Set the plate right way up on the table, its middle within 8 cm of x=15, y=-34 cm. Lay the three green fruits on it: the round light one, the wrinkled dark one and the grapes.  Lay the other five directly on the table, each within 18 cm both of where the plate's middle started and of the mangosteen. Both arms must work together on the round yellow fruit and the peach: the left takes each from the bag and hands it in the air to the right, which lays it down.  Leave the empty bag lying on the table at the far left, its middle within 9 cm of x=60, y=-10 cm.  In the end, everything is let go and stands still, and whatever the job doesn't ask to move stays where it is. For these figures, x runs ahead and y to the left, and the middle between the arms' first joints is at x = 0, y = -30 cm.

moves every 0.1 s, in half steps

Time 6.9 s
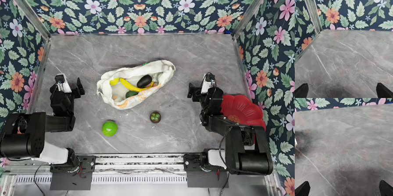C568 R568700351497546589600508499095 L404693355480523595598507519095

R506504479486502491500 L517502483487510500500
R512508457473506481500 L536506467475522499500
R516496442467506473500 L556492448468532499500
R515484437465504468500 L567490440466538500500
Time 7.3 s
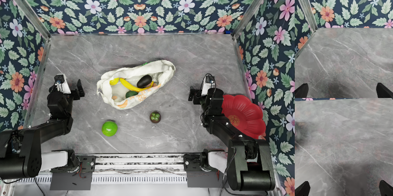C568 R569700346502553585600503497095 L406690352485528595599507513095

R513490447466504470500 L561510446464532499500
R514498439461504468500 L568522449463532503489
R516504429458504465500 L575516454466532504489
R515504437464502470500 L561498468479526505493
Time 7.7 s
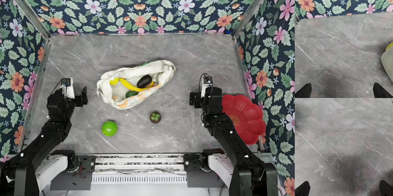C568 R570696338511565575599486497095 L418690342502542591599508494086

R521498433465504468460 L564482473485524505500
R524498426461504462460 L569484475486524508500
R518494441469504469472 L556486481489518507500
R522492442471504468492 L556484483491518507500
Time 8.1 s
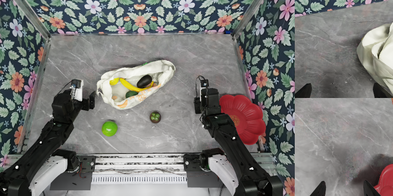C568 R571696329521574564596472500051 L429689338514549586597509479086

R526496437470506465495 L558486481491520507500
R524494441474504467500 L558482483493520506500
R523490440476504467500 L565478482494522504500
R525490439474504467500 L569476481492524504500
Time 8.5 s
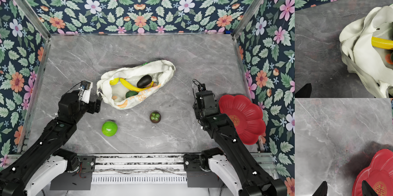C568 R573696321531578554591459505048 L440690334524555580594509466086

R521490444476504467500 L569476481493524502500
R524490443478506468500 L572478480491524501500
R524492441476506467500 L575488477487526500500
R524494441478506468500 L576490475487526500500
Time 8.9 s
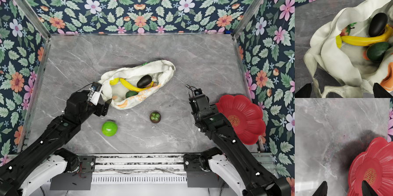C568 R573696314541579546585449512048 L452688330534559573587509452086

R524494441476506467500 L578488474485526499500
R526494437474506467500 L583486473486528497500
R526492443476506467500 L576486475486526497500
R524492441476506467500 L576488473486526497500
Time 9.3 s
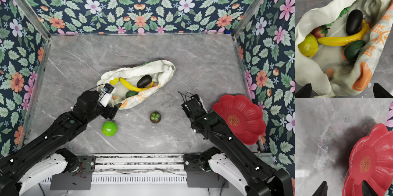C568 R574697307550578537578441520048 L464689326544565562579505439086

R524492441476506467500 L574488472486524497500
R526490443478506468500 L574488474486524497500
R524486458484508475500 L551486483491516496500
R521486467491508479500 L542484490493512497500
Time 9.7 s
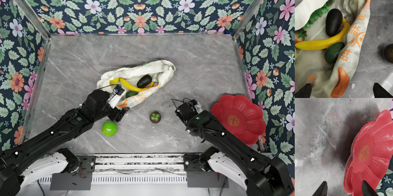C568 R574699301557577529573436525048 L473689322550569553571502430086

R514488473494506483500 L540482496497508497500
R511492476493504485500 L542478497497508497500
R510492478493502485500 L539478500500508496500
R512492479493502485500 L532478501500506496500
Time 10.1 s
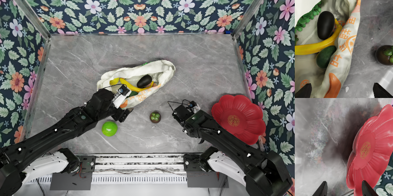C568 R574699299559576527572435525048 L477688321552570550568501427086

R511490481492502486500 L528480500500506496500
R514490480492502486500 L528480500500506496500
R512492479492502486500 L528480500500506496500
R510492480492502486500 L530480501500506496500
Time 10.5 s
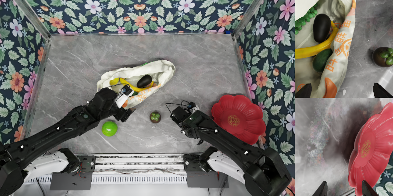C568 R573700298561575526571434525048 L481688321553570548566500425086

R513492482492502488500 L523482500
R515490482493502489500 L517482500
R516488485493502489500 L513482500
R516488485493502489500 L512482502
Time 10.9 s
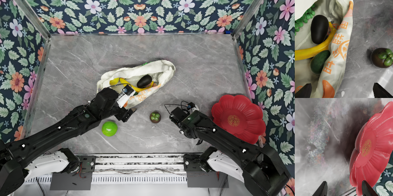C568 R572700298561575526571434525048 L482688321554570547566500425086

R516488485493500489500 L512482502
R514488486493500491500 L512482502
R510490491495498492500 L511486500
R508492495498500495500 L507494498
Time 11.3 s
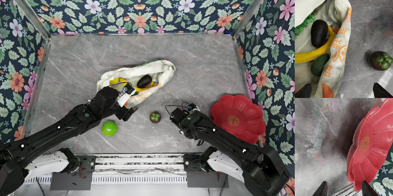C568 R574699296563574523569432526048 L483686322555569547565500424086

R505496498
R504498501
hold
hold
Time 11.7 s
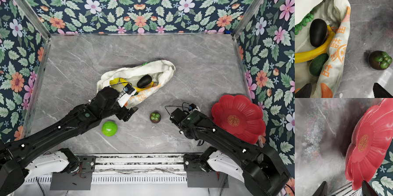C568 R574699295564573523568432527048 L483686321555569547565499424086

hold
hold
R510510519508502501500 L527496502512502490500
R519520535516506504500 L555494501525504479500
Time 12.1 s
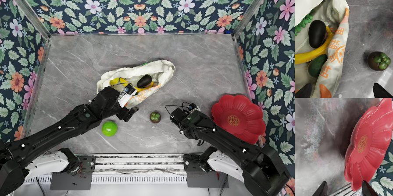C568 R575699296565573523568431526048 L484686321556568547565499424086

R530530535516506504500 L571510488526508476500
R533536525510504502500 L568532479524510477500
R530534522506500500500 L562534478519508477500
R521530519 L559532479519508477500
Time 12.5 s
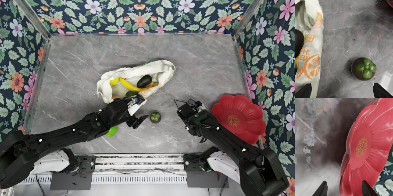C568 R580703299566572522569430519048 L496692315566560545557499418086

R516528515501496503500 L557532479517508478500
R514526509 L554536475516508480500
R510520508 L538524484513504483500
R509520505501496503500 L537528499509502488500
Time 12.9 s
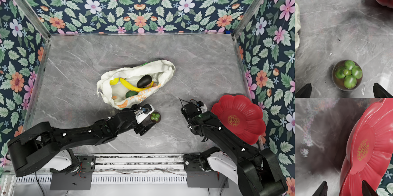C568 R584706300566572522569430519048 L506701309573555541549499413086

R509520505500496504500 L538534512505498493500
R509520504 L537538516503498497500
R507520503499496504500 L535526515503498497500
R505520504 L532508518505498493500
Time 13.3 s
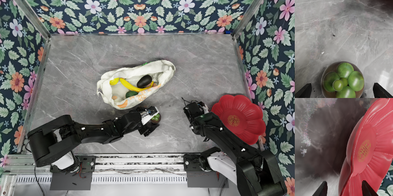C568 R586708300566572521569431521048 L510710309572558539548499412086

R506520502 L527502519505498493500
R504518501 L519506518
R504516501500498504500 L512506513503498499500
R501514503 L507506511
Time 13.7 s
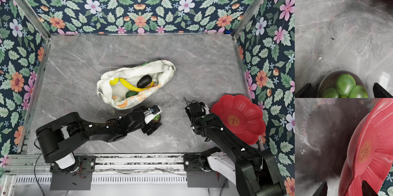C568 R587709300566572520569431522048 L513712311572557539548498412086

R504514495497498503500 L505502510
R504516489495498502500 L502506507502498501500
R502514490 L500504506502498501487
R501512492 L500500506503498499488
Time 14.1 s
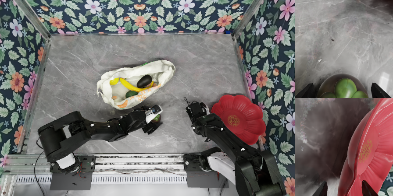C568 R587709299567572519568431523048 L514712312572558539548498412080

R500512496 L498502506503498499493
R500512496 L496504505
R500512496 L496504505
R500512496 L496502505
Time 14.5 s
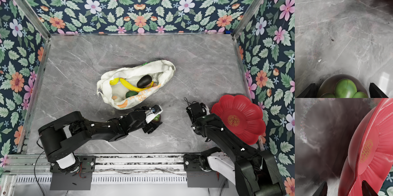C568 R588710299567572519568431524048 L514712312572558538548498412075

R497510497500500504482 L496500505503498499487
R496506500501500503482 L496500505503498499487
R495504502501500503490 L495502502502498501493
R497502501 L495504502
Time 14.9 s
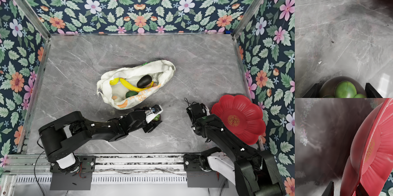C568 R588711299566572519568431524030 L515712312573556539548499412064

L494504500
L494504500
R498500499500500500470 L494504498501500503460
R498500499500500500470 L496504500499500502460
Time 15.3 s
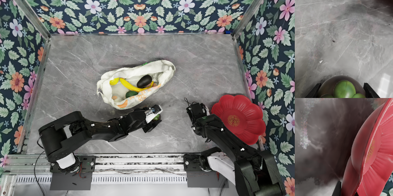C568 R587711299566573519569431524011 L514712312572557540549499413059

R501500498500500500489 L496502500500500500460
R501500498500500500494 L498502499500500500460
R501500498500500500494 L499502497500500500460
R501500498500500500494
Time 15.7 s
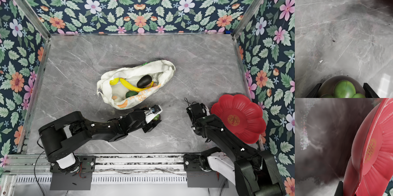C568 R587711299566573519569432523006 L514712312572556540549499413058

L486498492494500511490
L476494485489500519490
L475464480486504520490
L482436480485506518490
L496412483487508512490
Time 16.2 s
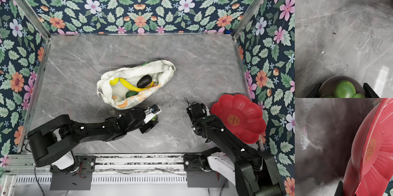C568 R587711299566573519569432523006 L510710310567564537549499413058

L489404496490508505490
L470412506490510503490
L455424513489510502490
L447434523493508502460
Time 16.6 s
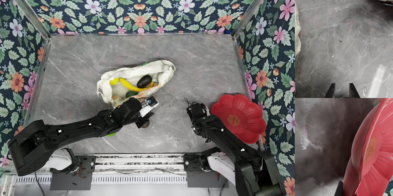C568 R587711299566573519569432523006 L506696314567566534548497413018

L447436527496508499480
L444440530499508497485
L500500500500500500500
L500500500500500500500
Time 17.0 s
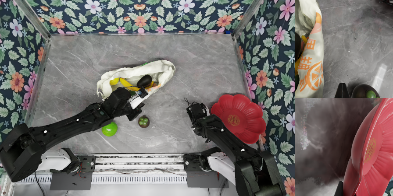C568 R587711299566573519569432523006 L498693319565567535550497413000

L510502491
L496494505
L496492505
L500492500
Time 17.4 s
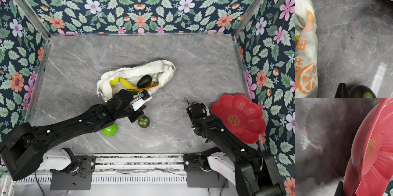C568 R587711299566573519569432523006 L499693318565568535550497413000

L500492500
L491484495505498493540
L483478489512494492540
L470474472513494488540
L467466462515494484540
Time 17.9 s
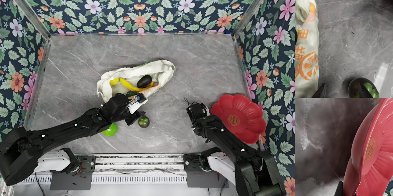C568 R587711299566573519569432523006 L494694315565566538551499414055

L468470454513494482540
L470476450513496482522
L471490453513494482506
L473494458513494482500
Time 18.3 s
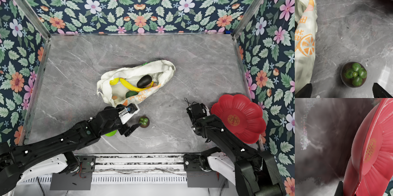C568 R587711299566573519569432523006 L488694305568560542552500414084

L486492475510494485500
L493492485507496488500
L500494489504498489500
L497504484501500492500
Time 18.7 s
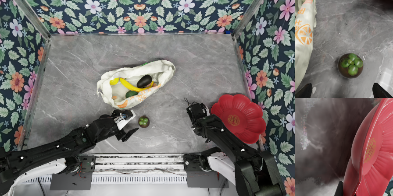C568 R587711299566573519569432523006 L485696302570557544553501415084

L497504484500500494500
L500500487500500494500
L502496490501502492500
L502496490501500492500
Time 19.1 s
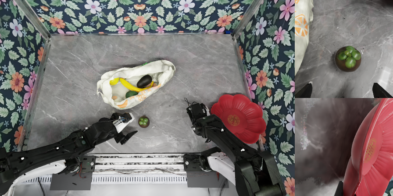C568 R587711299566573519569432523006 L484699300570558542552500415084

L500496489500502494500
L502496488500502494500
L504494491500502494500
L505492493500502494500
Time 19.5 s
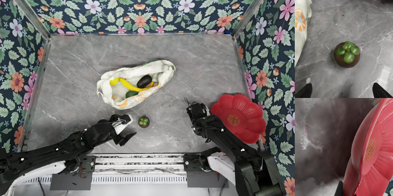C568 R587711299566573519569432523006 L482701298570558542552500414084

L508488496500500494500
L510486497503500493500
L510486497502500494500
L507486498502500494500
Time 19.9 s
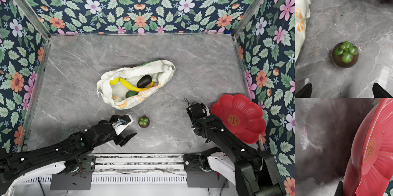C568 R587711299566573519569432523006 L483701297570558541551499414084

L504488501
L504490501
L502494501
hold
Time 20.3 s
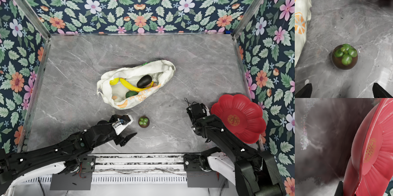C568 R587711299566573519569432523006 L483700297571556542552499414084

hold
L527492514505502491500
L553486531510502485500
L551488530510502485500
L560494533508502486500
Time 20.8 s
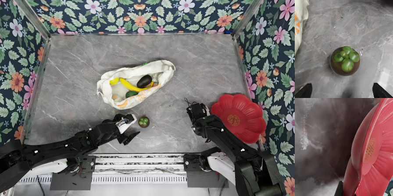C568 R587711299566573519569432523006 L487703300572555542552499414084

L569494539508502486500
L566500535506502489500
L557510530505502493500
L548510527504502495500
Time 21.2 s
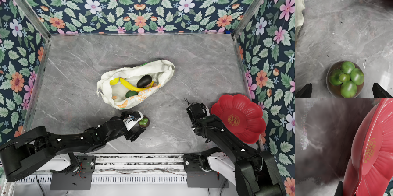C568 R587711299566573519569432523006 L494707304572554543551499414084

L543512523
L533512519501502498500
L525508514
L520506510500502500500
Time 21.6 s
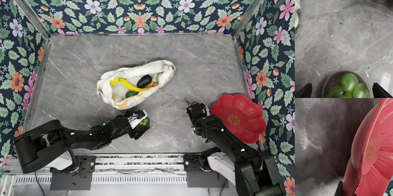C568 R587711299566573519569432523006 L498710306572554542551499414084

L514508508499502502500
L509512504499502504500
L507512503498502506488
L506510502499502504488
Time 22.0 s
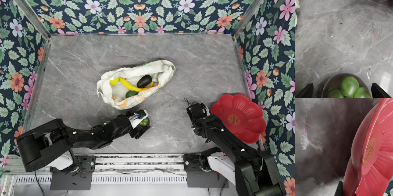C568 R587711299566573519569432523006 L499711307572555542551499414078

L507508503499502504492
L504510501
L504510501
L504510501
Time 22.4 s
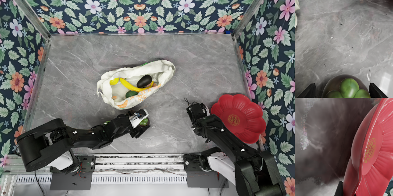C568 R587711299566573519569432523006 L499710307572554542551499414075

L504510501499502504488
L501510498499500504488
L499508497499500504493
L499504497
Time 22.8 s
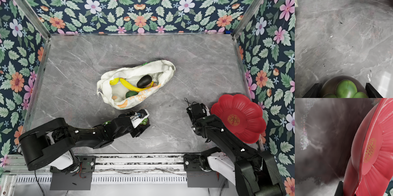C568 R587711299566573519569432523006 L500712307572556542551499414064

hold
hold
L500498500500500500460
L500498500501500498460
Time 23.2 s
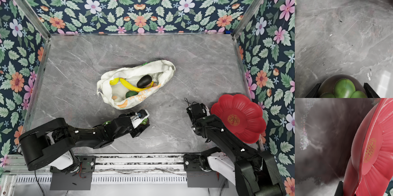C568 R587711299566573519569432523006 L500712307571557541551499414058

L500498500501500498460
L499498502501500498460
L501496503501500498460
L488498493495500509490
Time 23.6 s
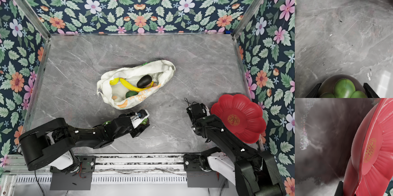C568 R587711299566573519569432523006 L500712307571557541551499414058

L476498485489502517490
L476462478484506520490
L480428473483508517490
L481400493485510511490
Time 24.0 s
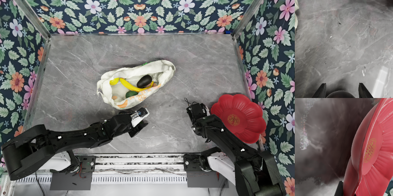C568 R587711299566573519569432523006 L498706306569562539550498414045

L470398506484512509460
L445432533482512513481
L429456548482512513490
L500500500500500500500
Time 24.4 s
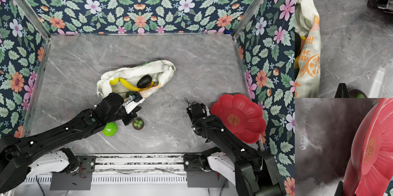C568 R587711299566573519569432523006 L494688314569562537550495414000

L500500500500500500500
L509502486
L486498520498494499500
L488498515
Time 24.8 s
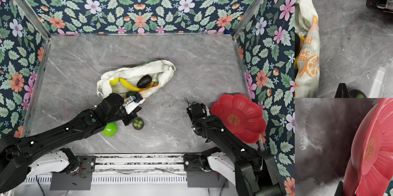C568 R587711299566573519569432523006 L494688314570562537549496413000

L496498505
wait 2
L483514494496496509540
L468528484493492519540
L459534472491490524540
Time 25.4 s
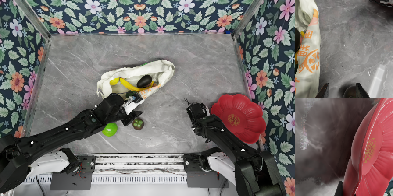C568 R588711299566573519569432523006 L492690313566566536551496414041

L455534466493490525540
L456530458492492522539
L454534457492492522520
L450542456489492524505
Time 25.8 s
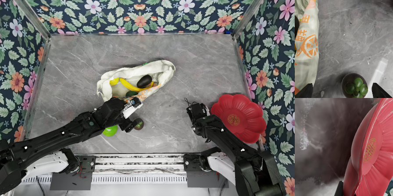C568 R588711299566573519569432523006 L488692309560572536553499415082

L449546453488492525500
L467540464493492519500
L484530475498492512500
L506542489499494504500
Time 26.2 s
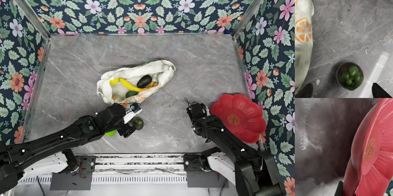C568 R588711299566573519569432523006 L486695304554576535554500416082

L522556500499498497500
L525572507
L522566508498498499500
L522544508
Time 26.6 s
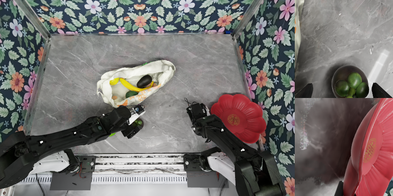C568 R588711299566573519569432523006 L489705305552579533554499416082

L521532506501500496500
L516530504
L509528499500500500500
L505526498
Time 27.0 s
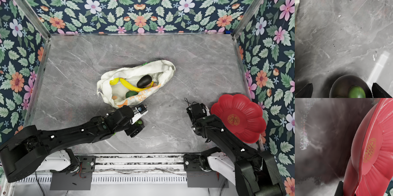C568 R588711299566573519569431523006 L491709306553578533554499416082

L503524497497500501500
L501522496
L498522493
L498518495499498504500
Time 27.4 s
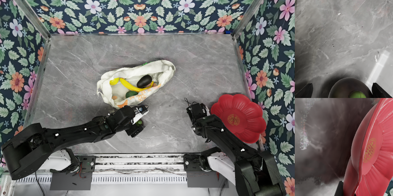C568 R588711299566573519569431523006 L492710307553578533554499416082

L495520492496498505500
L491524490495498507500
L491520490496498505490
L493516491496500505490
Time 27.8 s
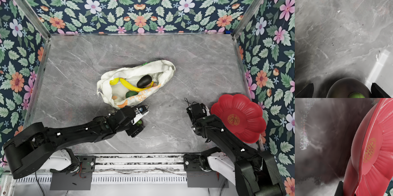C568 R588711299566573519569431523006 L492712306552579532554499416077

L493514491497500503493
L493514491
L493516491
L492516493
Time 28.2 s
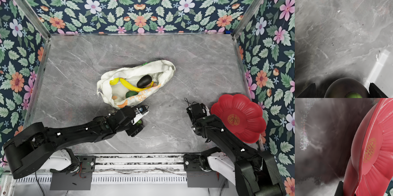C568 R588711299566573519569431523006 L492712306552579532554499416075

L492514493498498506488
L494512493499500504488
L494510493499500504493
L493508497
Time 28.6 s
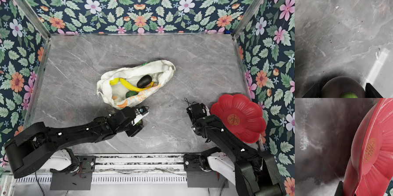C568 R588711299566573519569431523006 L491713305551580531554499416064

L496504499
hold
L497502501500498500460
L497502501500498500460
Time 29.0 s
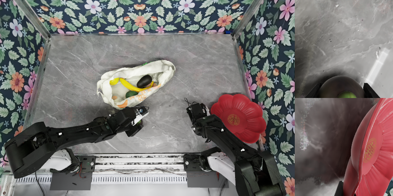C568 R588711299566573519569431523006 L491713305551580531554499416058

L497502501500500500460
L497500501500500500460
L497500501500500500460
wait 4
L491496490496502505490
L483490483492502510490
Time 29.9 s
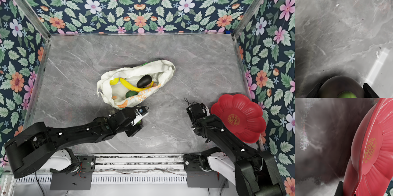C568 R588711299566573519569431523006 L491713305550581531554499416057

L482466480490504509490
L485442484490506505490
L495412496495506496490
L507390509501508485490
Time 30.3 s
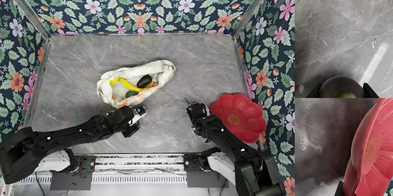C568 R588711299566573519569431523006 L487709303547584528554498416057

L508398514502508484490
L503408525504510482490
L499412536507510481490
L498408546510510480490
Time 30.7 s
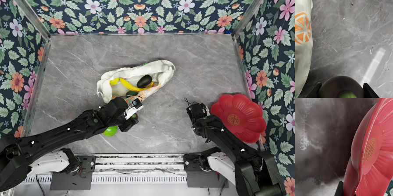C568 R588711299566573519569431523006 L486698307552580529554495416057

R500488489494500500495 L496408556512510479490
R500478477488500498495 L493412564515512478490
R500468466482500497495 L488422570516512480490
R502468467483500494495 L495434554515512482490
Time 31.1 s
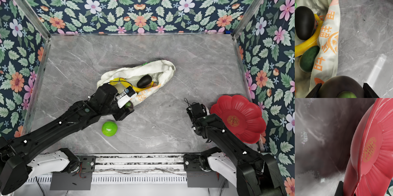C568 R587709296564575516570434527006 L481689320557575533555496416057

R484462475488494493495 L497434554515514484490
R463456484495486492495 L495438560515514484490
R448448491500482494495 L489436575515512484490
R464454493503490493495 L494444562514510486490
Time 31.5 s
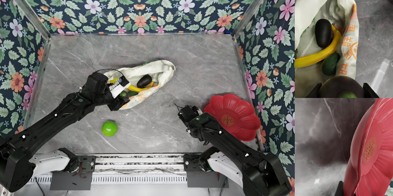C568 R578704295561577520567437538006 L476684330560571537555497416057

R461464490504490491495 L507454533511512487490
R451472488506486489495 L518462509508514490490
R432472494507480492495 L520464503508512490490
R456474498511490493495 L520466503508510490490
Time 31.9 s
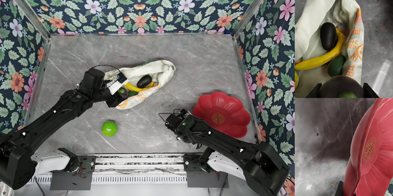C568 R567702294558577528562437547006 L475684332561570536553497415057

R456476496513492494495 L519466505507508492490
R452480492511486493495 L517466506507508492490
R433480492509478493495 L514468508507506492490
R452480497510486495495 L511478504505506493490
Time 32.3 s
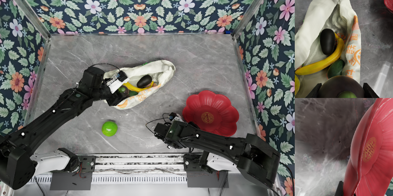C568 R555701293553577536557436552006 L477680333564567536551498414057

R453482495510486495495 L506492500
R449484494511482493495 L504494501
R431486491511476493495 L501496503
R448486495512482496495 L500496504
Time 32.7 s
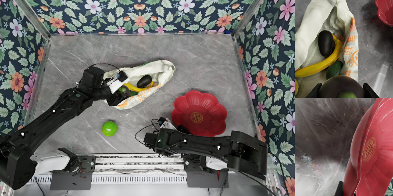C568 R544701290548577543551436557006 L478680332566567535549497413057

R447486493512482496495 L500496504
R442486489513478499495
R425488484514472497495
R444488490513478499495
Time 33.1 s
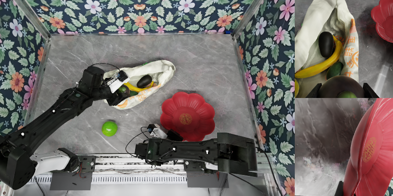C568 R533701287541576550544436563006 L478679333566566536549498413057

R444490490513480499495
R440490488515478501495
R423490482515472501495
R436490489516476502495
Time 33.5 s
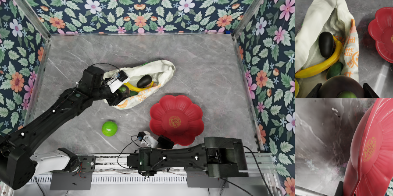C568 R523702282533577554537436567006 L478679333566566536549498413057

R436490489516476502495
R434492488519472501495
R422494481519468501495
R433492490519472501495
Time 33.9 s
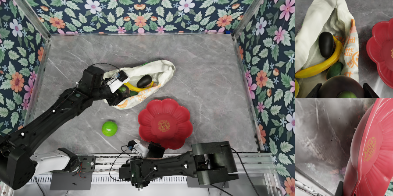C568 R512704276525577558530436571006 L478679333566566536549498413057

R436498489519472501495
R440500488517474500495
R437504485517472500495
R443502487516474502495
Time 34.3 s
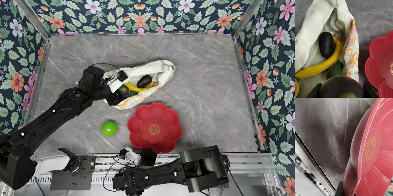C568 R503707271518577561522436574006 L478679333566566536549498413057

R455504494516478502495
R466504500515482499495
R473504503515486499495
R475502503513488499495
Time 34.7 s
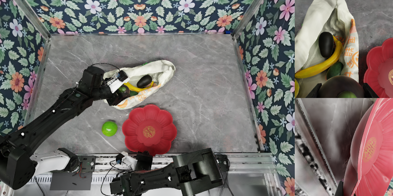C568 R499709269515576563517435574006 L478679333566566536549498413057

R478500502512490502495
R482504502510492502495
R489508500509494499495
R493510502507494498495
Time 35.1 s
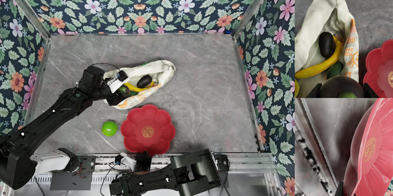C568 R498709269514575565516434573006 L478679333566566536549498413057

R495510502508494496495
R497508501506496496495
R501510503507496494495
R501508503504496495495
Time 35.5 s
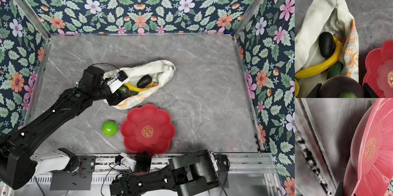C568 R498710269514574566515433572006 L478679333566566536549498413057

R502506501504496495495
R502506501504496495495
R502506501504496495495
R502506501504496495495
R502506501504496495495
R502506501
R502506501
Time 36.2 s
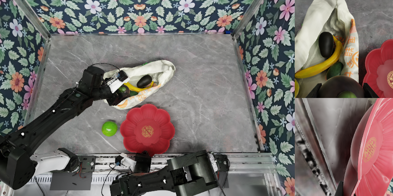C568 R498710270514573567513431571006 L478679333566566536549498413057

R500504500
hold
hold
hold
hold
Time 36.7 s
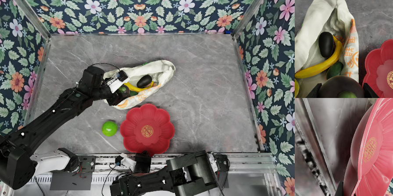C568 R498710270514572568512431571006 L478679333566566536549498413057

R501502498498502499537
R501502498498502499537
R500500500499502502525
R497492503
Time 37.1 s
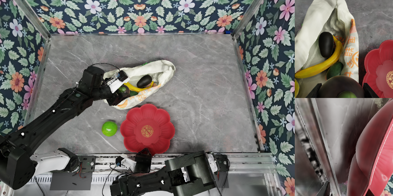C568 R499712269515573567510431572041 L478679333566566536549498413057

R497494503
R497494503
R508472484501504498500
R519450467499504491500
R523444462499504487500
R528428466493504497500
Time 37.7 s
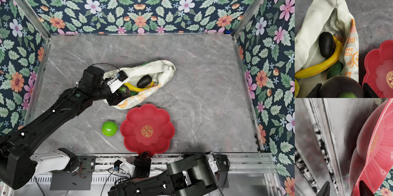C568 R498708265516574565510433573041 L478679333566566536549498413057

R535416475485506505500
R530418483486506510500
R539416498483506517500
R551424513481506516500
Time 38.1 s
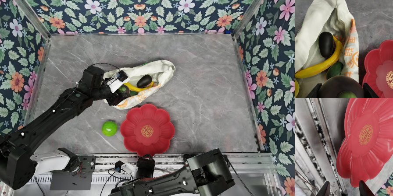C568 R502697261512581557518442580041 L478679333566566536549498413057

R561430525479506516500
R569434537477508517500
R571444544476510519500
R564458539479506516500
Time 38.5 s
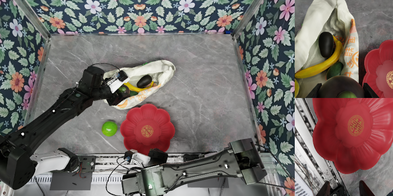C568 R510686267503589545531457585041 L478679333566566536549498413057

R564464541483510517500
R563470543484512520500
R554480538487512517500
R555478540489516519500
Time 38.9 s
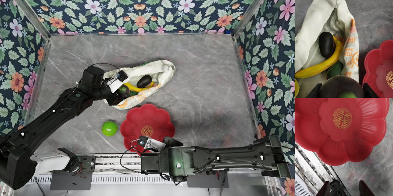C568 R519681273496593538542467584041 L478679333566566536549498413057

R554480544490520520500
R544488536494516515500
R548486537496518518500
R549486540495520519500
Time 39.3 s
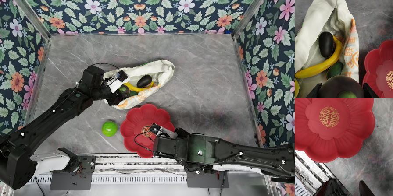C568 R527677279491593534555476580041 L478679333566566536549498413057

R540490534496518516500
R539484532500520517500
R539484532502522518500
R554482544503534520500
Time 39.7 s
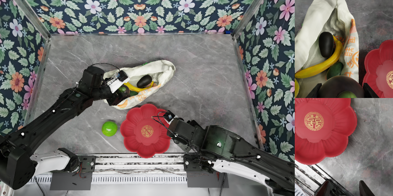C568 R535674286487593535570484570041 L478679333566566536549498413057

R560480544505536521500
R557476541507536520500 L528496506506496500490
R555476540509534516500 L555492514513494500490
R544480536508530512500 L579492511511496500490
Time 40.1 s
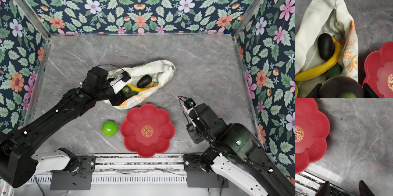C568 R548671293489591540587490547041 L481680333565567537550500413057

R537476531510524512500 L589492508510496497490
R531472531514522514500 L588490505507494494490
R533468532515522512500 L585494502505496493490
R534464534517522511500 L586494498504496495490
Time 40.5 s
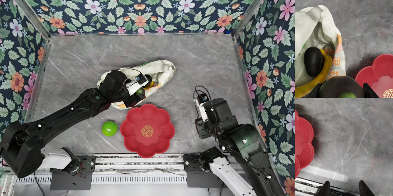C568 R557670296494591542596494528041 L497681331566566537547502412057

R533460536517522511500 L588494499502496494490
R535458537518522509500 L589494495502498494490
R538458540519524507500 L589496495502498494490
R538460540519522507500 L586498494502498494490
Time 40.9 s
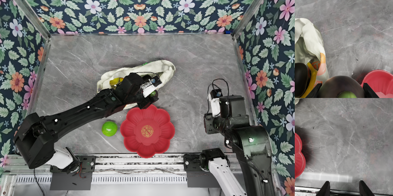C568 R565667299499589545599496510041 L512682329567566535545502411057

R546460543518524504500 L586502492500498496490
R552458543518524504500 L585506489499498497490
R552456543518522503500 L583508489499498497490
R559456542517522500500 L580514485498498499490
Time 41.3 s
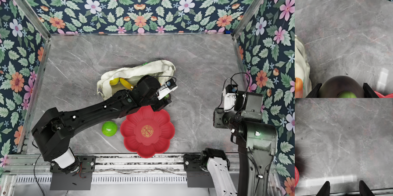C568 R575665301506589545600498491041 L526684326568566533542502409057

R565454542517522500500 L579518483497500501490
R569452543518522498500 L575522483
R576452543518522498500 L573524483497500503490
R579452540518518498500 L569528481
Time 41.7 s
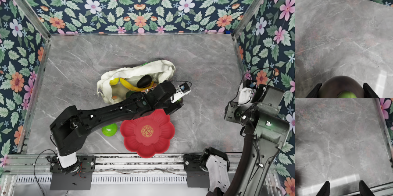C568 R586661304512589544596501473041 L540687324569566531540501408057

R586450539518520496500 L571528482496500505490
R564456535517510496500 L549524484
R563458530514508492500 L547524483496498505490
R572460525510510491500 L548528482496498505490
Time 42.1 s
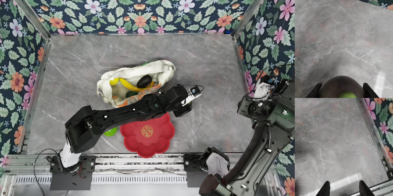C568 R597658307515589543593503462041 L550690321569566530539501408057

R589456519509514488500 L563530481
R575462517509510488500 L549530482498500506490
R543470516508502490500 L551532479496502505490
R518476515510496491500 L557530479
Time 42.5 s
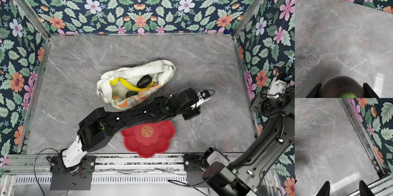C568 R607656307519590540589502455041 L559693319569567528537501407057

R511474515511496489500 L568528479497502501490
R510476514510496491500 L551528479
R510476514510496491500 L540528479497502503490
R510476514510496491500 L533522485
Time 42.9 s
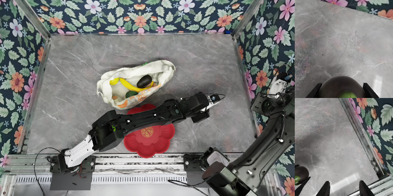C568 R607655308519589542590501457041 L571696316571565526534500406057

R510480512509498493500 L538514491498500499490
R507486509508498495500 L532514489
R504492506506500496500 L525518486
R503494503 L519520488497500503490
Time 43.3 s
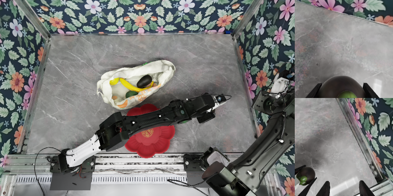C568 R608653309521587545591500457041 L577695315573564526533500406057

L515518489
L512518490
L512518490497500503490
L515516489
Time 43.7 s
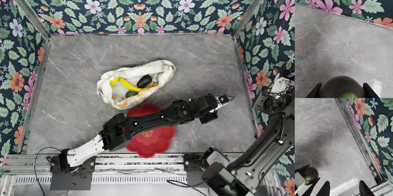C568 R608653309522586546591500457041 L580696314573563525533500406057

L511518489
L505518491
L499518491
L498516493
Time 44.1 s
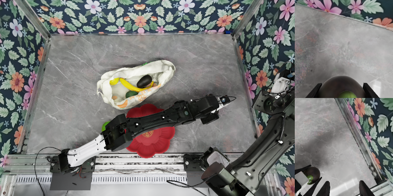C568 R608653309522586546591500457041 L581696314573564525533499405057

L498514493
L498514493
L498514493
L500512496
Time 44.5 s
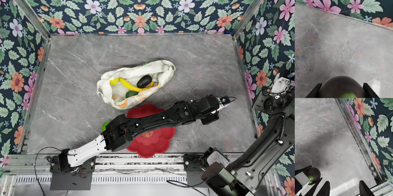C568 R608653309522586546591500457041 L581697313573564524533499405057

L498510499
L497506501
hold
L501494503
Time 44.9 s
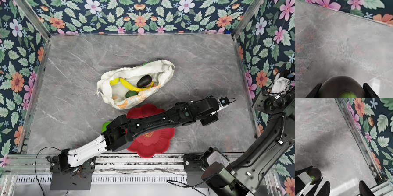C568 R608653309522586546590500457041 L580699313572565524533499406057

L501494503
L499494502
L499494502
L499494502
L500494500
L501494503
L501494503
L511506504502500494490
L523516507503500493490
L531536508504500491490
L538556508503500493490
L526558504
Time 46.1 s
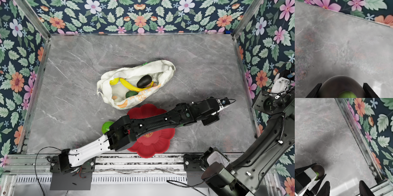C568 R608653309522586545590500457041 L584704314573563525533499406057

L519544501
L511522498
L511508500502502494490
L506512496
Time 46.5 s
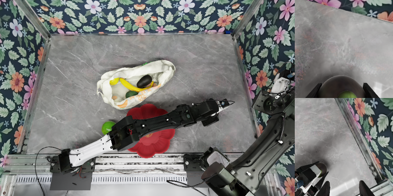C568 R608653309522586545590500457041 L585707315574563525533499406057

L502522494499502502490
L498528495
L496528494498502506490
L496528492
L496528492
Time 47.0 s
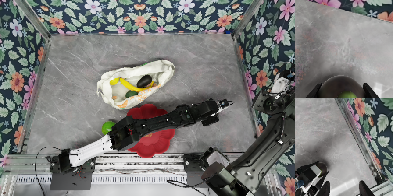C568 R608653309522586545590500457041 L585708315574563525533499406057

L496528494498502506520
L496526494498502506520
L496526494499502504518
L496526494
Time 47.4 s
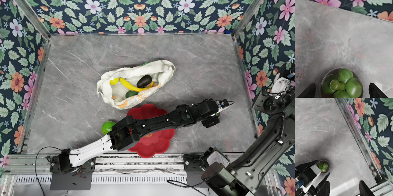C568 R608653309522586545590500457041 L585709314573563525533499406074

L496524494
L500514496
L496482494501502496500
L490456492504500491500
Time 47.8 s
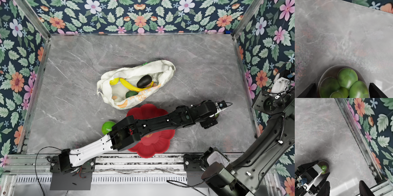C568 R608653309522586545590500457041 L584712314572565525533499406074

L463448486502498501500
L440420484499496508500
L447420487499498508500
L455396489499496508500
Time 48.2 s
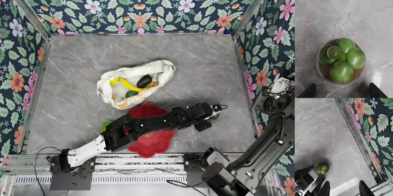C568 R608653309522586545590500457041 L576714311567570523533500405074

L460378493499492508500
L452368491496490511500
L444356490495490507500
L437350491495492502500
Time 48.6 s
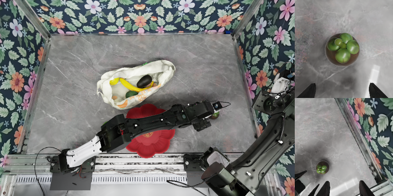C568 R608653309522586545590500457041 L570706309561576522534500406074

L433356492496492500500
R493502508503494499500 L415388494495492502500
R485502518506488500500 L401424495492492505500
R481502523509484499500 L400452494491492507500
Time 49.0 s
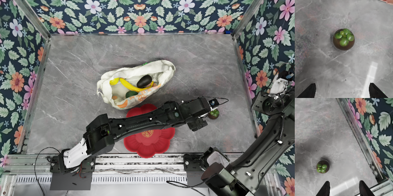C568 R607654309520587545591500458041 L559692306559578522536499407074

R474500529511480498500 L402456499492492505500
R469502531512476496500 L403456502492492505500
R465504530511476498500 L401454497492492505500
R473500526510480497500 L424450497495494502500
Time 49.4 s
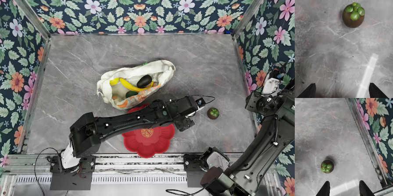C568 R603656311517586548594502465041 L546692306553582520539498408074

R473502526510478497500 L420452496494494504500
R470504527510476497500 L415458494493494506500
R462508528510472497500 L396466493492492510500
R471502525510478497500 L417464494493492506500
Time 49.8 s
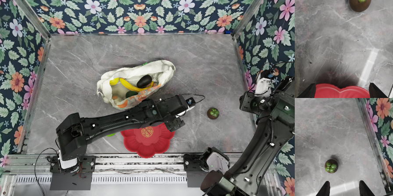C568 R598659313511586550597502475041 L533690305548586519542497409074

R471502525510478495500 L419464493494492504521
R471504525510478495500 L414468491493494506521
R462508526508474496500 L396474487492492510511
R472502524508478496500 L417470492493494508500
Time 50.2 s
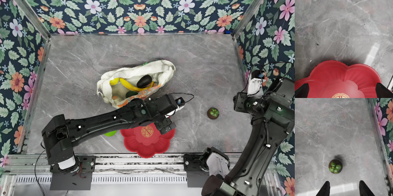C568 R593662315507585551599502484041 L522689304543588519545497411093

R471502525510478497500 L418470491493494506500
R469506527510478497500 L411474486493494508500
R460510528509474499500 L392482481491494512500
R470502523509478499500 L414478485494496511500
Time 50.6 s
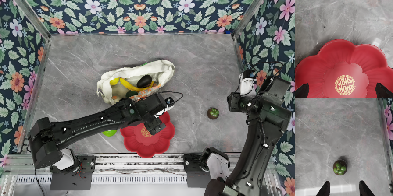C568 R588664317502585552600502493041 L510688303539590517548496412093

R472502524510480497500 L416478484495496509500
R467504526511478498500 L412484480492496510500
R458508527511474500500 L391490476490494515500
R470502523509478499500 L413486480493496512500
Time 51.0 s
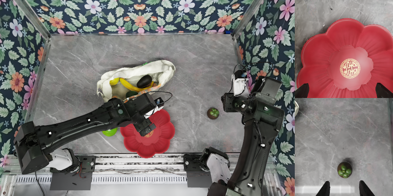C568 R584667318498585553600502502041 L499687301534593516551496414093

R471502525509478499500 L414484478494496511500
R466504528511476500500 L407490476491498512500
R457510529509472499500 L388492473490496515500
R466506523509478499500 L412488478491496512500
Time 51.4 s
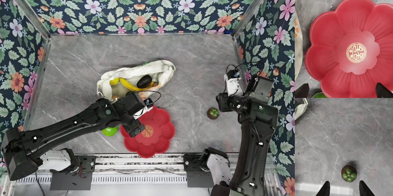C568 R580669320494584553599501510041 L490687300530594515552496415093

R467504524511478500500 L414490474491498512500
R465506525510478502500 L409496470491498514500
R456508526510474502500 L390498467487496517500
R466502523510478502500 L412494471491498514500
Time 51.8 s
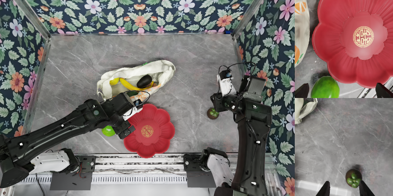C568 R574672322488584553598501520041 L477686298525596513555497417093

R465504525510478502500 L413494469491498514500
R465506525508478501500 L409498468488498515500
R459508525508476501500 L401500467487496517500
R464508523507478503500 L412498467488498515500
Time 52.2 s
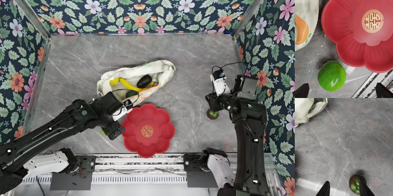C568 R569674324484583553596501529041 L467685296521597511557497418093

R470510518506480502500 L424496469491500512500
R473510515502482501500 L433498475494500511500
R476512512502484501500 L439498479495498509500
R479510511502486501500 L447498482495498507500
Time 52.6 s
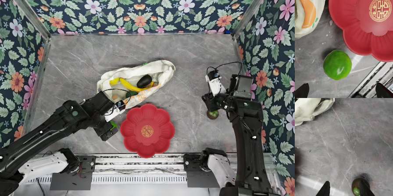C568 R566676324480584551594501534041 L460685296518598511558498419093

R482508508503488499500 L453498482495500507500
R481506510503488499500 L458498482495500507500
R483508511503488499500 L458498482496500505500
R486508510500490500500 L458498482496500505500
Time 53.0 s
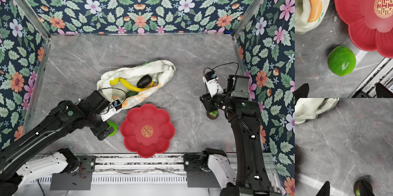C568 R565677324479584550593501537041 L456685296518598512559499419093

R488510508500490500500 L460498481496500505500
R488506508501492498500 L467498479496500505500
R491502507503492499500 L474500479494500504500
R493500508503494499500 L475502480493500506500
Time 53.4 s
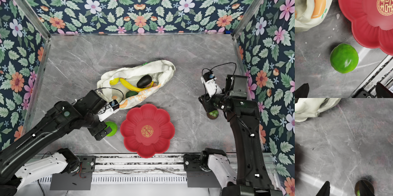C568 R564678324478584549592501539041 L454684296518598513559500419093

R496500509503494499500 L477502481493500506500
R496500509 L480500480494500504500
R496500509 L480500480494498504500
R495498509 L481500482494498504500
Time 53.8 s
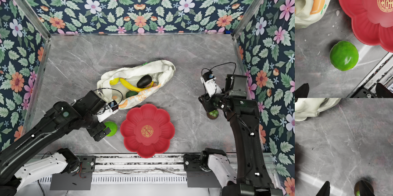C568 R564679325478585548592501540041 L453684295517598512559500419093

R495496507 L488500487
R496496505 L494502493
R497498501
hold
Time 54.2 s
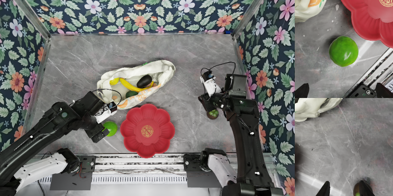C568 R563678325478584549591500541041 L451684294515598510559499419093

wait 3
L517520517507502494500
L535540532513502488500
L536538535515502489500
L540546534515502489500
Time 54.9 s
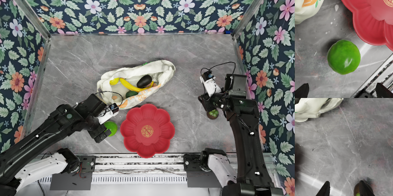C568 R563678325477584549591500542041 L452690294516598511559499419093

L540556534512502490500
L534562528509502493500
L530564522506502496500
L530560522506502496500
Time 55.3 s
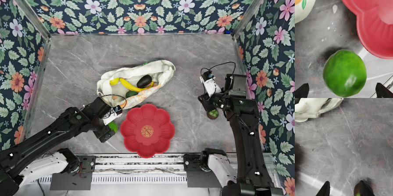C568 R563678325477584549591500542041 L455702296517598511558499419093

L526552516506500496500
L520542514503500497500
L518524513506500496500
L518516513506500496500
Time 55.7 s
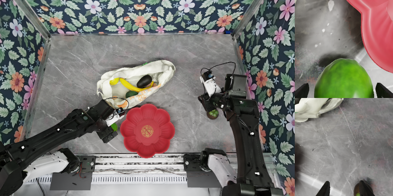C568 R563678325477584549591500542041 L456709297517598511558499418093

L514514509
L511512506503498499500
L506512502499498502500
L501510498499500504500
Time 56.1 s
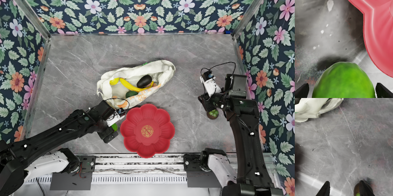C568 R563678325477584549591500542041 L456710297517598511558499419093

L503508499499500504493
L503506499499500502493
L503504499499500502495
L504504501
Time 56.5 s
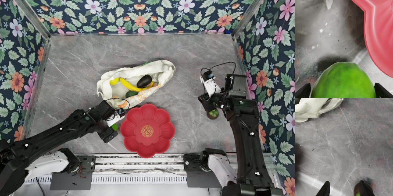C568 R563678325477584549591500542041 L456711296516598510558499419088

L504504501
L504504501
L504502501502500501490
L503498503503500499490
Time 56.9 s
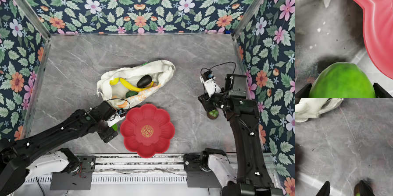C568 R563678325477584549591500542041 L456712296515598509558498418082

L503498503503498499494
L500498504
L500498504
hold
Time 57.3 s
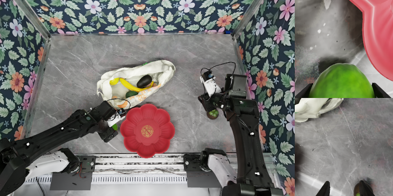C568 R563678325477584549591500542041 L456711296516598509558498419080

L499498502502500501460
L500498500500500500460
L500498500500500500460
L500498500500500500460
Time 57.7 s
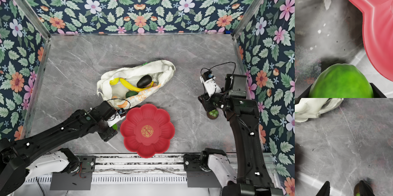C568 R563678325477584549591500542041 L456711296516598509558498419072

L500498500500500500460
L489480483492502504490
L481460465482502508490
L484418468485516505490
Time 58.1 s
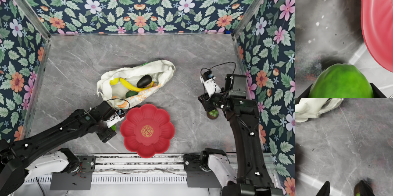C568 R563678325477584549591500542041 L455709294513599506558498419072

L493382478489528500490
L529378498498542495490
L554390510500550494490
L569434511500548496490
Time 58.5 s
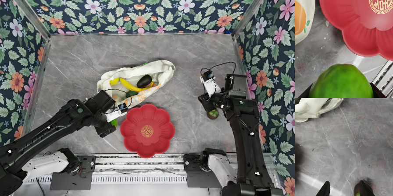C568 R563678325477584549591500542041 L461690298519598508544499410072

L577470505496544499490
L580490502496538500490
L563492502496528499490
L569494509500528494490
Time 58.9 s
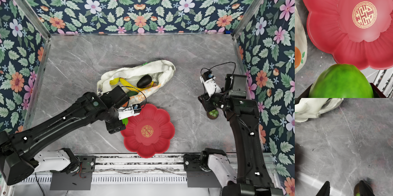C568 R563678325477584549591500542041 L472688299518598503528498404072

L570496512501528492490
L580498515502530490490
L573498515500526489490
L564500511501524492490
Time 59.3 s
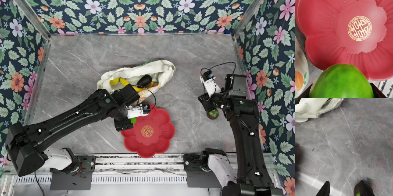C568 R563678325477584549591500542041 L481690302519598502516498401072

L555502508500522496490
L549504506499522497490
L541504505499518497490
L533502504499516497490
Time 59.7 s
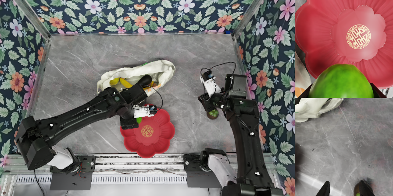C568 R563678325477584549591500542041 L487691303518598500508498400072

L531500503499514497490
L531500503499514497490
L529502502499514497490
L527504502498514499490
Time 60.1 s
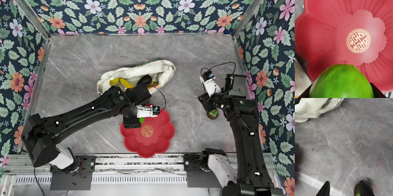C568 R563678325477584549591500542041 L490692303518598499504499400072

L521500501498510499490
L517498500499508497490
L511496498499506497490
L510496497499506497490
L509496499499506497490
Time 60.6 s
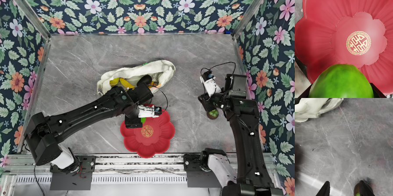C568 R563678325477584549591500542041 L491693304518598499502499400072

L509496499
L509496499
L507498498
L503500497
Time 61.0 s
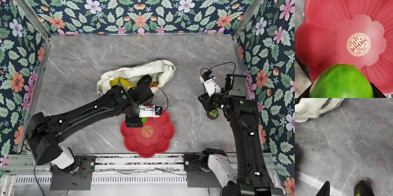C568 R563678325477584549591500542041 L492692304519598499500499400072

L501502496
hold
hold
hold
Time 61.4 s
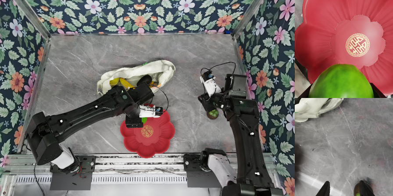C568 R563678325477584549591500542041 L492692304519598498499498400072

hold
L511520506504500495490
L525538514508500490490
L524566509505500491490
L515590501
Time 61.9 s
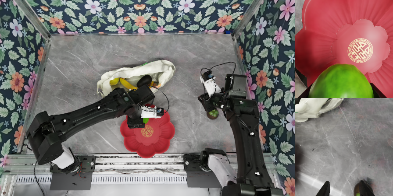C568 R563678325477584549591500542041 L494698304521598500498500400072

L505578498501498498490
L501558498501498498490
L505532504
L503526503
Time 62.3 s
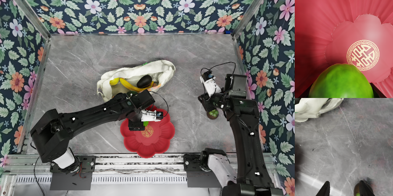C568 R563678325477584549591500542041 L494705303521598499498500400071

L496524499500496500490
L491526495499496504490
L488524493496496505490
L484522492495496507490
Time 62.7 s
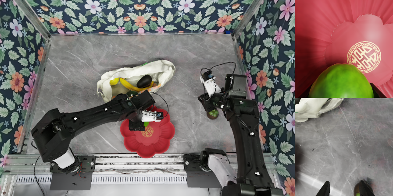C568 R563678325477584549591500542041 L495707303521598499498500400071

L484520492496496505490
L484518492498496506490
L486518492498496506517
L487516495499496504517
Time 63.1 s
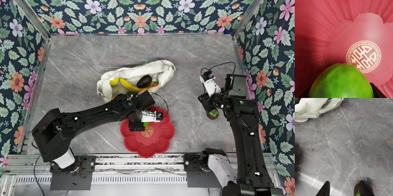C568 R563678325477584549591500542041 L494707303520598499498499400079

L487514495499496504516
L487514495
L490512498
L496506500
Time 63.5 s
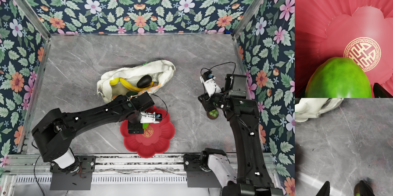C568 R563678325477584549591500542041 L493709302518598497499498400086

L482482496498498506500
L468460488494500511500
L464434493498496512500
L473404505504492508500
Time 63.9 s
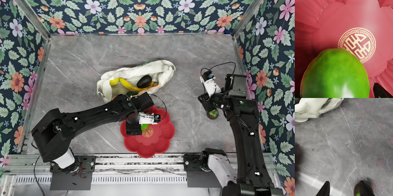C568 R563678325477584549591500542041 L489707300513599494500494400086

L484398513510476502500
L488408515511462500500
L484426509508452501500
L485434507507446503500
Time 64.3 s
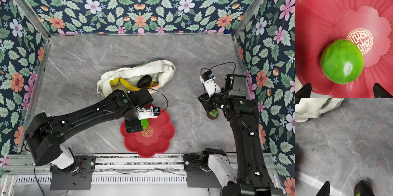C568 R563678325477584549591500542041 L489696302513599500517498401086

L488434508507444503500
L492430510509444499500
L491434518510442497500
L487440523510442497500
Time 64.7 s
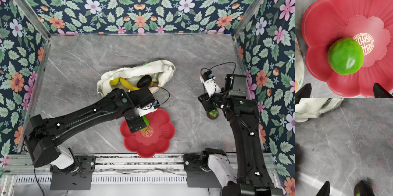C568 R563678325477584549591500542041 L489690303512599505542500409086

L487448529509442499509
L488454532509442499509
L486460537509440499505
L485470539507440498500
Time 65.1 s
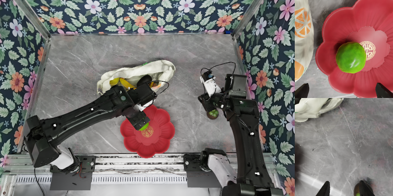C568 R563678325477584549591500542041 L489685306511599511564501423093

L483480545506440500500
L484488549506440502500
L485494552505442504500
L482496553505442504500
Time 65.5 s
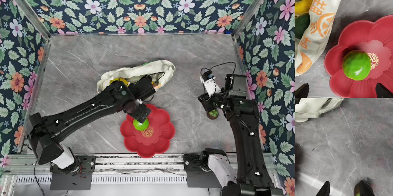C568 R563678325477584549591500542041 L489685311509599514581501441093

L478494554507442505500
L476494553507442505500
L478494554507442505500
L478494554506442507500
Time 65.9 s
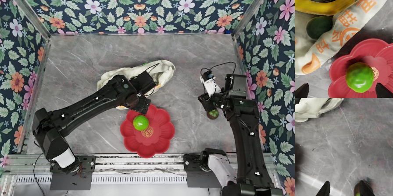C568 R563678325477584549591500542041 L487686318503599516595502469093

L476496553504442506500
L475496550504442506500
L473496548504442506500
L474494546505446508500
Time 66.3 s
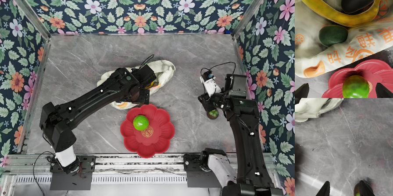C568 R563678325477584549591500542041 L486687325498599517600502496093

L476494536505458508500
L481494529504466506500
L484492526503472503500
L488492525504476501500
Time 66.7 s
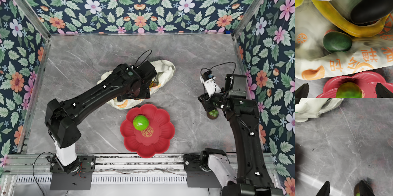C568 R563678325477584549591500542041 L486687329496598518599501512093

L490492526504478501500
L491494524504480501500
L495494526504480501500
L490494520503486503500
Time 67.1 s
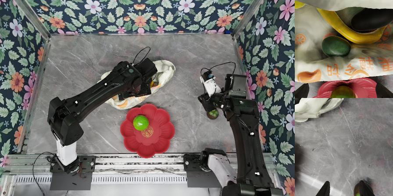C568 R563678325477584549591500542041 L487688332497598518598499521093

L489494513503490503500
L486492508502494505500
L486492508502496505500
L485492507500496504500
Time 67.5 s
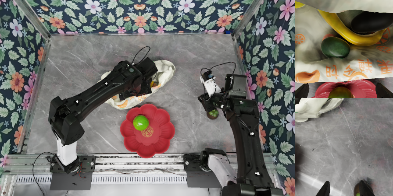C568 R563678325477584549591500542041 L487688333497598518597499523093

L486492508502498505500
L486492508
L492496505
L495498502
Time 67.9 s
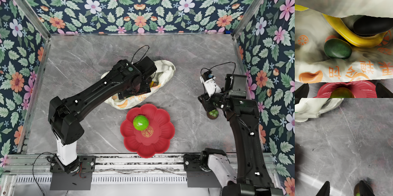C568 R563678325477584549591500542041 L486687333495598519597500524093

L497500503
hold
hold
hold
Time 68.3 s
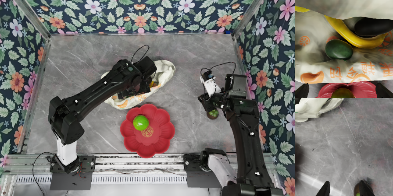C568 R563678325477584549591500542041 L485687334494598519597501525093

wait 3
L508514512503512493500
L517526523506524485500
L507550526507534488500
L501560526507542488500
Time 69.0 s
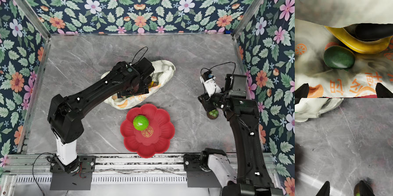C568 R563678325477584549591500542041 L484695336495598519599502516093

L502560524509534488500
L508554524511522489500
L517530523511514487500
L517530517509508488500
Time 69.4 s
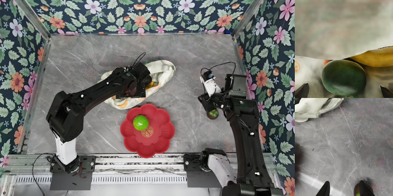C568 R563678325477584549591500542041 L482705339498598521600501506093

L510538512504506491500
L503542503500504496500
L502542501
L504534495496502499500
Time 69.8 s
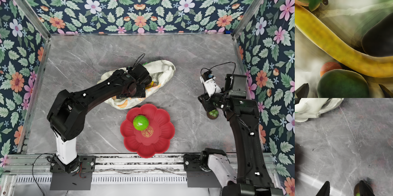C568 R563678325477584549591500542041 L481709340499598522600500505093

L503528493
L498522489494502500500
L495520485494502500500
L495518485494502500495
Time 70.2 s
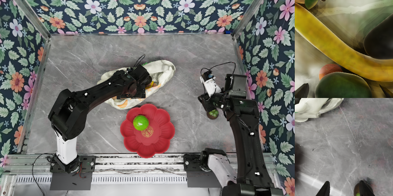C568 R563678325477584549591500542041 L481711340498598521600501505093

L497518486494502500495
L498516489
L498514489
L498514489
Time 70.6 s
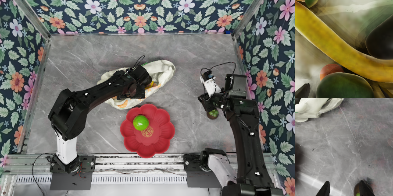C568 R563678325477584549591500542041 L481711340497598521600502505090

L500514489
L502510490496502499492
L503506493497502497492
L503504497499502497495
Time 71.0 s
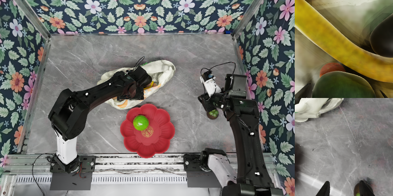C568 R563678325477584549591500542041 L480713339497598519600502504084

hold
L504496501
L502496501
L502496501500500500460
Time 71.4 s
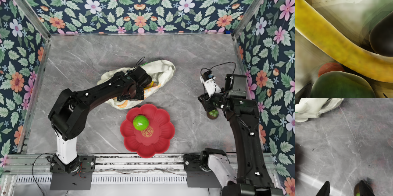C568 R563678325477584549591500542041 L481713338498598518600501504078

L502496501500498500460
L500496500500500500460
L499496502500500500460
L500496500500500500460
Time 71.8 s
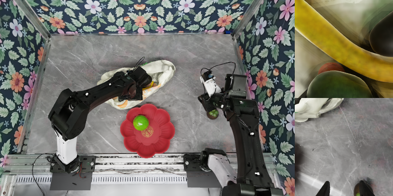C568 R563678325477584549591500542041 L481713338498598518600501504071

L500498500500500500460
L480490490495500502490
L463484480492500505490
L462454475488506504490
L471422470489512502490
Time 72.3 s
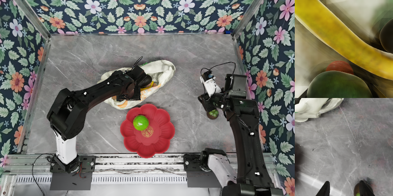C568 R563678325477584549591500542041 L478713338497599515600502504071

L497388473492528499490
L525362484498542493490
L547370473503550493490
L554390452504556495490
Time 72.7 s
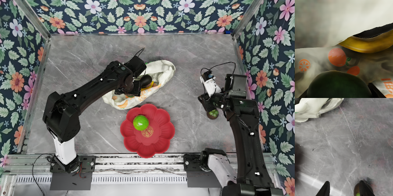C568 R563678325477584549591500542041 L481696337502599514599500486070

L559422428503554499490
L561440423503552499490
L554450437504542495490
L556454442505538491490
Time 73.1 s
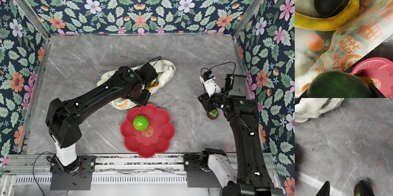C568 R563678325477584549591500542041 L491691325503599511592501461070

L562456444509536488490
L566456444509536486490
L573460442510538485490
L574464446511538483490
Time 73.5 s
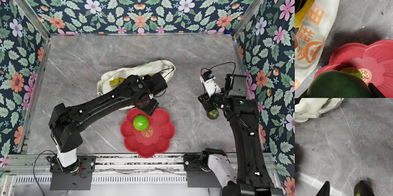C568 R563678325477584549591500542041 L499690315507599511583500445070

L570466456509534482490
L556468472508524484490
L543472476507520488490
L536480477508518490490
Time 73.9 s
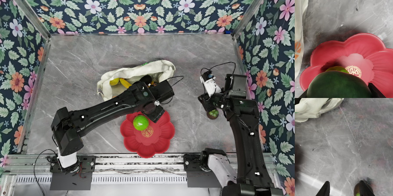C568 R563678325477584549591500542041 L506689310511599511575499434070

L533486474507518494490
L531488475507518494490
L526490482506514496490
L524492488504512495490
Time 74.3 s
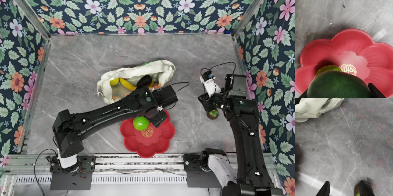C568 R563678325477584549591500542041 L508689306512599511570499429070

L521492489504510495490
L524494488505510498490
L525496486505512498490
L521496489503510497490
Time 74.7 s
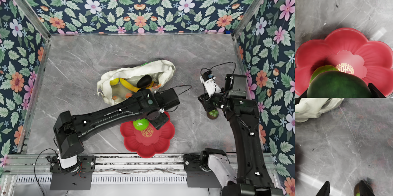C568 R563678325477584549591500542041 L510689303513599510567499426070

L515498495503506497490
L513496500
L512496502
L512496502
L512496502
L512496502
L510498502
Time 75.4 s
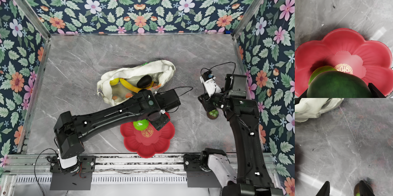C568 R563678325477584549591500542041 L511689303514599511565499424070

L508498501
L504500501
hold
hold
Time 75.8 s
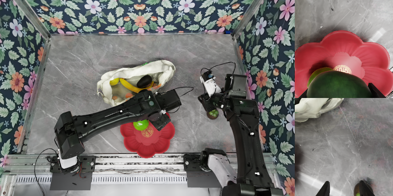C568 R563678325477584549591500542041 L512688303515598511565499424070

hold
hold
L514522508504500495490
L530542511509500488490
L524572505506500489490
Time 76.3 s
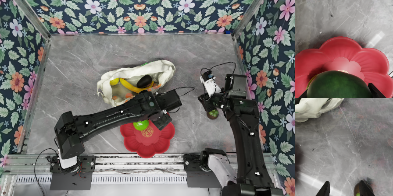C568 R563678325477584549591500542041 L514691304518597513565499424070

L512594496
L507584494
L504568495501498498490
L501554496500498500490
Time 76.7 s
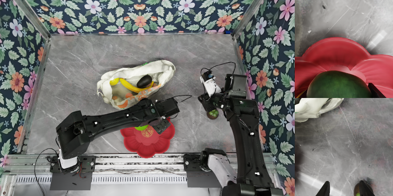C568 R563678325477584549591500542041 L514704303518598513564499423070

L497542497
L491538495
L487532495499498504490
L485528494498496506490
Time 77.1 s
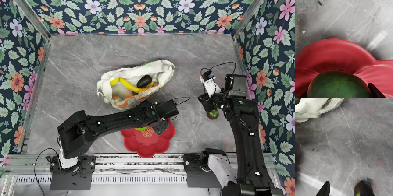C568 R563678325477584549591500542041 L514708302518597514564499423070

L484524492495496507490
L478522490495498509490
L478520490495498509490
L478518490495498507490
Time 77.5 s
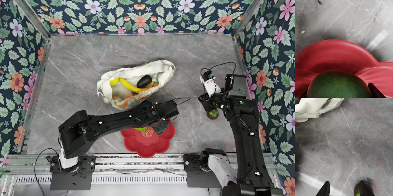C568 R563678325477584549591500542041 L514708303517598513564499423070

L478518490495498507517
L480518490495498507517
L482514491495498507515
L484514492496498505500
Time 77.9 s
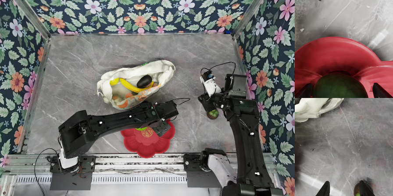C568 R563678325477584549591500542041 L513709302516598513564500423085

L484512492496498505500
L488510493496498505500
L478482490497498507500
L465462485495498513500
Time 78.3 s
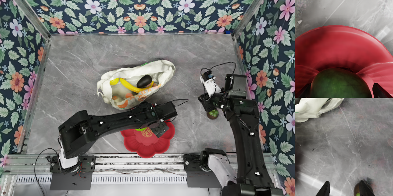C568 R563678325477584549591500542041 L511711301512599511564501424085

L464432488500496513500
L474402495505496508500
L487398501509496499500
L495386507514494490500
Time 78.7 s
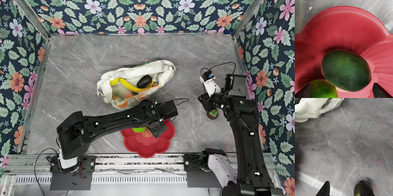C568 R563678325477584549591500542041 L507703300506599511565504425085

L496384511518490486500
L503378516520486482500
L505400515517488483500
R487498512505500493516 L482412525520486480500
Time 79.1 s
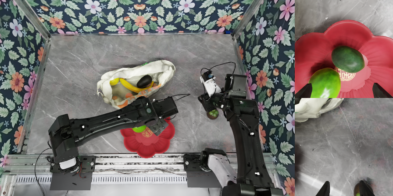C568 R563678325477584549591500542041 L508692301511598517569505428085

R474498522509500488516 L454424536521484478500
R470496527512500485509 L444432541521482478500
R459498529511502487500 L439440548522482476500
R446500529511502487500 L440452552520484475500
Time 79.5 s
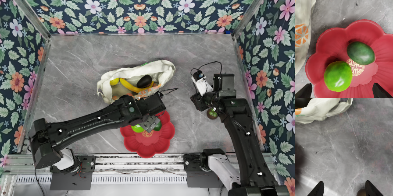C568 R556678327479584550588494546057 L499685304516596524574505433085

R436504527508500490500 L439464548519486477500
R434508528506500489500 L438466545517488478500
R434508528505500491500 L439464543517492478500
R431502530507498492500 L438464541517492478500
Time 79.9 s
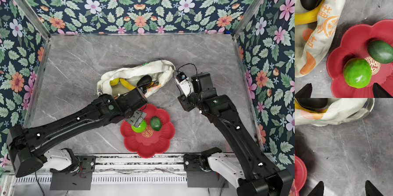C568 R543681328480585548584489554057 L486684309519594530580503441085

R428494533511498493500 L436466540517494478500
R424486538513498494500 L437466538517496478500
R421482539514498497500 L439468537516496480500
R420484536512498496500 L440468539518496481500
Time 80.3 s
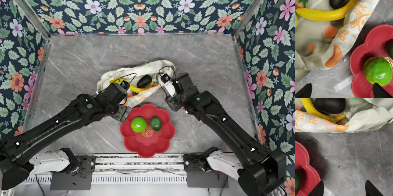C568 R529684329480587545578486561057 L471682315521591536585501448085

R422488532510496495500 L440468539520496482500
R422490531509496493500 L438468541520498482500
R426494528507494492500 L437468543522498482500
R428496522506494489500 L439466543521498484500
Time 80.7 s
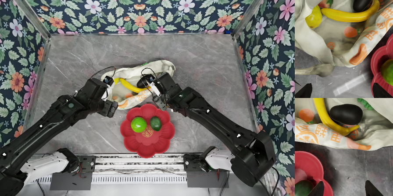C568 R517685330481588544573483566057 L459682320522588541589499454085

R429500518504494489500 L439468543523500485500
R453496517504498491500 L465470532519504488500
R455498517503498493500 L463472531521504491500
R451498516504498491500 L458472533521502491500
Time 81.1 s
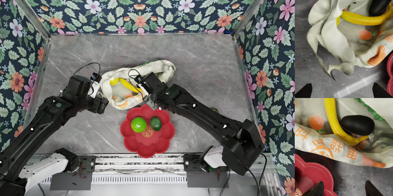C568 R506687331483589543568479570057 L447681324522586547591498459085

R436500517504494491500 L439472537521498491500
R444500513505494493500 L449472534520498493500
R452500514504496495500 L463470529522502493500
R458496516503498497500 L472472528519504494500
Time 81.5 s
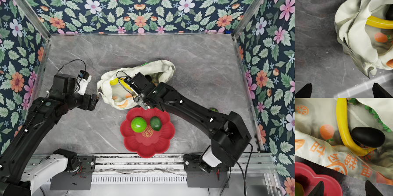C568 R497688332483589542563478574057 L436681327520584550594498466085

R455494517505498498500 L473472526519504494500
R460496515505498498500 L475472527519502494500
R470498512 L483472523519504494500
R476496512503500497500 L488472521518504496500
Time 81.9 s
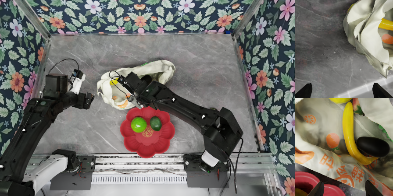C568 R491688333482589542561477576057 L431681329519583552595498469085

R478496513 L490470520518504496500
R479496511503500499500 L492470521518504496500
R479498511 L490472520518504496500
R479498509503498497500 L490472520518504496500
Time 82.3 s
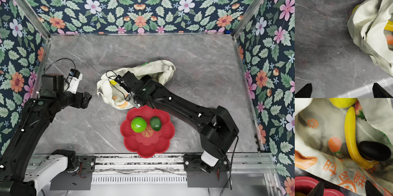C568 R488688333481589541560477577057 L428681330518583553595498470085

R481498510 L495472519517506496500
R488498508 L499470519516506497500
R493498508 L504470517516506497500
R495498507 L506470517516506497500
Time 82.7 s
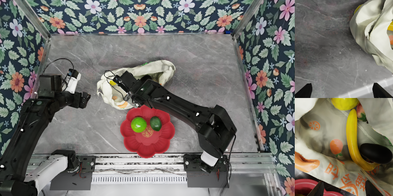C568 R487688334481589541560477577057 L427681330519583553595498470085

R495498509 L506470517516506497500
R495498509 L506470517516506497500
R497498507 L505472515516504497500
R500498504 L504476512511502498500
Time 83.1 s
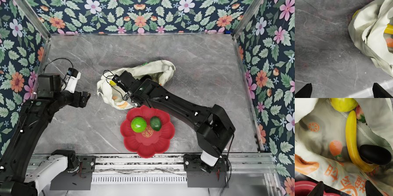C568 R486688334482589542560476577057 L428679331520580557595498468085

L503484510507502498500
L500494504
L499496504
hold
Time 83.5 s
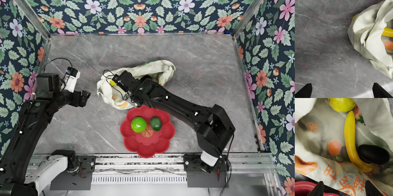C568 R486687335482589543560475576057 L428678332521579558595499467085

hold
hold
hold
hold
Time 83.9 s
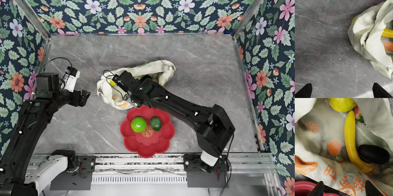C568 R486687335482589543560475576057 L428678332521578559594499467085

hold
hold
hold
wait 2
R498520506484498498492
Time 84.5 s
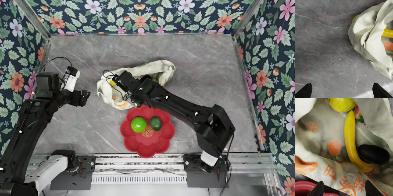C568 R486688335482589542559475577056 L428678333521578558595499467085

R498538512468494494492
R492556533455492494495
R498566546447492493500
R505552532455494494500
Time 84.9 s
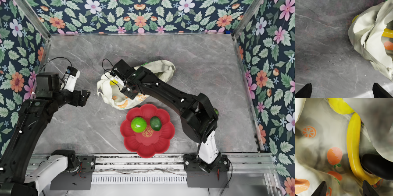C568 R482694341484594529557485581050 L428678333521578558595499467085

R502548522457492495500
R497548518455490496500
R492538516460492498500
R495552519477496500500
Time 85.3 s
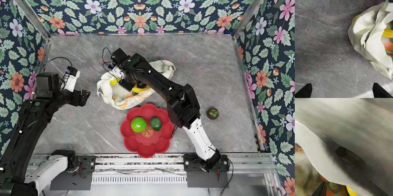C568 R478700350483598514555498584050 L428678333521578558595499467085

R503556520492498499500
R491550531505500504500
R488548527505500504500
R495550519
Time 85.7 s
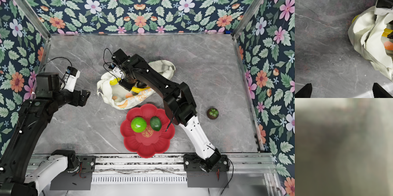C568 R477707354483598512554499584050 L428678333521578558595499467085

R504548508
R508544501
R511538498495500496500
R514534497493500495500
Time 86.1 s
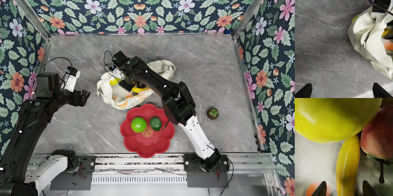C568 R476711355483598513554498584050 L428678332521578558595499467085

R515532495493502495500
R518528492491502495500
R515522493493502495492
R517522494493502495492
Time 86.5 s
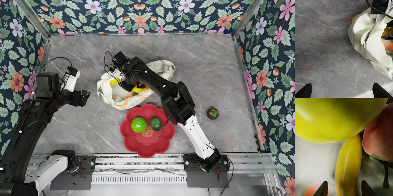C568 R477713355484598512554498584045 L428678332521578558595499467085

R515522493493502495500
R517520494493502495500
R515520493493502495500
R517520494493502495500
R514518492493502495492
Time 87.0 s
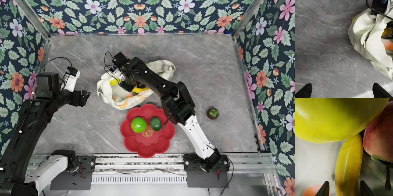C568 R477714354485598512554498584041 L428678332521578558595499467085

R512516492494500498492
R508510495
R505502498
R501494503
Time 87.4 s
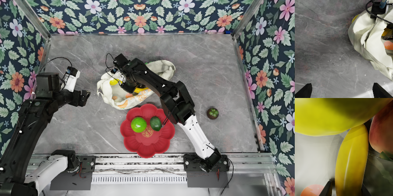C568 R478716353486599509554500584035 L428678332521578558595499467085

R501494503
R501496503500500500465
R499494502502500501465
R500496500500500500475
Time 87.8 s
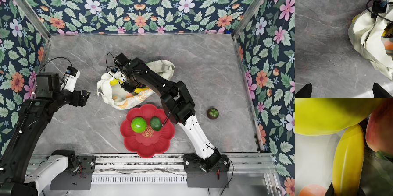C568 R479716353486599509555500584025 L428678332521578558595499467085

R498496499500500500476
R498496499500500500476
R498496499
R511490483499500497490
R523484466496500494490
R533454457495502490490
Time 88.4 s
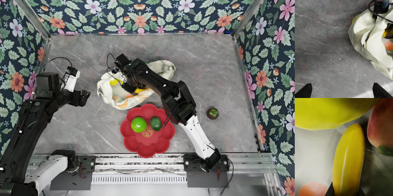C568 R481716351487599508555500584024 L428678332521578558595499467085

R535424458494506487490
R522382470502512494490
R508348478510520502490
R517346478518524513490
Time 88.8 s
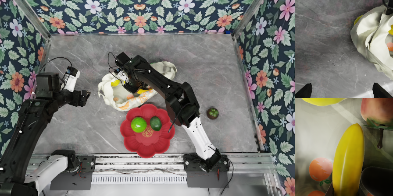C568 R485705347492599506559500581024 L428678332521578558595499467085

R535366475525528520490
R560410465517526517490
R565446469512524513490
R561468480511522511490
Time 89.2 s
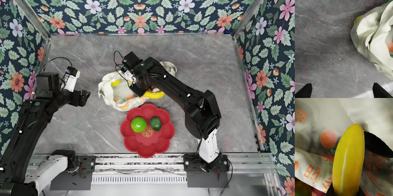C568 R493692339488599511566499575024 L428678332521578558595499467085

R540480496510516508490
R541474492510516508490
R545468489509514510490
R565468475508516507490
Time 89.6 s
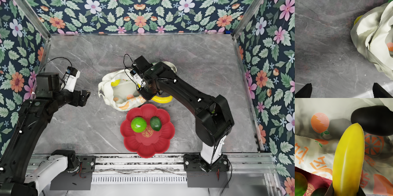C568 R505693334490599511571499570024 L428678332521578558595499467085

R548468486510514508490
R546472485508514507490
R550478480507514505490
R567484470503516503490
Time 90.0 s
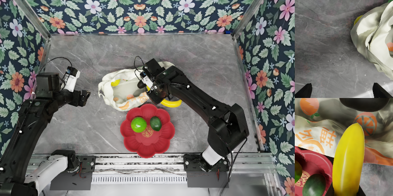C568 R515691329491599512575499566024 L428678332521578558595499467085

R553480477505514504490
R552482475505514504490
R554488469503514503490
R569494458499514502490
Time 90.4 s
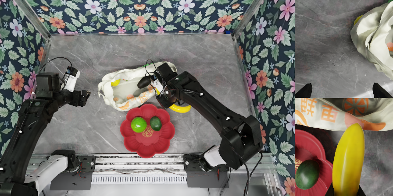C568 R525690323492599512580499561024 L428678332521578558595499467085

R554490469501512503490
R553490467499512504490
R557496462499512504490
R570502451497512503490
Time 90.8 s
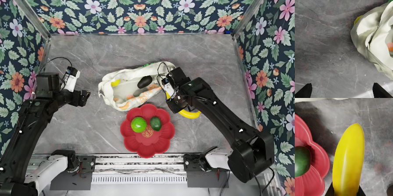C568 R535690318492599512584500554024 L428678332521578558595499467085

R550498463499508504490
R548496464499506504490
R552500464498508506490
R566506456499510504490
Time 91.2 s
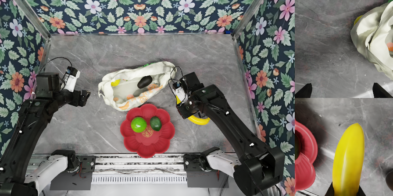C568 R545691312492599511588502548024 L428678332521578558595499467085

R571504452499510504490
R569504453500508504490
R564504456499508504490
R540504468
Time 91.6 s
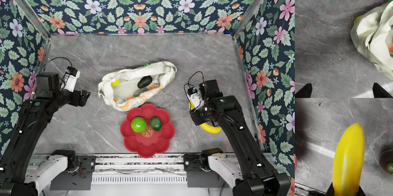C568 R558691305492599512592502540024 L428678332521578558595499467085

R532502478501500503490
R529504485502500501490
R533504487504502500490
R528500489
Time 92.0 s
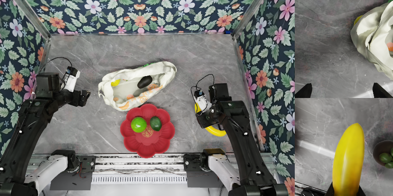C568 R563692303493599514593502537024 L428678332521578558595499467085

R522500491504498500490
R517500494
R514502492502498501490
R513502494502500501490
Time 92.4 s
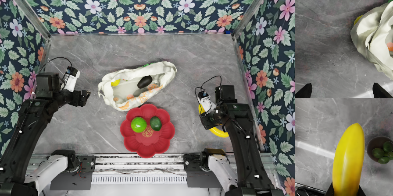C568 R567692302494599515593500536024 L428678332521578558595499467085

R513502494
R513500494504500501490
R506500496
hold
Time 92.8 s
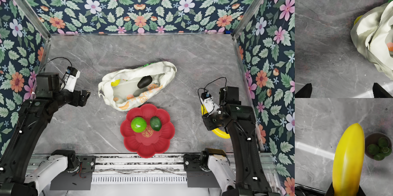C568 R570692301495599516594499535024 L428678332521578558595499467085

R496500499
R496500499
hold
hold
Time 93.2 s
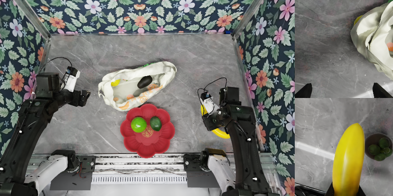C568 R569692301494598516593500536024 L428678332521578558595499467085

hold
hold
hold
hold
R501522520509500499490
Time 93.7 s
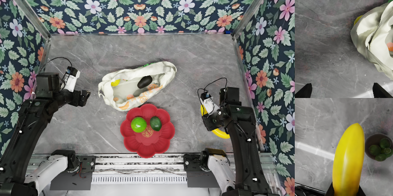C568 R569692301493598517593500536024 L428678332521578558595499467085

R503544537516500497490
R503568537516500497490
R504574536516502497490
R503564533513502499490
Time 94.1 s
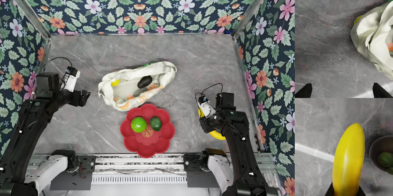C568 R569704301493598518593500536024 L428678332521578558595499467085

R503554527510502497490
R502544522507502498490
R502534518507502498490
R501528513504500500490
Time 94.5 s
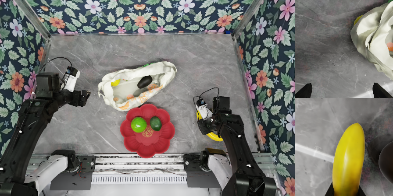C568 R569712301493598518593500536024 L428678332521578558595499467085

R501516513
R500512513503500499490
R498510506501500498490
R499510497496502499490
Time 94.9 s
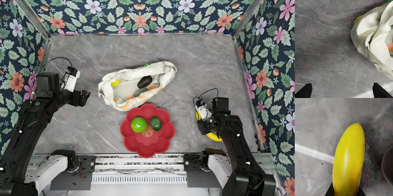C568 R569714301493598518593500536024 L428678332521578558595499467085

R499508497
R500504500
R500504500498500499517
R500504500498500499517
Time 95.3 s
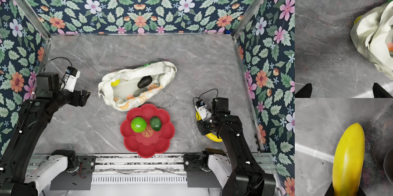C568 R569715301493598517593500535032 L428678332521578558595499467085

R500504500498500499515
hold
hold
hold
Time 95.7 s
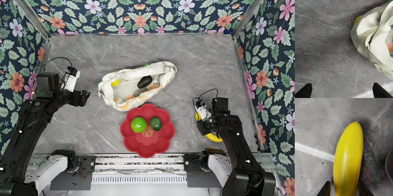C568 R569715300493598516593501535039 L428678332521578558595499467085

R498482482492500499500
R498464461485500501500
R509430469491504495500
R521400491502508490500
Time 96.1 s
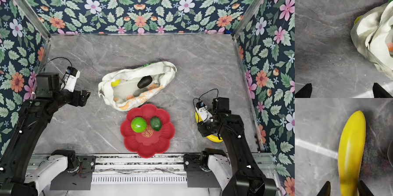C568 R569710298493599513593502535039 L428678332521578558595499467085

R518380503511522489500
R512374502511536493500
R486398508512544496540
R463424518513546499540
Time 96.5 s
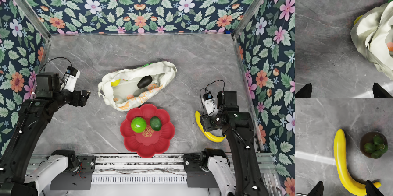C568 R568692301499597523597495524069 L428678332521578558595499467085

R461456518510540502525
R462470528512546502505
R456474543516548502500
R440476557521548501500
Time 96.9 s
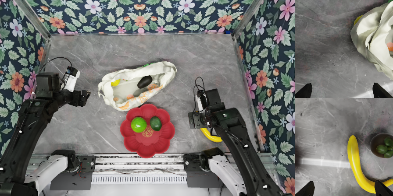C568 R559690303501597525599496511083 L428678332521578558595499467085

R460474555523542502500
R460470562528544506500
R452466565529544507500
R432466573531540508500
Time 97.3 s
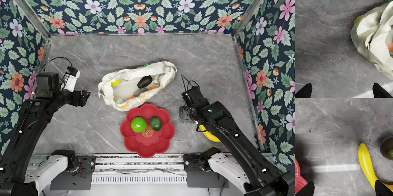C568 R552690308505596528600495497083 L428678332521578558595499467085

R443468566529536507500
R444470562528540506500
R439470560526542505500
R433474558521540506500
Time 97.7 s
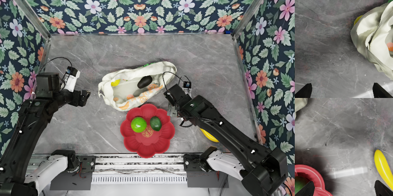C568 R540690315510594533598496482083 L428678332521578558595499467085

R429478557520544503500
R431478553520550499500
R445478543518542498500
R450478541518542498500
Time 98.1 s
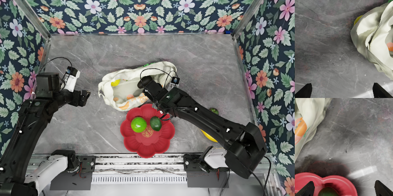C568 R527690320514593535594498467083 L428678332521578558595499467085

R454478543518542498500
R441476548520540499500
R435482548519538501500
R438482545518538503500
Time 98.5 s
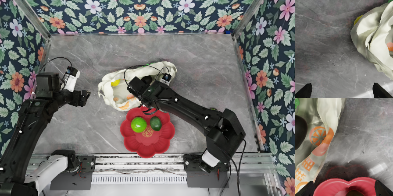C568 R515690327520591536586501450083 L428678332521578558595499467085

R440480546518536503500
R456480537517530500500
R466482532515526499500
R475482527512524496500
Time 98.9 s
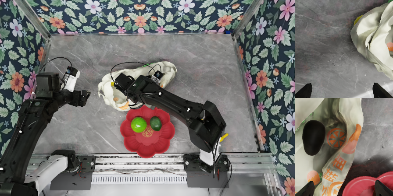C568 R504689332521590538579508439083 L428678332521578558595499467085

R477482528512522496500
R481484523512518496500
R491486518511516493500
R496486516509512493500
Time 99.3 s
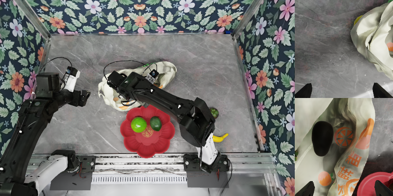C568 R499689335522590538573511433083 L428678332521578558595499467085

R496486518509510493500
R496486516509510493500
R496486516509508493500
R496486516509508493500
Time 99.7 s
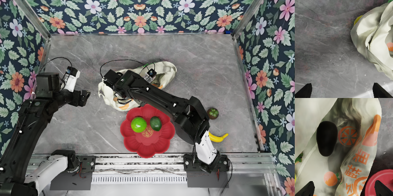C568 R496689336523589539570512430083 L428678332521578558595499467085

R502486511507506492500
R507486511507504492500
R510486508507502492500
R510486508507502492500
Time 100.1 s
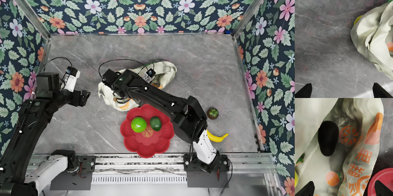C568 R495689337523589538569513429083 L428678332521578558595499467085

R510486508507502492500
R510486508507502492500
R508488507505500493500
R507494505504500495500
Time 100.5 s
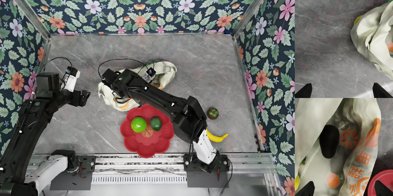C568 R496688337526588540569513429083 L428678332521578558595499467085

R506498502
hold
hold
hold
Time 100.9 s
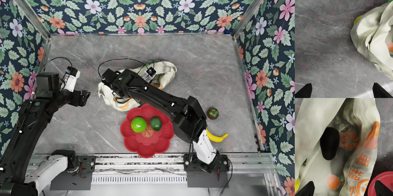C568 R496687338527587541569513429083 L428678332521578558595499467085

hold
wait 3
R504524517488500498500
R508544535477500498500
R509556557473500498500
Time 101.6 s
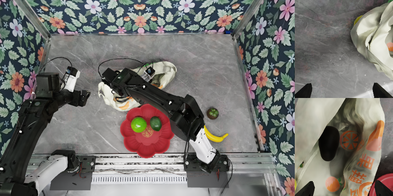C568 R496689339528588539570510429083 L428678332521578558595499467085

R512560571474502501500
R509552574476500502500
R501530549482498504500
R494534545487496506500
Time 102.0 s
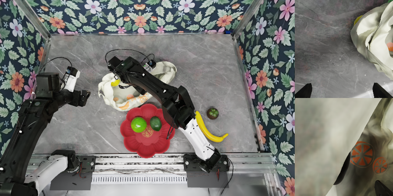C568 R498700352530591529567501426083 L428678332521578558595499467085

R496542544490496509500
R493552559493498512500
R500556558496500509500
R508552552502500507500
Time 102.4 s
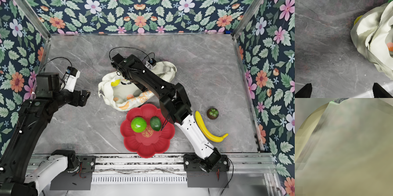C568 R499708359530592526568499426083 L428678332521578558595499467085

R509536533
R504526523502498505500
R502516518
R503508516500500504500
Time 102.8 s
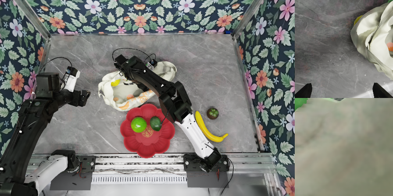C568 R500713360530592526568499427083 L428678332521578558595499467085

R509508510497500501500
R512504507496500500500
R512504507497502501487
R511504506497502501487
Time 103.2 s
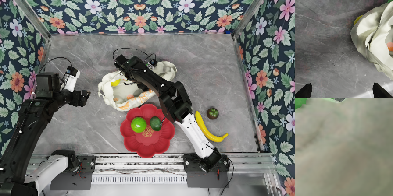C568 R501713361530592526569498427075 L428678332521578558595499467085

R509504505497502501492
R509504505
R509504505
R509504505
R507504503497502501488
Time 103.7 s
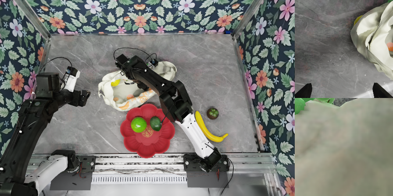C568 R502713361530592526568498427068 L428678332521578558595499467085

R504504501497500501488
R499504497497500501494
R497504497
R497504497
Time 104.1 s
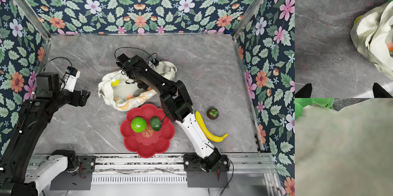C568 R502713361530592525568498427059 L428678332521578558595499467085

R497502497
R498502499499500502460
R498500499500500500460
R498500499500500500460
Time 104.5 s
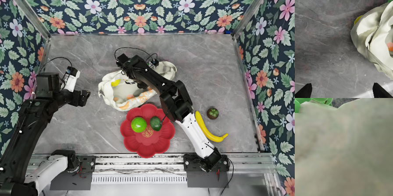C568 R502714361530592525568498427049 L428678332521578558595499467085

R498500499500500500460
R497498501500500500460
R498500499
R506476489497500497490 L500496504509490510500
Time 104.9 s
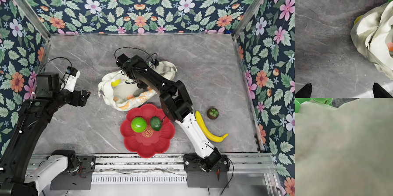C568 R502714361530592525568498427049 L428678332521578558595499467085

R515454478494500493490 L500492511518482520500
R507426475498496499490 L511494504521478523500
R497406475506492507490 L516500497522474521500
R487394478513490511490 L512502496519472518500
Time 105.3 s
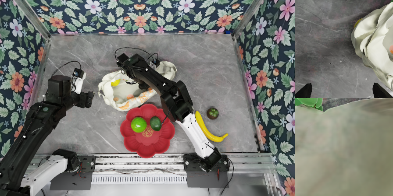C568 R504710358532592521569493428049 L433678332511575565595511471085

R499378468516486515490 L514504492520470516500
R513378460515482516490 L516502491520470514500
R522398459514482514490 L517502489520472514500
R536420473513482516490 L512506485518472515500
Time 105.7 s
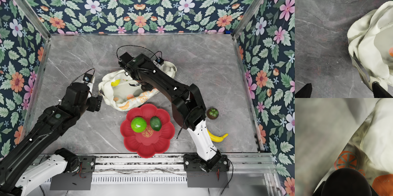C568 R508696350528593525574497433049 L439678329502571570595520477085

R549444482514482514490 L509512482514472518500
R559458484510484512490 L508522479511472521500
R569460492512484513490 L506524479511474521500
R568458496514484514490 L504520478511474521500
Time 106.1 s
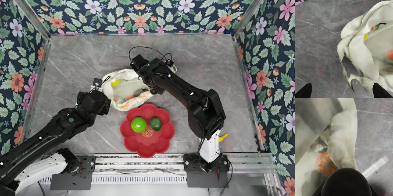C568 R518694345525593526578497438049 L445680327494568573595527483085

R569460492513482511490 L504516478513476522500
R545462500514486509490 L496510483512478519500
R545464500514486509490 L497502486514480518500
R553470496512484509490 L502494488517480517500
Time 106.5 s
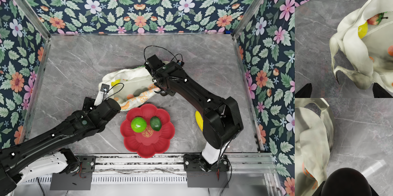C568 R531692342522594527582498443049 L450684323484564575593536489085

R571470486510484508490 L516492487518482520500
R553466496512486507490 L506492489515484516500
R548466497514484508490 L502492490516482519500
R553472496514482508490 L502490488518482522500
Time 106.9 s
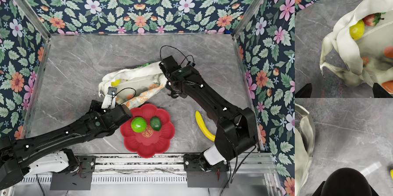C568 R542690338520594528585498447049 L455684322477560577591541495085

R567478487512482507490 L515492484519484524500
R552472498514486508490 L503492486516488521500
R547472501516482508490 L497488486518488522500
R551476500514480508490 L499486485519486524500
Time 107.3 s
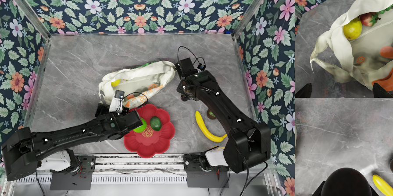C568 R553689335517594529587499451049 L460685319471555578589546500085

R567482491514480508490 L513488483519488529500
R549478499515484506490 L503488486516490525500
R545478500518480504490 L507492488517490517500
R549480501518478504490 L521494491518488509500
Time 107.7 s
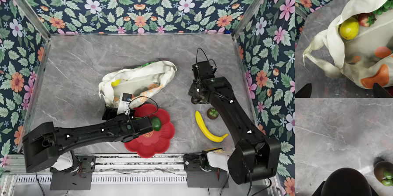C568 R564689332514594530590501456049 L466687318465551579587549506085

R568484496516478504490 L542502490520488503500
R548480503516482502490 L527500491517492506500
R544482504516478502490 L498492493514494509500
R549486501516478502490 L480482497512496513500
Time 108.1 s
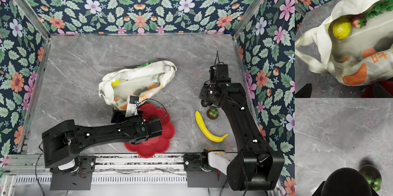C568 R575690328511595530592502460049 L473689316464550579589545513085

R570488494517480500490 L478480500509500516500
R553486501518482498490 L480482501509502516500
R550484504518478498490 L483484500508502518500
R554486503518476496490 L483484500508502518500
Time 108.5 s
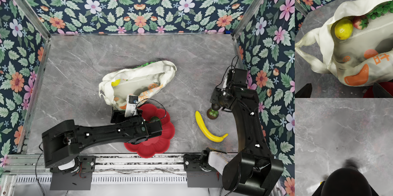C568 R584690325510595530593502463049 L473689317463549579589544514085

R574488498518478496490 L483486500506502517500
R558486500517480494490 L487490500503502514500
R554484503517478494490 L492494499503502510500
R559488503515476493490 L496498499
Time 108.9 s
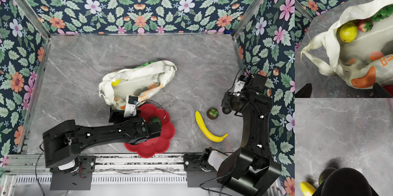C568 R596691321509595531594502467049 L471686317461544581586549515085

R571490499515478495490
R561490504513480494490 L501504498
R551484511514478492490
R547476516516480491490
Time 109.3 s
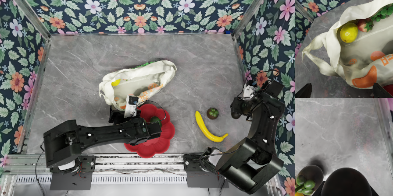C568 R607694317506595530596503472049 L471686317460543581585551515085

R547476518516482491490
R544478514516486491490
R535478515514486492490
R530476518515488493490
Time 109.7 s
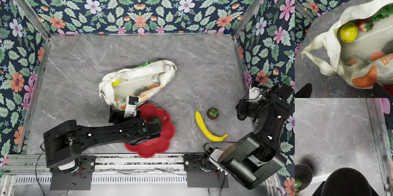C568 R612694315505595531597502476049 L471686317460543581585551515085

R527476519515490493490
R524478515514492492490
R524478515514492492490
R526478516514494492490
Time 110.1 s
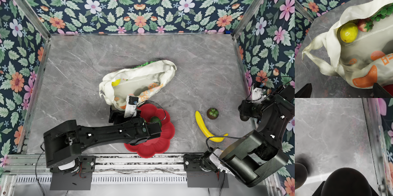C568 R615694314505595531598502479049 L471686317460543581585551515085

R523478517513494494490
R518478520513494494490
R513478522513496494490
R509476521513496494490
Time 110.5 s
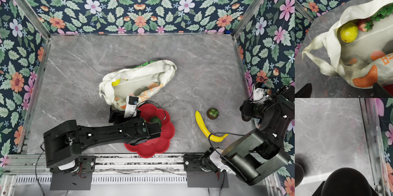C568 R616694314505595531598502480049 L471686317460543581585551515085

R509476521513498494490
R509476521513498494490
R508480518513498494490
R508484514510498495490
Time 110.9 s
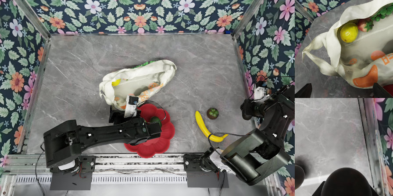C568 R617693316505594534598502480049 L471686317460543581585551515085

R505486508508498496490
R502488505506500496490
R501490503
R502494501
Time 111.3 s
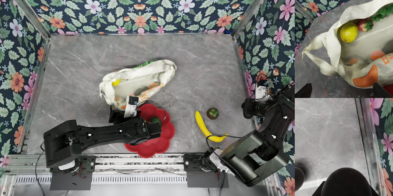C568 R618691317507593537598500481049 L471686317461543581585550515085

hold
R499506497
R499506497
R499506497
R499506497
R499506497
R499506497
R499506497
R499506497
R499506497 L505514526486500491500
R499506497 L511526551474500479500
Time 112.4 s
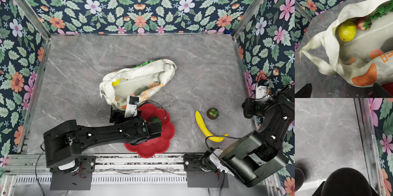C568 R618691317507592538598500481049 L472688318461546580586550513085

R505514504501500498490 L504528574463500480500
R513522511504500495490 L495520588460502483500
R516524515505500493490 L500508575464508488500
R514534514505500493490 L506502575464512488500
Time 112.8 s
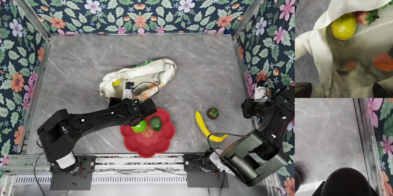C568 R619694318509592539598499481049 L467694330460563566588547508085

R513542511505500493490 L506496579462512488500
R509544510 L507498573466510489500
R508548507 L499506577464508493500
R508548507 L495516575463510495500
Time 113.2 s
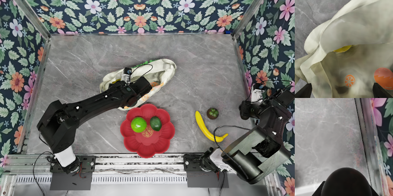C568 R619701318509591540598498481049 L466695342463576554590543500085

R506548507501500496490 L495514571465508496500
R504542506501500498490 L494516573479508494500
R504534506501500498490 L498520574492508493500
R503528503500500500490 L501522571501508492500
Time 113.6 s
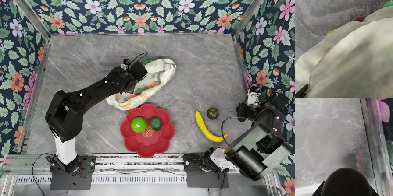C568 R619708318509591540598498481049 L464699352465582545591542494085

R500524500 L495530571507506494500
R498524499 L486536572510504495500
R498522499 L482532559510504497500
R498520499497500501490 L481530544507504498500
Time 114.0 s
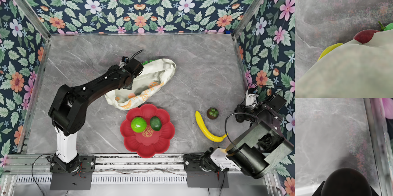C568 R619711318509591539598499481049 L461705359465582545591541494085

R497516501 L487522529504504500500
R496514499 L493516525
R495514496497500503490 L494510521504502500500
R493514495 L492510516
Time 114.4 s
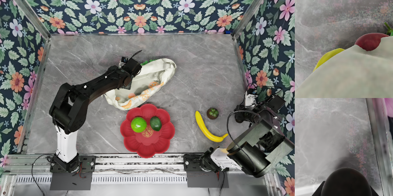C568 R618713317508592539598499481049 L460709361465582546590542493085

R493512495494500504490 L488510510501500503500
R491512495494500504490 L486508508499500504500
R491510495 L488504508499500502493
R492508493 L488500508501500503493
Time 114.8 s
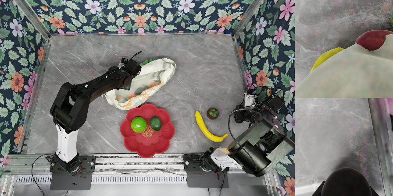C568 R618714317508592538598500481049 L459711361464582545590543493084

R494508493 L490496509502500501494
R494508493 L493496508
R493508495 L493496508
R493508495 L493496508
R494508493 L493496508502500501491
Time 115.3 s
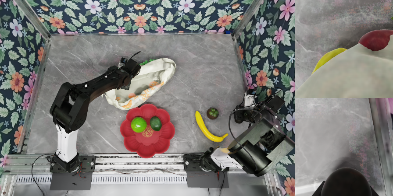C568 R618714317507592538598500481049 L458711362464582544590543493078

R496504494 L495496507503500499491
R498504495 L500496506503502499495
R497502497 L502496505
L503496503
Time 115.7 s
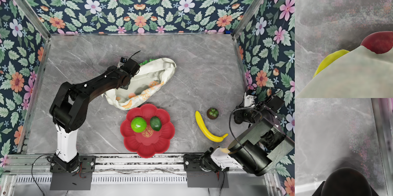C568 R618714316507593537598501481049 L458711362464582545590543492072

L502496501
R498500499500500500517 L502496501503500499460
R499500502500500500517 L500496500502500501460
R499500502500500500515 L502494501503500499460
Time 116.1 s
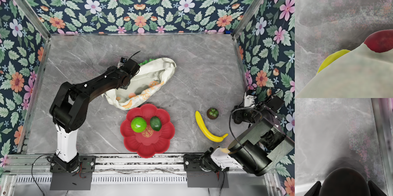C568 R618715316507593536598501480064 L458711362464582545590543492062

L502494501503500499460
L500494500502500501460
L500494500
R480484484497498507500 L494488483498500499490
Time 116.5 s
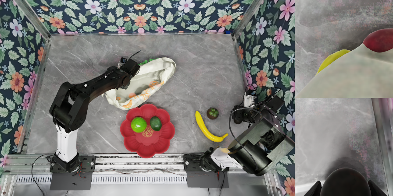C568 R617715316506593536598501480064 L458711362464582545590543492062

R461466468494498517500 L485482467496500500490
R455430462495496524500 L502458473501506492490
R460396466499494525500 L526434488510510480490
R470380482505490526500 L537434497513520477490
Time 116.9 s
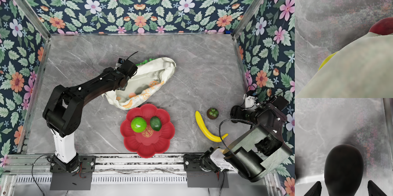C568 R612709312498595532598508480064 L456708359466582546590542492062

R469384492507486528500 L543446495515526478490
R460396493507484533500 L540464490511532483490
R460420493506486530500 L536480494508528486490
R443436504505484532531 L541474494510532485490
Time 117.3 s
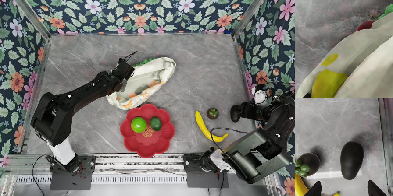C568 R610691312487593535597519486071 L459701357479582554592536482062

R428446516507482533531 L547466490513536482490
R428448522508484531516 L547462488513536482490
R419448529510484530500 L553456490514538480490
R413450531510484530500 L554456493514540480490
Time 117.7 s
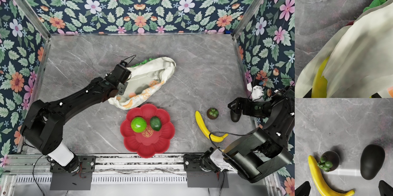C568 R601686315473590534595531494094 L462698353492580559590531469062

R409454532508486531500 L550460487513540482490
R407450531508488531500 L551460485513540482490
R407448531508490531500 L554458486513542482490
R407448531509490533500 L556456487514542480490
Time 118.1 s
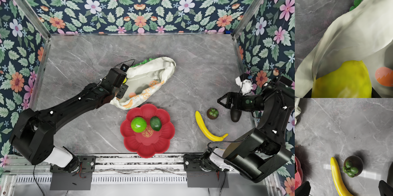C568 R589682319461586532591541502094 L465695350505579561586528457062

R411446539511490532500 L555456489514542480490
R413442544517490530500 L555454489514542480490
R414442551519490529500 L555454489516542480490
R440452539515494523500 L546460496513532482490
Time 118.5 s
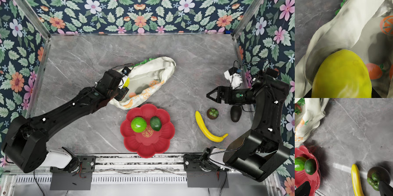C568 R575678324448580530585552510094 L470692346520576562579525444062

R441452538514494525500 L546460498513532482490
R435450537514494526500 L548458499513534482490
R417448539512488530500 L552454494516538480490
R434456533512492526500 L544456497513530482490
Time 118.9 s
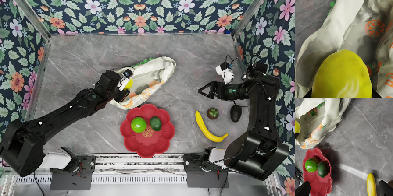C568 R563674329438573529578560516094 L474689344533573560571523433062

R436454534511492528500 L542454501516530480490
R431452536511492528500 L544452502516534480490
R417446539511488532500 L547450501517538478490
R436450534512490526500 L542452501514532480490
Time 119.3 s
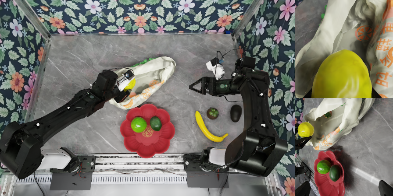C568 R554671332430567526572567520094 L477687343542570558564522426062

R438448534513492528500 L545450500516532480490
R433448535513490528500 L547450501516534480490
R423446535512488530500 L547448501517534478490
R433448535513488528500 L542450501516532480490
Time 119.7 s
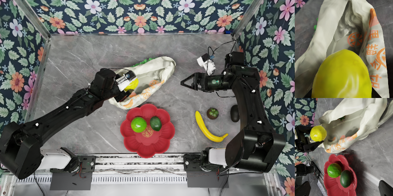C568 R544668335423560523564573525094 L481685343552566554556521420061

R444454528508492524500 L537454503515528482490
R453460523505494521500 L532458506514524486490
R457464518504494518500 L529462509513520488490
R462466516503494516500 L528462511513518488490
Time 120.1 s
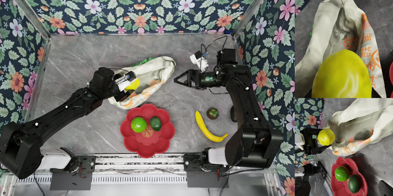C568 R535666337418554519557578525094 L483683342558564550549521415061

R469468514503496514500 L527464512511516487490
R474468514505496515500 L527464514511514487490
R474468512506496513500 L526464516511514489490
R474470512506496513500 L526464516511514489490
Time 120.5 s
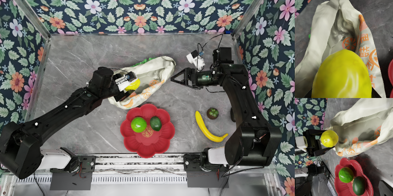C568 R532666337417552517555580523094 L483683342560563549546522414061

R474472512504494512500 L526464516511512489490
R481472512506496513500 L526466516511512489490
R488472510507496511500 L526466516511510489490
R490470509509496510500 L522470515508508490490
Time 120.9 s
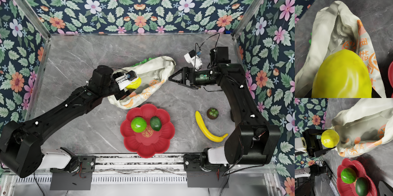C568 R530666338416552515554582521094 L485681343564560548544523413061

R491472507509496510500 L515478510507506494490
R491472507509496510500 L509490505
R493472508512496509500
R493474508510496508500
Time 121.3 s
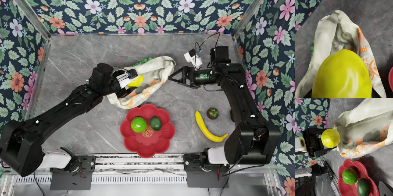C568 R529665338415550515552582522094 L486678344566558548542524413061

R496480505509498505500
R497490503
hold
hold
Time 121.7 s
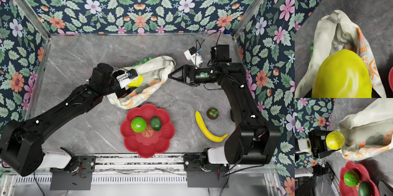C568 R529662339413547516550583526094 L487679344566558548542524413061

hold
R501502496
R501502496
R501502496
R501502496
R501502496
R501502496
R501502496
R476502502498488510500
R450500509499476521500
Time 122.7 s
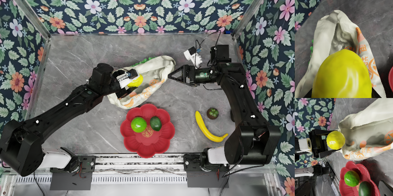C568 R527662339412545514548584527094 L487679344566558548542524413061

R425510512493466525500
R415520521488464527500
R435514520492472522500
R437512521494472521500
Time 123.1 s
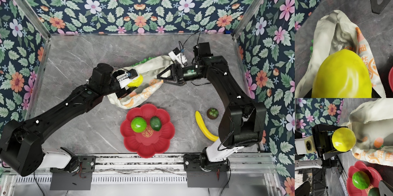C568 R515666340407536496534590526094 L487679344566558548542524413061

R434510527496470522500
R440510524497474520500
R436518523499474521500
R436518523505474521500
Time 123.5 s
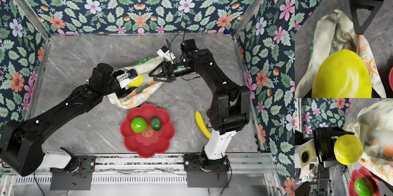C568 R505669345406528483522593530094 L486679344566558548542524413061

R435514531509476521500
R427522524514486514500
R424526514518496504500
R430522514517502500500
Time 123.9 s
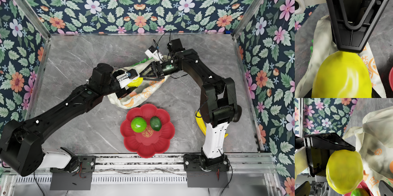C568 R493675346406524475515592535094 L486679344566558548542525413061

R439508509511504498500
R453498506505508498500
R464498499499508497500
R470498499497506497500
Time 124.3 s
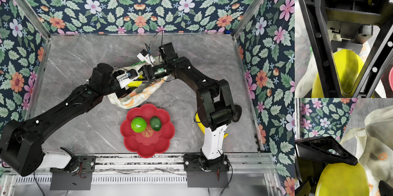C568 R485677344406524475515593534094 L486679344566558548542524413061

R475496503
R482496504501504498500
R489500500499504497500
R494500498497502497500
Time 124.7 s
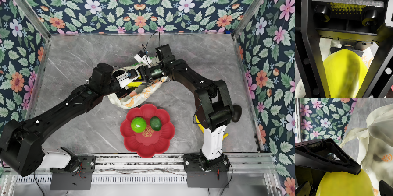C568 R482677343406524474515594531094 L486679344566558548542524413061

R496498499499502497486
R497496501501502498486
R499496502503502497492
R499496502
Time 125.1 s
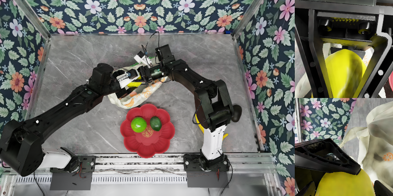C568 R482677343406524474516594529081 L486679344566558548542524413061

hold
R499496502
R499496502505502498460
R499496502504502500460
R499496502502500501460
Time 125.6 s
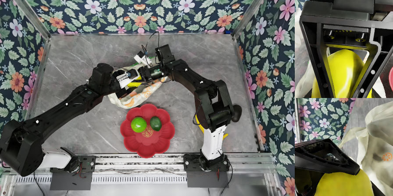C568 R482677343407525475517594529061 L486679344566558548542525413061

R499496502502500501460
R499496502502500501460
R499496502502500501460
R499496502 L500500500500500500526
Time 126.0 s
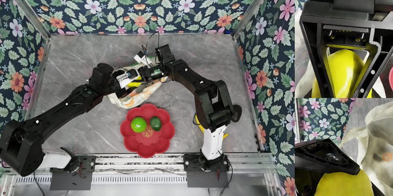C568 R482677343407525475517594530061 L486679344566558548542525413062

R499496502 L498500499498500499526
L500500500500500500523
L500498500
hold
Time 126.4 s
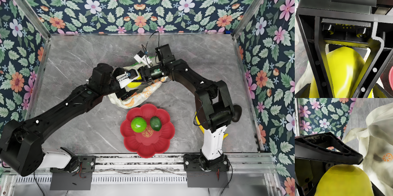C568 R482677343407525475517594530061 L486679344566558548542524413084

hold
R517506506499510491490 L483492477494502500500
R534510511499518480490 L464488452487506501500
R540512513498522476490 L460486442487506501500
R555512512497526473490 L443476442490502503500
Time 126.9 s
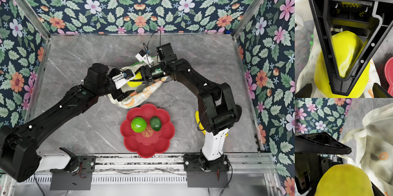C568 R484675343407531481524592532061 L481676341565560547543522412084

R567520515495530473490 L432478447492496504500
R573524515496532471490 L421484455492490505500
R584524515497536467490 L414496461487478506500
R593522514500540466490 L414508468482466504500
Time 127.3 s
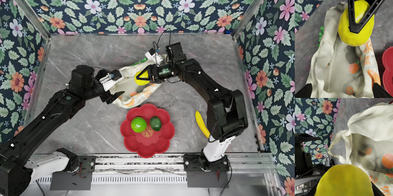C568 R493675345409542493538588529061 L471671337561560551548523415084

R603524511501542464490 L408524472475458503500
R607528510499544463490 L402532476471452502500
R576530507496532471490 L428530481476464502500
R577534505496532471490 L429530480477462500500
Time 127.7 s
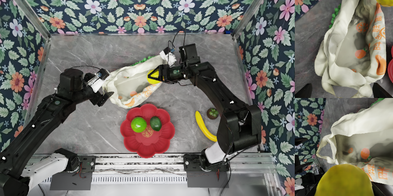C568 R507674346417554512556579525061 L458672336550566557564516425084

R584536504494536470490 L425532478475460499500
R602536502496542466490 L409532476473452498500
R611526506498546465490 L403530474473450498500
R610526507501546464490 L404532472471450498500
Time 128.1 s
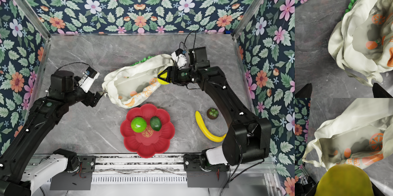C568 R521675347430566529571568516060 L444674335536571560581509441084

R609530505499548463490 L404536472468450499500
R611534506499548463490 L412530480474452495500
R610532507500550466490 L421518489479454492500
R612528510504550465490 L450508492488470493500
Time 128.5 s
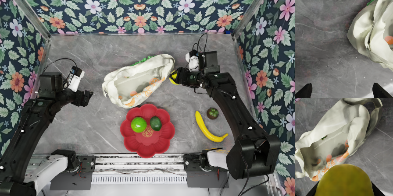C568 R534675347447573542582557505060 L431678334524577559592502460084

R614526511506552466490 L476504491491482495500
R613524513508552467490 L495500492495492496500
R612520514510552467490 L498498493497496497500
R585516517508540478490 L498498493
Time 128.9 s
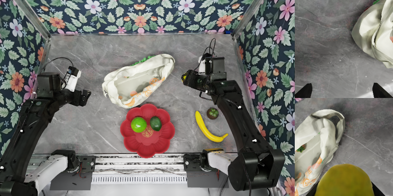C568 R548677346470578554590543489060 L428678333522578559594500466084

R577516516508536479490 L498498493
R572516514507534481490 L500496496
R571518510507534481490 L500496496
R561514508508530486490 L499494497
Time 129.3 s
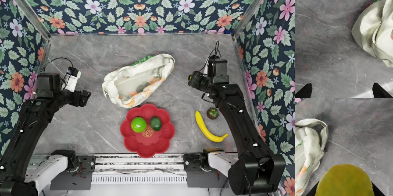C568 R558678346486579559592534478060 L428679332521579558594499467084

R553514507506526489490 L500492500
R545516504504522491490 L502494501
R540516502503520493490 L502496501
R536518501502518494490
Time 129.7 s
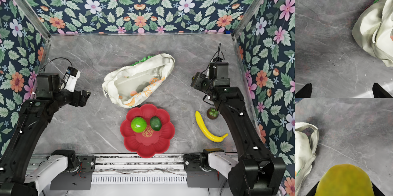C568 R562679344493579561592530473060 L428678332521578558594499467084

R535516503501518496490
R535516503501518496490
R533516502501518496490
R529516502501516496490
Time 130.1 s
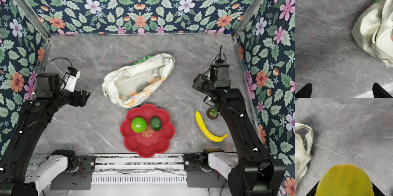C568 R564681343496580560591528469060 L428678332521578558594499467084

R524512505501514498490
R521510508503512499490
R521510508503512499490
R521510508503512499490
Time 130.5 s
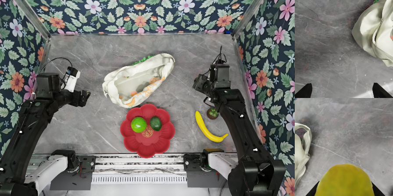C568 R565681343497580560591527468060 L428678332521578558594499467084

R521510508503512499490
R516508508503510499490
R508504507502506501490
R504504506
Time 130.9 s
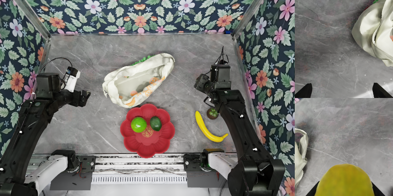C568 R567681344500579562590527465060 L428678332521578558594499467084

R501504503
R500506500
R498508499
R499508497
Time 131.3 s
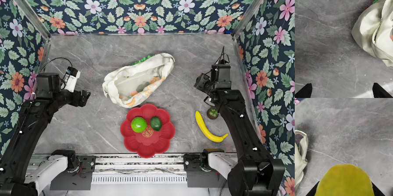C568 R567681344500579562589528464060 L428678332521578558594499467084

R499506497
hold
hold
hold
R525498503504512489490
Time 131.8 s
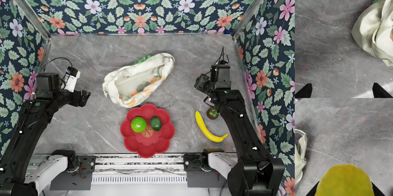C568 R567682344500579562589528464060 L428678332521578558594499467084

R554496505510524480490
R579500500511534470490
R594498495513542466490
R602494491516546463490
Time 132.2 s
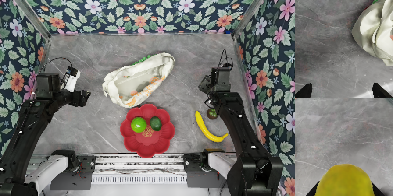C568 R577685343520577561586516452060 L428678332521578558594499467084

R606486491519548462490
R607482489520548463490
R607480489520548463490
R596482494524548464490
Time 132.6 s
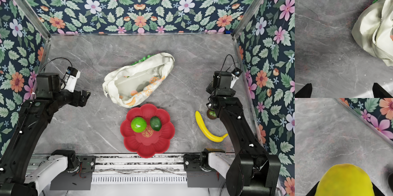C568 R592687340545568558576505435060 L428678332521578558594499467084

R588486499526546465490
R568516506523534474490
R553540512521522484490
R534528511519512490490
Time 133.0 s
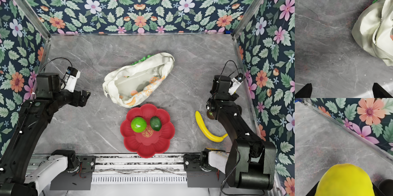C568 R601695339560560553566501425060 L428678332522578558594499467085

R519530511515506493490
R510532514515502495490
R507546511508502495490
R506550500501502496490
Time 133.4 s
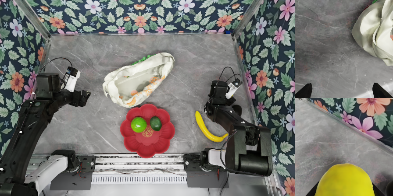C568 R602704339560559553565502424060 L428678332522578558594499467085

R504536500501502496490
R506518502
R506512502501502496490
R506508502
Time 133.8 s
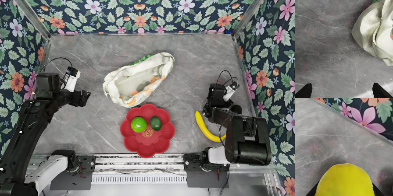C568 R602710338560560553565501424060 L428678332522578558594499467085

R506504502
R504508495497502497490
R504512491495502496490
R504510491494502498490
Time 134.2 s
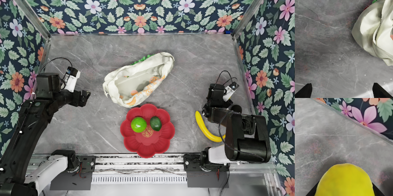C568 R602711339560560553565502424060 L428678332522578558594499467085

R504508491494502498490
R504508489493502497517
R504508489493502497517
R504508491493502497515
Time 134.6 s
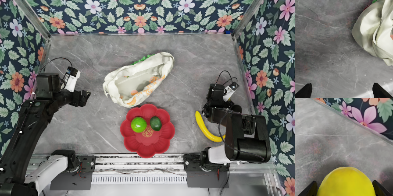C568 R602711339560560553565502424076 L428678332522578558594499467085

R504508491493502497500
R504508491494502498500
R503504493
R493498467486504497500
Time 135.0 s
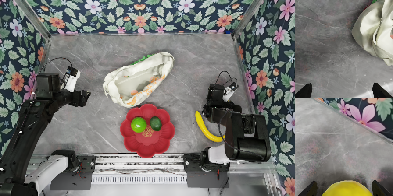C568 R602712337561561551564499423076 L428678332522578558594499467085

R486494441474504495500
R466468438477500504500
R446444444485494516500
R439416462498494529493
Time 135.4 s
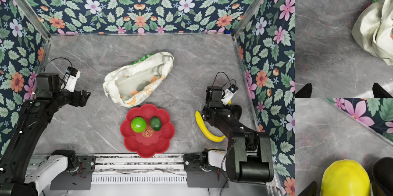C568 R599707330561565546565492424076 L428678332522578558594499467085

R437396480505496538493
R426412498511500538495
R413442499510502536500
R414476495506502530500
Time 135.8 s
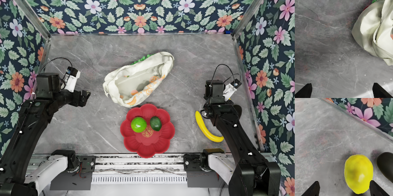C568 R588691330550569552566508426069 L428678332522578558594499467085

R415486498508504531500
R416480507512506530500
R411478514517506530500
R408478517517506530500
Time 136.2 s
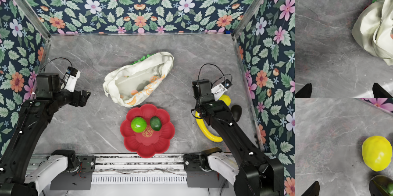C568 R576690331542573554566517427069 L428678332522578558594499467085

R408478517516506532500
R410476517516506532500
R433478513514506526500
R430478514514506526500
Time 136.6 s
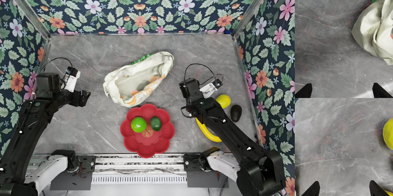C568 R562689333532574559562530428069 L428678332522578558594499467085

R423478516515504529500
R407476520516502532500
R423476518515502527500
R420474519515502529500
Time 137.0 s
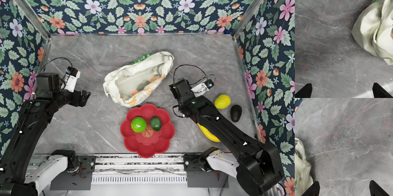C568 R551688335525575562560538430069 L428678332522578558594499467085

R413472521516502532500
R399468524517500534500
R417470522515502529500
R418470520514502531500
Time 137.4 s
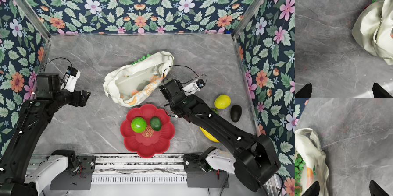C568 R539687337516574566555549432069 L428678332522578558594499467085

R411472520515502533500
R397470519516500536500
R416472518514500531500
R416470518514500531500
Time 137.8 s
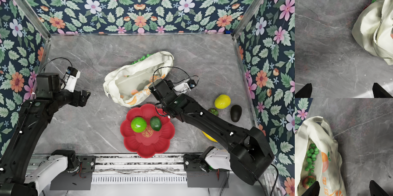C568 R527686338508572569549557434069 L428678332522578558594499467085

R412468518514500531500
R404468517513498533500
R417468516513498528500
R429472512510500525500
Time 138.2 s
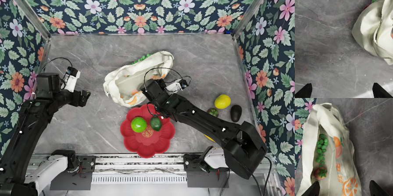C568 R517685340501570571544564437069 L428678332522578558594499467085

R437476508507500522500
R440478505506500519500
R449480504504500517500
R456480505505498515500
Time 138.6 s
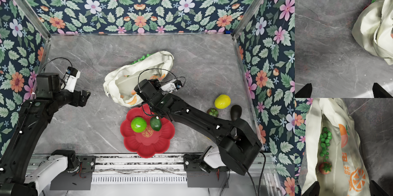C568 R510685340497570572540567437069 L428678332522578558594499467085

R460480504505498515500
R460480504505498515500
R458480503505498515500
R456478503505498515500
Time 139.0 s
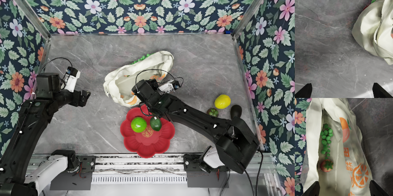C568 R508686340495569572538568437069 L428678332522578558594499467085

R463478503504498512500
R469478503505498510500
R475478503505498510500
R478480502504498508500
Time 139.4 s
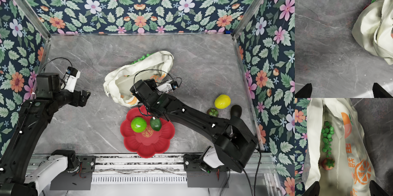C568 R506685340494569572537568437069 L428678332522578558594499467085

R478480502504498508500
R478480502504498508500
R482484502504498508500
R491492501
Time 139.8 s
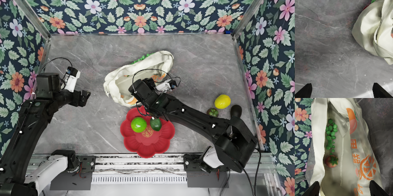C568 R504683340492568573536570439069 L428678332522578558594499467085

R496498500
hold
hold
hold
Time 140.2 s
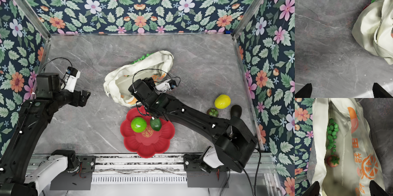C568 R503683341492567574535571439069 L428678332522578558594499467085

hold
R497520520488496491500
R497538542477492483500
R499544566472492477500
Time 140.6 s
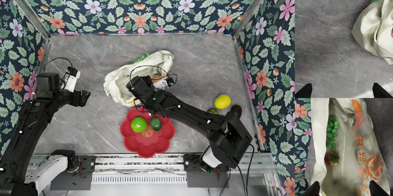C568 R500685345491570570537568437069 L428678332522578558594499467085

R510548576472494472500
R514544571473492470500
R512542571473492469500
R516542570471492468500
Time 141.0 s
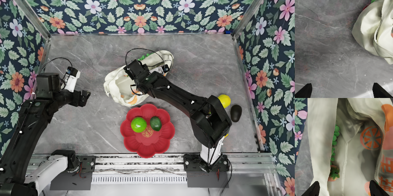C568 R499690359498578563544557431069 L428678332522578558594499467085

R520544567471492468500
R522542566473494469500
R521540563475494469500
R520538565477494470500
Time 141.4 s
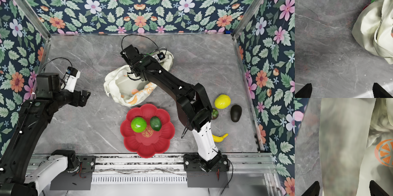C568 R497693374505582557551547428069 L428678332522578558594499467085

R522534543480496473500
R525542541482496478500
R526550544487498482500
R523552553490498486500
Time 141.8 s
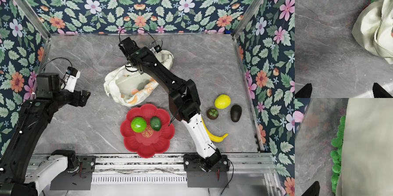C568 R496696382508583555554543427069 L428678332522578558594499467085

R521552557496500492500
R518546554503500497500
R521538536501500496500
R518530526500500496500
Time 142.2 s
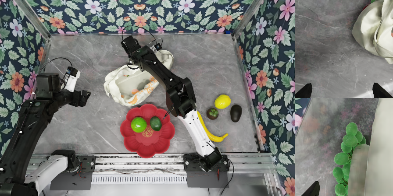C568 R497703391509582556554543428069 L428678332522578558594499467085

R519528518498500495500
R519526511496500494500
R522524508496500494500
R522520508496500494500
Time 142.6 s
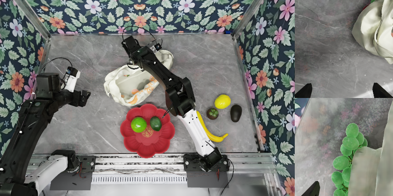C568 R497705392510582556555543428069 L428678332522578558594499467085

R521520508496500494489
R519520505496500494489
R519518505496500494494
R518516504496502494500
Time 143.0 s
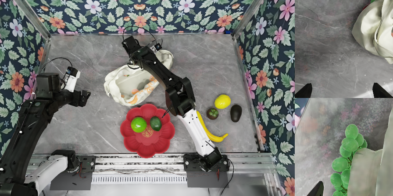C568 R498705392510582556555542428058 L428678332522578558594499467085

R518516504496502494500
R518514503495502496500
R516510497495500496487
R510504495497500497487
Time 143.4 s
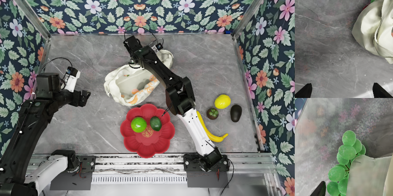C568 R500707394511583555555541427049 L428678332522578558594499467085

R504502495499500497494
R500502494
R500502494
R500502494
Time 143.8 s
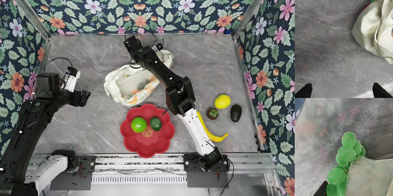C568 R500708393512583554555540427046 L428678332522578558594499467085

R501498496498500499460
R501494498500500500460
R501494498500500500462
R501494498500500500462
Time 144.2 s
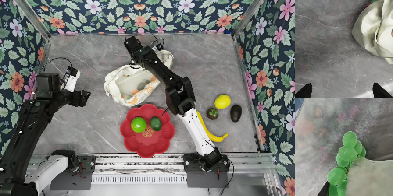C568 R500708393512583555555540427039 L428678332522578558594499467085

R501494498500500500462
R501484492502500505490 L500494511511492504489
R499472485505498508490 L500488522524486511489
R497450475505492510490 L510492519532480512493
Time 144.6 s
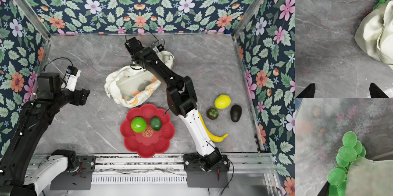C568 R502708391512584554556539427039 L429676334519574564595503468076

R486428475506484513490 L516504508533478510500
R476416474511468517490 L518512503531474508500
R467408473514456518490 L518510503532470506500
R467408464516446519490 L520508503533470502500
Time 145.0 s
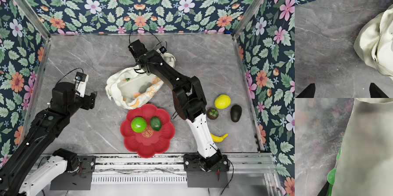C568 R504703381505586551565536433039 L437678332514565575595511472076

R463408467517442517490 L518506503536468501500
R465416461517440517490 L516504502536466501500
R464420459516438515490 L516502502539466500500
R466424455514438514490 L516500502539466500500
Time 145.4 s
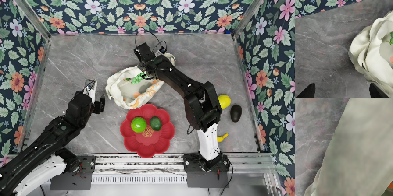C568 R503697372491587549578537449039 L444679331509554583597516479076

R466424455514438514490 L515504499537466499500
R472430449512438513490 L516506497537466499500
R477436442508438512490 L514504497537466497500
R481444442508440514490 L516522491527474502500
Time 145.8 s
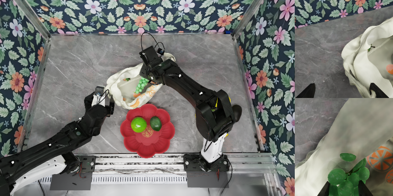C568 R502691360475587542589538476038 L452682329502539592597520489076

R481448442506442513490 L521538484519482507500
R483460455505454510490 L509536486512486509500
R481460454507454511490 L493524491509486505500
R480462445506450513490 L480510497507486503500
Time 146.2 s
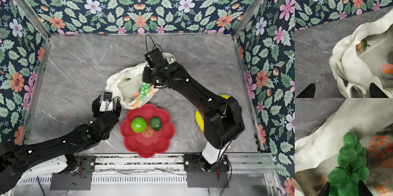C568 R502688353466587536592538493038 L457686328500535594597523491076

R482464433506444513490 L475506497506486502500
R482460435505444515490 L478512496502490505500
R481462454507456515490 L479516494500490506500
R481466461505462515490 L481518495500492506500
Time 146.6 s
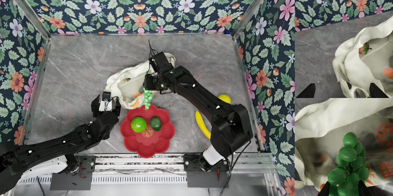C568 R502686342457587525590540516038 L456685328498533594598521495076

R483472466506466513490 L482516496500494506500
R485472467504468512490 L487514495500496506500
R485472471504472512490 L494506498
R483472477506476513490
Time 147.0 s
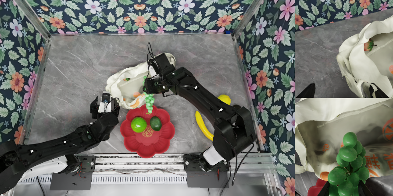C568 R502685337454587519587541527038 L454687327495533594597524497076

R484472479508476514490
R484470481510474512490
R484468481513472511490
R485466484515472512490
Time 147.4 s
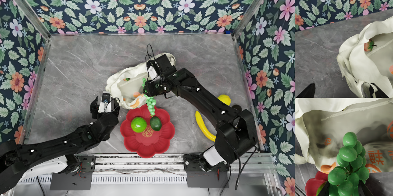C568 R502684334452586516584540537038 L454687327495532594597524497076

R483470487513478511490
R483474494508484512490
R482476497506490513490
R484478498504492512490
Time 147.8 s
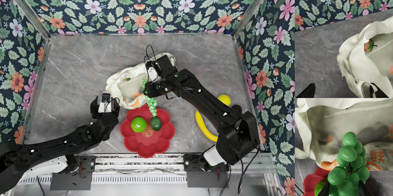C568 R502684333451586516582539542038 L454687327495532594597524497076

R482478497504494512490
R481478499504494512490
R485480501504496512490
R488482504505496510490
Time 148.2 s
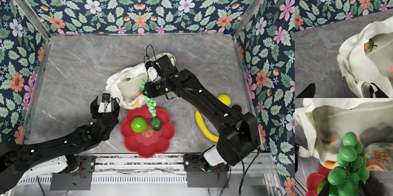C568 R501682332448584515580541544038 L454687327495532594597524497076

R490488505504498506490
R493494506
R496498505
R498498506
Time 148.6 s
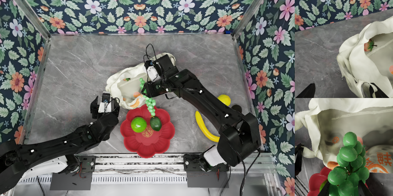C568 R500681333446583516578542545038 L454687327495532594597524497076

hold
hold
hold
R501502475495488502490
R500506444489474502490
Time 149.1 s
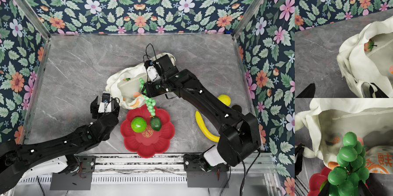C568 R500681333446583515578543546038 L454687327495532594597524497076

R500508421487458501490
R504510403487450500490
R506512398489444500490
R507512391492442499490
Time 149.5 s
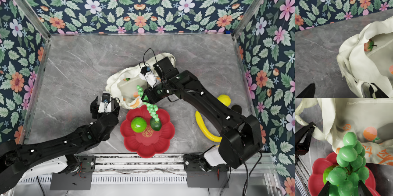C568 R499681323442582501565545561038 L454687327495532594597524497076

R507512391492440499490
R507512391492440499490
R508512394492440499490
R510512393490440498490
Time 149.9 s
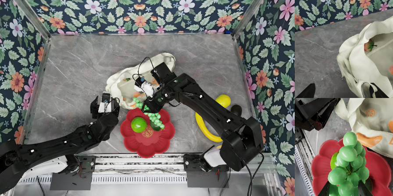C568 R498681311444581486545545577038 L454687327495532594597524497076

R513512392490440498490
R513512392491440496490
R511512397493440497490
R509512403496440499490
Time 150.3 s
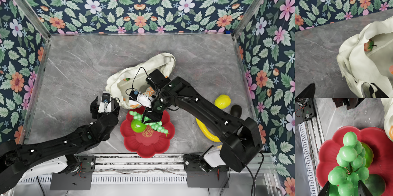C568 R497682299449582472521543588038 L454687327495532594597524497076

R506518415496442500490
R505524423496442500490
R502554439498456499490
R499582451498468499490
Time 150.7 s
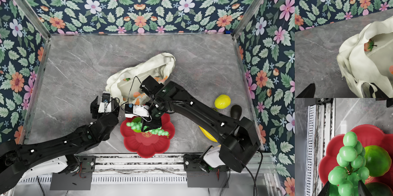C568 R496683292454582465498538593038 L454687327495532594597524497076

R503576465497482497490
R505566476493490495490
R506554483491494495490
R511552481490496492490
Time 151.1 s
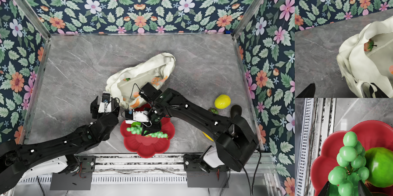C568 R495692289455582464491536593038 L454687327495532594597524497076

R515550476487498489490
R517540477487498489490
R522542476487498484490
R527542474486498480490
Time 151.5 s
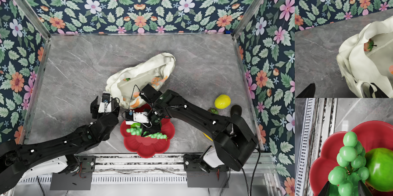C568 R494694289453580463489537592037 L454687327495532594597524497076

R531544473485498477490
R531544473485498477490
R531544473485500477490
R531544473485500477518
R531544473487500478518
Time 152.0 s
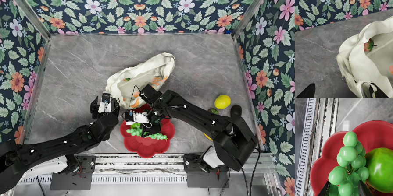C568 R495694288454580462489538592046 L454687327495532594597524497076

R530542477488500476516
R527534478488500481500
R520522482489500483500
R516510485493500491500
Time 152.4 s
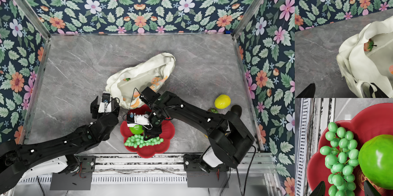C568 R497699287459582459491541591054 L454687327495532594597524497076

R525480484488500491500
R536454484483500489500
R534424496482504497500
R519400511488508508500
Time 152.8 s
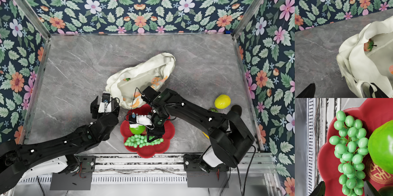C568 R501696284465582454495548588054 L454687327495532594597524497076

R510410512491508514500
R504402508489518519500
R500396506486526525500
R495408507487526523500
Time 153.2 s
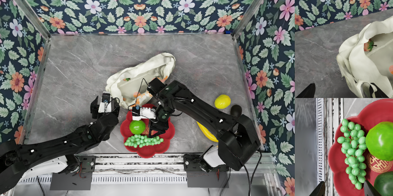C568 R504684287457578454502552585054 L454687327495532594597524497076

R504408518486532525500
R513414528482538525500
R532424546479546526500 L503502497499496504507
R540430553481548529500 L508504496499494508507
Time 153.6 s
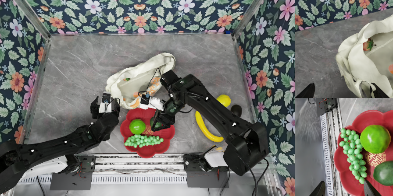C568 R508676294442571459516559579054 L455688327495533594597525496079

R543438557482544532500 L521502495498494510505
R544446559482542532500 L530490499502492505500
R529454541488528527500 L523482500504492501500
R518458549496524528500 L523484502504490500500
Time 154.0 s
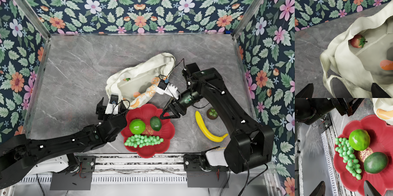C568 R516672303429563468528567569054 L461689326496535594596528494081

R510460564500524528500 L523486500506490502500
R507460577505526527500 L530488501506492502500
R511458585503530525540 L536486501506492502500
R507458577500530523540 L534484500504492501500
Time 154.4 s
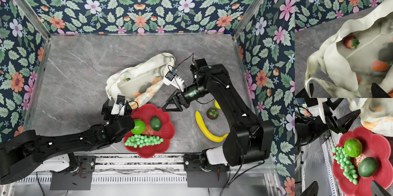C568 R520670312420556477532571563083 L468689325496535594595530493081

R506460570497530520522 L532484501504492501500
R501462560496526518500 L525486501504494500500
R496464550496522516500 L519488501505494498500
R496466545496520516500 L516488502505494498500
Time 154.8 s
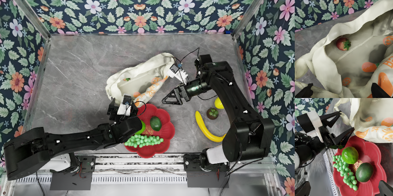C568 R520668319416553485537575556094 L474689325498535594595529492081

R496468539497518514500 L516486504505494498500
R499468538499516515500 L513484505505494498500
R497468535501514513500 L511486504505494498500
R497468535501512513500 L509486504505494498500
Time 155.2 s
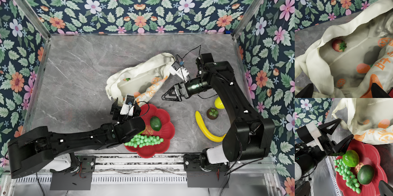C568 R521668321415551487539577549094 L477688325499535594596527491081

R497468535501512513500 L511486504503494497500
R498470533504510512500 L507486503503494497500
R498472527506508513500 L503486503504494500500
R498472523508504512500 L497490503504494500500
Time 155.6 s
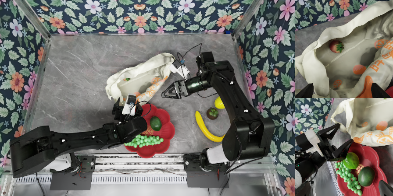C568 R521667323414550489541579546094 L480688325500535594596526490081

R499472521508504512500 L494492504504494501500
R499472519508502512500 L494490504504492501500
R499472519508502512500 L494490504504492501500
R498476516509502510500 L494490504504494501500
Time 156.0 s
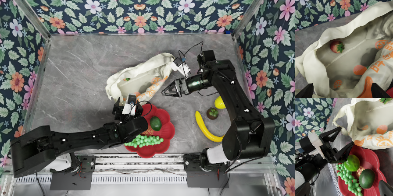C568 R521665325413548492539580546094 L480687325499535594596526492081

R497486507506500507500 L495494502
R499492504 L496498500
R500496500
hold
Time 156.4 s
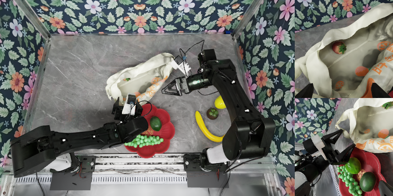C568 R520664326411546492537580547094 L479687325497533594596526494081

hold
hold
hold
R495490524507506505500 L500522522484502496500
R491476548511512511500 L500546540468504494500
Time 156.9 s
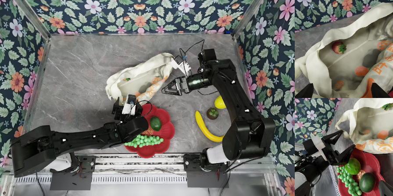C568 R520663327411545494537579548094 L479687327497535594596526494081

R489476545511512511500 L503546537469506492500
R491478548503516510500 L499548547466502489500
R492478550493522508500 L499548553463500484500
R494480551489524507500 L503546559462500481500
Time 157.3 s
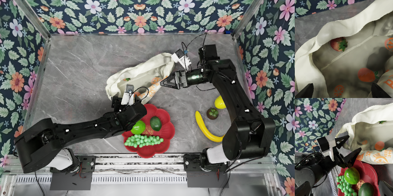C568 R519661333409542500537580547094 L477692334495547588597522494081

R492480548483526506500 L498548568461496479500
R492480544478526509500 L501552565459498478500
R492482540478526509500 L503550561461500479500
R492488527483518506500 L501548560462498477500
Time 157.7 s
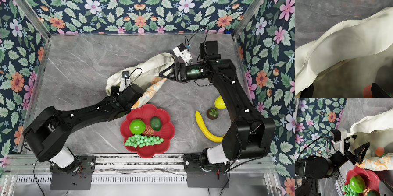C568 R518659340408539508539585535094 L474698347493561579599513499081

R494494515490512505500 L500546562462498477500
R496498505495506502500 L503544561464496476500
R497502501 L508540565476498478500
L514538565489502479500
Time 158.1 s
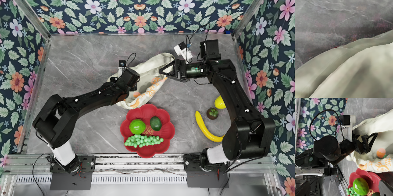C568 R518658342408538510539587529094 L472704360494572569600504505081

L519534563496504482500
L515530557501504485500
L512522554504504489500
R498494499 L510516540505504491500
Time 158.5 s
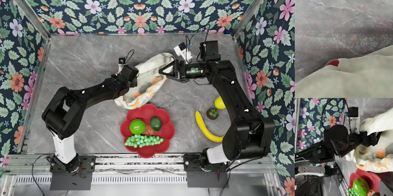C568 R518659342408538510539588528094 L472710367494574567600502507081

R499494497 L509512533504504495500
L509510522502506494500
L507506520501506496500
L504504517501504496500
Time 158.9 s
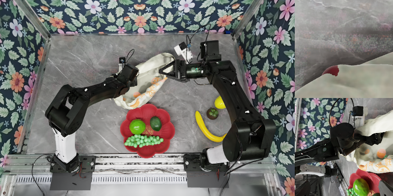C568 R518658342408537511539587529094 L471713369493574567600502507081

L505504515
L506504513500504496490
L505500510501504496490
L505498510501504496493
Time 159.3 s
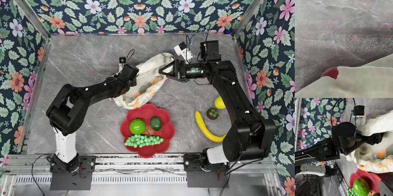C568 R518658342408537511539587529094 L471714370493574567600503508073

L505498510501504496500
L505498510501504496500
L505498510501504496500
L505498508501504496486
L508500507500504496486
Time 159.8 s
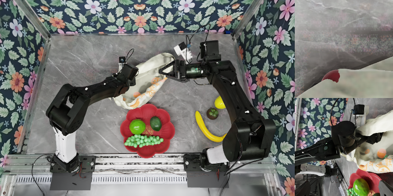C568 R518658342408537511539587529094 L471714371493574567600503507067

L507500503500504496493
L506500502
hold
hold
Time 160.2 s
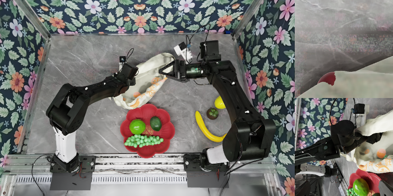C568 R518658342408538511539587529094 L472714371496574567600501505061

L499500497500500500460
L499500497500500500460
L499502497500500500460
L499502497500500500460
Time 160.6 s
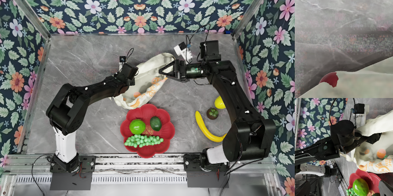C568 R518658342408538511539587529094 L472713371496574568600500505053

L499502497500500500460
L497502497499500502460
L508476496501502496490
L520452497504504491490
L528434489511518489490
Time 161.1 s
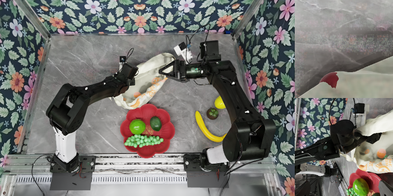C568 R518658342408538511539587529094 L473713371498574567600499504053

L532418482517532489490
L532410471523544489490
L537414465527550491490
L540424462528554493490
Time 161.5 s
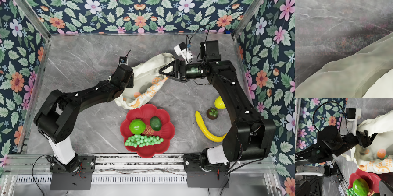C568 R518658342408538511539587529094 L474706367510570570599496489053

L543430460528554493490
L546430457528556493490
L547426456528556493490
L547424456531558492490
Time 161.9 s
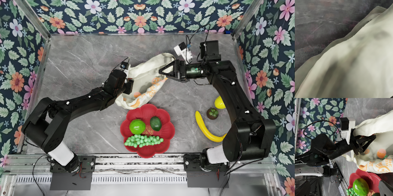C568 R518658342408538511539587529094 L478701359531564570592498461053

L545426455531558492490
L545428455531558492490
L544428457528558493490
L543430459526558493490
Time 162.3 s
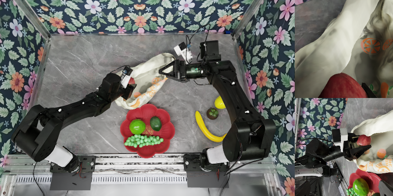C568 R518658342408538511539587529094 L483696351550558565579502438053

L539434459524556494490
L537442458521556495490
L538446457518558496490
L538442461518558496490
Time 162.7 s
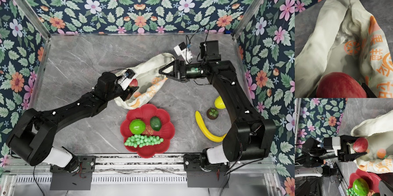C568 R518658342408538511539587529094 L487691347563553556563505423053

L541436466519558494490
L545424472521558491490
L545416478521554489490
L537430480519544490490
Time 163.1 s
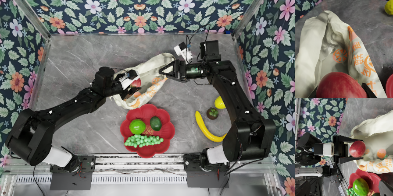C568 R518658342408538511539587529094 L492684345578548541541511409053

L529444485515534493490
L522456491514526497490
L518458498512520496490
L516462504512516496490
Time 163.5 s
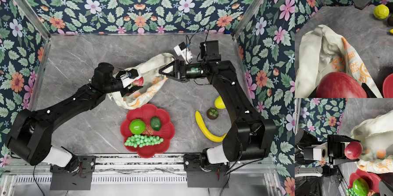C568 R518658342408538511539587529094 L494680344582545536532516407053

L514468503510514495490
L514472503510514497490
L514470503510512497490
L514472503508512496490
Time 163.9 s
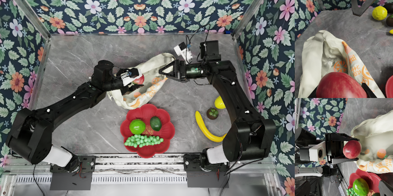C568 R518658342408538511539587529094 L495677345583543534528521406053

L510476502506510496490
L509482499503508497490
L507484498501506496490
L508484496501506496490
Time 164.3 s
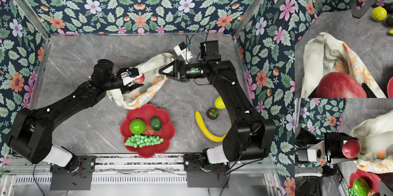C568 R518658342408538511539587529094 L495676346584542534526523406053

L508484496501506496490
L507486498
L504490500
L503496499
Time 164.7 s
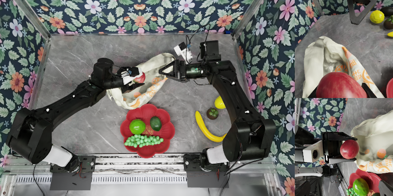C568 R518658342408538511539587529094 L497674345586541532524523406053

hold
hold
hold
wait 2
R482514497489488502490
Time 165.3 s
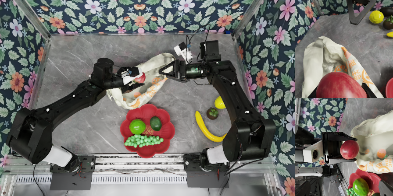C568 R518658342408538510539587529092 L497674345586541532524523406053

R464526493477476504490
R441534508479466505495
R433528518487460506500
R445512516497466507500
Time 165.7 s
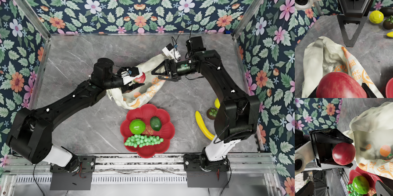C568 R509666345408540492536590526085 L497674345586541532524523406053

R443506515510478508500
R441506514518488504500
R433508524524494505500
R431518519516498504500
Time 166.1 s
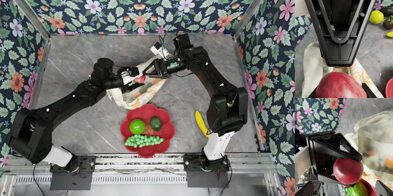C568 R499668346409539487532588536085 L497674345586541532524523406053

R438528511504504501500
R451528505496506500500
R462518505494506500500
R474506507
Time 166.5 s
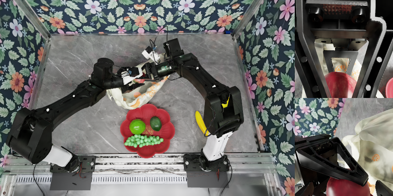C568 R491672345409539486532588534085 L497674345586541532524523406053

R480502507497504501500
R489506502495502502500
R493506497491500501500
R497506497494500500487
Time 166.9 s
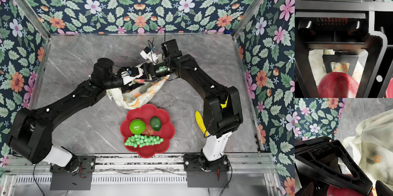C568 R489673344409538486532589532082 L497674345586541532524523406053

R496506499494500500487
R498506499496500500493
R498504499
R498506499
R498506499
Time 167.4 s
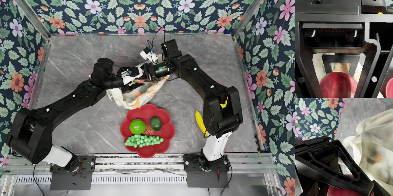C568 R489673344409538485533589532073 L497674345586541532524523406053

R500506500496500500460
R499504502497500501460
R498500499499500502460
R499494497499498502460
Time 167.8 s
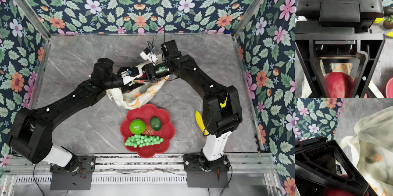C568 R489674344409539485534589530048 L497674345586541532524523406053

R499494497499498502460
R498492499499498502460
R498494499 L500498500500500500526
R499494497 L500498500500500500526
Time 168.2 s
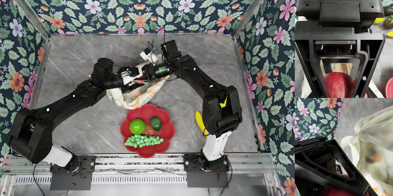C568 R489674344409539485533590530047 L497674345585541532524523406065

R498494499 L500498500500500500523
R499494502
R499494504
R499494502
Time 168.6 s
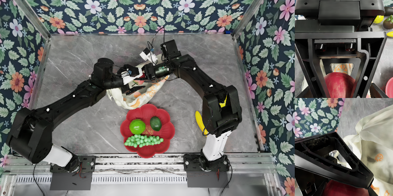C568 R489674344409538484532590529047 L497674345585541532524523406076

R527498502500508487490 L476496485495500502500
R555500501498514476490 L451496466488502504500
R565498503500516472490 L442494461486504503500
R584492499506520468490 L439496458488498510476
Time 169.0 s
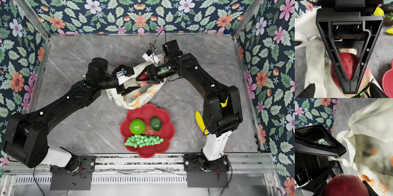C568 R492676343411543484539589524047 L491674344584544532526520406076

R596488494511520466490 L445504458491494518476
R607492483510520461490 L438512466493486525485
R584502480505516470490 L446514480497484520500
R583518473505516470490 L463520480493486525500
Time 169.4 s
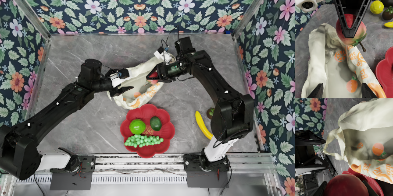C568 R504672343416554494551582525047 L484672340580549535528521406054

R587530467506516468490 L476528478489486530500
R600530463507518464490 L482528480488486536500
R607522465512520464490 L488512481492486538500
R605520465512520464490 L491504484495486537500
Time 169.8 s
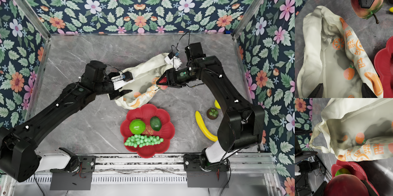C568 R516675339423564500562575522047 L482676338569563536530521407054

R605526460510518463490 L489510485494484538500
R577524471505514470490 L485514488493486529500
R580526470505514470490 L485520490492484531500
R585528466505514470490 L486526491490484533500
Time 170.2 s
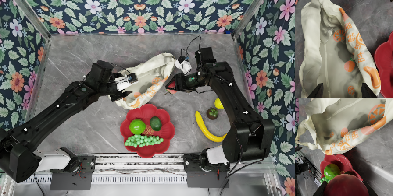C568 R528677334432573508573565519047 L482676336556573539531525408054

R600530456504518465490 L494526487490482537500
R604526456505520463490 L497524486490482537500
R603526453505518463490 L493524485490480539500
R601530453505518463490 L490526486488478538500
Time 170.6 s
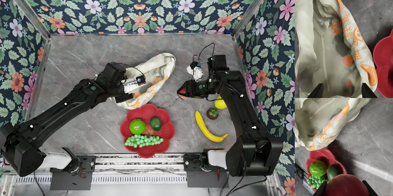C568 R542679329443581517582555514047 L485678334541582539530528409054

R603534449503518463490 L487526484487478540500
R601534448503518463490 L486528482487478540500
R601534448501518462490 L484526479489478541500
R603532449503518463490 L484526479489478541500
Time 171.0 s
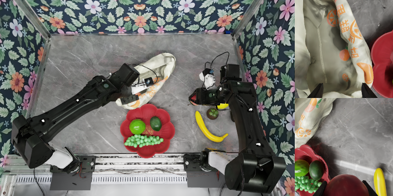C568 R554682323455586523589544508047 L487680332527589538531529410054

R603534449503518463490 L482524478488478543500
R598532449503518463490 L482522478488480543500
R599530454506518462490 L481522478488480543500
R601528459508518462490 L478522474488478544500
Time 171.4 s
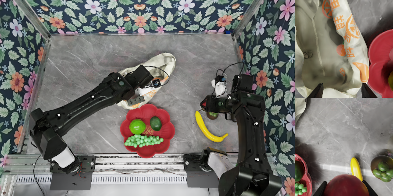C568 R567684317470590530595531501047 L489682330510593536531531410054

R601526463508518460490 L476522474488478544500
R601526465508516460490 L491522479490480537500
R599526465506516462490 L502522484491480531500
R593526462505516463490 L511520487493482523500
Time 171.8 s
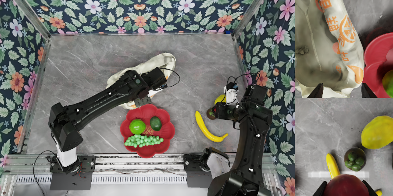C568 R580687312486592537598518493047 L493684329495595532533531411054

R576522469503512469490 L504518489495484519500
R561520469501508475490 L488514487496488518500
R552518470500508478490 L476508489496490516500
R546520468498508482490 L474504490499492515500
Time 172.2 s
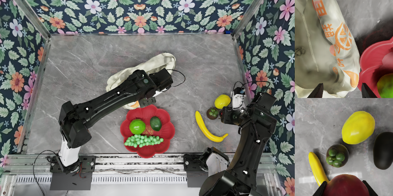C568 R589689308496592539599509488047 L496685329491595530536531412054

R539520470497508484490 L475504493499494515500
R535518475499508485490 L477506493499494515500
R530518477499508487490 L479506494498496512500
R530516477499508487490 L483508494498496510500
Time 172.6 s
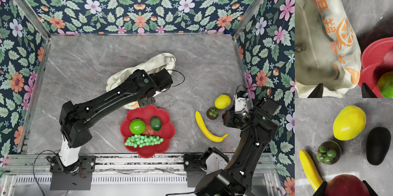C568 R593690305500592540599506486047 L495685328488595530537532413054

R529514479498508489490 L487506495499498508500
R527516478498508489490 L493506495
R524514481498506489490 L497504497
R519514484497506490490
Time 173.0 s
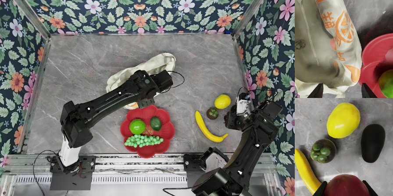C568 R595691303503592540599504484047 L493686328485594529537533413053

R516510487497506490490
R515510489498506493490
R513510488496506492490
R513512488496506492490
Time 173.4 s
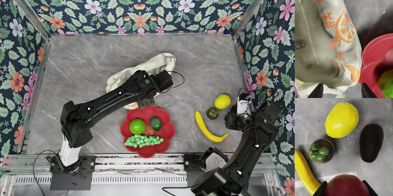C568 R596691303503592540599503484047 L493686328485594529537533413053

R510508491498504493490
R509506493498504495490
R508502496
R504502500
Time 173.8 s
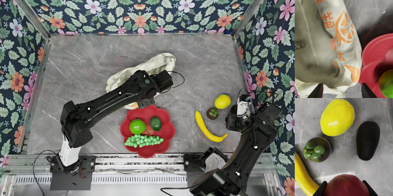C568 R597692302507592539598500483047 L493686328485594529537533413053

hold
hold
hold
hold
R507512509505500498490 L524512511493498485495
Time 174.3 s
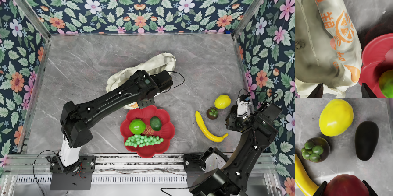C568 R597692302508592539598499482047 L494686328485594529537533413053

R516524519511500493490 L547522522487496467495
R516548519511500493490 L567534538481492454500
R514558518511500493490 L579540551477490447500
R511566515508500495490 L584540560479490441500
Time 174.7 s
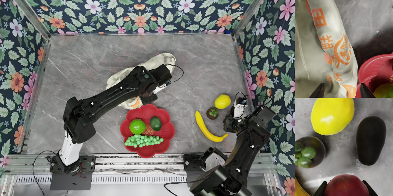C568 R598702302509591540598498482047 L500692333499598521546519413050

R510566514508500496490 L589538559481490437500
R511538515508500496490 L573520540487494450500
R510520514506500496490 L553534529496496466500
R508510514506500496490 L537554520499498480500
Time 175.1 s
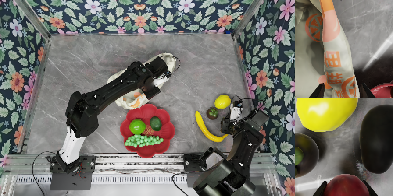C568 R598710302509591540598498482047 L506698340515597517553506415050

R502514507 L524554515500498487500
R499518502 L515556510498500493500
R500522500 L508552507500500496500
R500524500500500500490 L507542505
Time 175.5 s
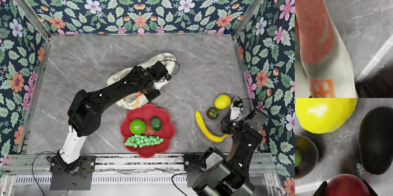C568 R598710302510590542598497482047 L507706340515598516553506415050

R498528499 L506538502
R495532496 L506528502498500495500
R494534493496500505490 L506522502
R492536488493500506490 L503518499497500497500
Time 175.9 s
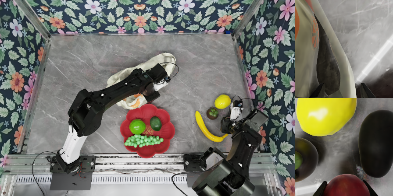C568 R599710303510589544598497482047 L506710339514598516553506415050

R487538482489500507490 L498520493494500498500
R486538482489500507490 L500516496494500498482
R486538482489500507490 L501514496496500499482
R486538480489500507490 L501512496496500499490
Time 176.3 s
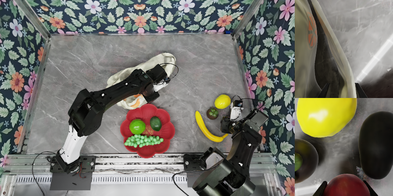C568 R599710304510589544598498482047 L506711339514598515553506415034

R486538480489500507490 L501510496
R487538478489500507490 L501510498
R487538478489502507490 L501510498
R486538480486500508517 L501508498497500497466
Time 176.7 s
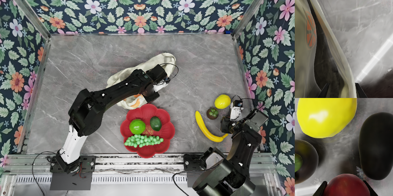C568 R599710304510589545598498482048 L506711339513598515553505415024

R484538479486500508517 L501508498497500497466
R485538477486500508515 L503504499499500497487
R492516486492500504500 L505502498
R502494501 L505502498
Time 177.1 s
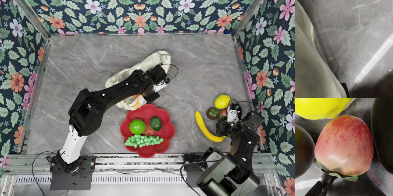C568 R597716300506592538598501482063 L506712339513598514553505415001

R502492505 L504502500
R490484492499498504500 L496486494494500500500
R477478481496498511500 L487472489490502503500
R477464476496498511500 L470454510491504501500
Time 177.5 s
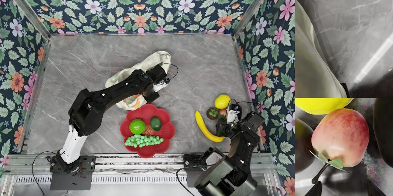C568 R595715299505593536598501482063 L505711339514598514553504415001

R478452479498498512500 L455438530494506498500
R480448484500496511500 L440444552501508496500
R479450488500496511500 L435450565508510496500
R476454489502496511500 L438450569513512494500
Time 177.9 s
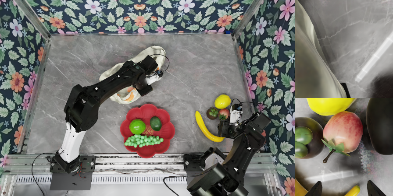C568 R595707297504593536598502482063 L497709347515598511553502415001

R479468492500496511500 L462450545513512494500
R482462496503496510500 L460452538512514496500
R488454498504494506500 L449452539511514498500
R492440499509494505500 L436452544511516498500
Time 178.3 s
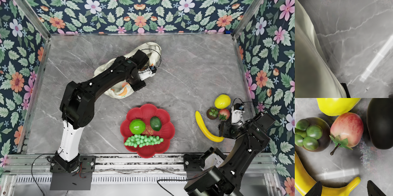C568 R594702295503593537598504483063 L489710353515598512549503413001

R491452501507494505500 L448450536511512498500
R490456505504494501500 L443450538511512498500
R491458507501494498500 L441450538511514500500
R498446510501498492500 L433450541510516502500
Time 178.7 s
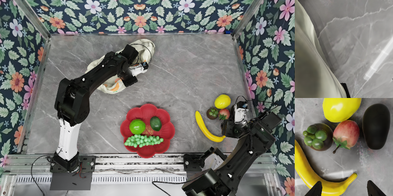C568 R594695296504592539599502485063 L479710360516598512547503412001

R502458507500498494500 L450450530511512500500
R498462523505500493500 L444450535510512502500
R494466538509500493500 L441450538510514502500
R493456557514498490500 L434450544508514501500
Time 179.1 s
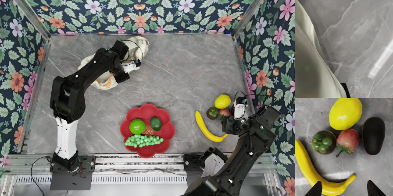C568 R593690299506591540599498489063 L469709365515598512544504410001

R493454564517502489500 L430450555511514500500
R491456565518504492500 L425456562513514500500
R485464563517506496500 L427472558509516504500
R496472545511508498500 L452484536505514504500
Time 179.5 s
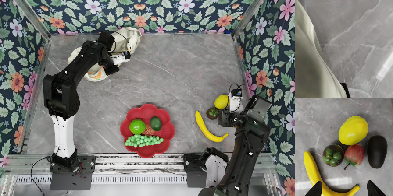C568 R588686307507589545600496492063 L457705375517597517541509409001

R495470547511508498500 L456490537505514504500
R490470550513508499500 L452488542507514503500
R480468559513502499500 L444482558512516502500
R488470549513504499500 L452482548510512502500
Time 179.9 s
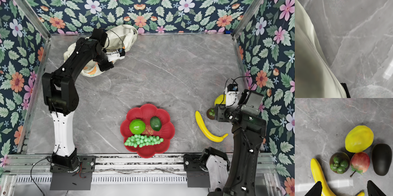C568 R585685312507588546600496493063 L451706381517597519537511408001

R482464559515504499500 L458492544511510504500
R471462570517504500500 L473504537512508507500
R458458584517500500500 L485510529511508506500
R458454589520502499500 L492510522511506506500
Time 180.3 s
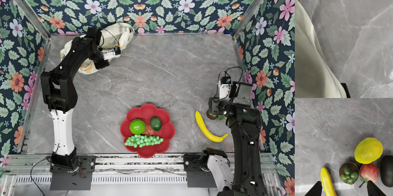C568 R579683319505588548600496496063 L445709386517596522536514408001

R478460569517506500500 L494502515507504505500
R480462563517508500500 L495502507504502506500
R482464559517506500500 L496498505504502506500
R475466561515502499500 L495500502502502505500
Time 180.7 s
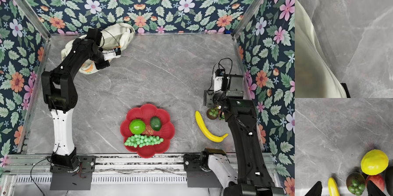C568 R573680327504586551600497497063 L445711387517596523535516408001

R483468551515504501500 L493498502502502505500
R486470544512504502500 L494498498
R483472539512502502500 L495500496498502506500
R480476537509500504500 L496500494
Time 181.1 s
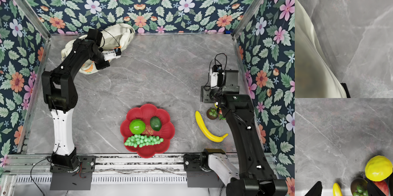C568 R571679331504586551600497498063 L445711387516596523534517408001

R480478535509500504500 L494498493
R483478534509500504500 L495498492
R484476532509500504500 L495500492496502505500
R482476532509498504500 L495500490496502505500
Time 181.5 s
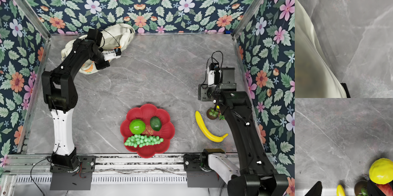C568 R568678333502586551600498499063 L445711387516596523534517408001

R484478530509500504500 L493500489496502505500
R488480527509500504500 L493500489496502505500
R493480525509500504500 L493500489496502505500
R495478524510500502500 L493500489496502505500
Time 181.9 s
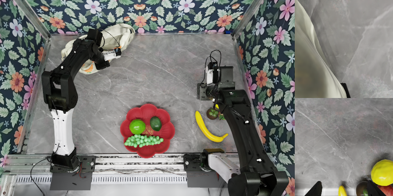C568 R567678334501586551600499500063 L445711387516596523534517407001

R495478524510500502500 L495500490496502505500
R495478524510502502500 L495500490496502505500
R494480521510500502500 L495500492
R495482519508500501500 L493498495
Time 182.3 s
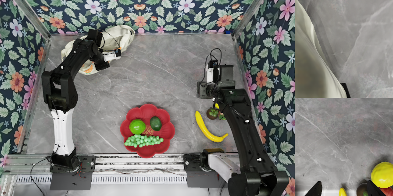C568 R566677335501585553600499500063 L444712386515597521533515407001

R498490512 L496496500
R497494507 L499496504
L500494504
L500494506
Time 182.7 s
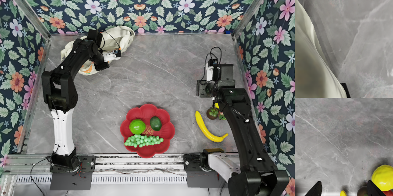C568 R566676337500584554600500500063 L444712385514597520533514407001

L500494506
L502494505
L502494505
L502494505
L500496504
L500494504503500499540
L500496504503500499540
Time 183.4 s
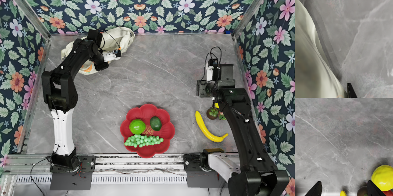C568 R566676337501584554600500500063 L444712385514597520533515407026

L502496505503500499531
L502496505503500499508
L501496503501500498505
L501496503
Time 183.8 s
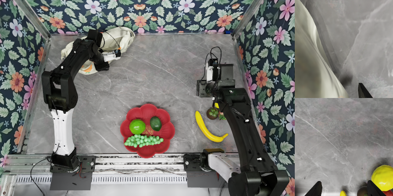C568 R566676337501584554600499500063 L444712385514597521533515407044

L501496503
L504496501
L499480487494500500500
L497468469487500501500
L496440466487500501500
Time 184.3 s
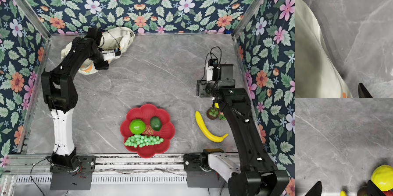C568 R566676337501584554600499500063 L444709385514597521533515407044

L497420469489500500500
L494402455494500500500
L490394434
L488390419498500499500
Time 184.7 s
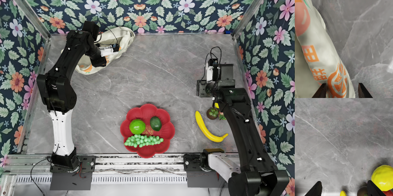C568 R566676337501584554600499500063 L443698383514597519533513407044

L487378416505500498500
L492410437
L496450460
L498490476
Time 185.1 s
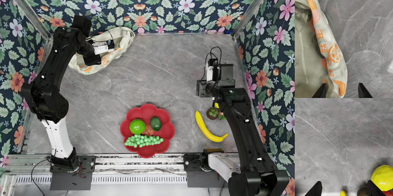C568 R566676337501584554600499500063 L442681375515596525533519408044

L497512480491500501500
L498510482493500502500
L498508482494500500500
L499506487
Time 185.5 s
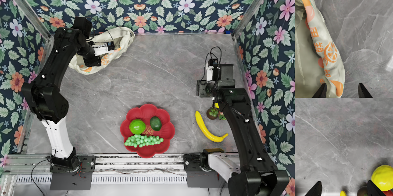C568 R566676337501584554600499500063 L442682374515596523533517407044

L499500491
L501492496
L503490499
L501490498
L503490499
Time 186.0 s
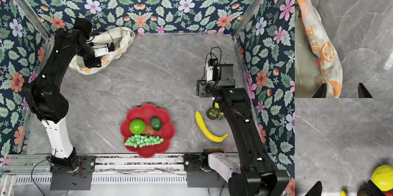C568 R566676337501584554600499500063 L442683373514597521533515407044

L503490499
L502494501
hold
hold
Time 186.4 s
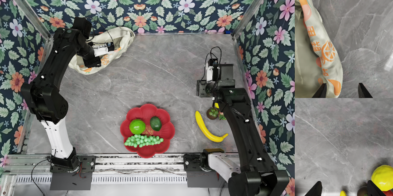C568 R566676337501584554600499500063 L442682373515597521533515407044

hold
hold
hold
hold
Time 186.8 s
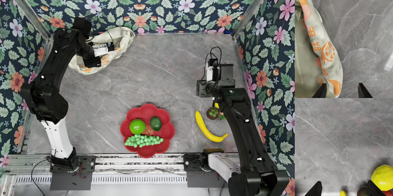C568 R566676337501584554600499500063 L442682373515597521533515407044

hold
hold
hold
hold
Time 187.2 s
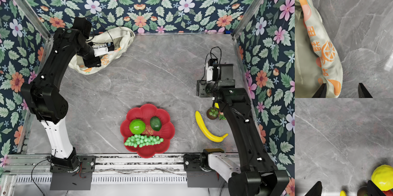C568 R566676337501584554600499500063 L442682373515597521533515407044

hold
hold
hold
hold
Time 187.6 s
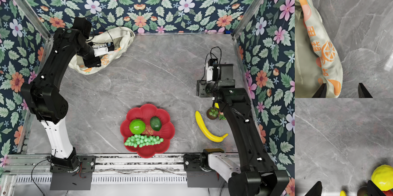C568 R566676337501584554600499500063 L442682373515597521533515407044

done
